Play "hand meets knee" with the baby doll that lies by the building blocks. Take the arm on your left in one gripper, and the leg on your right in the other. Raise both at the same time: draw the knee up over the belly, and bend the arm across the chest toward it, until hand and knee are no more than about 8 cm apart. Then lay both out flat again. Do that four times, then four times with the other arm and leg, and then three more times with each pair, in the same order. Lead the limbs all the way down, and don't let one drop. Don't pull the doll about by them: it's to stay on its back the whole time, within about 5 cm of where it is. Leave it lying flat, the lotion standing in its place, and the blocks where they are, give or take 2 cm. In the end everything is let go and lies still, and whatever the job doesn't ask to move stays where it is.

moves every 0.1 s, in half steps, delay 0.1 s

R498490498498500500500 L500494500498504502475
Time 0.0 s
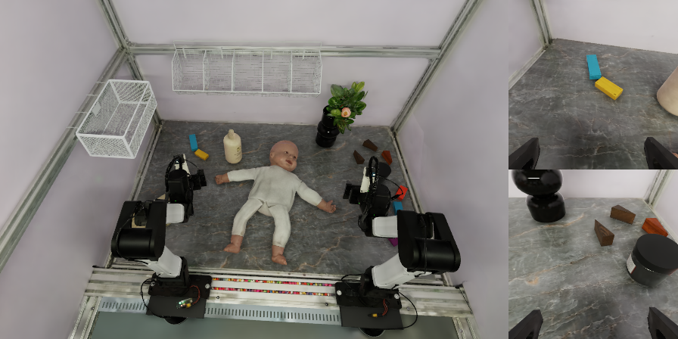C555 R600716386513541590599495488093 L432711399489539591599496514093

R496480496496500502500 L502490500496510502475
R479462485492500505500 L506474502490522507486
R463444478488500507500 L512452505489534509500
R433446460481500511500 L531436512483548513500
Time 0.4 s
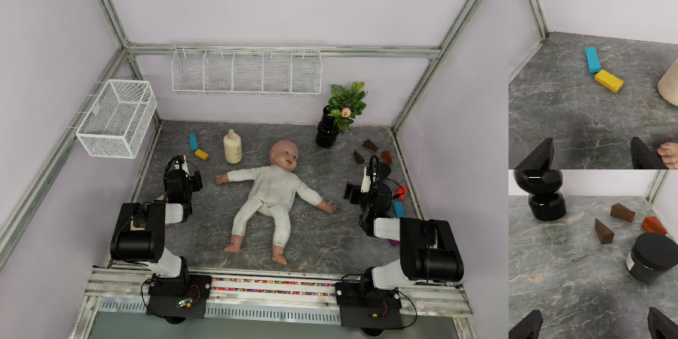C555 R597711384512543590599496489093 L432710398493545589600499508068

R418464441473502514500 L549440511477560516500
R409492422463506516500 L570466504467570518500
R408510410457510515500 L580488493461574519500
R412516405455514515500 L587506488457578519500
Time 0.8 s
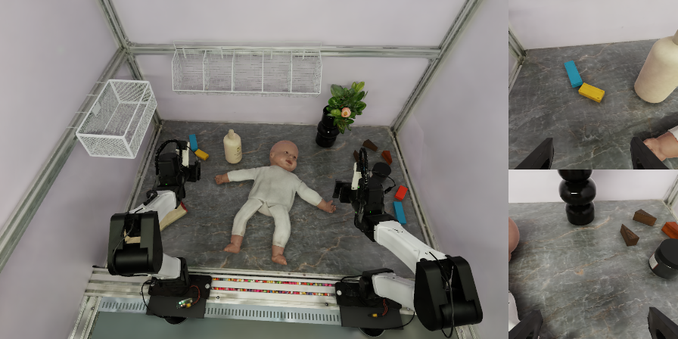C555 R579702376502551586600503496093 L438699402514553584598507480068

R416514405457516513500 L589520486455578519500
R420514405459518511500 L591534484455578519500
R422514407461520511500 L595538478455580519500
R424516409463520510500 L591538478457580519500
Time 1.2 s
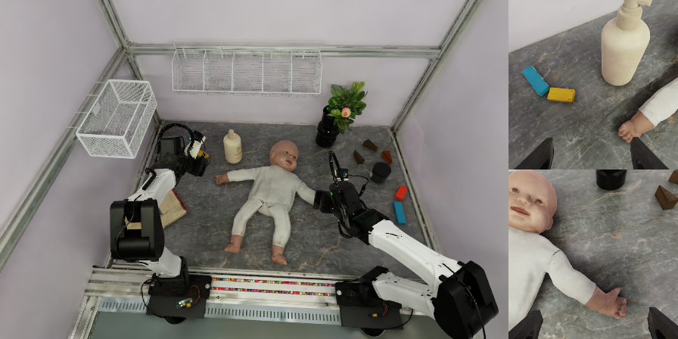C555 R559702363496566575600510497093 L450701404533570563584509446068

R424518413464522508500 L585534479459578519500
R424520415466522508500 L579538475459578517500
R423520421469520510500 L574542469459576517500
R427522427471520510500 L566546466459572515500
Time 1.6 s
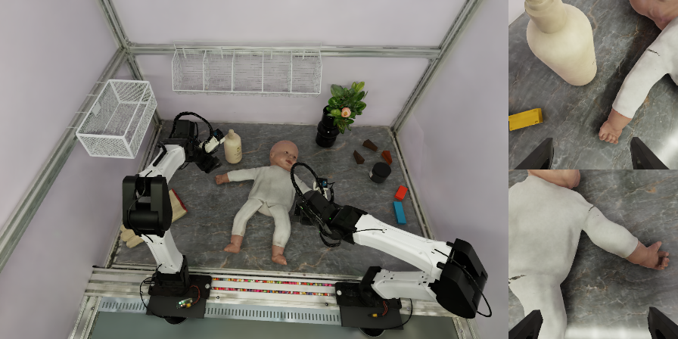C555 R541705349492579561599514494093 L461706407543583536558505419068

R430526432473518510500 L560548462459570515500
R434530440475516510500 L548546461461564513500
R438534446477514510500 L539544459465558510500
R451538461481512509500 L525538456466548508500
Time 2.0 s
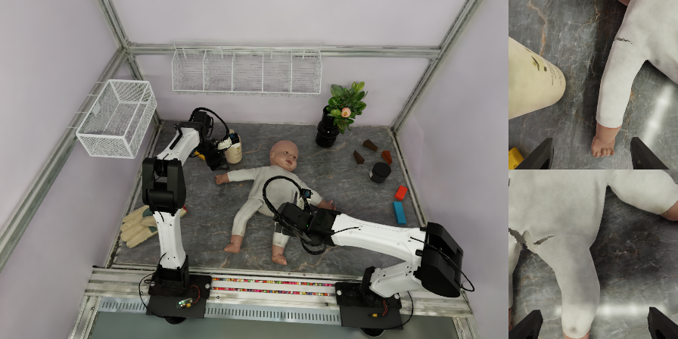C555 R529710340491585551598518488093 L470713407542590509530495405068

R460538472482510507500 L517532459470542508500
R475532486486508507500 L510524463476532506500
R482522493492506506500 L506518468480524505500
R486508497496504506500 L502510470484516503500
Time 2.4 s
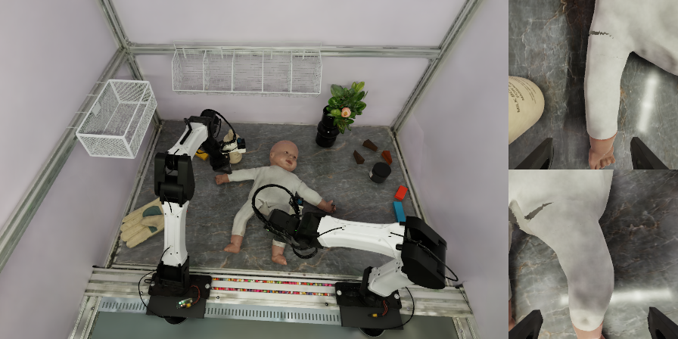C555 R524716336490589545597519483093 L472718405540592495514488402068

R492504499 L502504476486510501500
R498506498 L503502478488506501500
R500506498 L503504482490504501500
R502506498 L503504484490504501500
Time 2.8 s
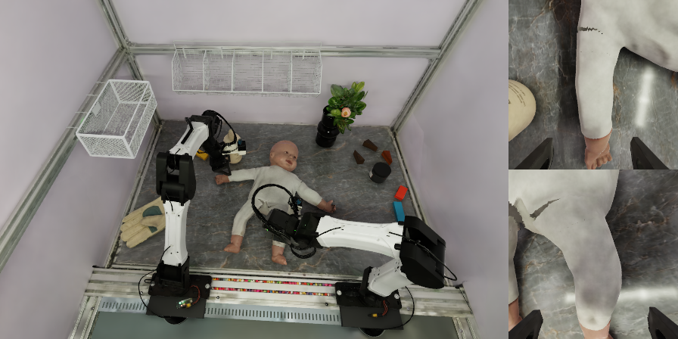C555 R523716336488589544596521482093 L472718404539592491511486402068

R502506498 L503504486492502501500
R502504498 L503504490494502500500
L503502492
L502500498
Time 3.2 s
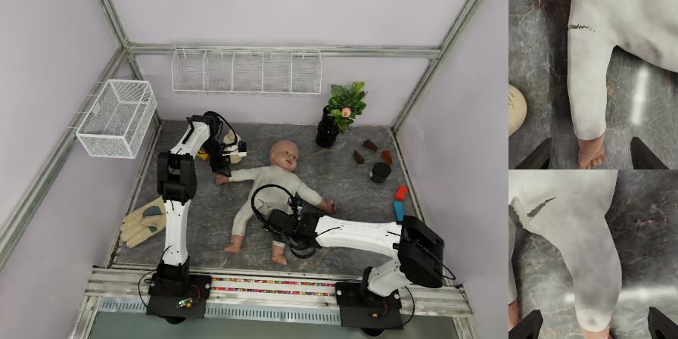C555 R523717336489589544596521481093 L472718402538592488510483402068

hold
hold
hold
hold
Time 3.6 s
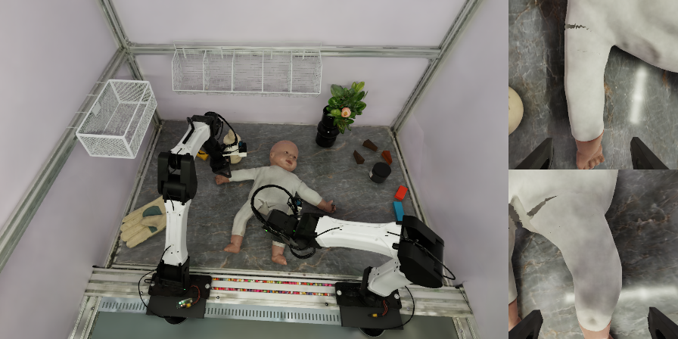C555 R523717336489589544596521482093 L472718402538592487509482402068

hold
R498508500 L502508500502500498491
R492518501 L506518496500500498491
R490534505 L508536495500498498494
R489544509 L512548497
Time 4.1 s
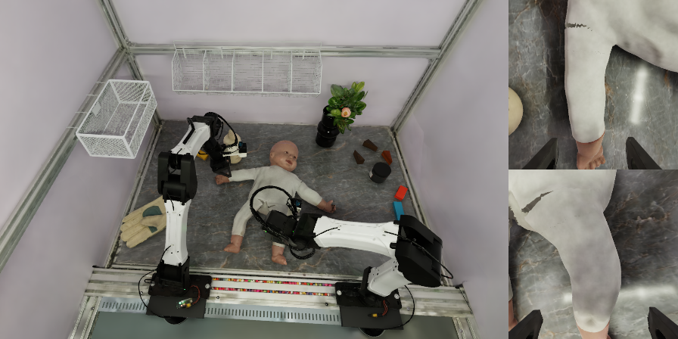C555 R523719336491590543597519482093 L472720401538592486509482402059

R491550513 L514552501
R495554514 L514552507
R495544514502498504483 L512548507
R493534514502498506483 L510542505
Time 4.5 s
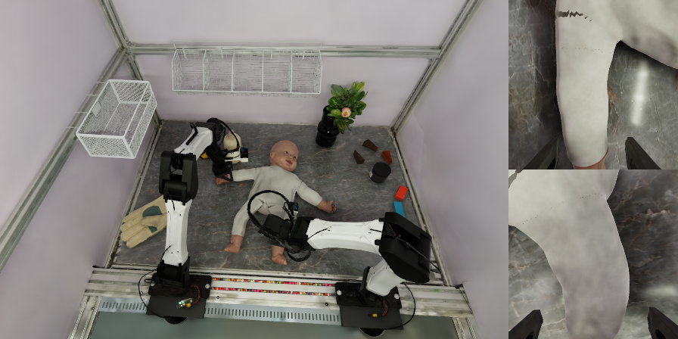C555 R522727336492590543597518482085 L473727401538592487508482402059

R495518512502498506491 L508526503
R497510512 L506516502
R501508508 L504510500
R504508506 L504510498
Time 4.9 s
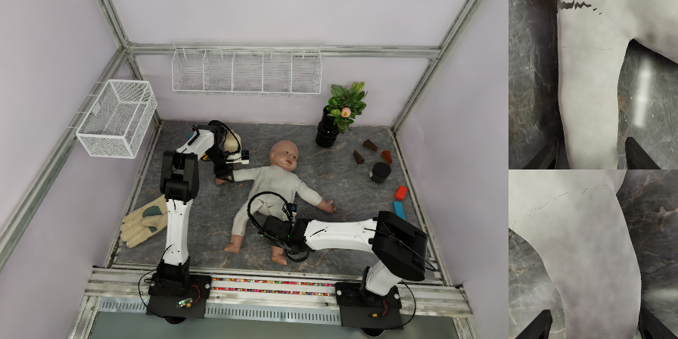C555 R521728337489589544596520482076 L474730402538592488508484402059

R506510506 L502510496
R508510503 L504508496
R506508504 L502508494
L504504498
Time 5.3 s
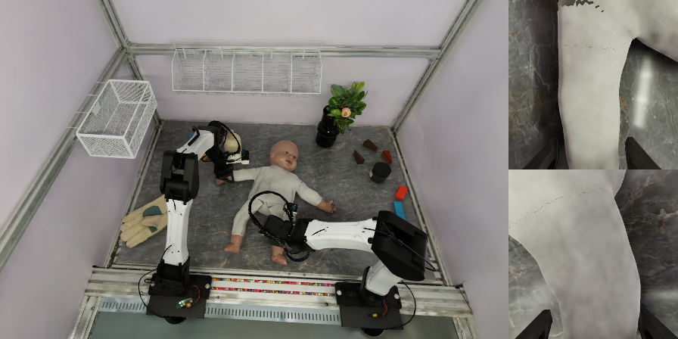C555 R522729338489589544596520482076 L474731402538592488510483402059

hold
hold
hold
hold
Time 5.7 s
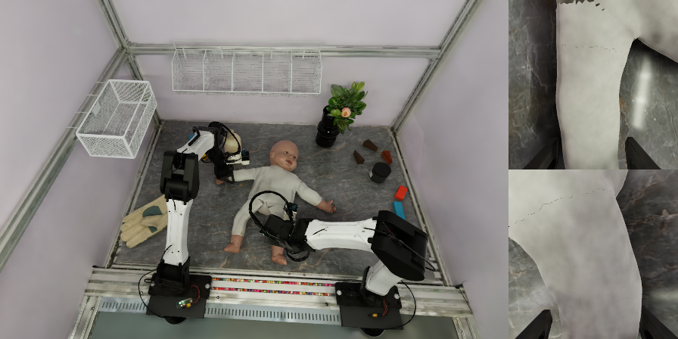C555 R521729338489589544596521483076 L474731402539591487510482402059

hold
hold
R502500500500500500460 L500498500502500500460
R502500500500500498460 L498498500502500500460
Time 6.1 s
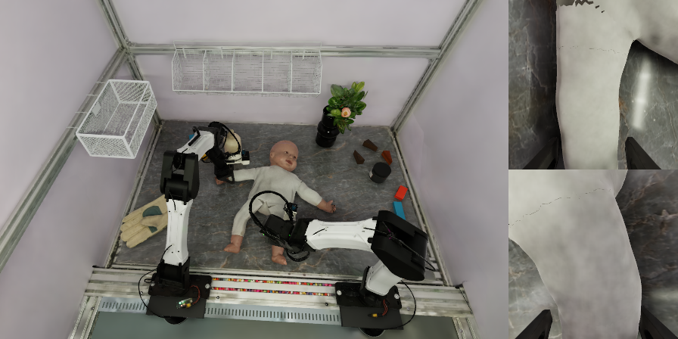C555 R521729338489589543596520483057 L475731402539591487510482402041

R500498500500500500460 L498500500500500500460
R498498500500502500460 L498498498500502502460
R498498500500502500460 L498498498500502502460
R500498500500502500460 L498498500500500500460
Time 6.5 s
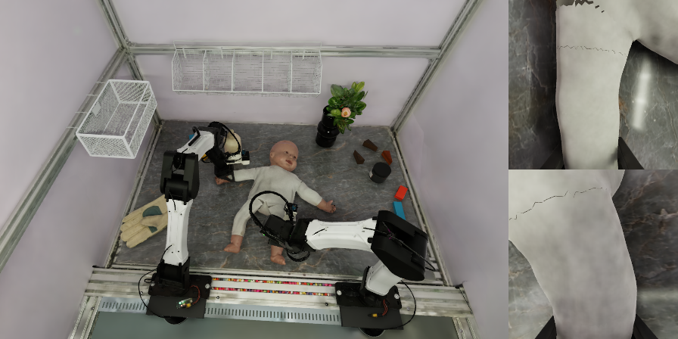C555 R521729338489589543596520483053 L475731402539591487510482402040

R502488500 L498490494498490504490
R504480498502500500490 L497482486497478508490
R504452498498498500490 L502464468493454518490
R506428500496496500490 L507444451490430529490
R507400510494492500490 L522424436484406539490
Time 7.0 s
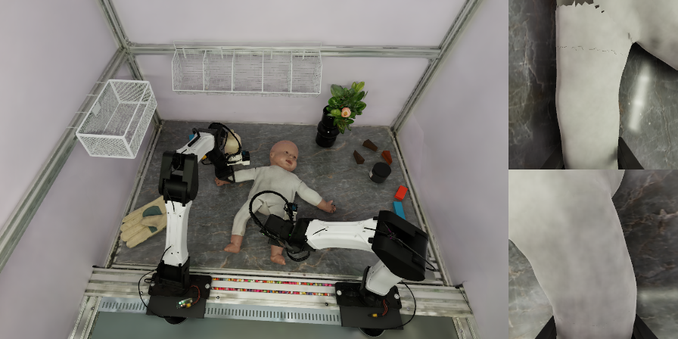C555 R521727337489590542596520483053 L475730398535593491525482405040

R511390519494488498490 L538410429479388541490
R513394539496484498490 L560410434474372536490
R513402551500482498490 L576418441474364532490
R510418565502478498490 L588426460471358524490
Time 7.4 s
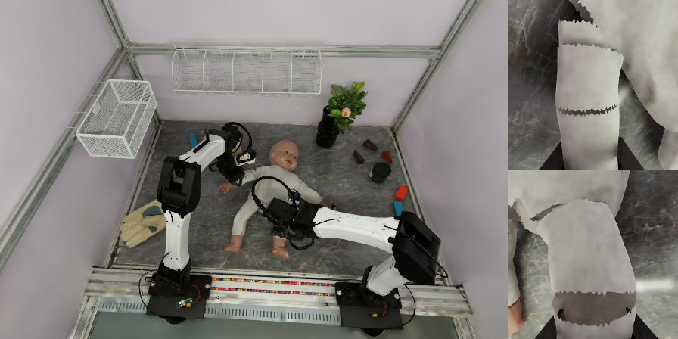C555 R523713341487593535597519485053 L482720388515599493574484434040

R507430574506474498490 L593430478471356518490
R501450582508472499490 L584450497469358514490
R493466585508470499490 L572472501463360512490
R485482581510470499490 L558482504466374506490
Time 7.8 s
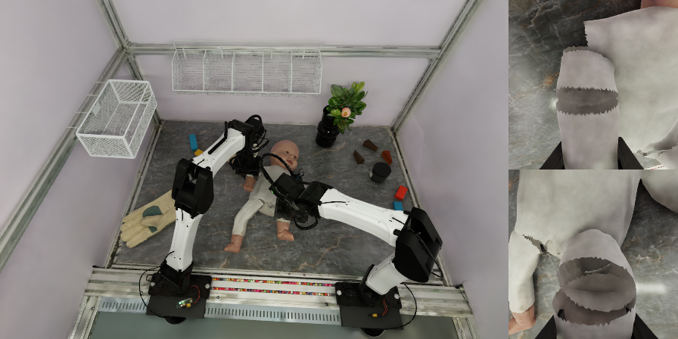C555 R525706353484593533598519494053 L497711388514599490599485497040

R481494579512472501490 L549486513474388504490
R480502561512476501490 L533490510484418503490
R479504547512480501490 L523492509490442503490
R482498525508488501490 L508496501496476504490
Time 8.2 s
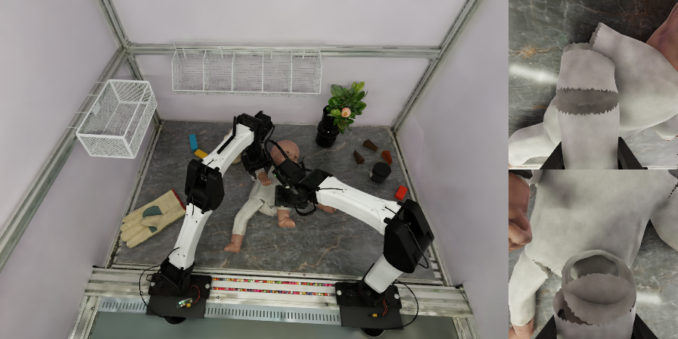C555 R524706362481592534598520502053 L504709390520597488590487542040

R486494507506492502490 L498498500502502504490
R489488487502498502490 L483502491508534505490
R494486470502504502490 L473504486512558505490
R499486450500510502490 L457508479518586505490
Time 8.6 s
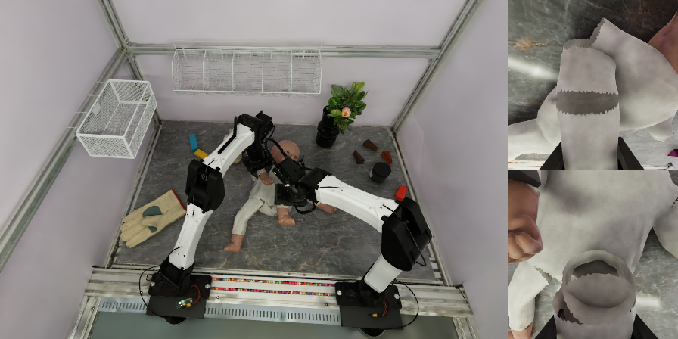C555 R524707363481592535598520502053 L504711388520597484593487536040

R503490428498514500490 L441506486530602504490
R502500414498516500490 L427510493536618500490
R500512412498518500490 L418514501540626493490
R497528418500518500490 L413520514539630487490
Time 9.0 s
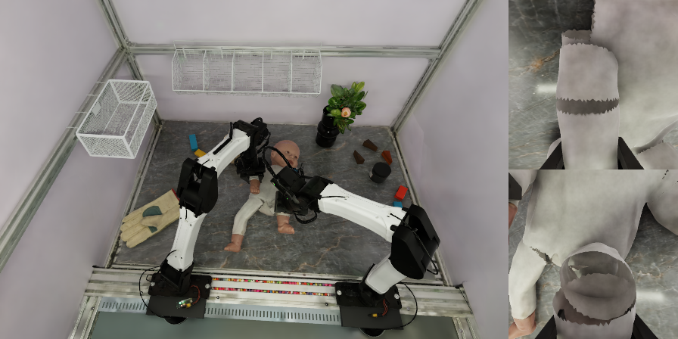C555 R524706352484592536598520495053 L495714385513599489598486485040

R495538424502518500490 L413524520539632483490
R492552440504518502490 L420528535537628478490
R491556454510518501490 L427526547536626472490
R490558475514516503490 L442524558534616466490
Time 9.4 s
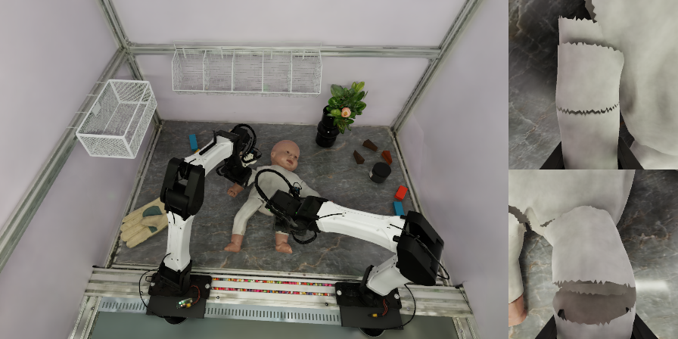C555 R523715340487593535597519488053 L481723388517598494571483431040

R491562485516516501490 L454526559528606462490
R496564494516512499490 L469536552520588465490
R496558502516510499490 L479546547514574471490
R498544506514508499490 L488536533509552477490
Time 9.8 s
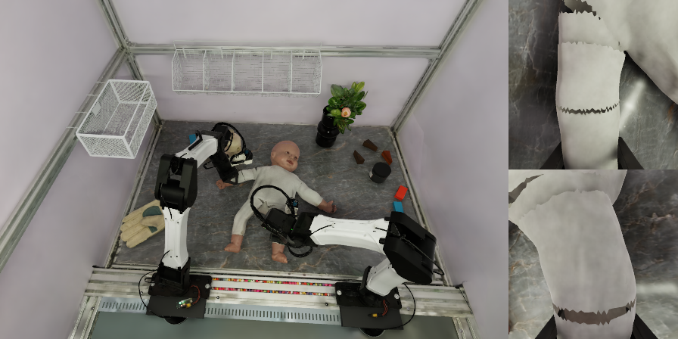C555 R522726337488591540597520483053 L476729397533594494531483407040

R501532508512506499490 L493524520505534484490
R502504504508504499490 L494498502500510496490
R504482502 L495486490498494504490
R506454502502500498490 L498466472493468516490
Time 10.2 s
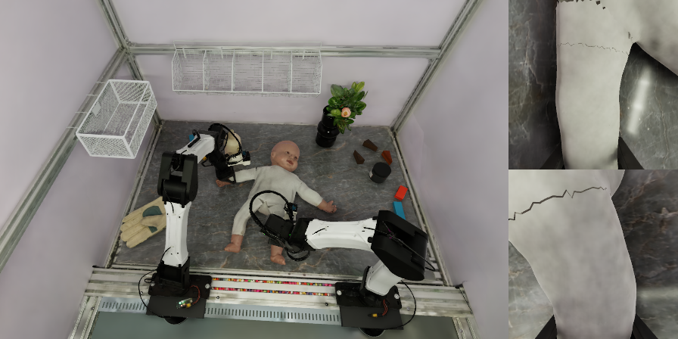C555 R521729338489590542596520483053 L475731400539592491521482404040

R508428501498496498490 L499446456488444527490
R509400511496492500490 L516424439482414537490
R513388519494488498490 L532410430479396541490
R513392539498484498490 L554408434474380538490
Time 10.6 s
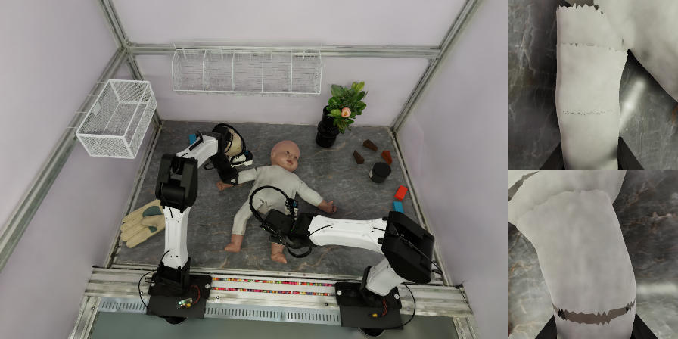C555 R522720338488592538597520483053 L478725393525597495551483416040

R513402553500482498490 L571416443472370532490
R512418567504476498490 L582426463469362524490
R509430578506474498490 L587432476469360520490
R503450584508472497490 L580454493465360516490
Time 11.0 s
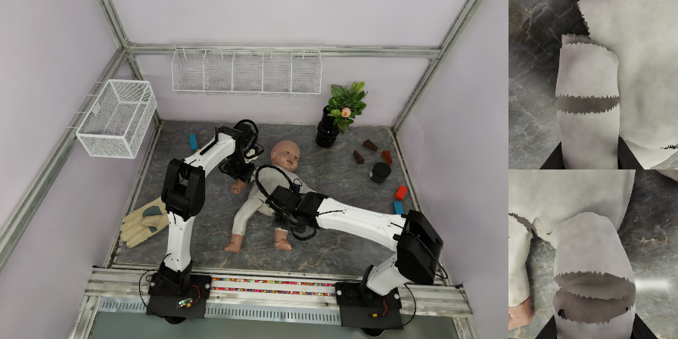C555 R524708346485593534598519490053 L491713387515599495592485463040

R494466587510472499490 L570472498461360513490
R487484581510472499490 L556480504466374506490
R483496579512472501490 L547484513474388502490
R480502565512476501490 L531490512484416501490
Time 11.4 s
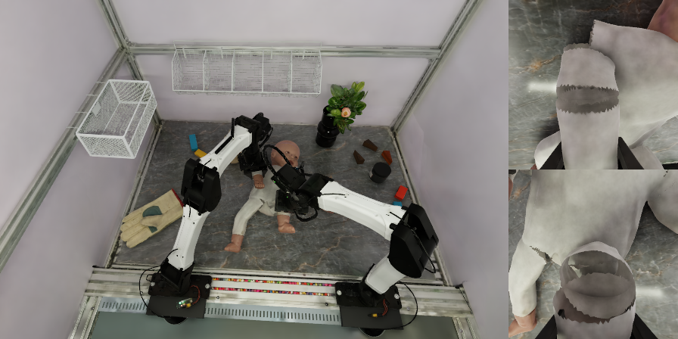C555 R524705358482593533598520499053 L502710389517598488596486525040

R479506549512480501490 L521494511490440503490
R483500523508488501490 L506496506496474502490
R486494507506494502490 L496496504502500502490
R491490485502500502490 L482500495506534504490
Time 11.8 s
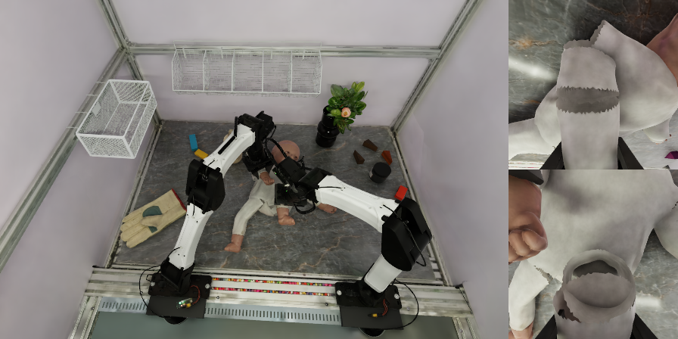C555 R524707363480592534598520504053 L505709390520597488589487544040

R496486470502506502490 L471504488510558503490
R501486448500512500490 L453508483518584505490
R506490430498516500490 L439508484526602502490
R505502416498518500490 L426510495536616498490
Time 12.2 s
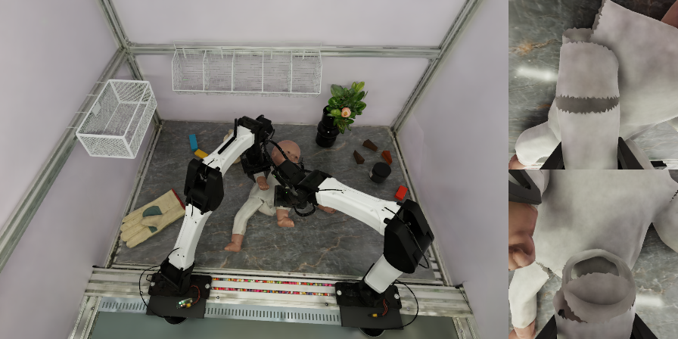C555 R524706359482592536598520499053 L501712386515598485598487514040

R502514412498518500490 L418514499538626494490
R499528418500518500490 L415520511539630487490
R497540424500518500490 L413524520537632484490
R494552438504518500490 L418528535537628478490
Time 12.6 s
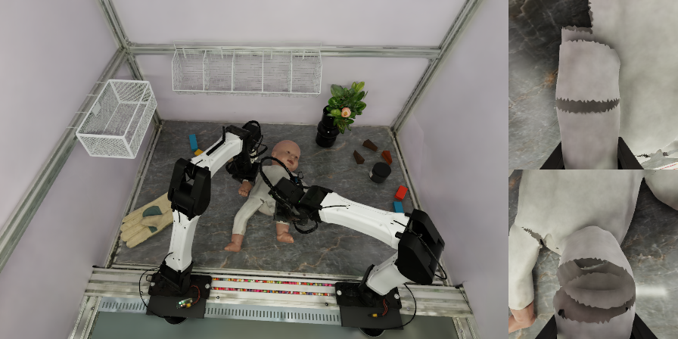C555 R524709345485593535598519491053 L488718385513599492588485455040

R491558454510518501490 L425526547536624472490
R490560475514516501490 L441524556534616466490
R491564485516516501490 L454524559528606462490
R496564494514512499490 L469532552520588465490
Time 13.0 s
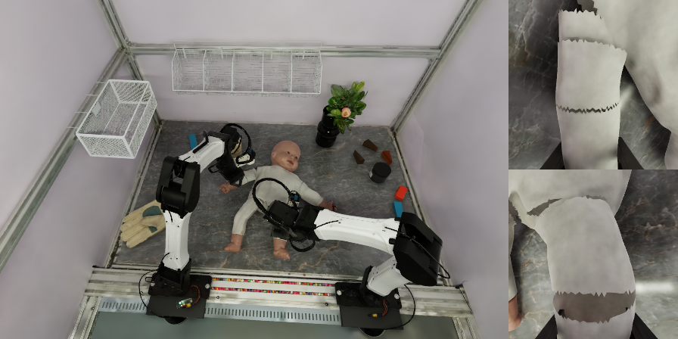C555 R522720338487592538597520485053 L478724393527596496550483415040

R498558502516510499490 L479544545514574471490
R501540508514508499490 L490534531509552477490
R501528508514506499490 L495518520505536482490
R502514506510504497514 L495504508503524490514
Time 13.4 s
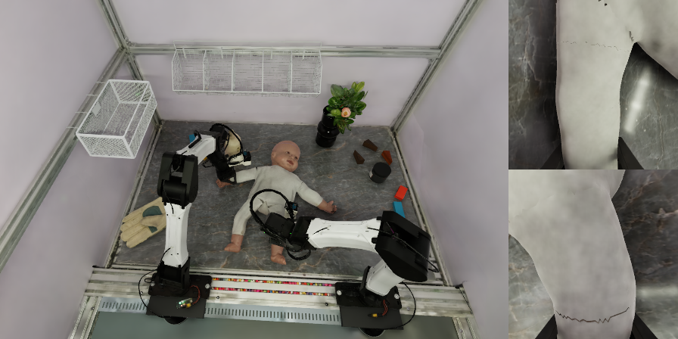C555 R521729337488590542596521483053 L475731400538592492522482404040

R504504506508504497508 L496502502502516496506
R504500504506502498506 L496502500502512498505
L498500500500506498500
L498498502
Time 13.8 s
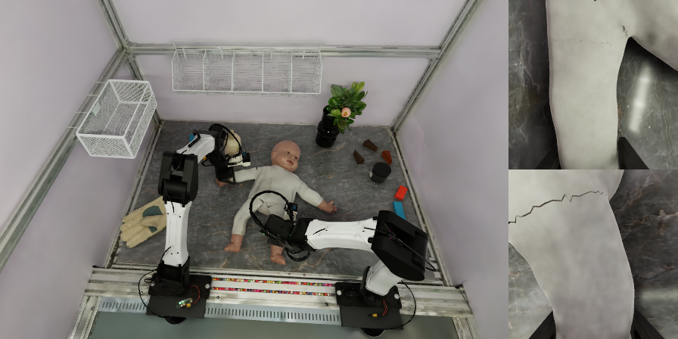C555 R522729338489589543596520483060 L475732399539592490516483403046

L498498502
L498496502
L498496502
L496498502
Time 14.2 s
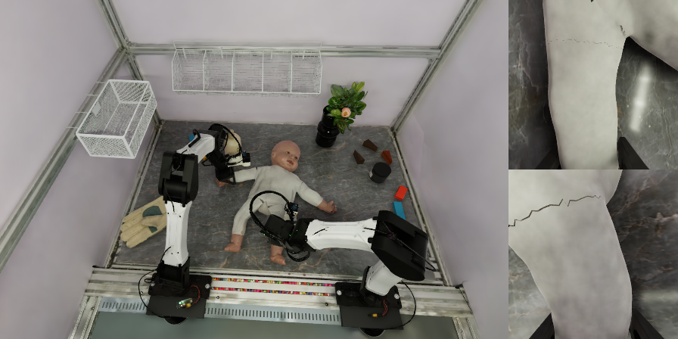C555 R522729338490589545596520482060 L475732400539592489515482403046

L498498502
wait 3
L502500504502496500500
L508496505502490498500
R500500500500500500460 L508496505502490498460
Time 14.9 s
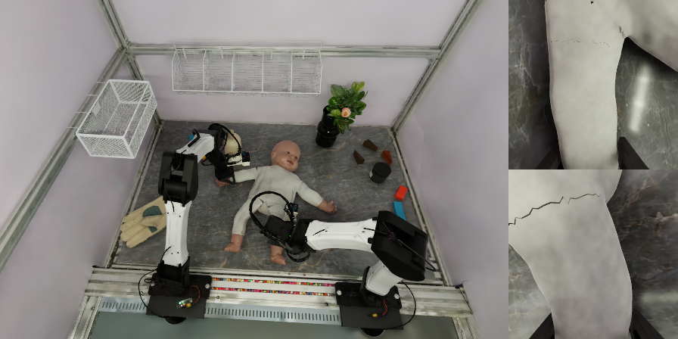C555 R522729338490589545596520482060 L475731400540591489515482403045

R500500500500500500460 L506498504502492498460
R502500500500500500460 L506498502502494498460
R502500500500500500460 L506498502502496498460
R502500500500500500460 L506496502502496498460
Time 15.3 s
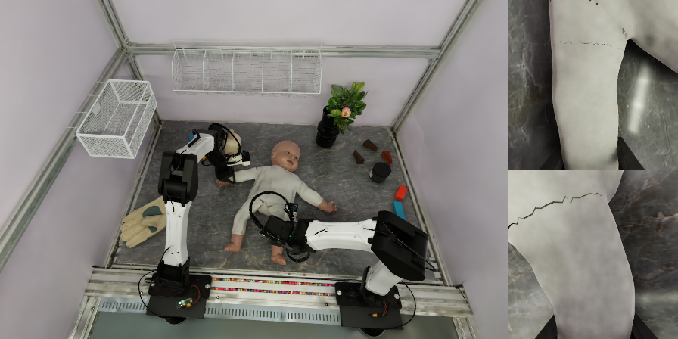C555 R522729338489588545596520482053 L475731400540591489517482403040

R498490498 L506488496500486504490
R496480498498500500490 L505482490499476508490
R498454498494498500490 L504462476493456518490
R500428500492496501490 L506442464490440529490
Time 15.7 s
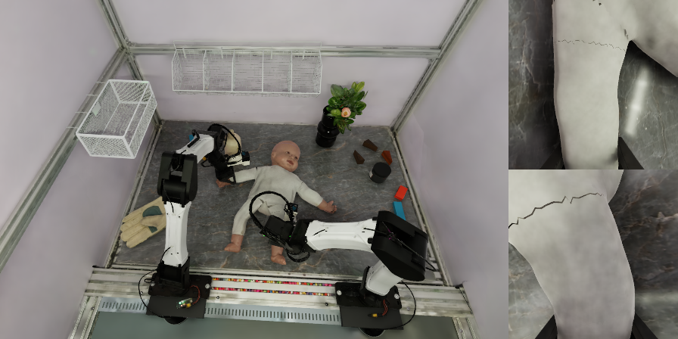C555 R522729338490589545596520482053 L476731398539591491525480405040

R503402510490492501490 L521424451486418539490
R509388517490486499490 L534410444483400543490
R512394537492482499490 L553410447478384539490
R513402551496478498490 L567418452476376536490
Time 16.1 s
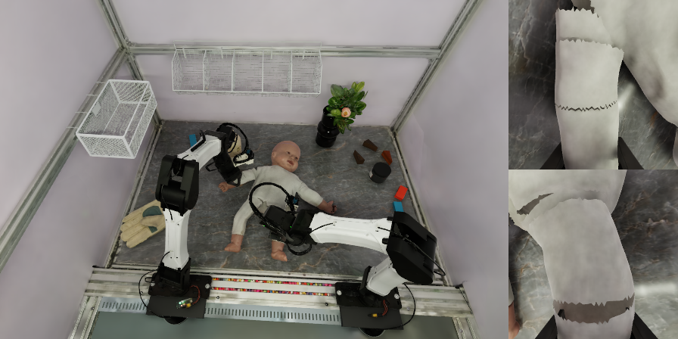C555 R522716339488591539597520483053 L480722390522597493564481426040

R512418565498474498490 L576426471474368530490
R509428576502472498490 L579434485472364526490
R503446586506470500490 L570458498467364522490
R498464588506470500490 L558478496461364519490
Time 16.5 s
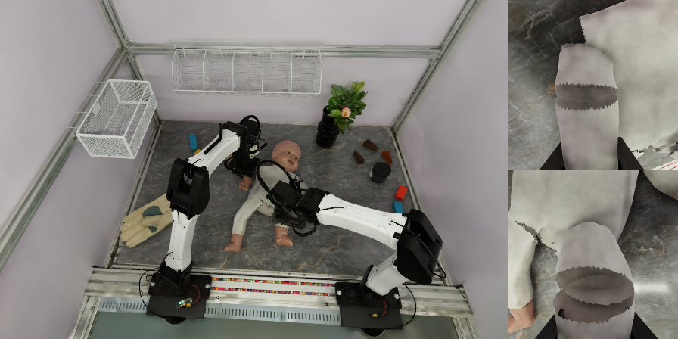C555 R524707349485593535598519492053 L495711389517598493596482481040

R489482585508470499490 L546486501465378512490
R485496583508472501490 L539490508473390510490
R484504567508478501490 L524496506481420509490
R485506551506480502490 L514500503489444509490
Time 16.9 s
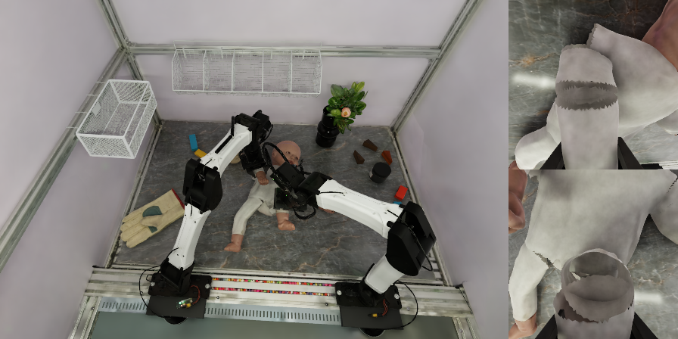C555 R523706361481592536598519502053 L504709391522597489592484536039

R490502525504488502490 L500504498495480508490
R492496506502492502490 L490506493501506508490
R497492486498500502490 L477508485507536510490
R500488470498504502490 L467512480511560511490
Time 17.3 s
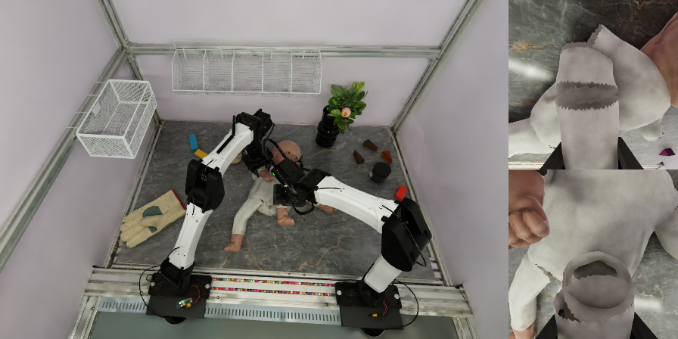C555 R523706363480591536598520504053 L505709390523596487589484543039

R505490450496510500490 L448516477519586511490
R508492429494514500490 L435516482529604510490
R507504417494516500490 L419518493540620503490
R504514414494518500490 L416520499544630499490
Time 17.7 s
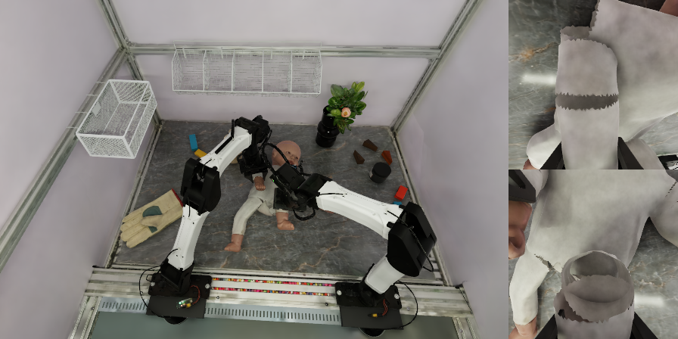C555 R523705356483591538598520497053 L498712385516598485599484502039

R501530418496518500490 L409524514544634493490
R499542424498518502490 L407528524541634489490
R496552440502516502490 L412534538541630481490
R493556458508516501490 L419534551541626475490
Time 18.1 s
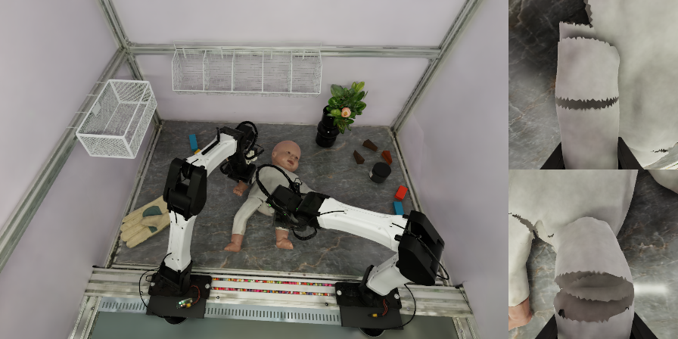C555 R523713341487593535598518489053 L484720386517598491581481444039

R491552479512516503490 L438530562538616470490
R491560485512516503490 L450528563534608466490
R496562494510512501490 L466540556524588470490
R498558500510510499490 L475550552518576475490
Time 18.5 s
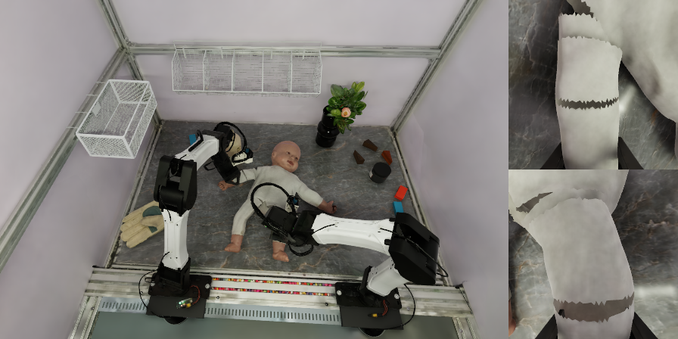C555 R522723337488590542597520485053 L476726395533594494540480411039

R496542506508508501490 L486540537513554483490
R499532508508506499490 L494526526509538487490
R502506504504504500490 L495498508506514500490
R504484500500502500490 L494486494503498508490
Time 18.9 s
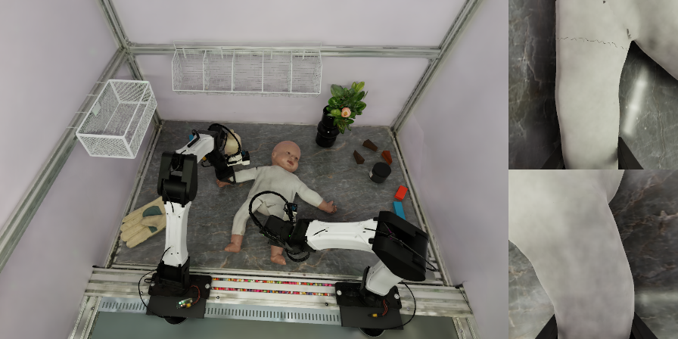C555 R521729338489589545596521483053 L475731399540591490522480405039

R506454500496500498490 L498466474497472520490
R508428501492496499490 L501444458492448531490
R509400511490492501490 L517424445487418541490
R513388521490488499490 L530410436481400545490
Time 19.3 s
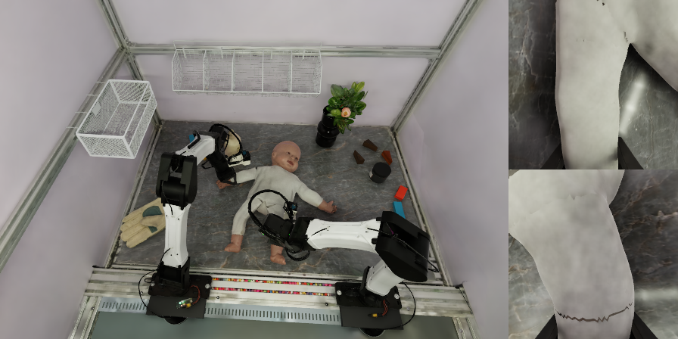C555 R521723337488590542596520483053 L476728395532594493540480411039

R515396539492484499490 L552412441477382542490
R515404553496482498490 L567420446474372536490
R512420567500478498490 L578430465472366530490
R511428577504474498490 L583434483471362524490
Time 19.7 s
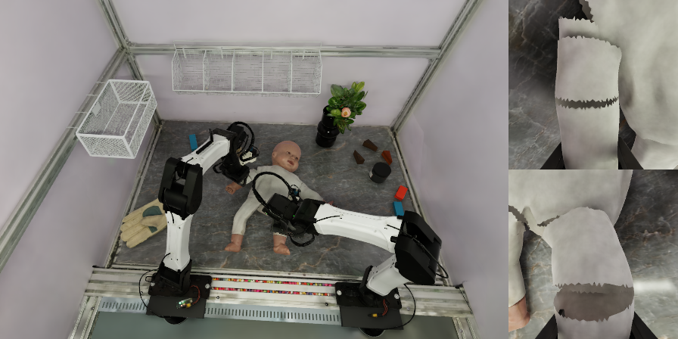C555 R523711343486593535597519487053 L487716387517598493585482450039

R504446590506472500490 L576454499467364520490
R498462592506472500490 L562476500461364519490
R492482589508474499490 L548486503465376512490
R487496583508474501490 L541492507470390508490
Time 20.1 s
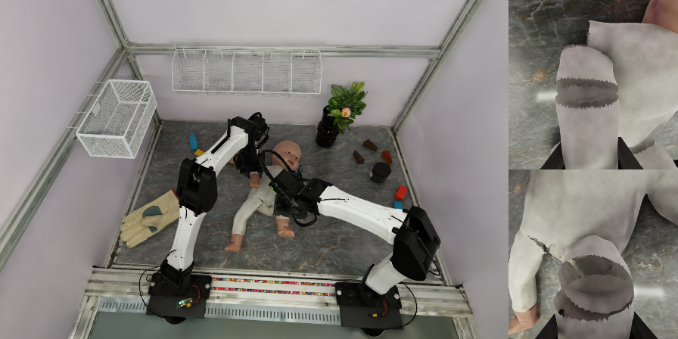C555 R523705355483592534598519498053 L501709389518598489598484513039

R486504565508478501490 L524496506482420507490
R487508551506482502490 L512500505488444507490
R492504525504490502490 L498504498495480508490
R494498506500496502490 L488506497501508508490
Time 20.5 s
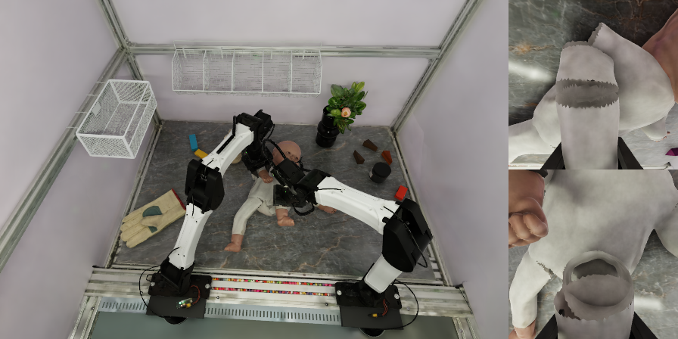C555 R522706363480591536598520504053 L505709391522597489588485544039

R501492480498502500490 L471510488509546509490
R503490460496508500490 L457512481513574509490
R510494435496516500490 L436520476523606509490
R510498413494518500490 L423520483534626506490
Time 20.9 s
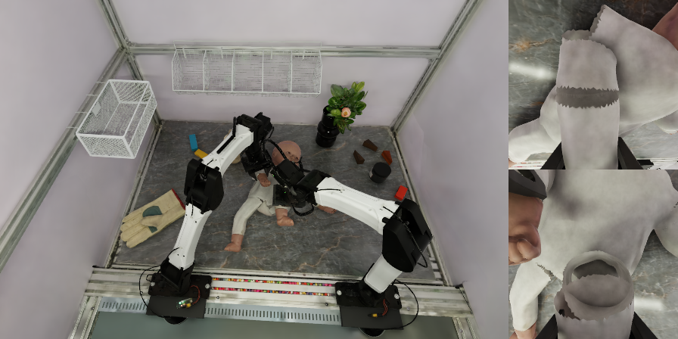C555 R522705360481591538598520500053 L502711386519597483596485522039

R510514405492520501490 L410524498546640499490
R506530407494520500490 L402528510548646493490
R501548420496520500490 L402534528547648485490
R496560432500520500490 L403538542545646479490
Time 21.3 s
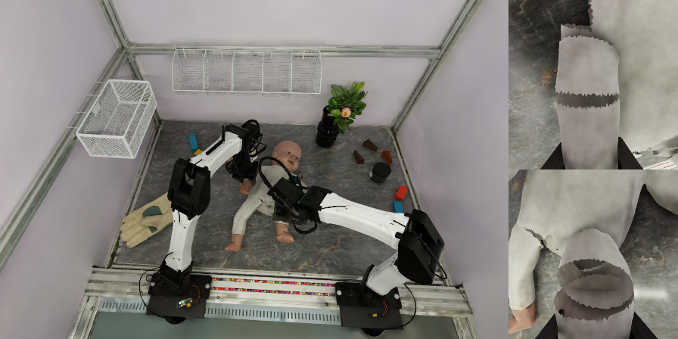C555 R523710344485592536598519491053 L488717385516598491589482457039

R493566458508520501490 L417544557542638471490
R492568474514520503490 L434540568540628463490
R493568488514516501490 L456538567532608464490
R494566498514512501490 L470550562524592466490
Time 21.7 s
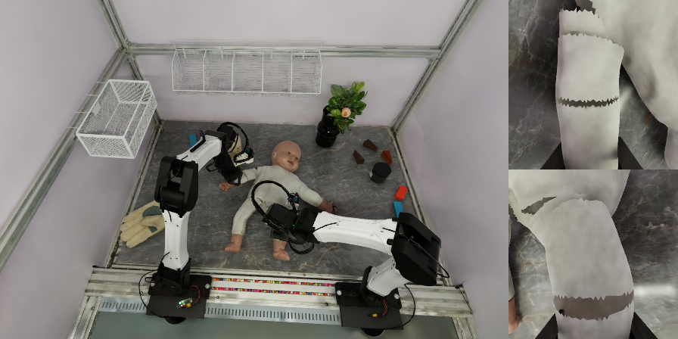C555 R522722337487590541597520485053 L477725394530595494546480413039

R496548506510510501490 L485544545517568477490
R501534508508506499490 L494530530511548483490
R500516506504504500514 L497508516509530491514
R504508504502504500508 L497502508508520497506
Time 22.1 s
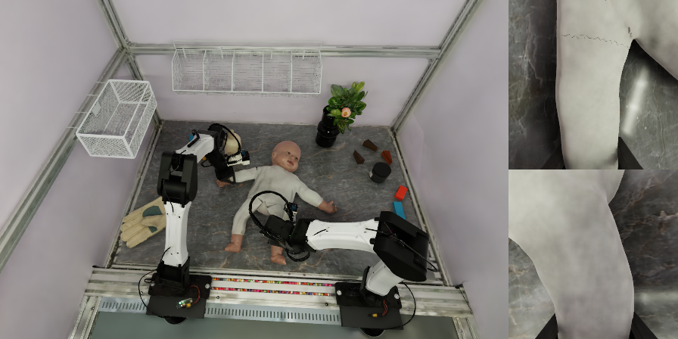C555 R521729338488589545596521484053 L475731400540591490522480405039

R504502502502504498506 L496500502506516500505
L498500502504512502500
L498500502502508502500
L498500504502506502500
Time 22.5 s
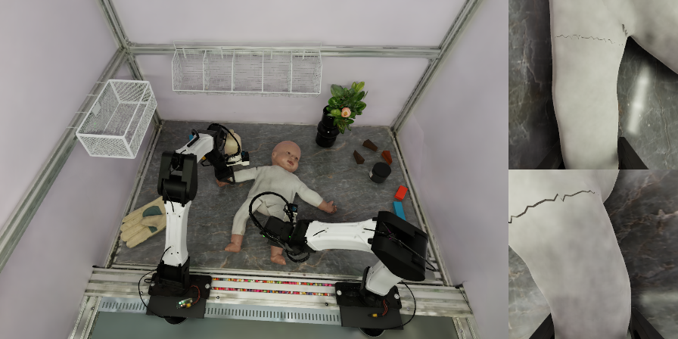C555 R522729338489589545596520482060 L475731400540591490517482403045

hold
L498504500
L498504498
L498502498
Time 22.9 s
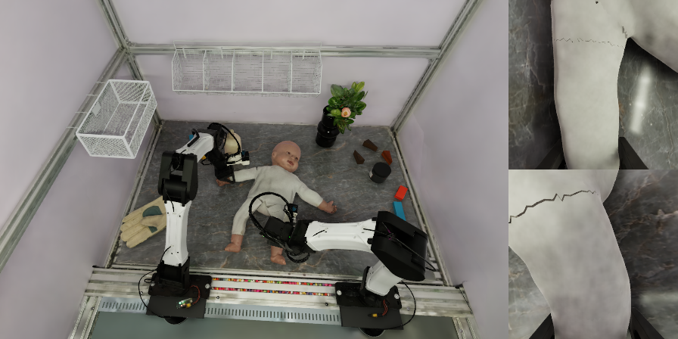C555 R522729338490588545596520482060 L475731400540591490515483403045

hold
hold
hold
hold
hold
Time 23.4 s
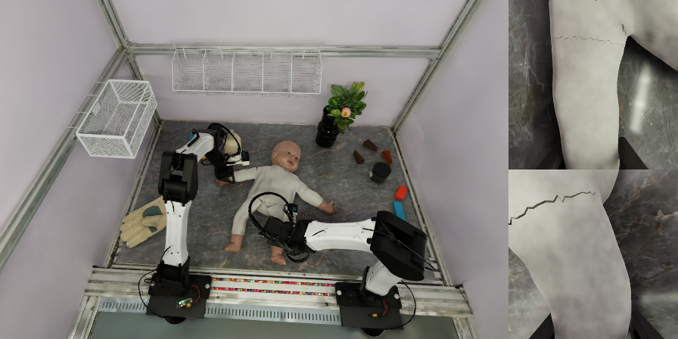C555 R522729338490588546596520482060 L475731400539591490515482403045

hold
hold
hold
R502486500500500502515 L498486500500500500516
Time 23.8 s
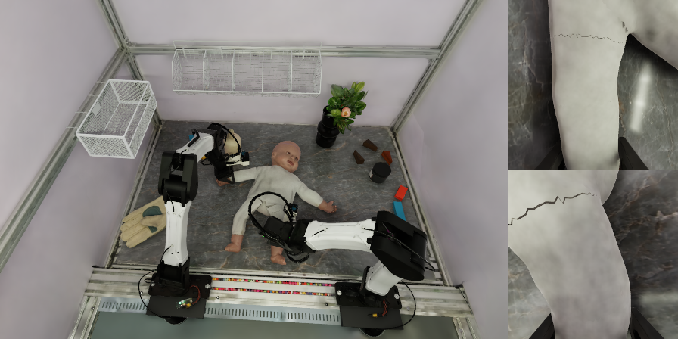C555 R522729338490588546596520482060 L474731400539592490515482403045

R502474498500500502515 L496474498500500500516
R510442497498486500508 L491444487500486498509
R514412499498472500500 L488418475500474498500
R535390514496452498500 L490390444500454496500
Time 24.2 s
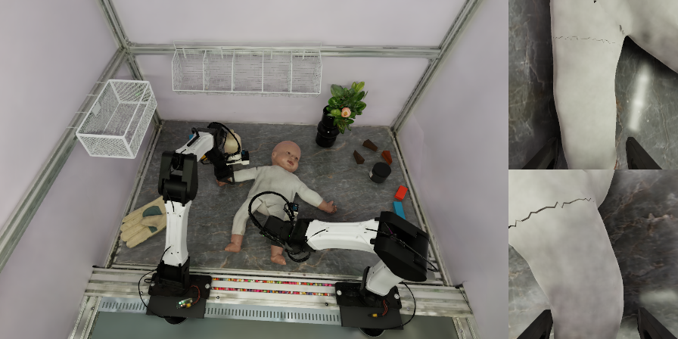C555 R523723338490588546597518485074 L474729399539591489518480404060

R556390528492436495500 L493366424504438494500
R581414543489422489500 L502374402504428494523
R587436549487410485500 L511394395505422492523
R586464553485400485500 L521430390503420492513
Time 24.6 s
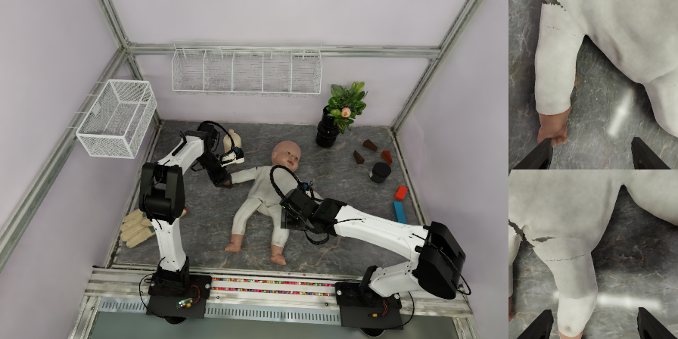C555 R536707349483589541599516507074 L472710382541591500547479414082

R578478557485394487500 L529456386501418492500
R570502560487390491500 L531480390503416492500
R562522562488390495500 L529496394505414492500
R548552557488390499500 L530526410507412492500
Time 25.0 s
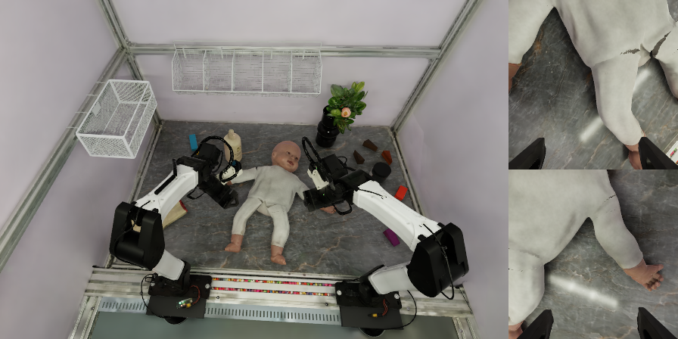C555 R555706363480594526590507542074 L477707358538591512573478435082

R536566554490394503500 L531548428507410490500
R510580537494404506500 L528572468507416490500
R494584524499418508500 L524580500509422489500
R479576513503442512500 L522570533513440489500
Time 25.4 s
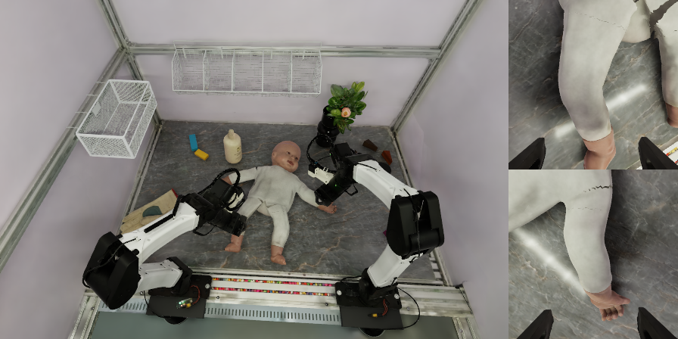C555 R563720371478597507567510574074 L481720342531593520590478462082

R473566514507462516500 L523560545517458487500
R473550510509478515486 L523536545519474487486
R474538506505486516486 L521520539519486487486
R476522504505490516493 L520500533517492487492
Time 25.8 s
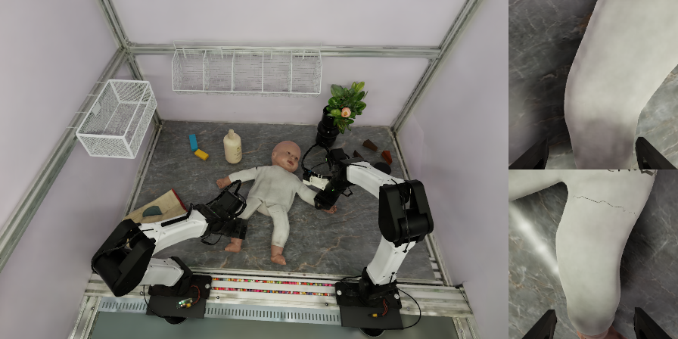C555 R562729372477597505557509582061 L481730345528593526595479476069

R478512501503492516500 L516494525515494489500
R480508495501494514500 L509494519514494493500
R480506493499494514500 L505496514512496495500
R479506491499494514500 L503498512510496495500
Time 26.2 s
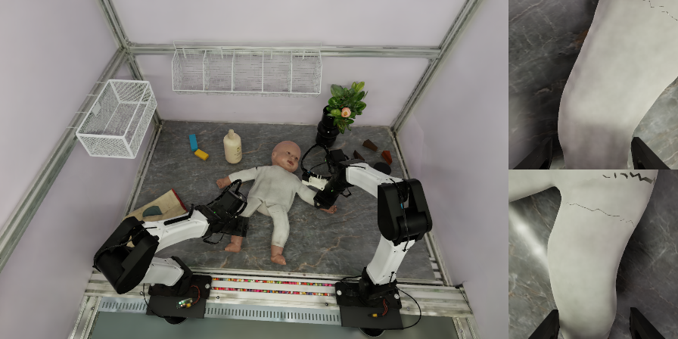C555 R561729374477597507556507583061 L483730347530591529594477477069

R481506491497494514500 L503498510508496495500
R483504491497494512500 L503496508508498495500
R486502495499496508500 L503494508506498498500
R492502497 L502494506
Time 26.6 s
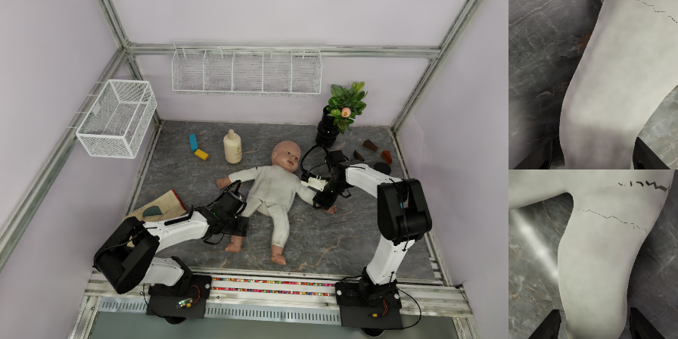C555 R559730373472596506553510584061 L483731348530590532594477477069

R496502498 L502492504
L502494502
L502494500
hold
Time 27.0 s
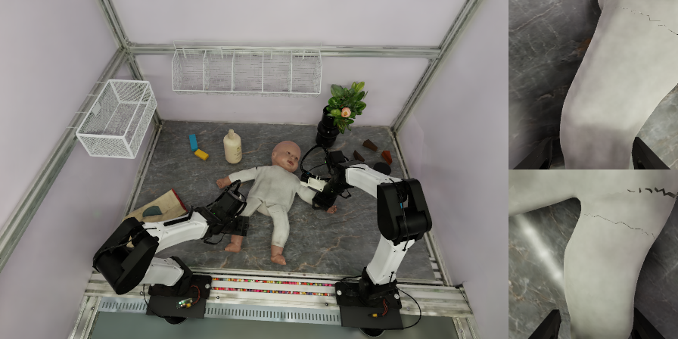C555 R559730372471595506553511584061 L483730349530589533594476477069

hold
hold
hold
R502500500500500500460 L500500500500500500460
R502500500500500500460 L500500500500500500460
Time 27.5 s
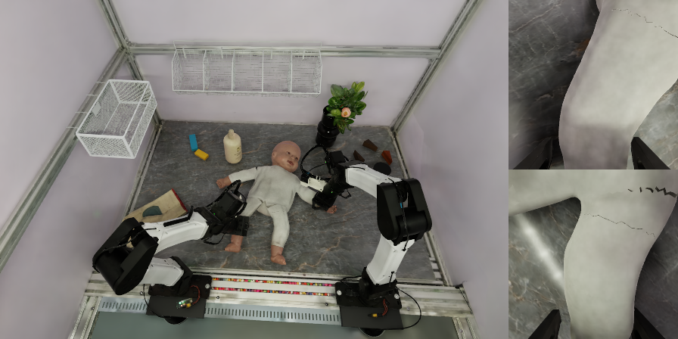C555 R559730372471595506553511584043 L483730349531589533594476477052

R502500500500500500460 L498500500500500500460
R500500500500500500461 L498500500500500500460
R500500500500500500461 L498500498500500500460
R502500500500500500461 L498500498500500500460
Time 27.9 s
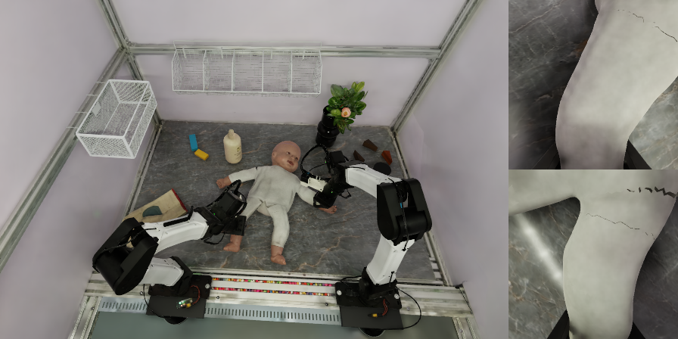C555 R559730372471595506553511584039 L483730349531589533594476477048

R498492496496512496490 L498490498498502500490
R493484490494524494490 L500478496496504502490
R477466481483550487490 L498452500494508504490
R464448476477574481490 L496430502492514505490
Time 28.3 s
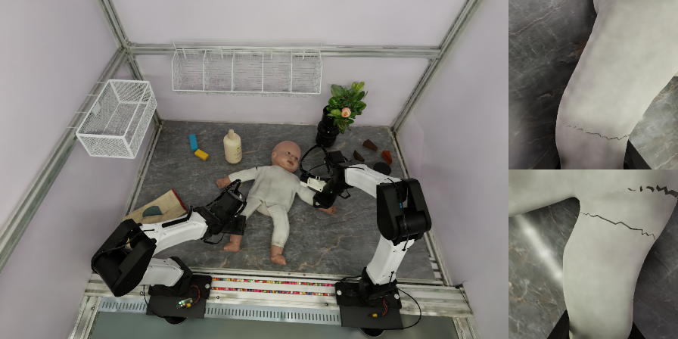C555 R558730371473596505558512581039 L483727348530590532594476477048

R440428478471602478490 L497410514492524506490
R425418481467620480490 L502400528492532505490
R412422500463636484490 L511406543494536504490
R409438514459646489490 L517424547492542506490
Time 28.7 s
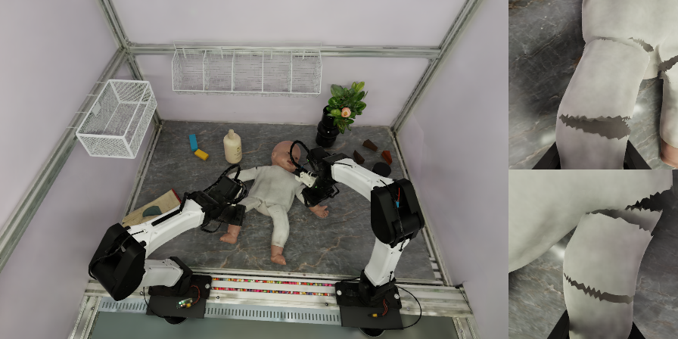C555 R546720368485599498589514543039 L484711354532591528593477470048

R420456527458652495490 L527450546490546507490
R426462541460656499490 L539456552494550504490
R438464570470662502490 L567464552500560496490
R446472594478664501490 L589470548503570490490
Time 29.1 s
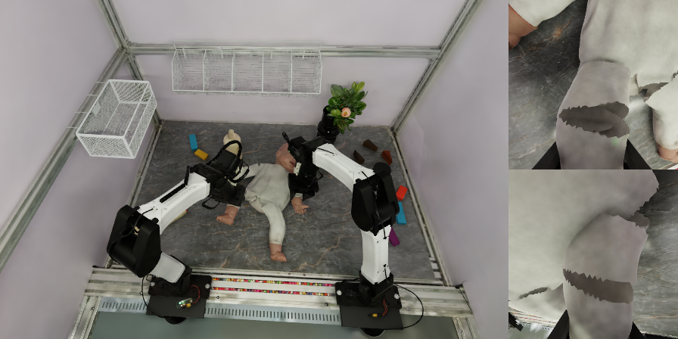C555 R534713371480597485596516475039 L484705365527594520591482463048

R465484576480644505490 L595492546505566488490
R472486562483626509490 L593506544505560486490
R483490543490594507490 L578514531503546486490
R488492533494568504490 L567518518501536486490
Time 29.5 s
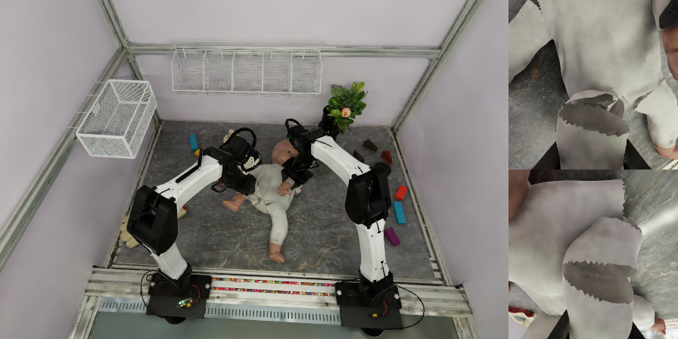C555 R529712382469595495563516424039 L493705373533593514579481442048

R493494514496530502490 L544512501499522488490
R498494500500502500490 L528506492495510490490
R503498482504468498490 L509500479494500492490
R506500472506444496490 L494496468494490494490
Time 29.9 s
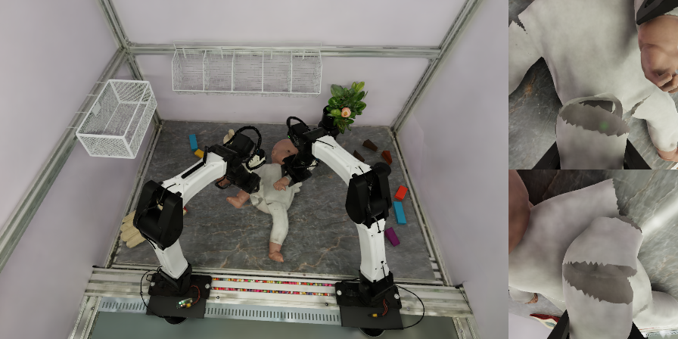C555 R528712384468595497556516419039 L496705374535593514576481439048

R513504455511412491490 L477496449492480495490
R518508443515390489490 L462496434490472497490
R532516434521374487490 L459508424490470495490
R543522425525364486490 L461518422492468495490
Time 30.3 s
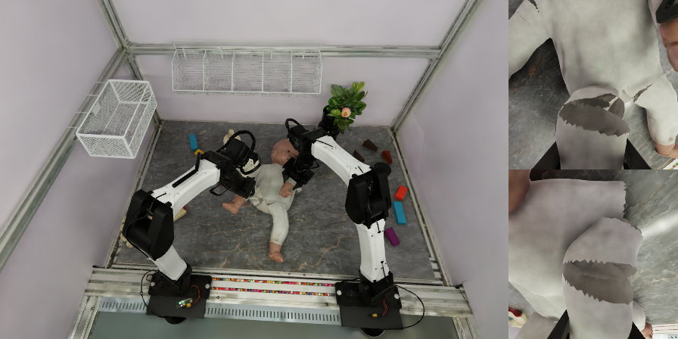C555 R532713378476597491585517451039 L489705367531593517584481449048

R558528430529360490490 L471530424495468492490
R568530436530360492490 L484536431497470488490
R579538449530364496490 L494544444503470486490
R588544462530370500490 L497552454505470486490
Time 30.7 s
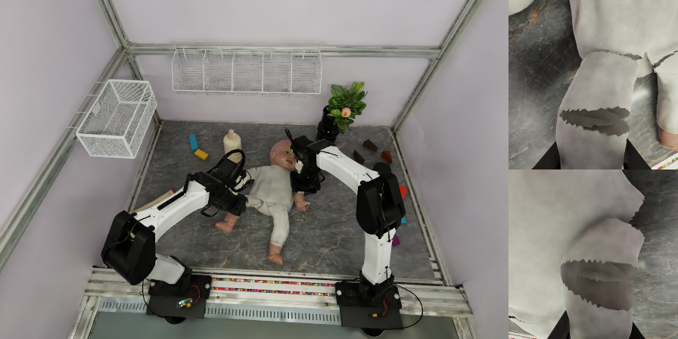C555 R541717371484599498597516517039 L482712354529594521590481461048

R587552484532380504490 L506564464507474488490
R584560499531390508490 L508572471507476488490
R567554520531410512490 L511570483507482490490
R549534539533426518490 L514564493507486490490
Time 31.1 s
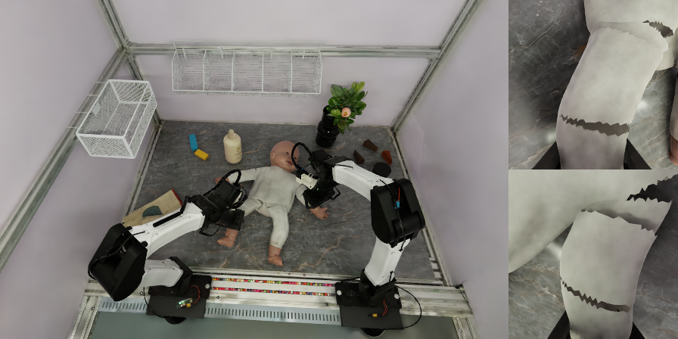C555 R554729368480598500573515566039 L482723348529591528593479470048

R528518536527450516490 L512550503505490492490
R518516529521466513490 L510542505503492492490
R507502514510492503490 L508516503500496494490
R500490506504508498490 L508490501498498496490
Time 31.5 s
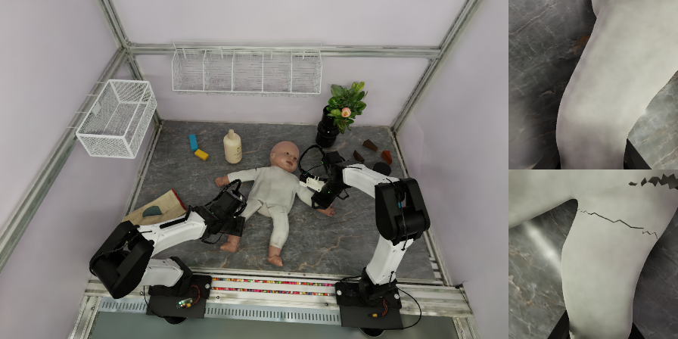C555 R558731371472596503559515579039 L482729348531590532593478471048

R484468495493538486490 L504458504494502498490
R469450486485564481490 L502430506490506501490
R445428483474594476490 L505406520490514501490
R429414489470612476490 L508392532492520501490
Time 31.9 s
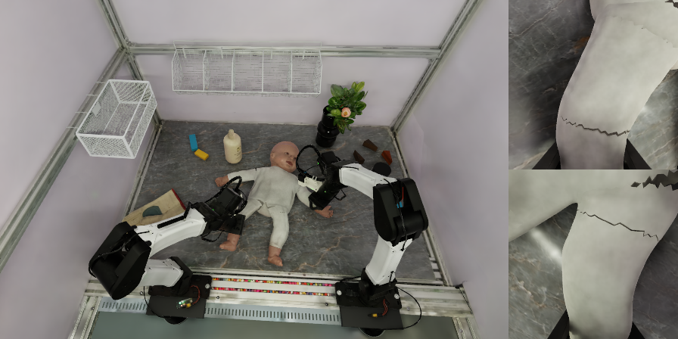C555 R554727368480598499575516564039 L482722348528592527593480471048

R416418507467628480490 L517398551496528498490
R415436515463638484490 L526414558496532500490
R427458525457646489490 L534444558492538503490
R431460545462656494490 L546458557492548501490
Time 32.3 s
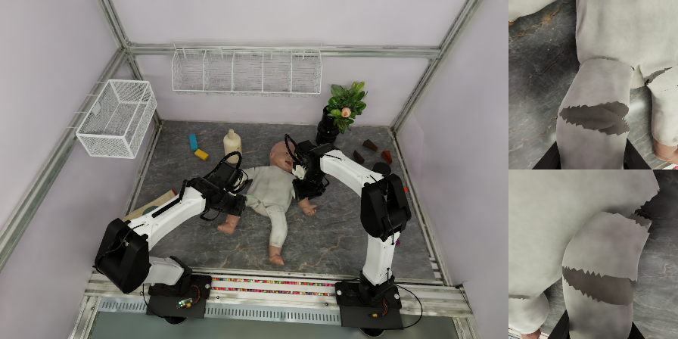C555 R539717366484598486598518513039 L482708360527593524593481469048

R441464576472662498490 L572466554498560494490
R450474591480662497490 L590476554501568490490
R468484568478640503490 L593496548503564486490
R477486554480624507490 L589508544503556484490
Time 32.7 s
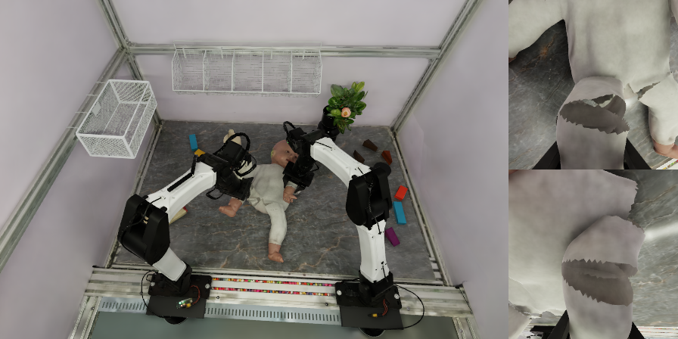C555 R530713379472596491580518443039 L489704370530594516584482450048

R488488537486594505490 L576516529503544484490
R494492526490570503490 L567518518499534486490
R499494508494532500490 L546514501497520488490
R504496494496504498490 L530508492495510490490
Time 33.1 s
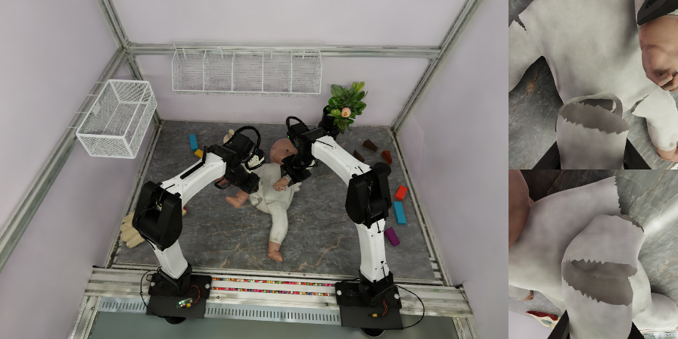C555 R527712385467594499554518418039 L496705375534593514576481438048

R508498475500470494490 L509502477493498490490
R512500463501444492490 L494496466492490493490
R519504447507414488490 L475496450492480493490
R524508436513392485490 L462498436490472495490
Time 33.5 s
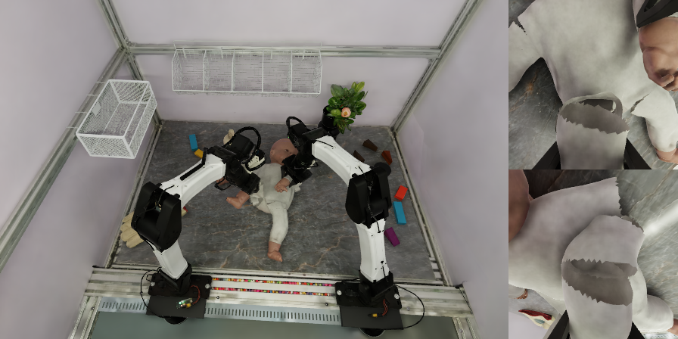C555 R529713382469595495569518430039 L494704372534593516579481441048

R537514427519376483490 L457508425490468495490
R547520423523364482490 L459518422490466495490
R563526424527360486490 L471530426493468490490
R573530427527360490490 L484536431497468488490
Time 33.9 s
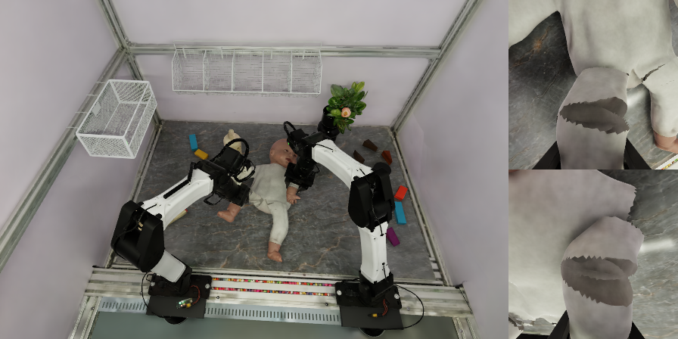C555 R536715376481598495597518484039 L484708360528594519588482455048

R582538441528366494490 L496544440501470486490
R592544458530370496490 L503552448505472486490
R591552484532380502490 L509566459505478486490
R588560500532390504490 L514574469505480486490
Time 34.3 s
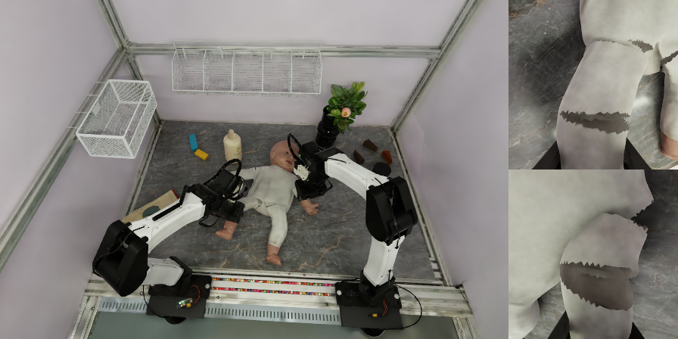C555 R547722368482598500587517546039 L481717350528592526593481468048

R570552522533410510490 L517570483505486488490
R551532541537426516490 L520564493507488488490
R532514538531448514490 L518546499505492488490
R522508533525466510490 L516536503503494490490
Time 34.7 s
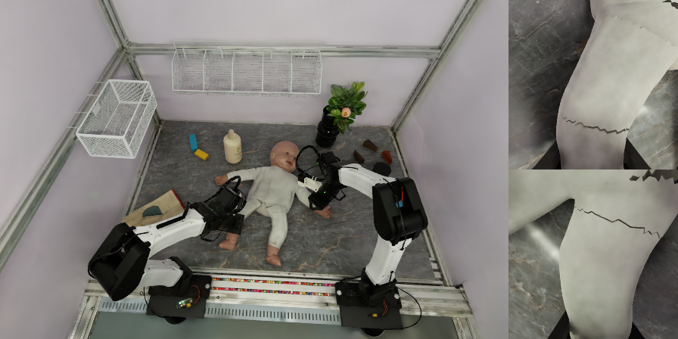C555 R556731370474597502563516576039 L482727348529590532594480472048

R516506523516478505514 L514522503499498492514
R511504517514486501507 L514514501499498492505
R509504515512490497506 L512508501498498494500
R507502510508496497500 L510510497
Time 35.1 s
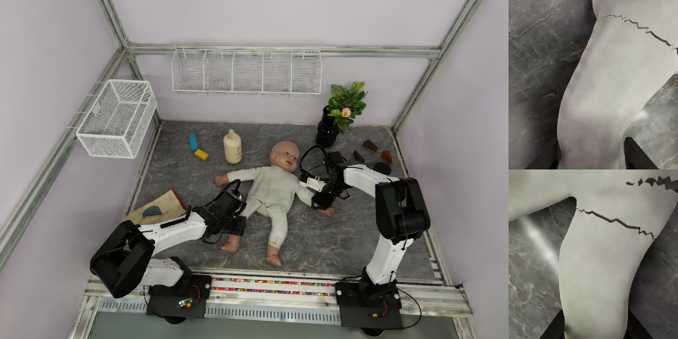C555 R557731371470595504556514582046 L482728348530589533594478474053

R507500510506498498500 L508510495
R507500510 L508510495
R508500507 L508510495
R506500508 L508506495
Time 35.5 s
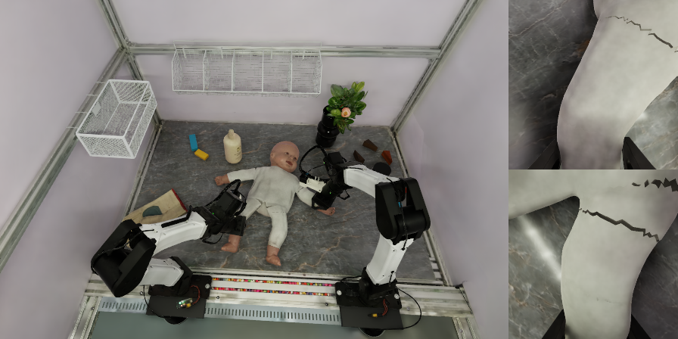C555 R558731372470595505554513583046 L483729348530589533594478474053

R506500506 L506504496
R502498504 L504500498
hold
hold
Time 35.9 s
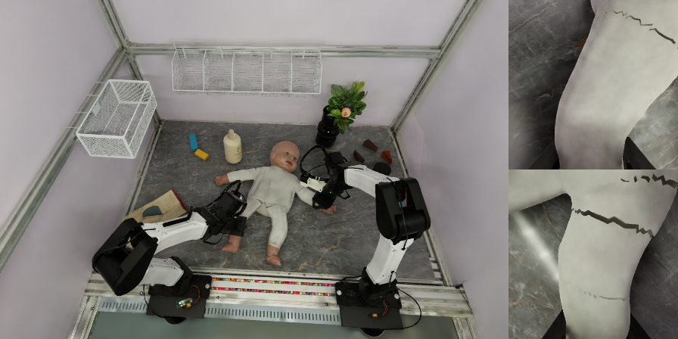C555 R558732373471596506555511583046 L483730348531589532594477474053

hold
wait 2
R498492498500498500500
R496488498500496500500
R496488498498496500460 L500500502502500500460
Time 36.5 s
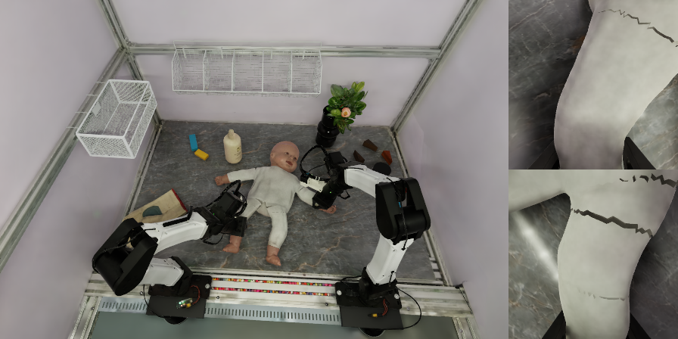C555 R558732373472596506555511583046 L483730348532589532594476474053

R496488498498496500460 L500500502502500500460
R496488498500496500461 L500500502502500500460
R494488498500496500461 L500500502502500500460
R496488498500496500461 L500500502502500500460
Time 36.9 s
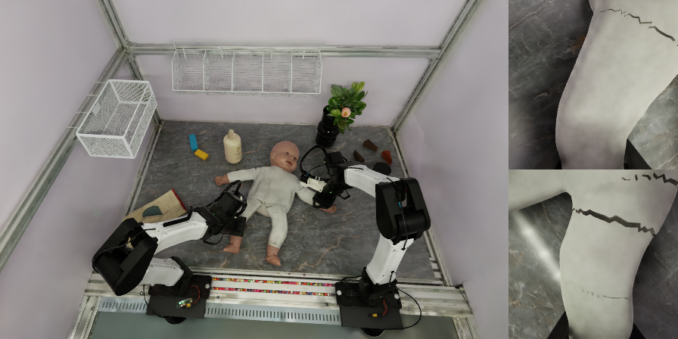C555 R559732373472596506555511583040 L483730348532589532594476474049

R492480495496508496490 L496490500498500502490
R490476493494520494490 L494478500494500504490
R475460482485548489490 L492450503492504506490
R460448474477570483490 L492424505490508507490
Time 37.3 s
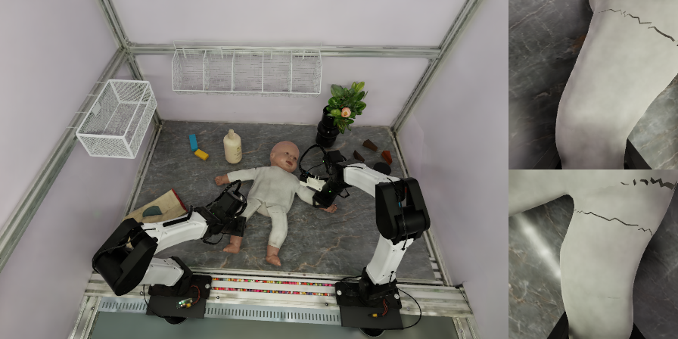C555 R558730372476597504559512580040 L483729347531590530594477474049

R438434476471598482490 L495400518492516506490
R423428481467618484490 L500384532496524504490
R412438498463634488490 L511386549500530502490
R414458502453644489490 L522398563502534502490
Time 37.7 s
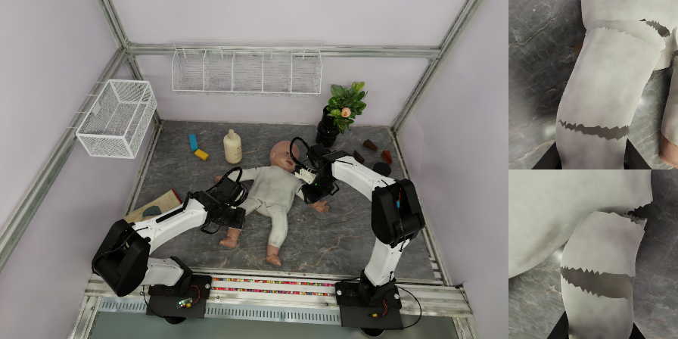C555 R546717372485599503589512544040 L483714351529593522592478469049

R424474505446650497490 L532424568502538502490
R427476515446652503490 L540442568502542502490
R436478530455652511490 L551462569504546500490
R443480542461650517490 L558478568504548498490
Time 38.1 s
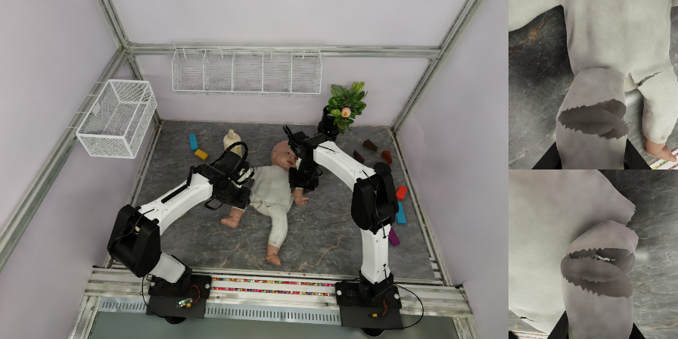C555 R535713376483598491595514472039 L489705364532593517587478456049

R457484541471634518490 L560494558506546496490
R463486542477620519490 L557508548504544496490
R472490538487590515490 L544512529504534496490
R480492533493566512490 L535512520502528496490
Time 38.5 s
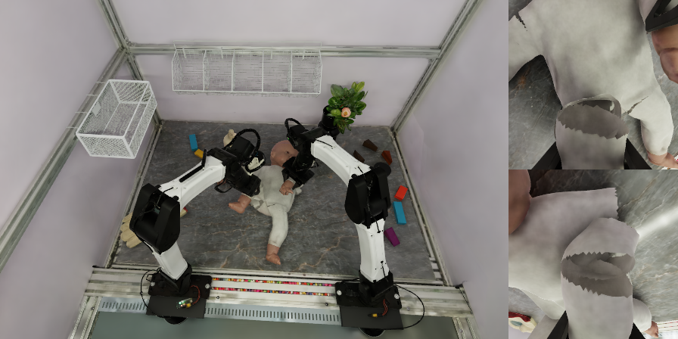C555 R530712382472596494564514424039 L498706373537592513577478440049

R487494519499530508490 L516502503500514496490
R490496507500502506490 L502496494498502500490
R495500488504468502490 L485490483496490500490
R498502476506442500490 L470486472494482502490
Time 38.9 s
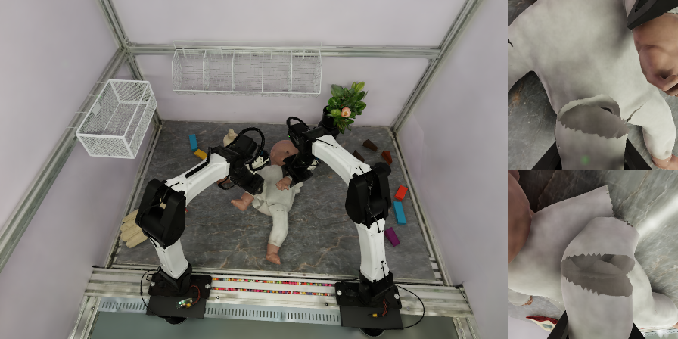C555 R529712383470595496558514420039 L499706374538592512574478437049

R506506462512412497490 L451486453492472503490
R515512453516392493490 L436486436490466505490
R526518444521376491490 L431500422488462507490
R538524437527364490490 L433512416488462507490
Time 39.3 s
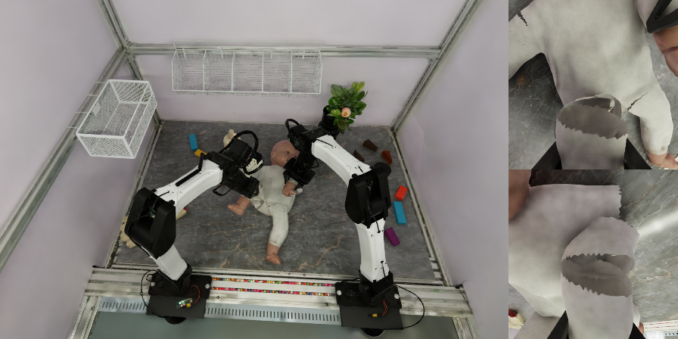C555 R533713378478597489587514452039 L493705368536591517582478447049

R554530440532360494490 L444532415490464505490
R565534450534362496490 L453546419492464503490
R574540465536366502490 L467560428494466500490
R581546475534370504490 L480566441498468500490
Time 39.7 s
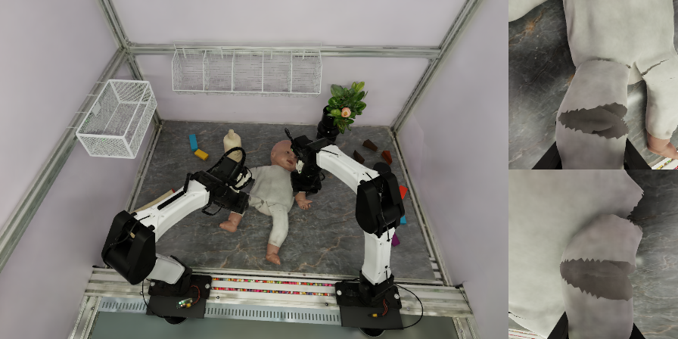C555 R542717371486599497597514518039 L484712354531593520590478462049

R577556489533380508490 L496566462506472496490
R574562501531390512490 L502564476510476493490
R558556522531408516490 L503558490512482493490
R540544533531422522490 L504554496510486493490
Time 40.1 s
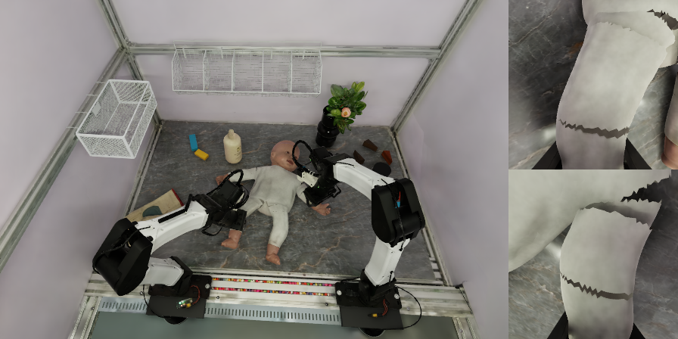C555 R555727369482598501574513566039 L484724348530592526593478471048

R522532531525446520490 L502542500508490495490
R511530521519464517490 L500536502504492498490
R499512508508490507490 L496510500
R490496499500508500490 L494486496496496502490
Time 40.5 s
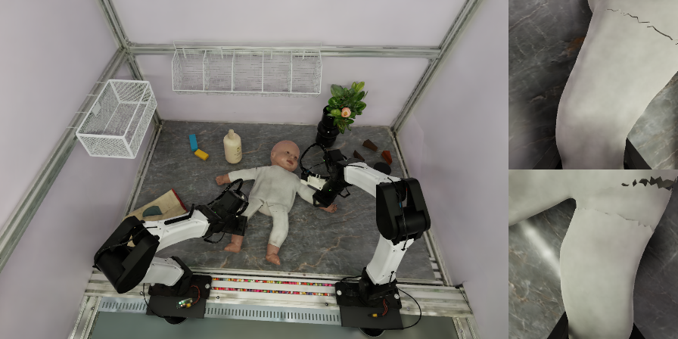C555 R559730373473596505558512580039 L484730348532590530593477472048

R473474486489538491490 L492452499494500504490
R458454477481564483490 L488424501492504506490
R436436478471592482490 L491398515492512506490
R419424483469612482490 L496384526494522506490
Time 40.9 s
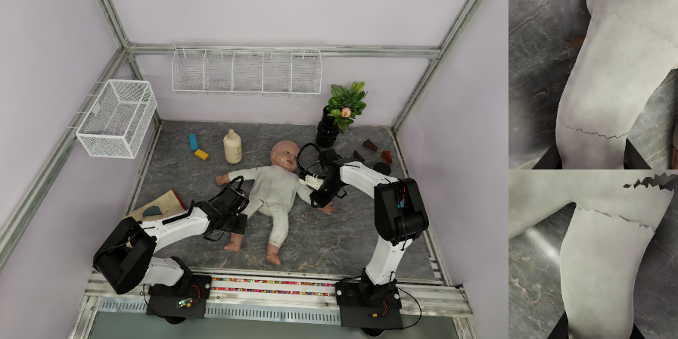C555 R555726369482598500575513565039 L484723348529592526594478473048

R408432498465628486490 L505390546496528504490
R410454502457638489490 L514400561500532502490
R422474501446646495490 L526426568500538502490
R423476511448648501490 L535442570502540502490
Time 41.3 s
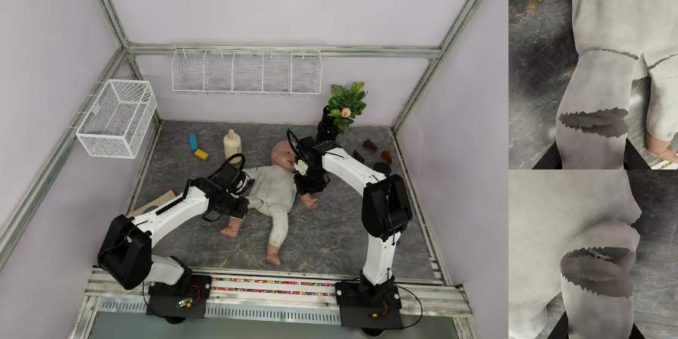C555 R541715373486599496599514508039 L486708357531593519590478462048

R432478528454648509490 L547462571504542500490
R440480536461646515490 L555478571504544498490
R452484537469632516490 L556496561506544496490
R463486540477620518490 L555508551504542496490
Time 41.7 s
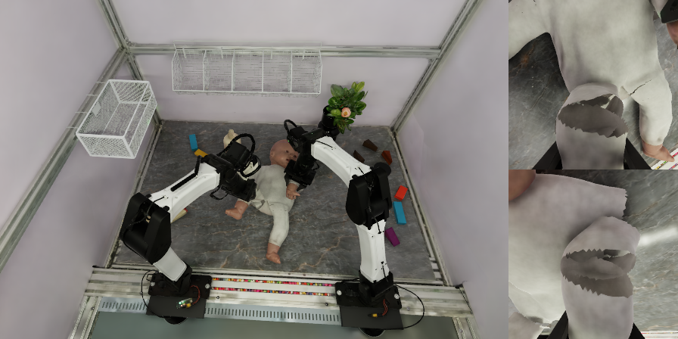C555 R532713380476597492580515442039 L494704369535593515581478446048

R474490534485590515490 L542512531504534496490
R482492527491566513490 L531514520502526496490
R489496511497526508490 L510504505500510498490
R494498498500496504490 L494496494496498500490
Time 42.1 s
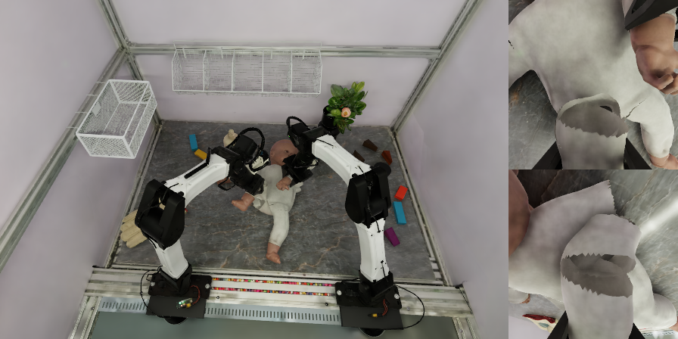C555 R529712384470595497555515418039 L500706374539591512573477436048

R501502478504456500490 L473490480494486504490
R504504462508426495490 L456486465492476505490
R515510447514392493490 L436488442490464507490
R524516438519370489490 L423494423488458507490
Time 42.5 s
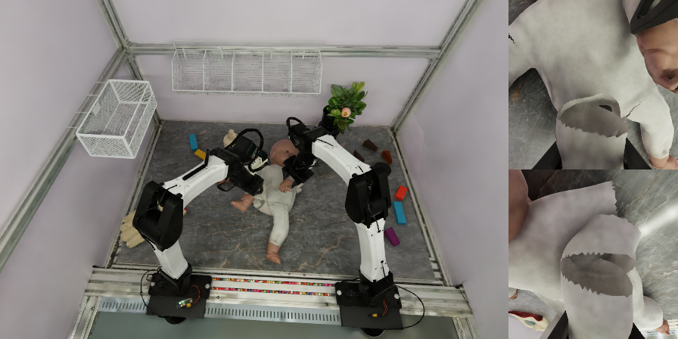C555 R531712381473596492574515435039 L497705371538591515578477441048

R542524429527354488490 L424512411488458507490
R557530426533346490490 L432530408488458507490
R572538441538346496490 L446552415492460505490
R583544453538350500490 L461564422494460502490
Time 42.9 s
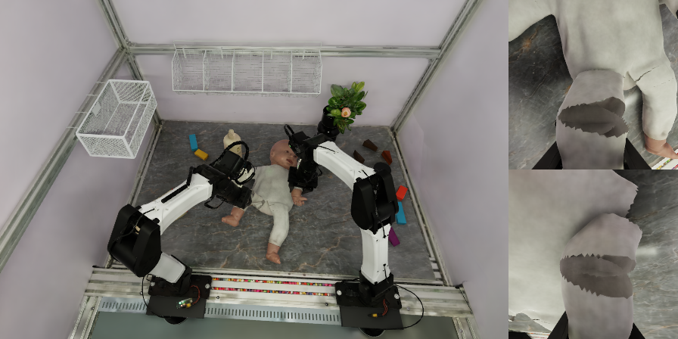C555 R540716373485599496599515501039 L486708357533592520588478457048

R588554472536358506490 L478576441500464498490
R587564484535366508490 L493578460506468496490
R575568507531386512490 L503568482511474491490
R556564528533404518490 L504564494512480493490
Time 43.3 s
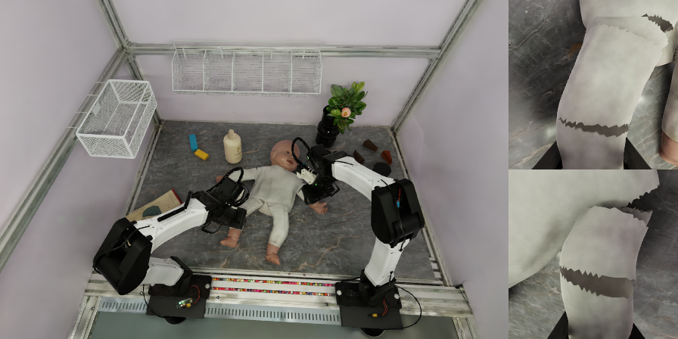C555 R554725369482598500578514561039 L484723348530592524593478470048

R530542534529432520490 L502546502510486495490
R516532527523454517490 L500536504506490498490
R503522516515472511514 L498522502502492500514
R497518510508482505507 L496512502500492500505
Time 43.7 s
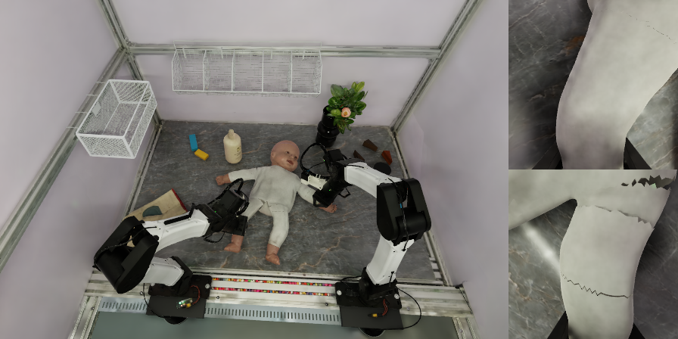C555 R559729372473596505559513580039 L485730348532590530593477472049

R494516506506488504506 L494504500500494500500
R496516500502494502500 L494504498
R496518496 L492504497
R496518496 L492504497
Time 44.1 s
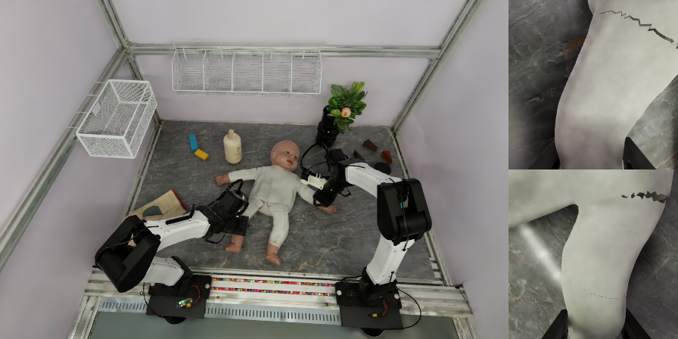C555 R559729374472596507555510583046 L485730348533589531593475473053

R496516496 L492504497
R498512496 L492504497
R498508496 L494502498
R498502496 L494502498
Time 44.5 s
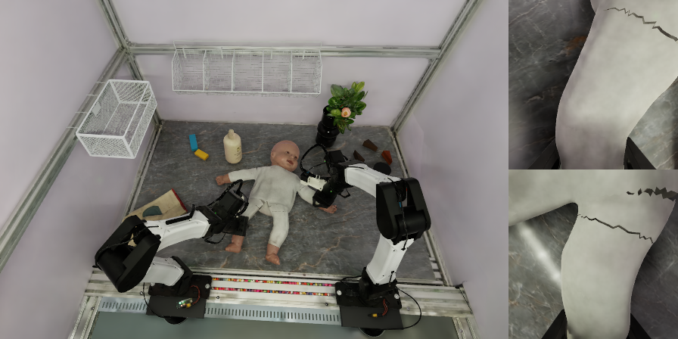C555 R559731374472596507555510583046 L485730348532590530593475474053

L494502498
L494502498
L496500498
L496500498
L496500498
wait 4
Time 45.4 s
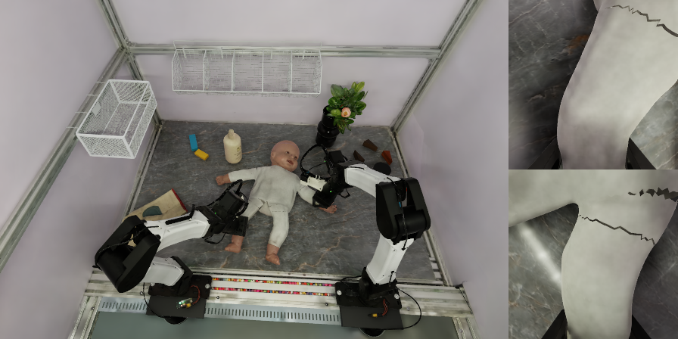C555 R559731374472596507555510583046 L484730348531590530594476474053

hold
hold
hold
hold
R502488498498500500520 L498488500500500500514
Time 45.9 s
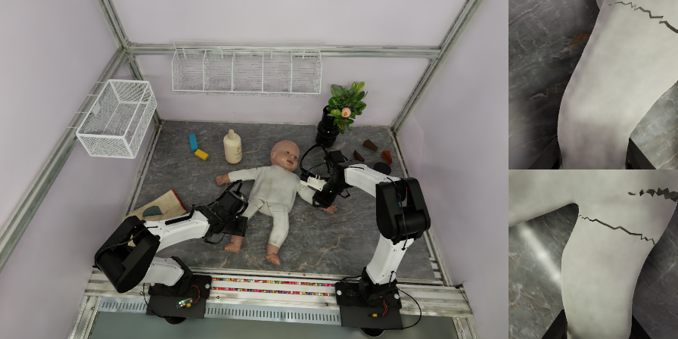C555 R559731374472596507555510583046 L484730348531590530594476474053

R502474498500500500520 L496474498500500500514
R497442492502514502535 L493440508502514500508
R491408491506528504525 L495410520504526498500
R472378476510552507513 L491388551506546496500
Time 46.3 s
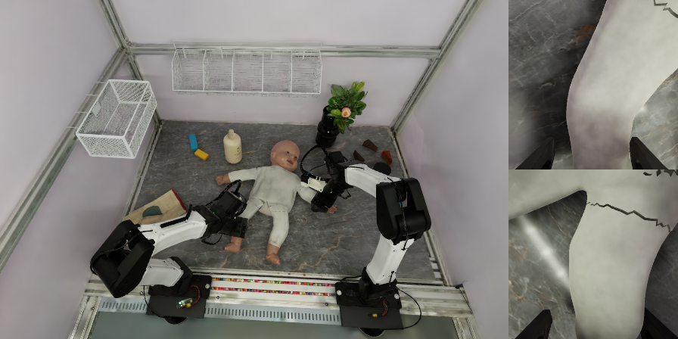C555 R559728371472596505559513580089 L481725348529591530594479473067

R453366457512568507500 L486386567504564498500
R432386432510580507500 L483408583500580500500
R427416417505588508500 L488434591498590502500
R424448413503596508500 L492464599496596502500
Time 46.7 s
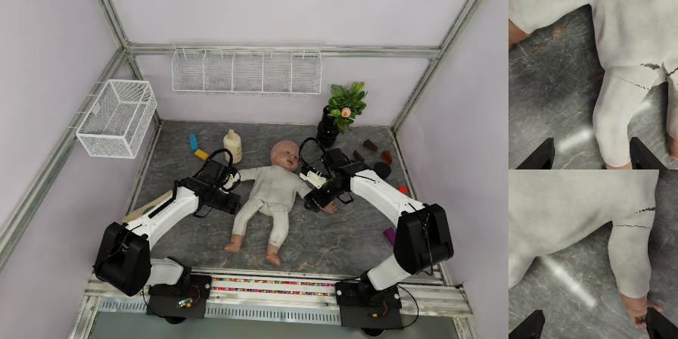C555 R547709360470593519578512562089 L476708365534591525585482450067

R423464419503604508500 L495478603498598498500
R421484427506608508500 L499498610500598496500
R420496437511612509500 L501514612502596494500
R429524452515614509500 L508542600501592492494
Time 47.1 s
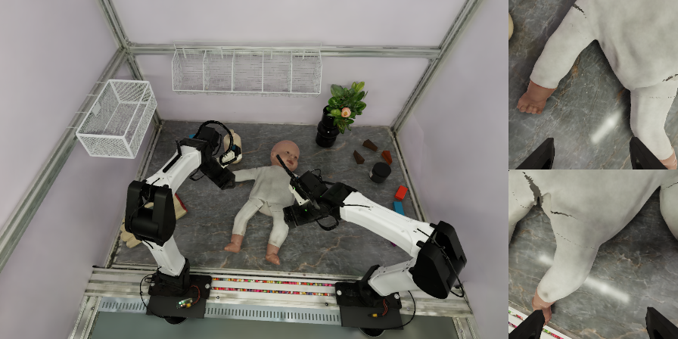C555 R530706341477594526595515528089 L472707387536593508559484421067

R434548468517614509500 L512564587499590492494
R450570499521604511500 L518582557499578490500
R459574523525592514500 L523592539499568490500
R472562540525566518500 L525586514499546488500
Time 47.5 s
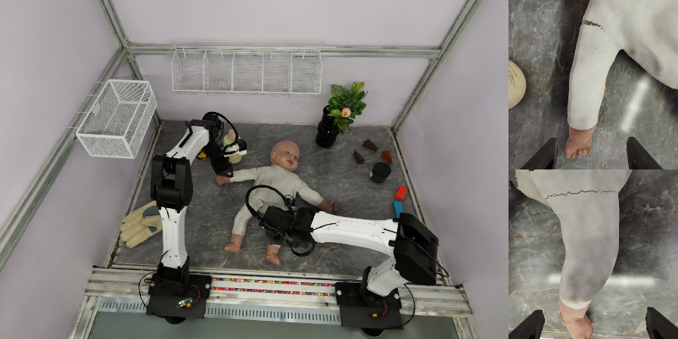C555 R521720332494594533598511485089 L472720400535593493526484405061

R481554545523542517500 L527574510499530488500
R483532541521524515486 L527554510501516488500
R480518539521514511486 L525542510503510488500
R482500535519510509493 L522534507501506488500
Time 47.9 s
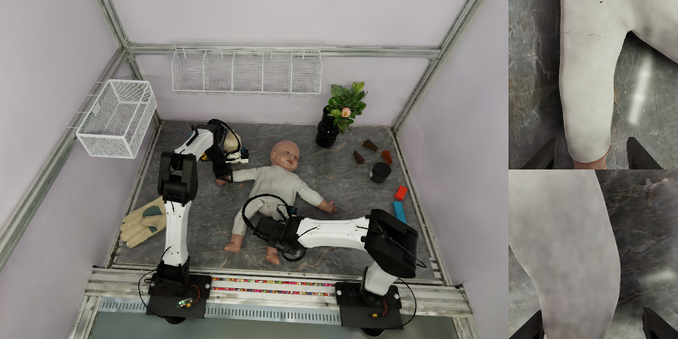C555 R520730334497593536594515471076 L473728401534593490516483403061

R490494531518508507500 L522526503499504488500
R496490526516506503500 L522520503497504488500
R498488524514506503500 L522520501497504488500
R498488524514504501500 L522520499495504488500
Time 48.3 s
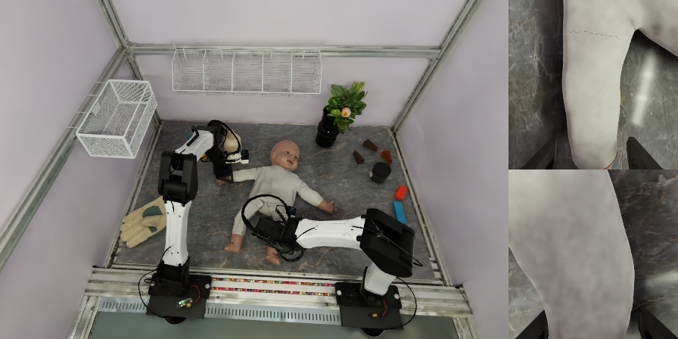C555 R519731334495593538594517470076 L473729401534593491516485402061

R498488524514504501500 L522518499495504488500
R499488522512504501500 L518516497495504490500
R499490516510504501500 L514506499497502492500
R501494510506502502500 L510496503
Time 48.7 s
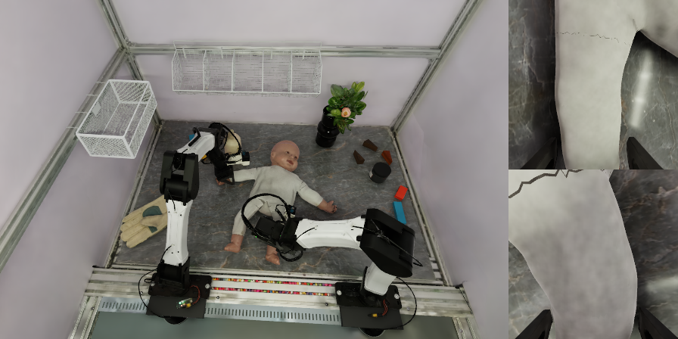C555 R519730337495590542593519469076 L475732401538592488514481403061

R500496506 L506494504
L502494504
L500496504
L498496504
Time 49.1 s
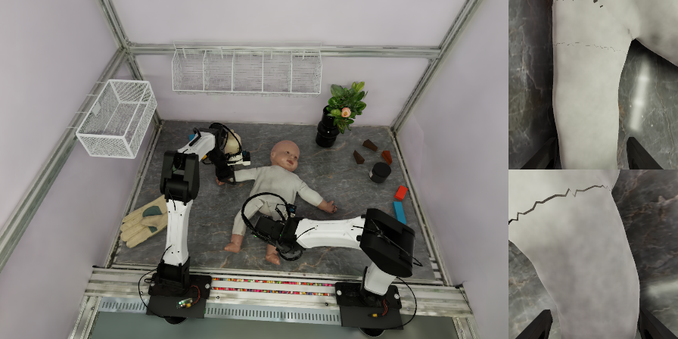C555 R519729338495590544593520469076 L475731401539591488513481403061

L498498504
hold
hold
hold
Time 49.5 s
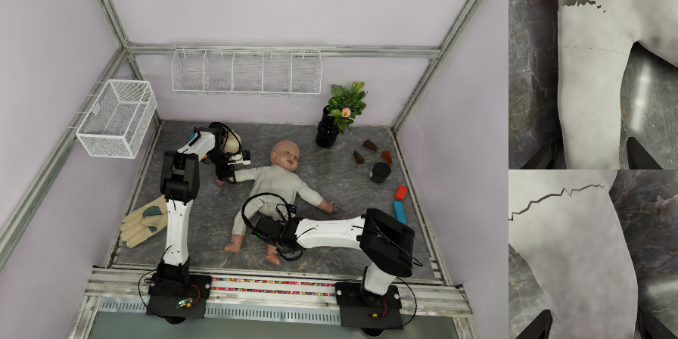C555 R519729338495590544593520469076 L476731401539591488513482403061

hold
hold
hold
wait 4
R500500498498500500460 L498500500500500502460
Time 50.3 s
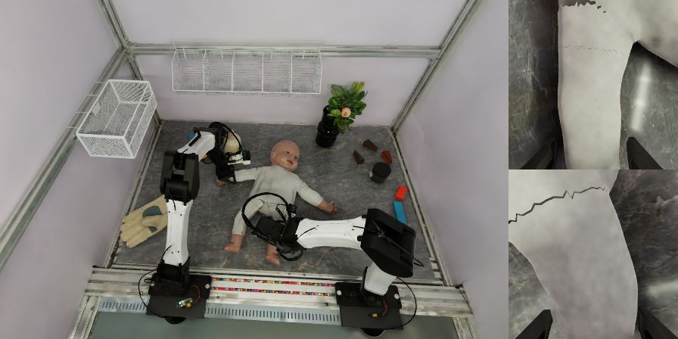C555 R519729338495590544593520469076 L476731401539591488513482403061

R500500498498500500460 L498500500500500502460
R500500498498500500460 L498500500502500502460
R500500500500500500460 L498500500502500502460
R498500500500500500460 L498500500500500502460
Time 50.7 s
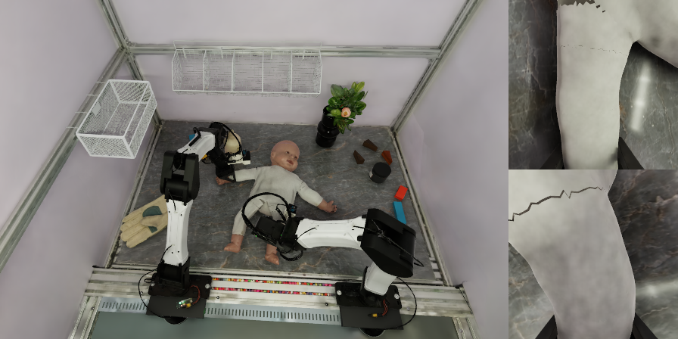C555 R519729338495590544593520469053 L476731401539591488513482403040

R500500500500500500460 L498500498500500502460
R500490498502498498490 L497492492498490504490
R500480496 L497484484497478508490
R504454498500490498490 L500464466493454518490
R506428498498486500490 L505446450490434529490
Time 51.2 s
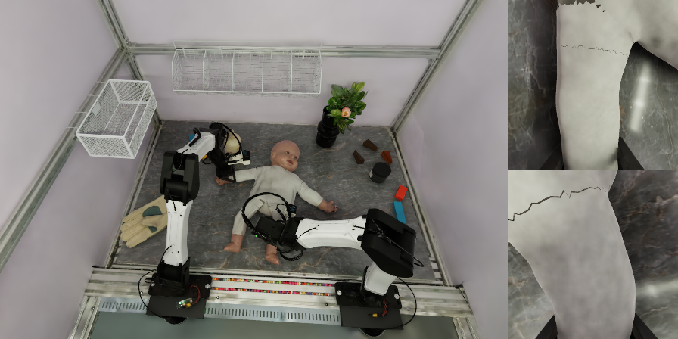C555 R519728337495590544593520470053 L476731400538592490519482404040

R511406509494480500490 L520426439484408537490
R515396519494476498490 L534412430480390537490
R514406535494472498490 L556412436476374534490
R513414547496468498490 L570418441474366530490
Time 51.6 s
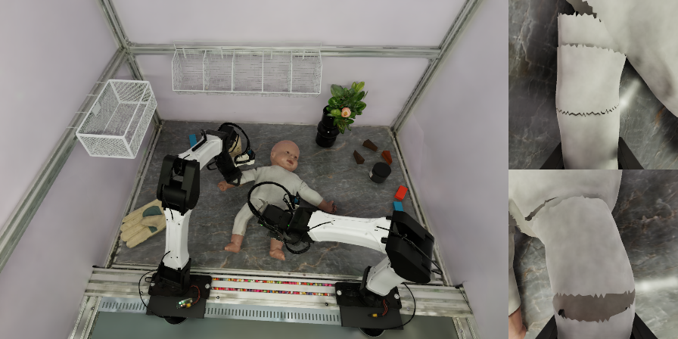C555 R522715340491592539595520477053 L480722390519598494562483423040

R510430557498466498490 L582428463471360524490
R504438568502464498490 L587432478471356520490
R497454578506464498490 L578456495467358514490
R490466587508464499490 L568476496461358513490
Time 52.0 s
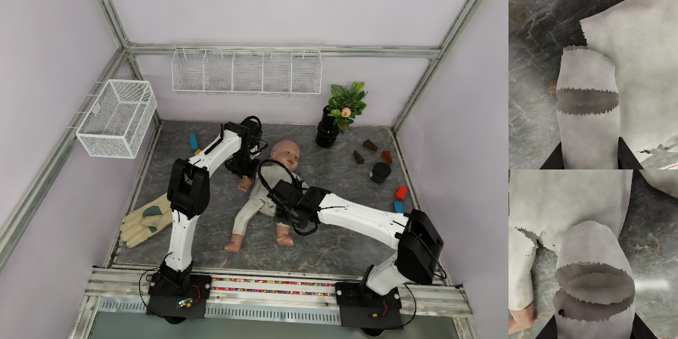C555 R525706349486593533597519488053 L495711388514599494596485478040

R477484586512464499490 L552484501464372506490
R471496586514468501490 L545488507470384504490
R473502574516476503490 L528492502478414501490
R470506562514480503490 L520494501486438501490
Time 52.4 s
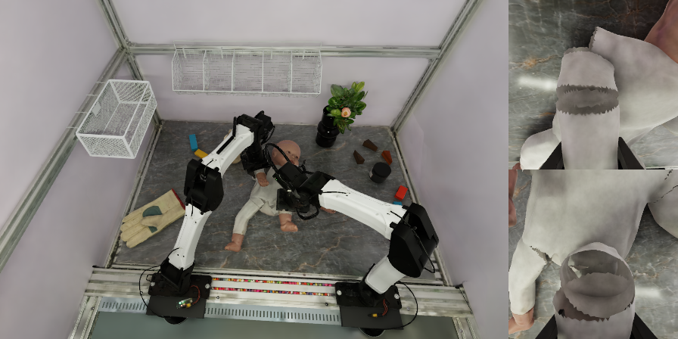C555 R525705359482593532598519501053 L504709391518598490593486534040

R474504538512488503490 L506498494492474501490
R477500521508494503490 L495500492496500502490
R482494499504502502490 L481502483500532502490
R485492483504508502490 L471506478504554504490
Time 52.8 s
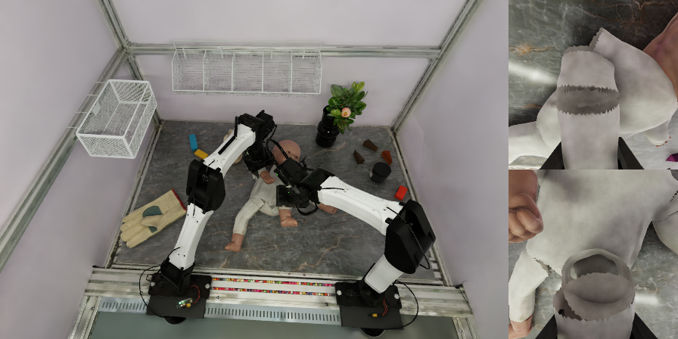C555 R525706361481592533598519504053 L505709391519598490591486540040

R490492463502514502490 L454512471510582503490
R494494442500520502490 L438512472520600503490
R495506428500522502490 L423512483530616500490
R493514424500522502490 L417514489534624494490
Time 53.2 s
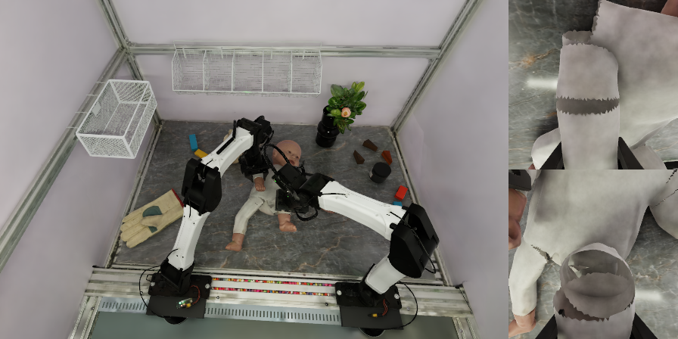C555 R525706353483593534598519496053 L499713386514598488599486499040

R488526433504522502490 L412520502535628490490
R484536439506522502490 L408524510535630486490
R483544453510522501490 L414528528533626480490
R485552461514522501490 L420530539532622474490
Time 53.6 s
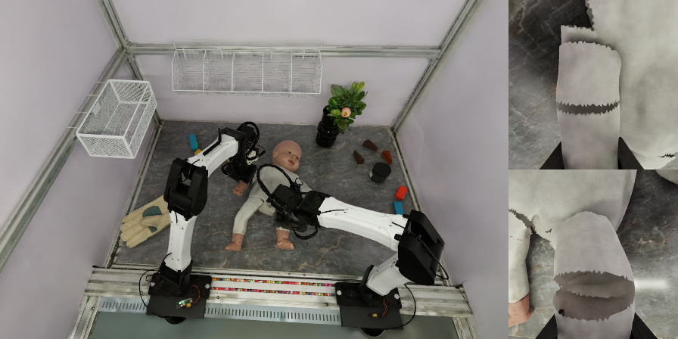C555 R523712341486593533597519487053 L485721387515599493580484442040

R486560477516520501490 L437528554532612466490
R487568485516518499490 L449534555528604462490
R488570495514516499490 L467540552520586465490
R490568505514514499490 L479548547514572469490
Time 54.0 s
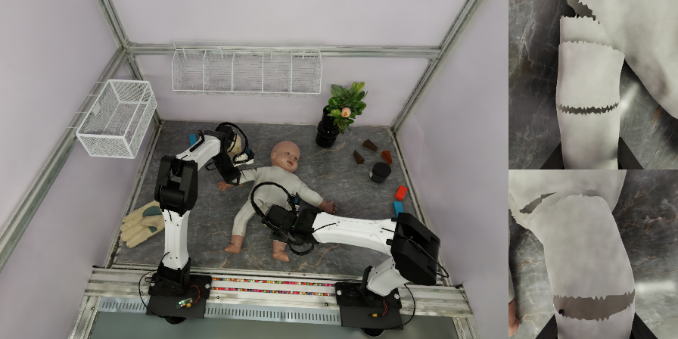C555 R522722336489591539596520482053 L476726395530595494539482409040

R493554510514510499490 L490536535508550475490
R495542512512506499490 L495524522505532482490
R497514510510504497490 L496500504502508494490
R497490508506504498490 L495488492498492502490
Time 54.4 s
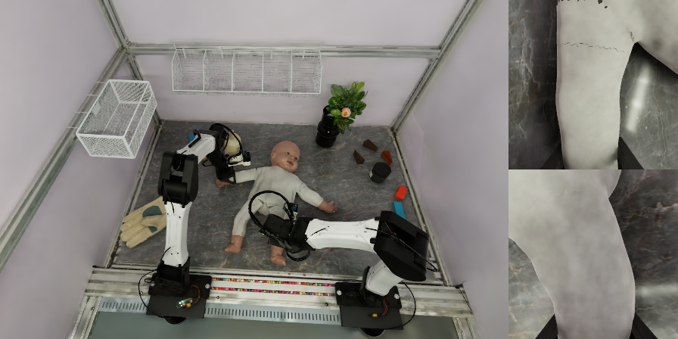C555 R521728336489590541596520480053 L475731399538592490520482404040

R501460508502500498490 L500466472493466514490
R503434508500498498490 L501446456490442525490
R505410514498492498490 L518426441484412535490
R510396525498488498490 L534410432480392537490
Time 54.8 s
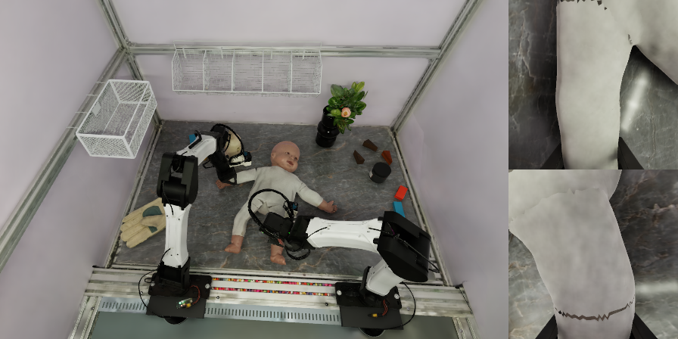C555 R521722336489591539596520481053 L476728395529595493538482409040

R511402543498484498490 L554410436476376534490
R512412555500482498490 L571418443474368530490
R508428566502478498490 L582428463469362524490
R505438574504476498490 L589432480471358520490
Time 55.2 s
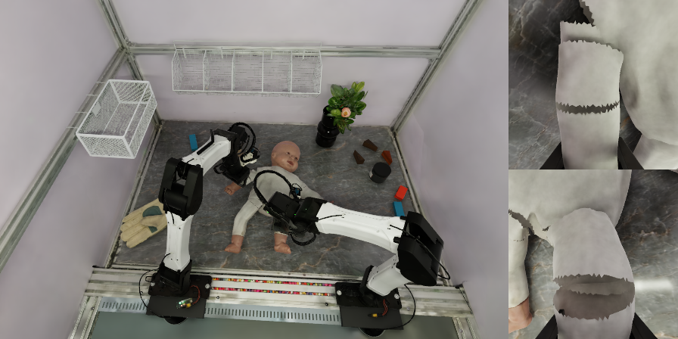C555 R523709343486593535597519486053 L487716386515599494584484448040

R497456582506472498490 L580456495467358514490
R490470589508470497490 L568476498461358513490
R480486587512468499490 L553484507466370506490
R475498586514470501490 L545488511472384502490
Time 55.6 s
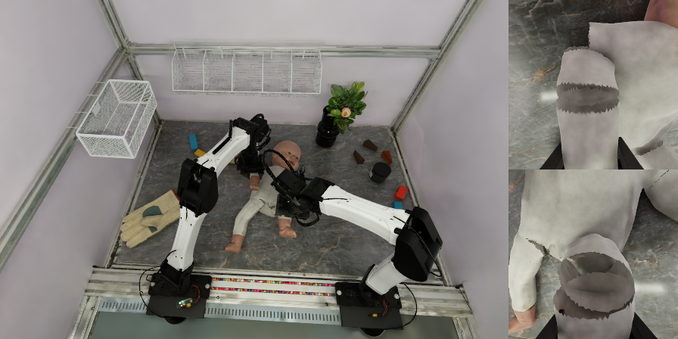C555 R525705354483593532598519496053 L501710389515598490598486510040

R475504574514476501490 L531492508480412501490
R474508562514482503490 L518494507486436501490
R476504540510490501490 L504498500492472501490
R481500521508496501490 L494500494496500502490
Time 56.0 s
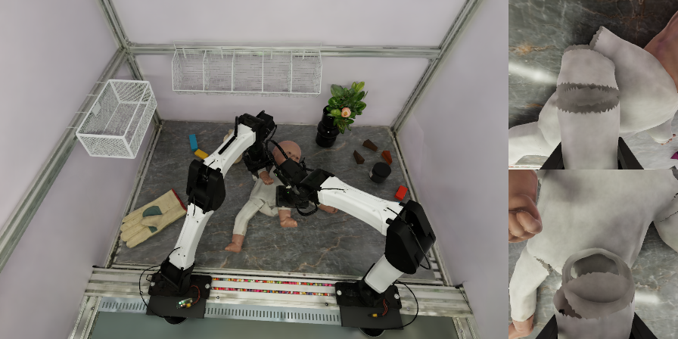C555 R524706361480592533598520504053 L506709391520598490589487543040

R484494499506504502490 L481504487502530502490
R487492485504508502490 L469506482506554502490
R492494462502516502490 L452512473512582503490
R494494442500518500490 L440514478520600503490
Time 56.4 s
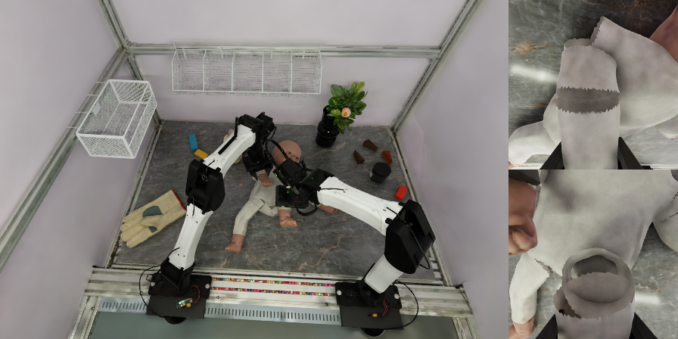C555 R524705360481592534598520501053 L503711386517597484596487525040

R495506426500522500490 L427514489532616498490
R493516424500522500490 L418516497538624494490
R490530431504522500490 L413522512539628487490
R486540437506522500490 L411524520537628484490
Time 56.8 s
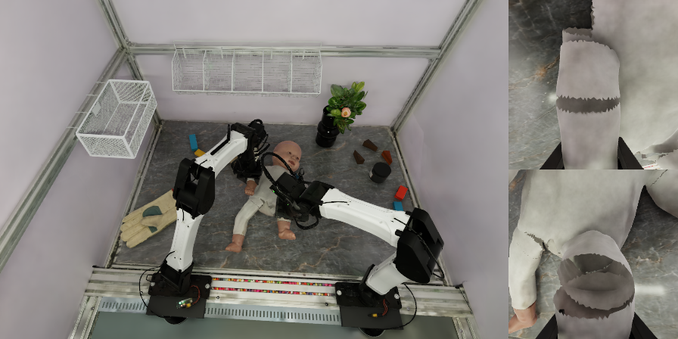C555 R524707347485593534598519491053 L492716385513599491594485468040

R485552451510520501490 L414530536535626478490
R484558463512520501490 L421530547534622472490
R487564479516518501490 L437528556532612464490
R487568489516518499490 L450530557528602462490
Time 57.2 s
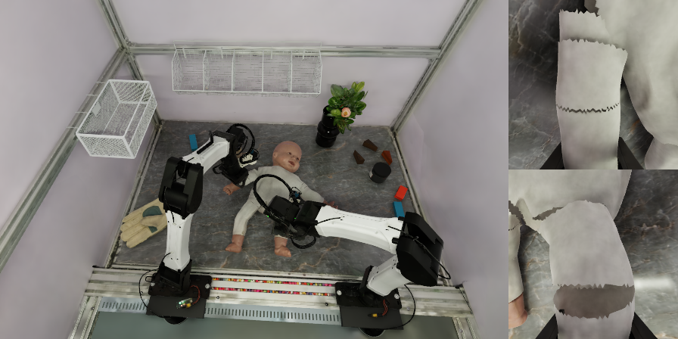C555 R523716338487592537597520484053 L479723391521598495559483421040

R488570497514516499490 L465538552520584465490
R488568505514514499490 L479548547514570469490
R493550510514510499490 L488536535508550475490
R495536514514506497490 L493520522505534482490
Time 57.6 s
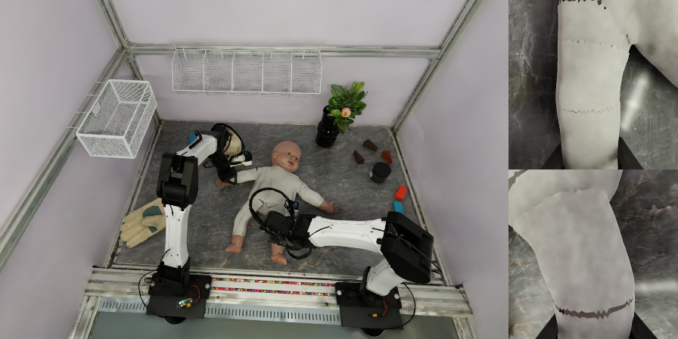C555 R521726336489591540596520480053 L476731399536593492524482405040

R497522512512506497514 L495504510503520490514
R497514510510504497508 L494502502502512494506
R497508510510504497506 L494502498502508496505
R496508506508502497500 L496502498
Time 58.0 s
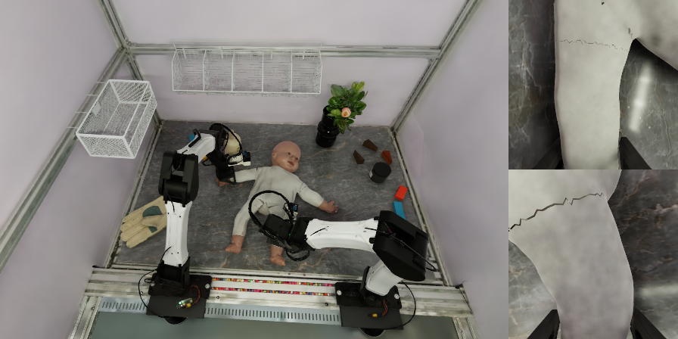C555 R521728337489590543596521479060 L475731400538592490516483403046

R498510504506502498500 L496502498
R498510502506502498500 L496502498
R498510502 L496502498
R498506500
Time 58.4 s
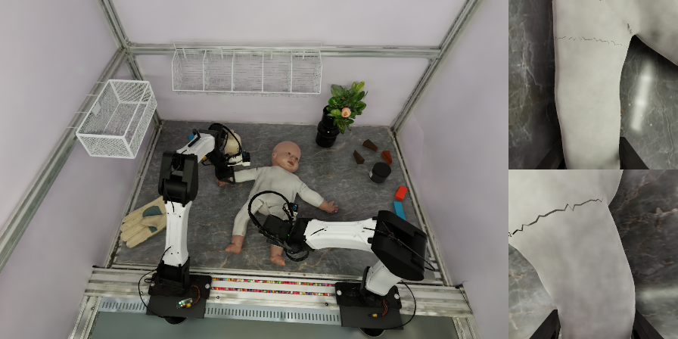C555 R521729338491589545596521479060 L475731400538592491515484403045

L502502496
L504502496
L504502496
L502502496
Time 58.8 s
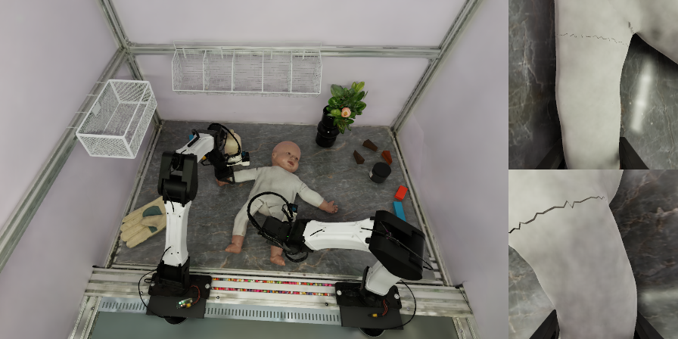C555 R521729338491589545596521479060 L475731400539592490515483403045

hold
hold
hold
hold
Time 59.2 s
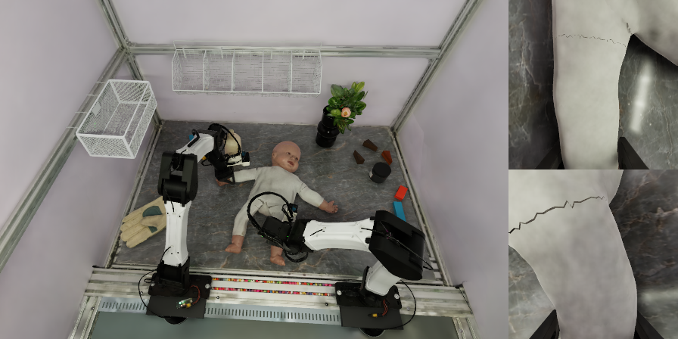C555 R521729338491589545596521479060 L475732400539591490515483403045

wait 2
L506498504
L514494505500500498500
R500500500500498500460 L512494505500500498460
R500500500500498500460 L511492509502500498460
R498500500500500500460 L507490510502498498460
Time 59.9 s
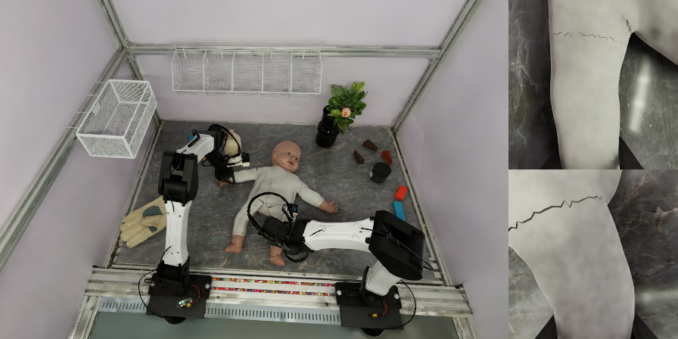C555 R521729338491589545596520479053 L475732399540591489515482403040

R498500500500500500460 L509490509502498498460
R498500500500500500460 L509490509502498498460
R500490498 L508482503500488504490
R500480498498498500490 L506474498499478508490
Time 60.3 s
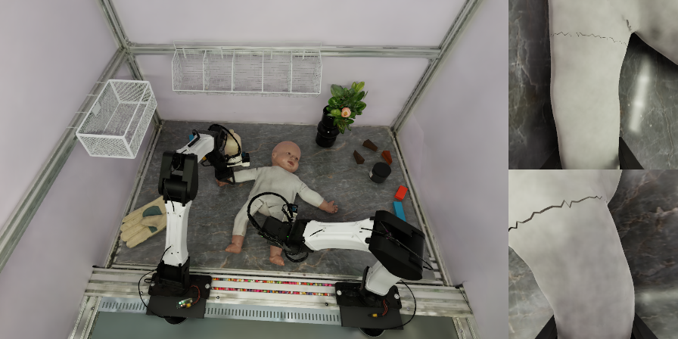C555 R521729338491589545596520479053 L475732399539591489515481403040

R502454500496494500490 L509456479495456518490
R504428500492492501490 L512436463492436529490
R509402509490488501490 L525418448488412539490
R513390519488484499490 L538404441485394541490
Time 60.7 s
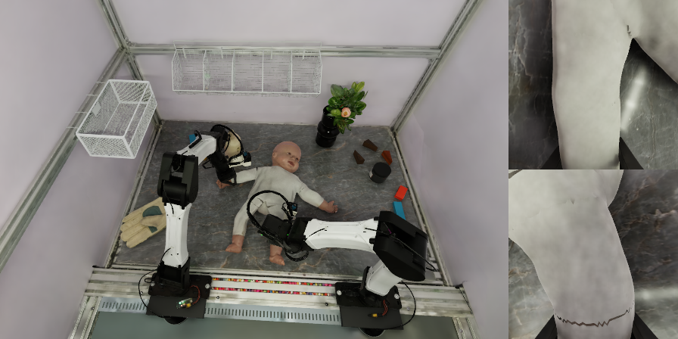C555 R521723337490590543596520481053 L476729395530595491539479410039

R516394537490480499490 L559406444480380537490
R519402551494478498490 L571414449478370533490
R518418565498474498490 L578424467476364528490
R515428575502474498490 L581430483473360524490
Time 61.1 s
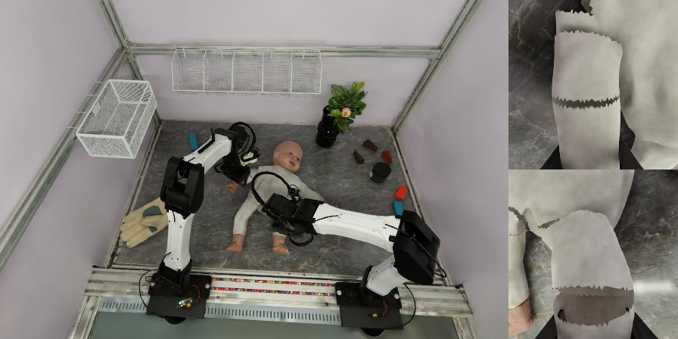C555 R522711343487593535597519487053 L488717387516598492584482449039

R507446586504472500490 L572452499469360520490
R502462590506472500490 L558472500463360518490
R494482587506474500490 L544482505467372512490
R491496581508476501490 L535488512475384510490
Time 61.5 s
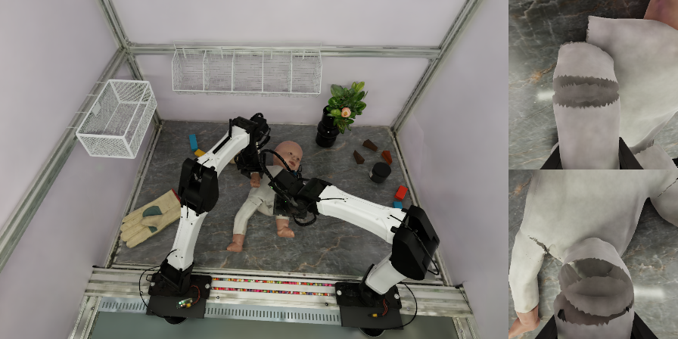C555 R523705356483592534598519498053 L502710389518598488598484511039

R490504565508480501490 L519494511482414507490
R489508549506484502490 L508498507490440507490
R494502524502490502490 L494500502497474508490
R498498506500496502490 L486502499501500508490
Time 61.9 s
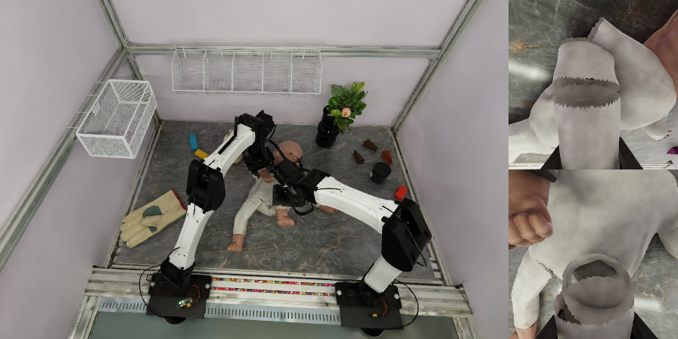C555 R522706364480591536598520505053 L507709390523597488589485543039

R503492484498502502490 L471504492507532510490
R506488468496508500490 L461506484511556509490
R513490447494514500490 L445514479519584509490
R515492427494518500490 L433514480529602508490
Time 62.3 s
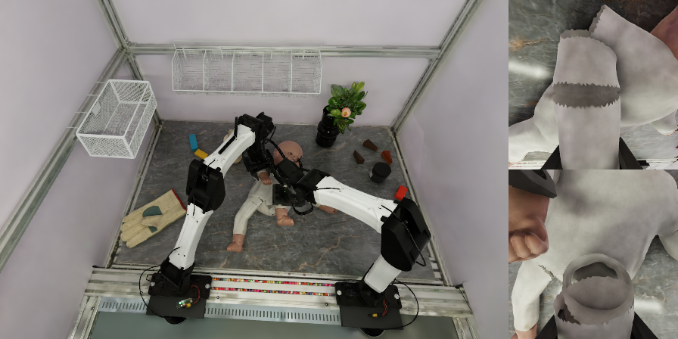C555 R522706362481591537598520502053 L504711386520596482596485526039

R515504415492520501490 L418514495540616503490
R512516411492520501490 L410516504544624497490
R507530417494520500490 L405522516544628491490
R503542424496520500490 L405526524543630487490
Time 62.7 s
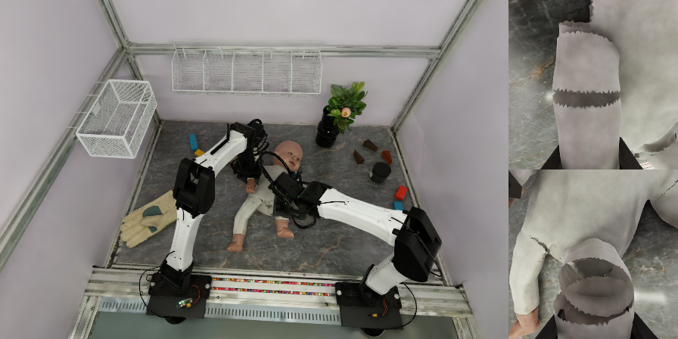C555 R523707349484591538598519494053 L492716385514598489594483469039

R500554438500520502490 L410530540541626479490
R497558456506520502490 L419530551541624475490
R496558474510518503490 L436526560538614468490
R497560484512518501490 L448530561532604466490
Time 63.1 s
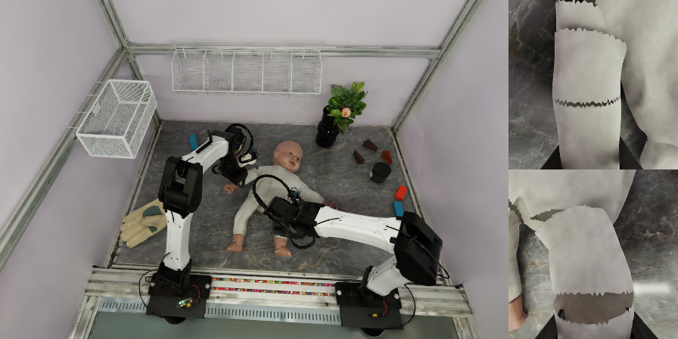C555 R522717339487591539597520488053 L479723391523597494559481422039

R499562492510514499490 L465540554524586468490
R500558500510512499490 L477548550518574473490
R504542506508510499490 L488532535515552481490
R506528506508506499490 L494516524511536485490
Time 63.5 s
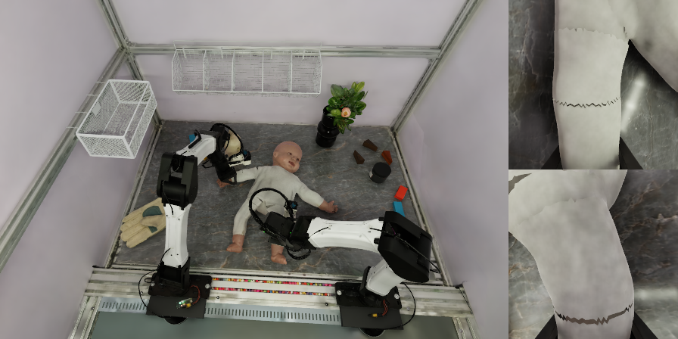C555 R521727338488589544597520484053 L475732399537592490526480405039

R506514504504506500515 L495500512508524494514
R506506504502504500515 L496496506508518497514
R506502502500506500514 L496494502506514500513
R506502502 L496494500504508502500
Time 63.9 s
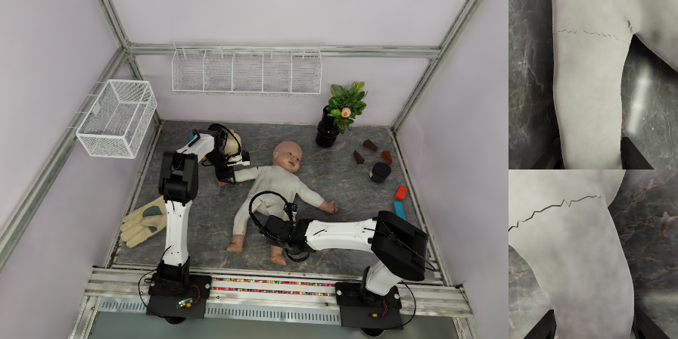C555 R521729338488588545596521484067 L475732400540591490517481403051

R508502501 L496494500
R508502501 L496494500
R508488499500502498507 L494482500502502502509
R508476497500502498507 L492470499502502502509
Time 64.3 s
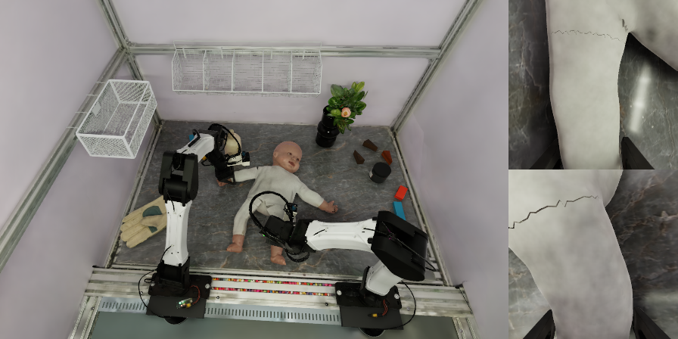C555 R521729338489588545596521483070 L475732400540591489515482403055

R516444497498488496500 L489440487502488500505
R520410501498474498500 L486412477500474500500
R535380520496452498500 L487384447500452500500
R554374535492434497500 L491366424500438498500
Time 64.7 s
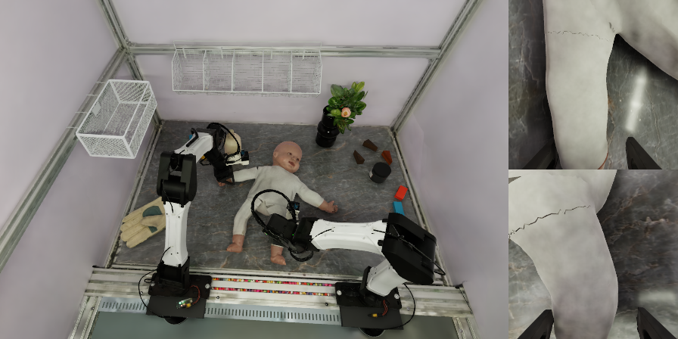C555 R524720339486588544597520490074 L474725397540591491522480405060

R579400549487420489500 L501380398500426498522
R587426551485408485500 L511402391500422498523
R590454552483400485500 L521438384500418498513
R584468555483394489500 L527462384500416498500
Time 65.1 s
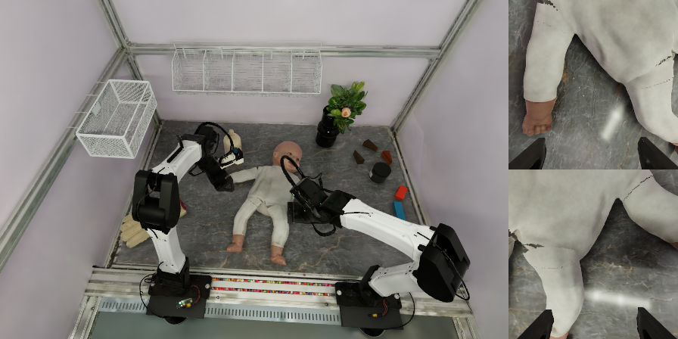C555 R541707353480591536598515516074 L474708376542591502552478418082

R576490557486390493500 L527488388500414498500
R568510560486388497500 L527502396502410498500
R553538553486390499500 L527530414504408498500
R543554549488392503500 L528554430506406498500
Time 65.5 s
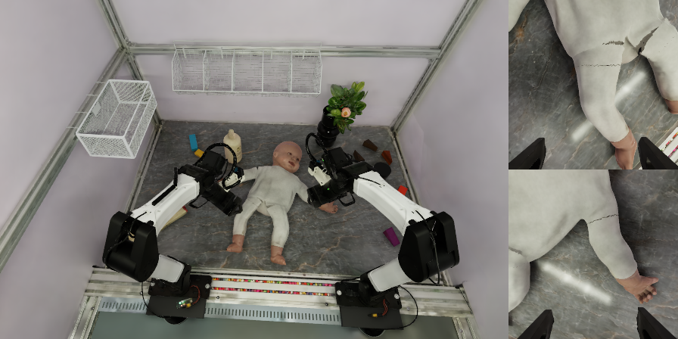C555 R558709367477596517584511553074 L480709352538592512576476440082

R518570531490404507500 L522576469508412497500
R501576518493418508500 L520584501510418495500
R486568507499442512500 L516574535516436493500
R479556509503464514500 L517564549518454493500
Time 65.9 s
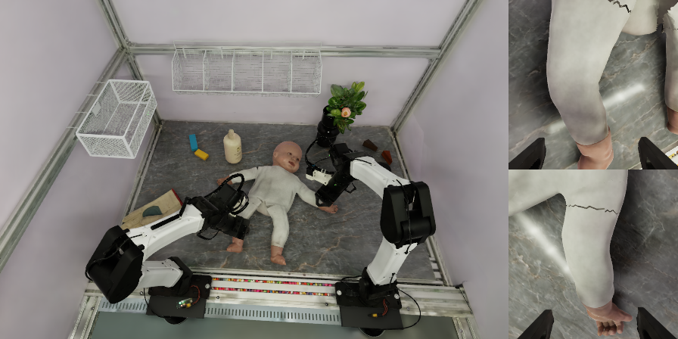C555 R562725371477597499559515579074 L482724341529594518592478467082

R477536510507480516487 L517540549519470491486
R478526503503488514487 L517522543519482491486
R480512501503492514492 L512504535520488493492
R482502501501494514500 L508498530518490495500
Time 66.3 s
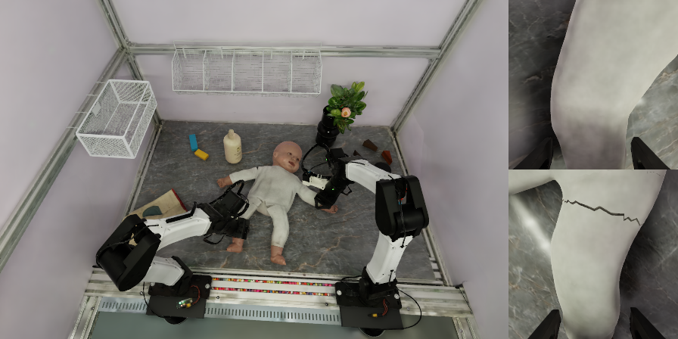C555 R562730373476597501554513583061 L484731345530593523594476475069

R484498497499494512500 L504496524514490497500
R484496495497494512500 L499498518512492499500
R484496493497496512500 L497500514510492499500
R486496493497496512500 L497500514510492499500
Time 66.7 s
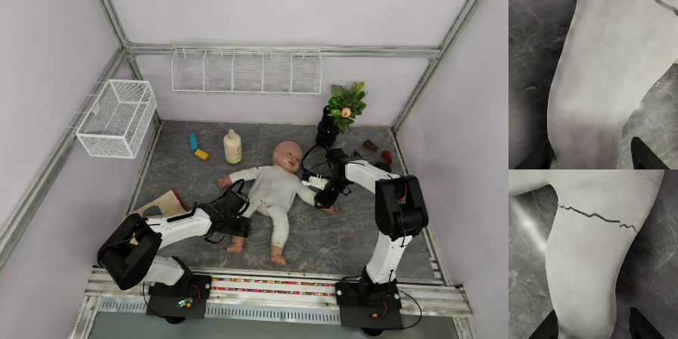C555 R561730373475597501553513584061 L485730346530592525594476475069

R486496493497496510500 L499500512510494499500
R490498493497498508500 L499496510508496499500
R494500494 L501494508
L500494504
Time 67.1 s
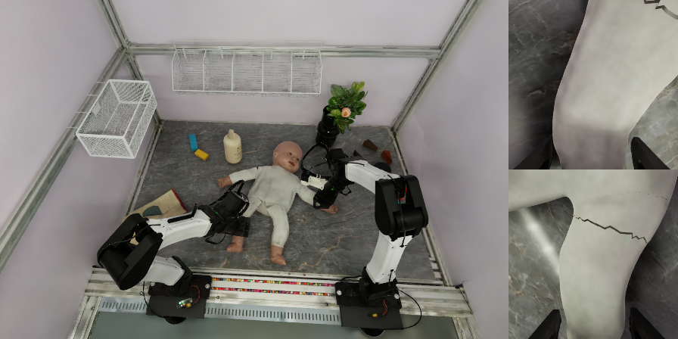C555 R559730373470595500551516585061 L484731348529591529595477477069

L500496502
hold
hold
hold
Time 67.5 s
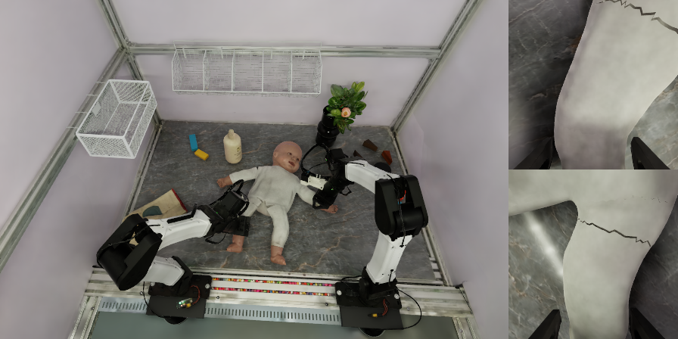C555 R559730373469595500551516585061 L484730348529591530595477477069

hold
hold
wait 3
R504500500500500498460 L500500498498500500460
R504500500500500498460 L500500498498500500460
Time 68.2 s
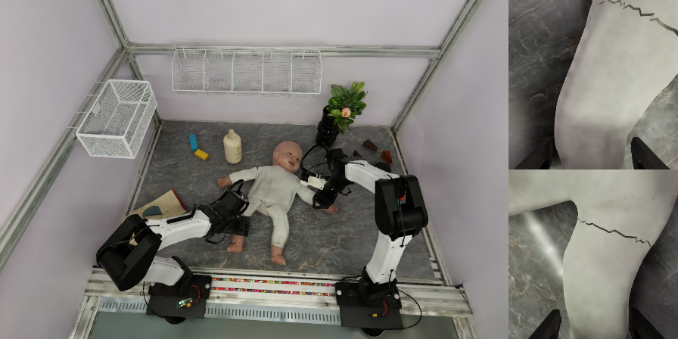C555 R559730373469595500551516585042 L484730348530591530595477477051

R502500500500500498460 L500500498498500500460
R502500502500500498461 L502500498498500500460
R502500500500500498461 L502500498498500500460
R502500502500500498461 L502500498498500500460
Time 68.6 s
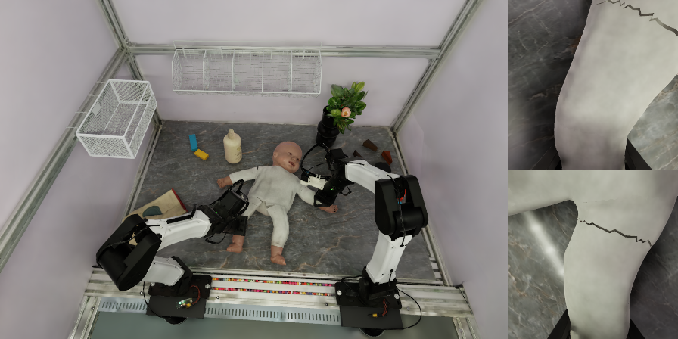C555 R559730373469595500551517585039 L484730348529591530595477477048

R498492496496510494490 L498490498500496500490
R493484488491520491490 L496480496500494500490
R477466479485546485490 L492452499496500502490
R464448472479574481490 L488428503494506504490
R440428472471602480490 L489408517492516506490
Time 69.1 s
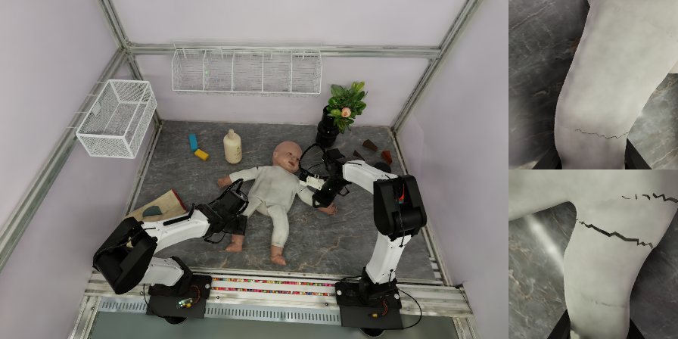C555 R557730370476597497563518576039 L484725347529591529595477477048

R420414479469624482490 L492398529492526506490
R408414500467640486490 L501402546494534504490
R403426516465650490490 L509414554496540504490
R414448536462654496490 L520442555494546506490
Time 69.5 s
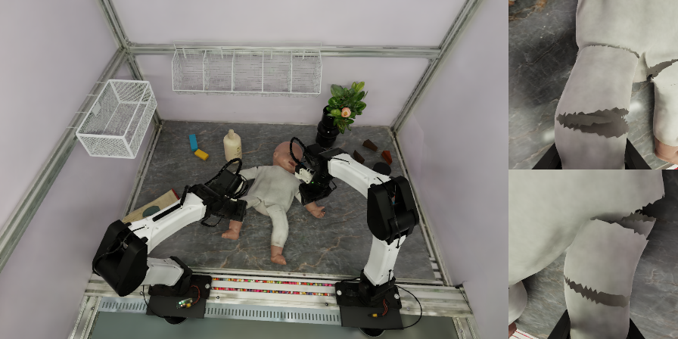C555 R543717368482598493595519526039 L484710356531592524592478467048

R423462543458658501490 L532452558498550504490
R434468560466660506490 L554460565504556498490
R444474566469658510490 L573470570510560493490
R460482559477638514490 L580490565511560491490
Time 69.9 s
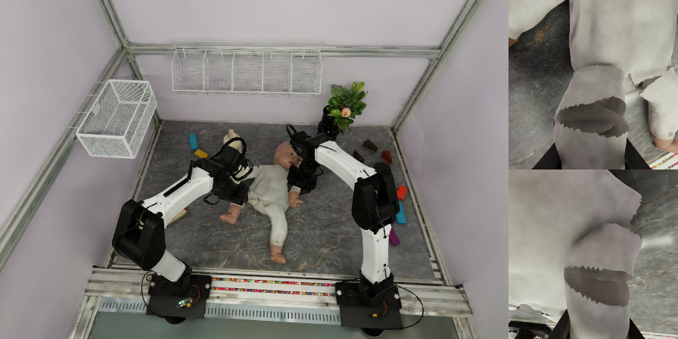C555 R533713376473596491586520454039 L487705366530594514586479454048

R470484558483624515490 L582506557511556489490
R479488543491592511490 L569514540509546489490
R484490531496568506490 L558518524507536490490
R489492511498530504490 L535512510503520492490
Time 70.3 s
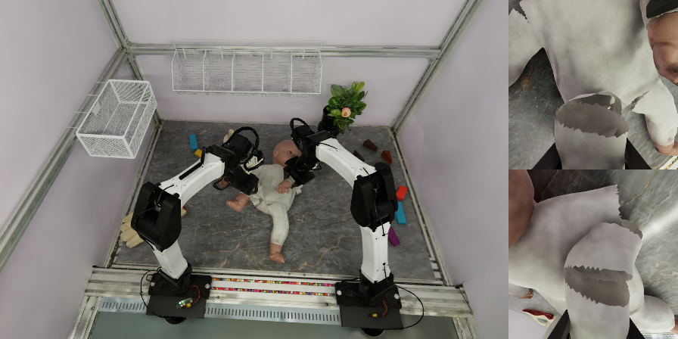C555 R530712383466594501553520418039 L495705373536593511575478437048

R494494498502502502490 L520506499500508496490
R497496482506466498490 L501500486498496498490
R498500470508440495490 L486494475496486500490
R507504453513408491490 L467494456494474500490
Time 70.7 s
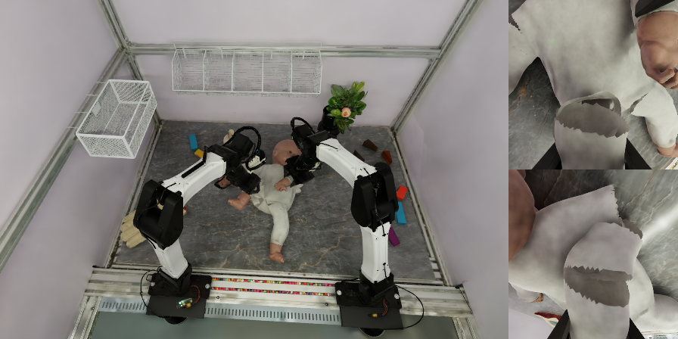C555 R530712383467594500557521421039 L495705373537592512575478437048

R510508441515386489490 L452496441492466503490
R522514432521370489490 L449508429492462503490
R533518426525360488490 L453518427494462500490
R549526427529356490490 L465530428498462498490
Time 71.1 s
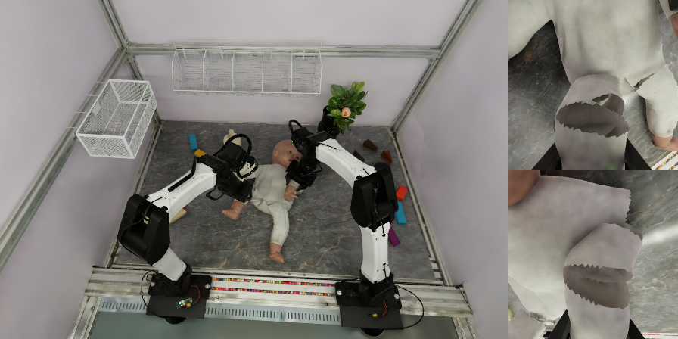C555 R535714377474597494590522463039 L486707362532594514585479452048

R562528430532354492490 L476534437502464496490
R573536443534358496490 L489538451507466492490
R584542461534364500490 L495546458511468491490
R583550485536376504490 L504562468511470491490
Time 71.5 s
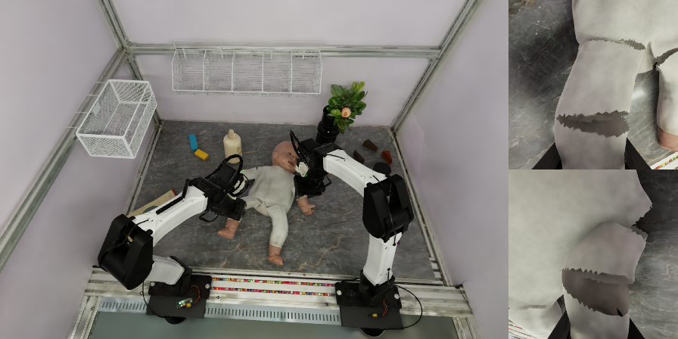C555 R544719369478597497592522531039 L482715351530593520591479465048

R580556503537386508490 L506572476510472493490
R562544528539406516490 L507568490510478493490
R545528541539422520490 L508562501510482493490
R529516538531446518490 L506548508508486495490
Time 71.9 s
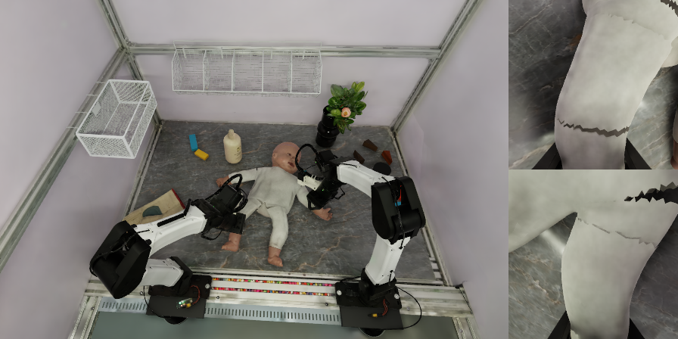C555 R556729368473596497566521572039 L483726346530591527593477472048

R518516531525464512490 L507542510506488496490
R505500518512490503490 L503514508502490498490
R499490508504510496490 L500488506500494500490
R482472495493538486490 L496454506496498502490
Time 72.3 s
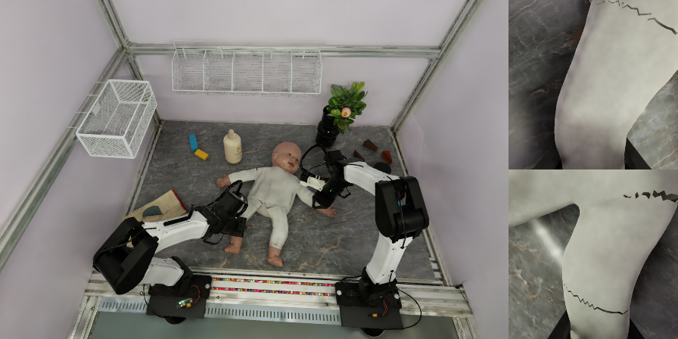C555 R557730370469595499557520580039 L484730347531591529593477473048

R465452486485564481490 L493428508494502502490
R443430490475596478490 L495402522494512504490
R428414495473614478490 L498390536496520502490
R415414511469630482490 L507396554498526502490
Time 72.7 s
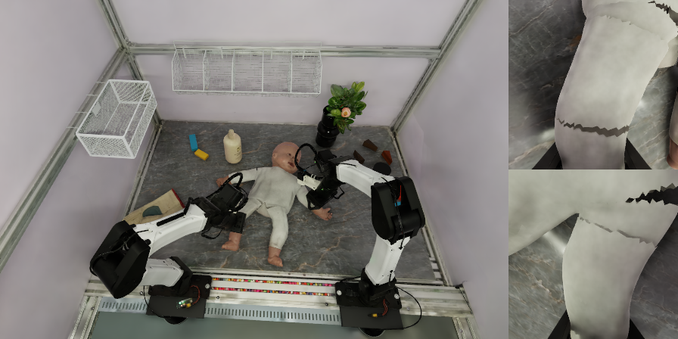C555 R550724367479597494582522553039 L483718348529593523593478470048

R411432522465640484490 L516412565500532502490
R420454531459648491490 L526438568498538504490
R428462541460654497490 L535450572500544502490
R441470552464652500490 L551464577506548498490
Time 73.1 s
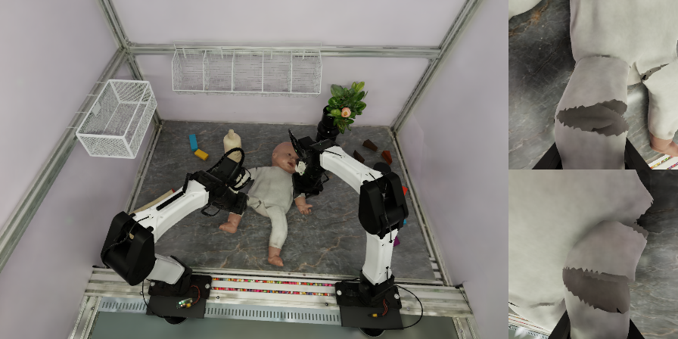C555 R536715372476597490597523487039 L485706359530594516589479459048

R452476557466650506490 L565478580510552493490
R463482552475634510490 L571494572511552491490
R473486548481622511490 L570508568511548491490
R482488535487592509490 L559514548509538491490
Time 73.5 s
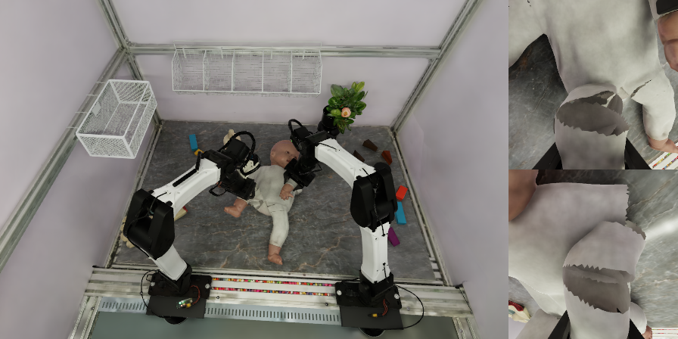C555 R530712381467594498568522430039 L494705369535593510578477441048

R489492523490568507490 L546518537507528492490
R494494504494530502490 L525512520506514496490
R497494492498502500490 L509508509502502498490
R500496476502466496490 L490502497500490500490
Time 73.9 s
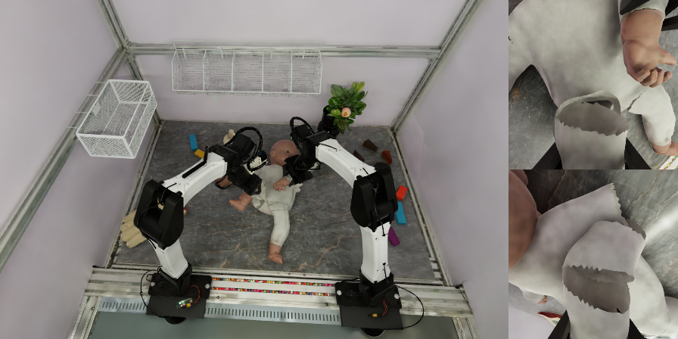C555 R529712385465594503550522416039 L497705372538592509572476435048

R504498464506440494490 L475498486498480502490
R511502447509410489490 L458498467496470504490
R516506439513390487490 L447498449494462504490
R530510430519374485490 L444508437494458504490
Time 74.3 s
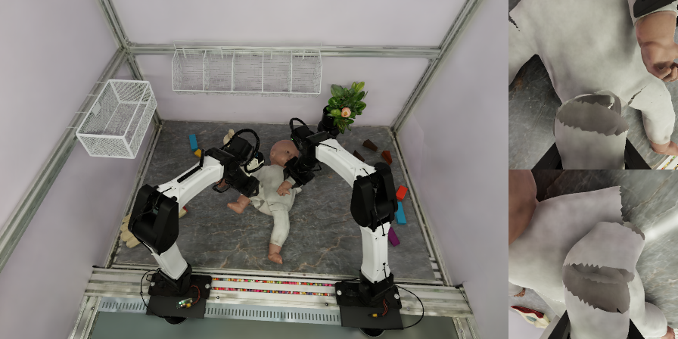C555 R531713381469595497575523438039 L493704368536592513578477441048

R539516423523362484490 L448518433494456502490
R553524424529358486490 L458532437498456500490
R566528428531356490490 L470538444502456496490
R578536441534362494490 L485546455506460494490
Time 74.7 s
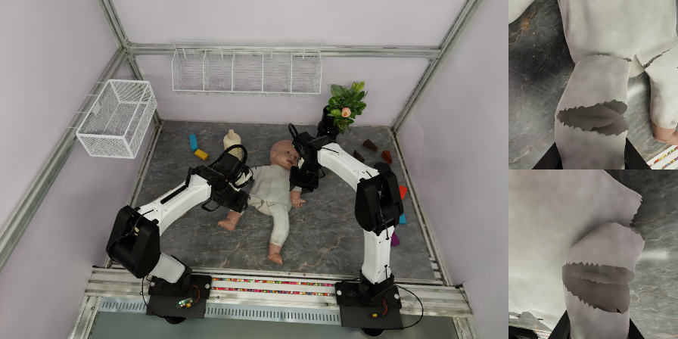C555 R538716373478597496597522498039 L483710354530594515588479458048

R587542456534364498490 L494550462509462491490
R585550481534376504490 L502562474511468491490
R584558497532386506490 L507570482511472491490
R565550518535406512490 L508568494510476493490
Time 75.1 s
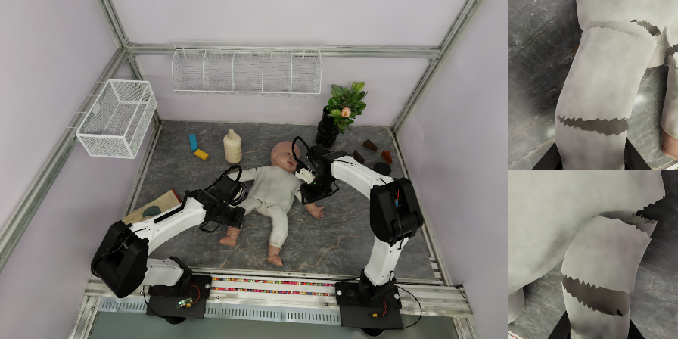C555 R551725367477597495580522556039 L482721347530593523593478470048

R548534535537422518490 L510562501512480493490
R530520534529446514490 L508546507510484495490
R518514529523464511490 L507538510506488496490
R511508521514478505514 L503522510502492498514
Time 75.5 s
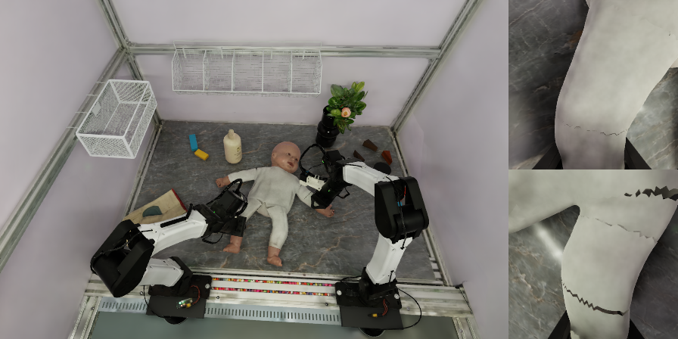C555 R557729370468595499558520579039 L483729346530591529594477473048

R507510514510486501507 L501512510502492498505
R507510512508490499506 L501506508502494498500
R501506508506494500500 L502506506
R499502508506496500500 L500508504
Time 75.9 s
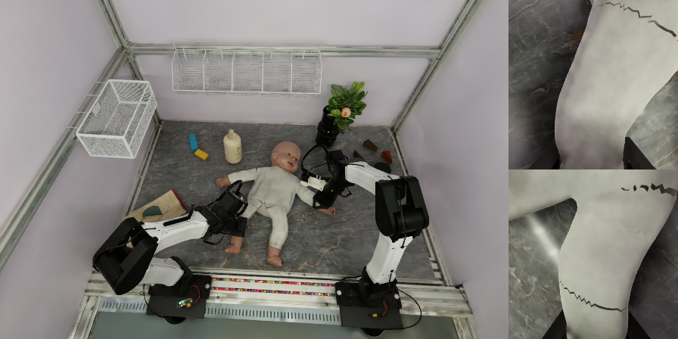C555 R558730371468595500554518582045 L484730347531590529594476475053

R501502508506498500500 L500506504
R498502506 L500506504
R498500506 L500504504
R498498506 L498502504
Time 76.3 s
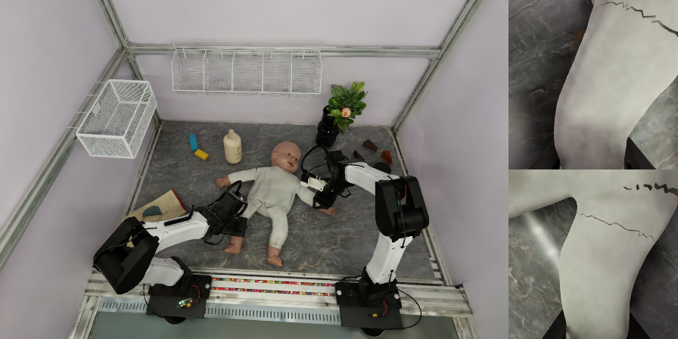C555 R558731371469595500553517583045 L484730347531590530594476475053

R498498504
R498498504
R498496504
R498496502
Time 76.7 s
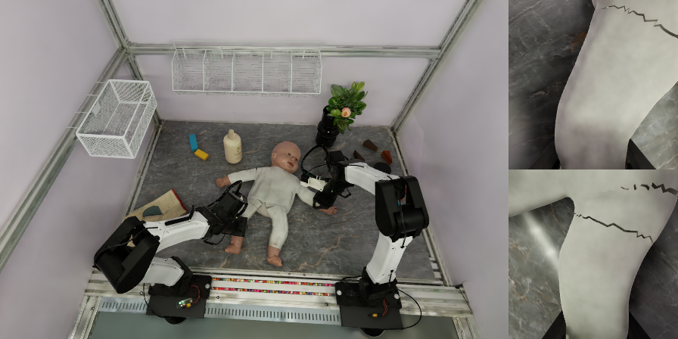C555 R558731372469595501553516583045 L484730347531590531594476476053

R498496502
R498496502
R498496500
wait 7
R502494496498496498500
R504490494498492498500
R504490494498492498460 L500500498500500500460
R504488496498494498460 L500500498500500500460
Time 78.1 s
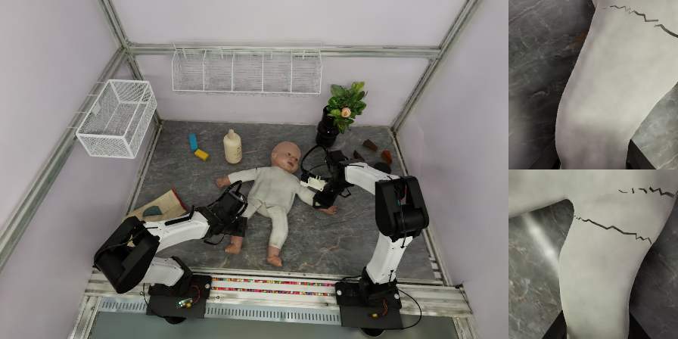C555 R558731372469595501552516584039 L484730347531590531594476476049

R502490496498494498461 L500500498500500500460
R502490498498494498461 L498500500500498502460
R502492496498496498461 L498500500500498502460
R497484492494508496490 L496490500498498502490
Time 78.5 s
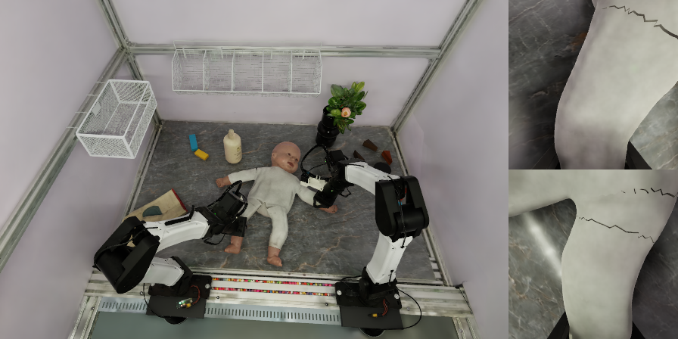C555 R559730372469595501552516584039 L484730347531590531594476476049

R493480486492520493490 L496480498
R481464479483548487490 L492452503494504504490
R464448470477574481490 L490424505492510506490
R442436474467602480490 L493400516492520506490
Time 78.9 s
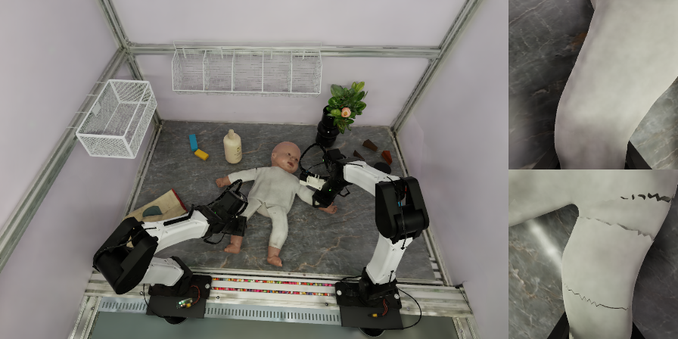C555 R556727370475597500563517576039 L483727347529592527594477476049

R424432479463622480490 L498388532496526504490
R415440493457638485490 L509390552500532502490
R416456501449648489490 L520402561500538502490
R427472513444654496490 L534426568500544502490
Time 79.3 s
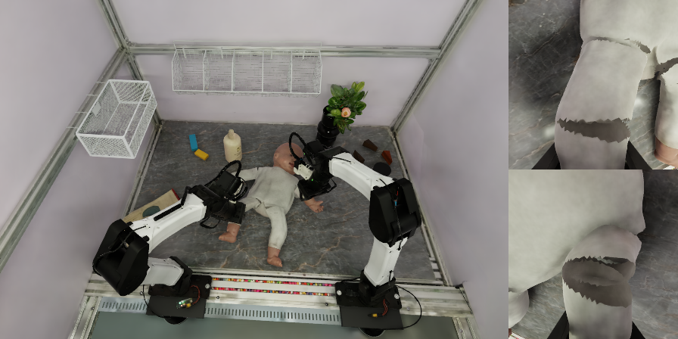C555 R543716370482598497594518528039 L483711354529593521592478468049

R426472531450656503490 L547440571504548500490
R435474544459652511490 L561456576508552495490
R441476554465648514490 L573470579511552491490
R451480551473634518490 L577488573511550489490
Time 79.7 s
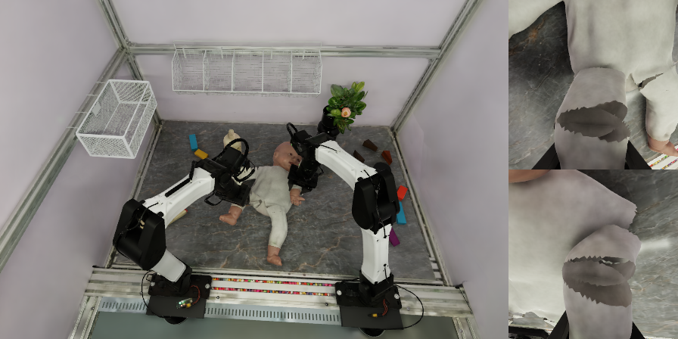C555 R534713376476597492588518455039 L489705365531594513586478453049

R461482555481622519490 L576506561511548489490
R473484544489592515490 L563512540509540489490
R480486537495568512490 L550516527507532492490
R487490521499530508490 L529508508504518494490
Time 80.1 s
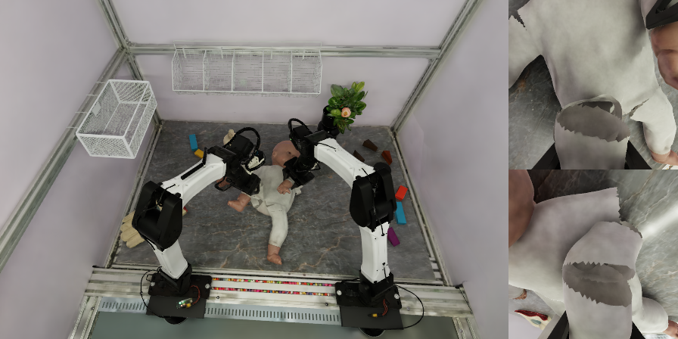C555 R529712382468595499557518420039 L497706374537592512576477439049

R492492506500504506490 L514502497500508498490
R497494490504470502490 L495494484498496500490
R499498478506444500490 L480490473496488502490
R506502464512414497490 L463488454496478502490
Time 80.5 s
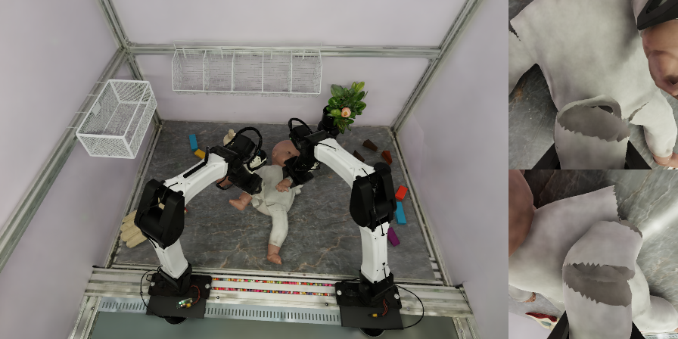C555 R530712381469595498562519424039 L497706374538592512576477439049

R511506455516394495490 L448490437494470504490
R527510448522378493490 L443502425492468505490
R536516440526366492490 L447514423492466503490
R552522439532362494490 L457532425494468500490
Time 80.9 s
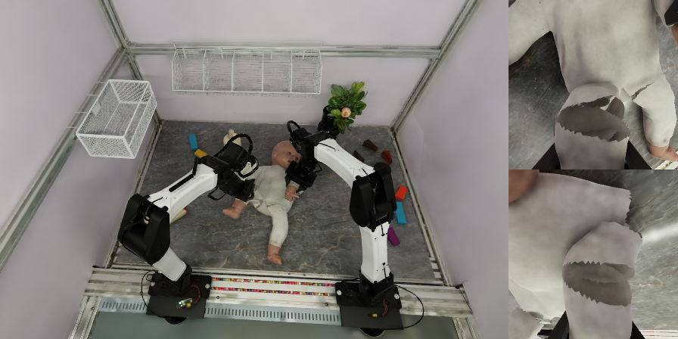C555 R535714375477597492592519466039 L488706363533593517585478452049

R565528444534360498490 L467542428498468498490
R576536461536366504490 L484550443504470496490
R578542473534370506490 L497548458509472491490
R578552495535382512490 L509550477513474489490
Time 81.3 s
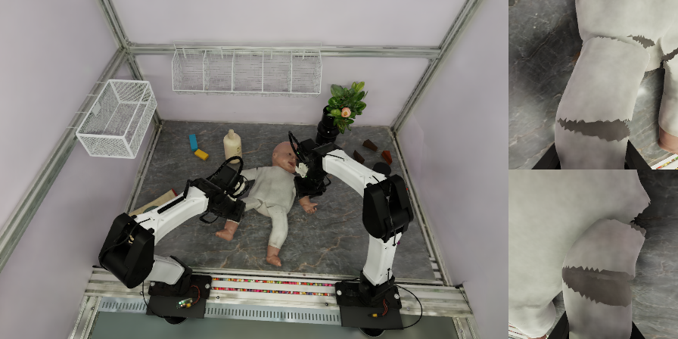C555 R545718368482598496592518534039 L482717350528594517591479465049

R575558511533392516490 L509556487515476489490
R558554528533412520490 L510556497513480491490
R542546537531428522490 L510552503513484491490
R524534535523452521490 L507536510510488493490
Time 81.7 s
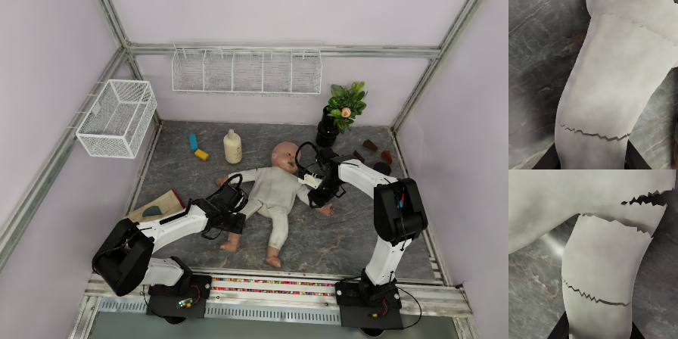C555 R557727369476597499565517574039 L483727347531592526593477471049

R514528527517468517490 L505530510506490496490
R507524518509482509515 L503516510504492498514
R503524514506490506514 L503508508502492498513
R501522510502496504513 L500502506502492500512
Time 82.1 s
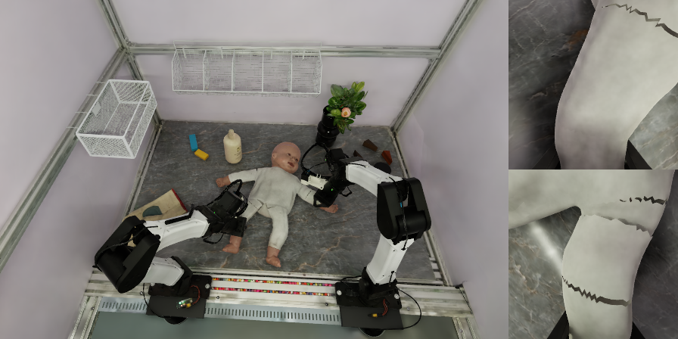C555 R558728372470595502554515583052 L483731347531591529593477473060

R500520504 L504498506
R502522498 L506498506
R502522496 L508498505
R502502494496502502521 L504478502502500496520
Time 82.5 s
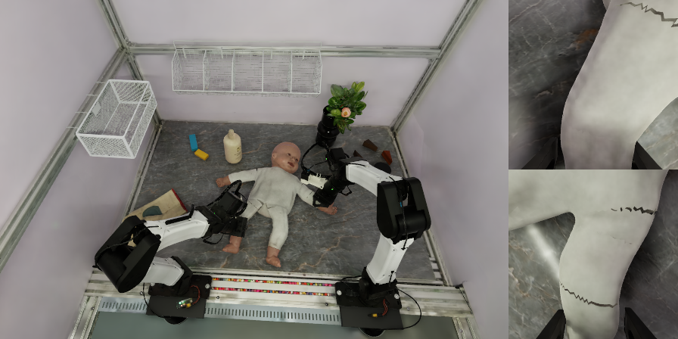C555 R558729373469595503553515584052 L483731348530591530594478475060

R504480496498502500521 L502458498500500498520
R506440496506514502530 L494418500506498500522
R510404499512528503519 L490380505512494501512
R518372501522542505510 L471364512518490505507
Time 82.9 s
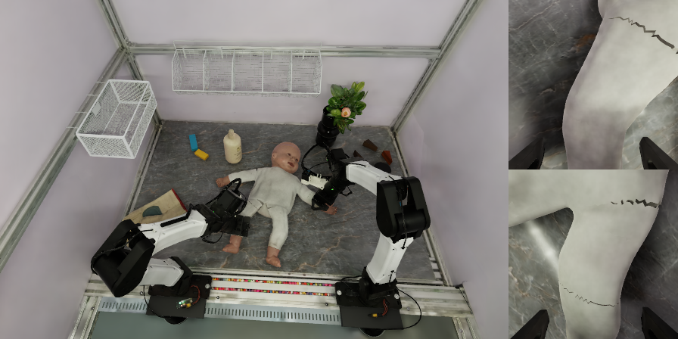C555 R559725373468595505556514582091 L483722348531589533594477475090

R526362498524552504500 L447370515517488511500
R552384491522556505500 L411406524513486515500
R573410481518560503500 L386432531511486517500
R589446478514558503500 L378462534511490517500
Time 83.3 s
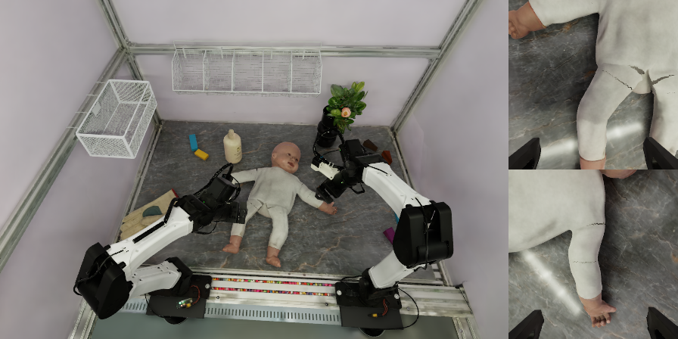C555 R564705373468591528573505568091 L474704354526585545596481482091

R593468478514552501500 L390474529513498515500
R573484485512540501500 L427482521511506511500
R554490497512530501500 L455488513508510507500
R528488506512518499500 L484496501504514504500
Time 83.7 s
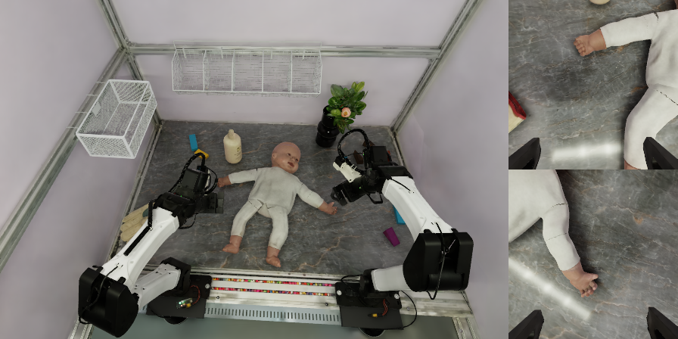C555 R577702369474589537586504551091 L457702360515584552599489489091

R515486509510512499500 L498498496502512500500
R509484509510508497500 L502496496502510498500
R507484510508508497500 L504492496502508498500
R506486508508508497500 L504492498504506498500
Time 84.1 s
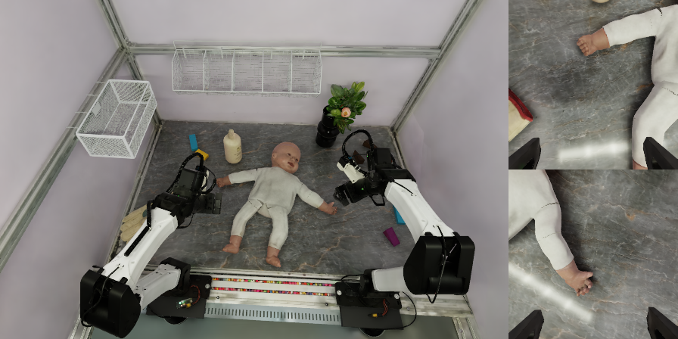C555 R578703369474589539587504550091 L457702360516585551599490486091

R506486508508506497500 L504492498502506498500
R506486506506506500500 L504494498
R502492504 L502496498
hold
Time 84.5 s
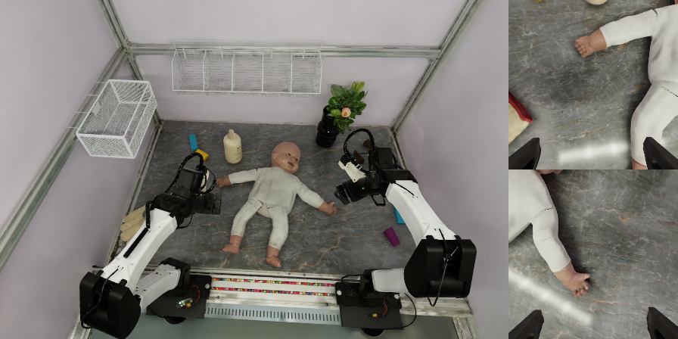C555 R579701370476587542588502547091 L457702359518584551598490483091

hold
hold
hold
hold
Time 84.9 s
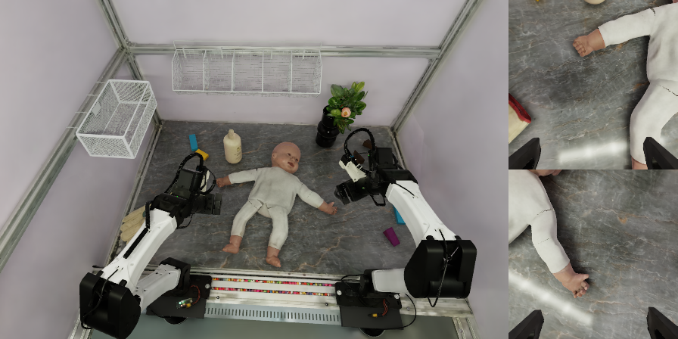C555 R579701370476587542589502546091 L457702359518584551598489483091

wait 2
L500496502
L500496502
L500496502
L500496502
L500496502
L500496502
hold
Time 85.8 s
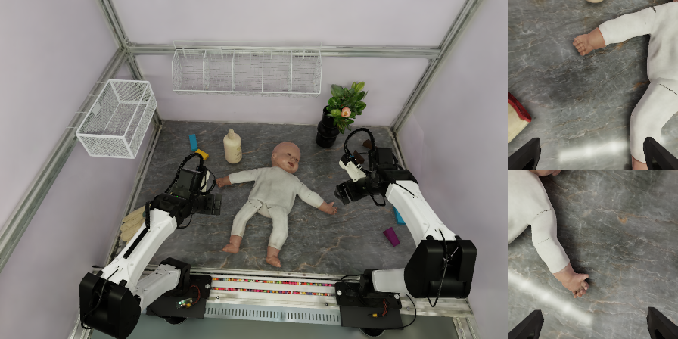C555 R579701370476587542589502546091 L457701359518584551598489483091

hold
hold
hold
hold
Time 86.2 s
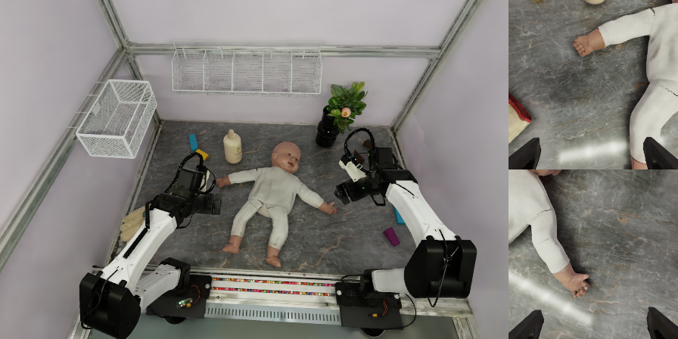C555 R579701370476587542589502546091 L457701359518584551598489483091

done
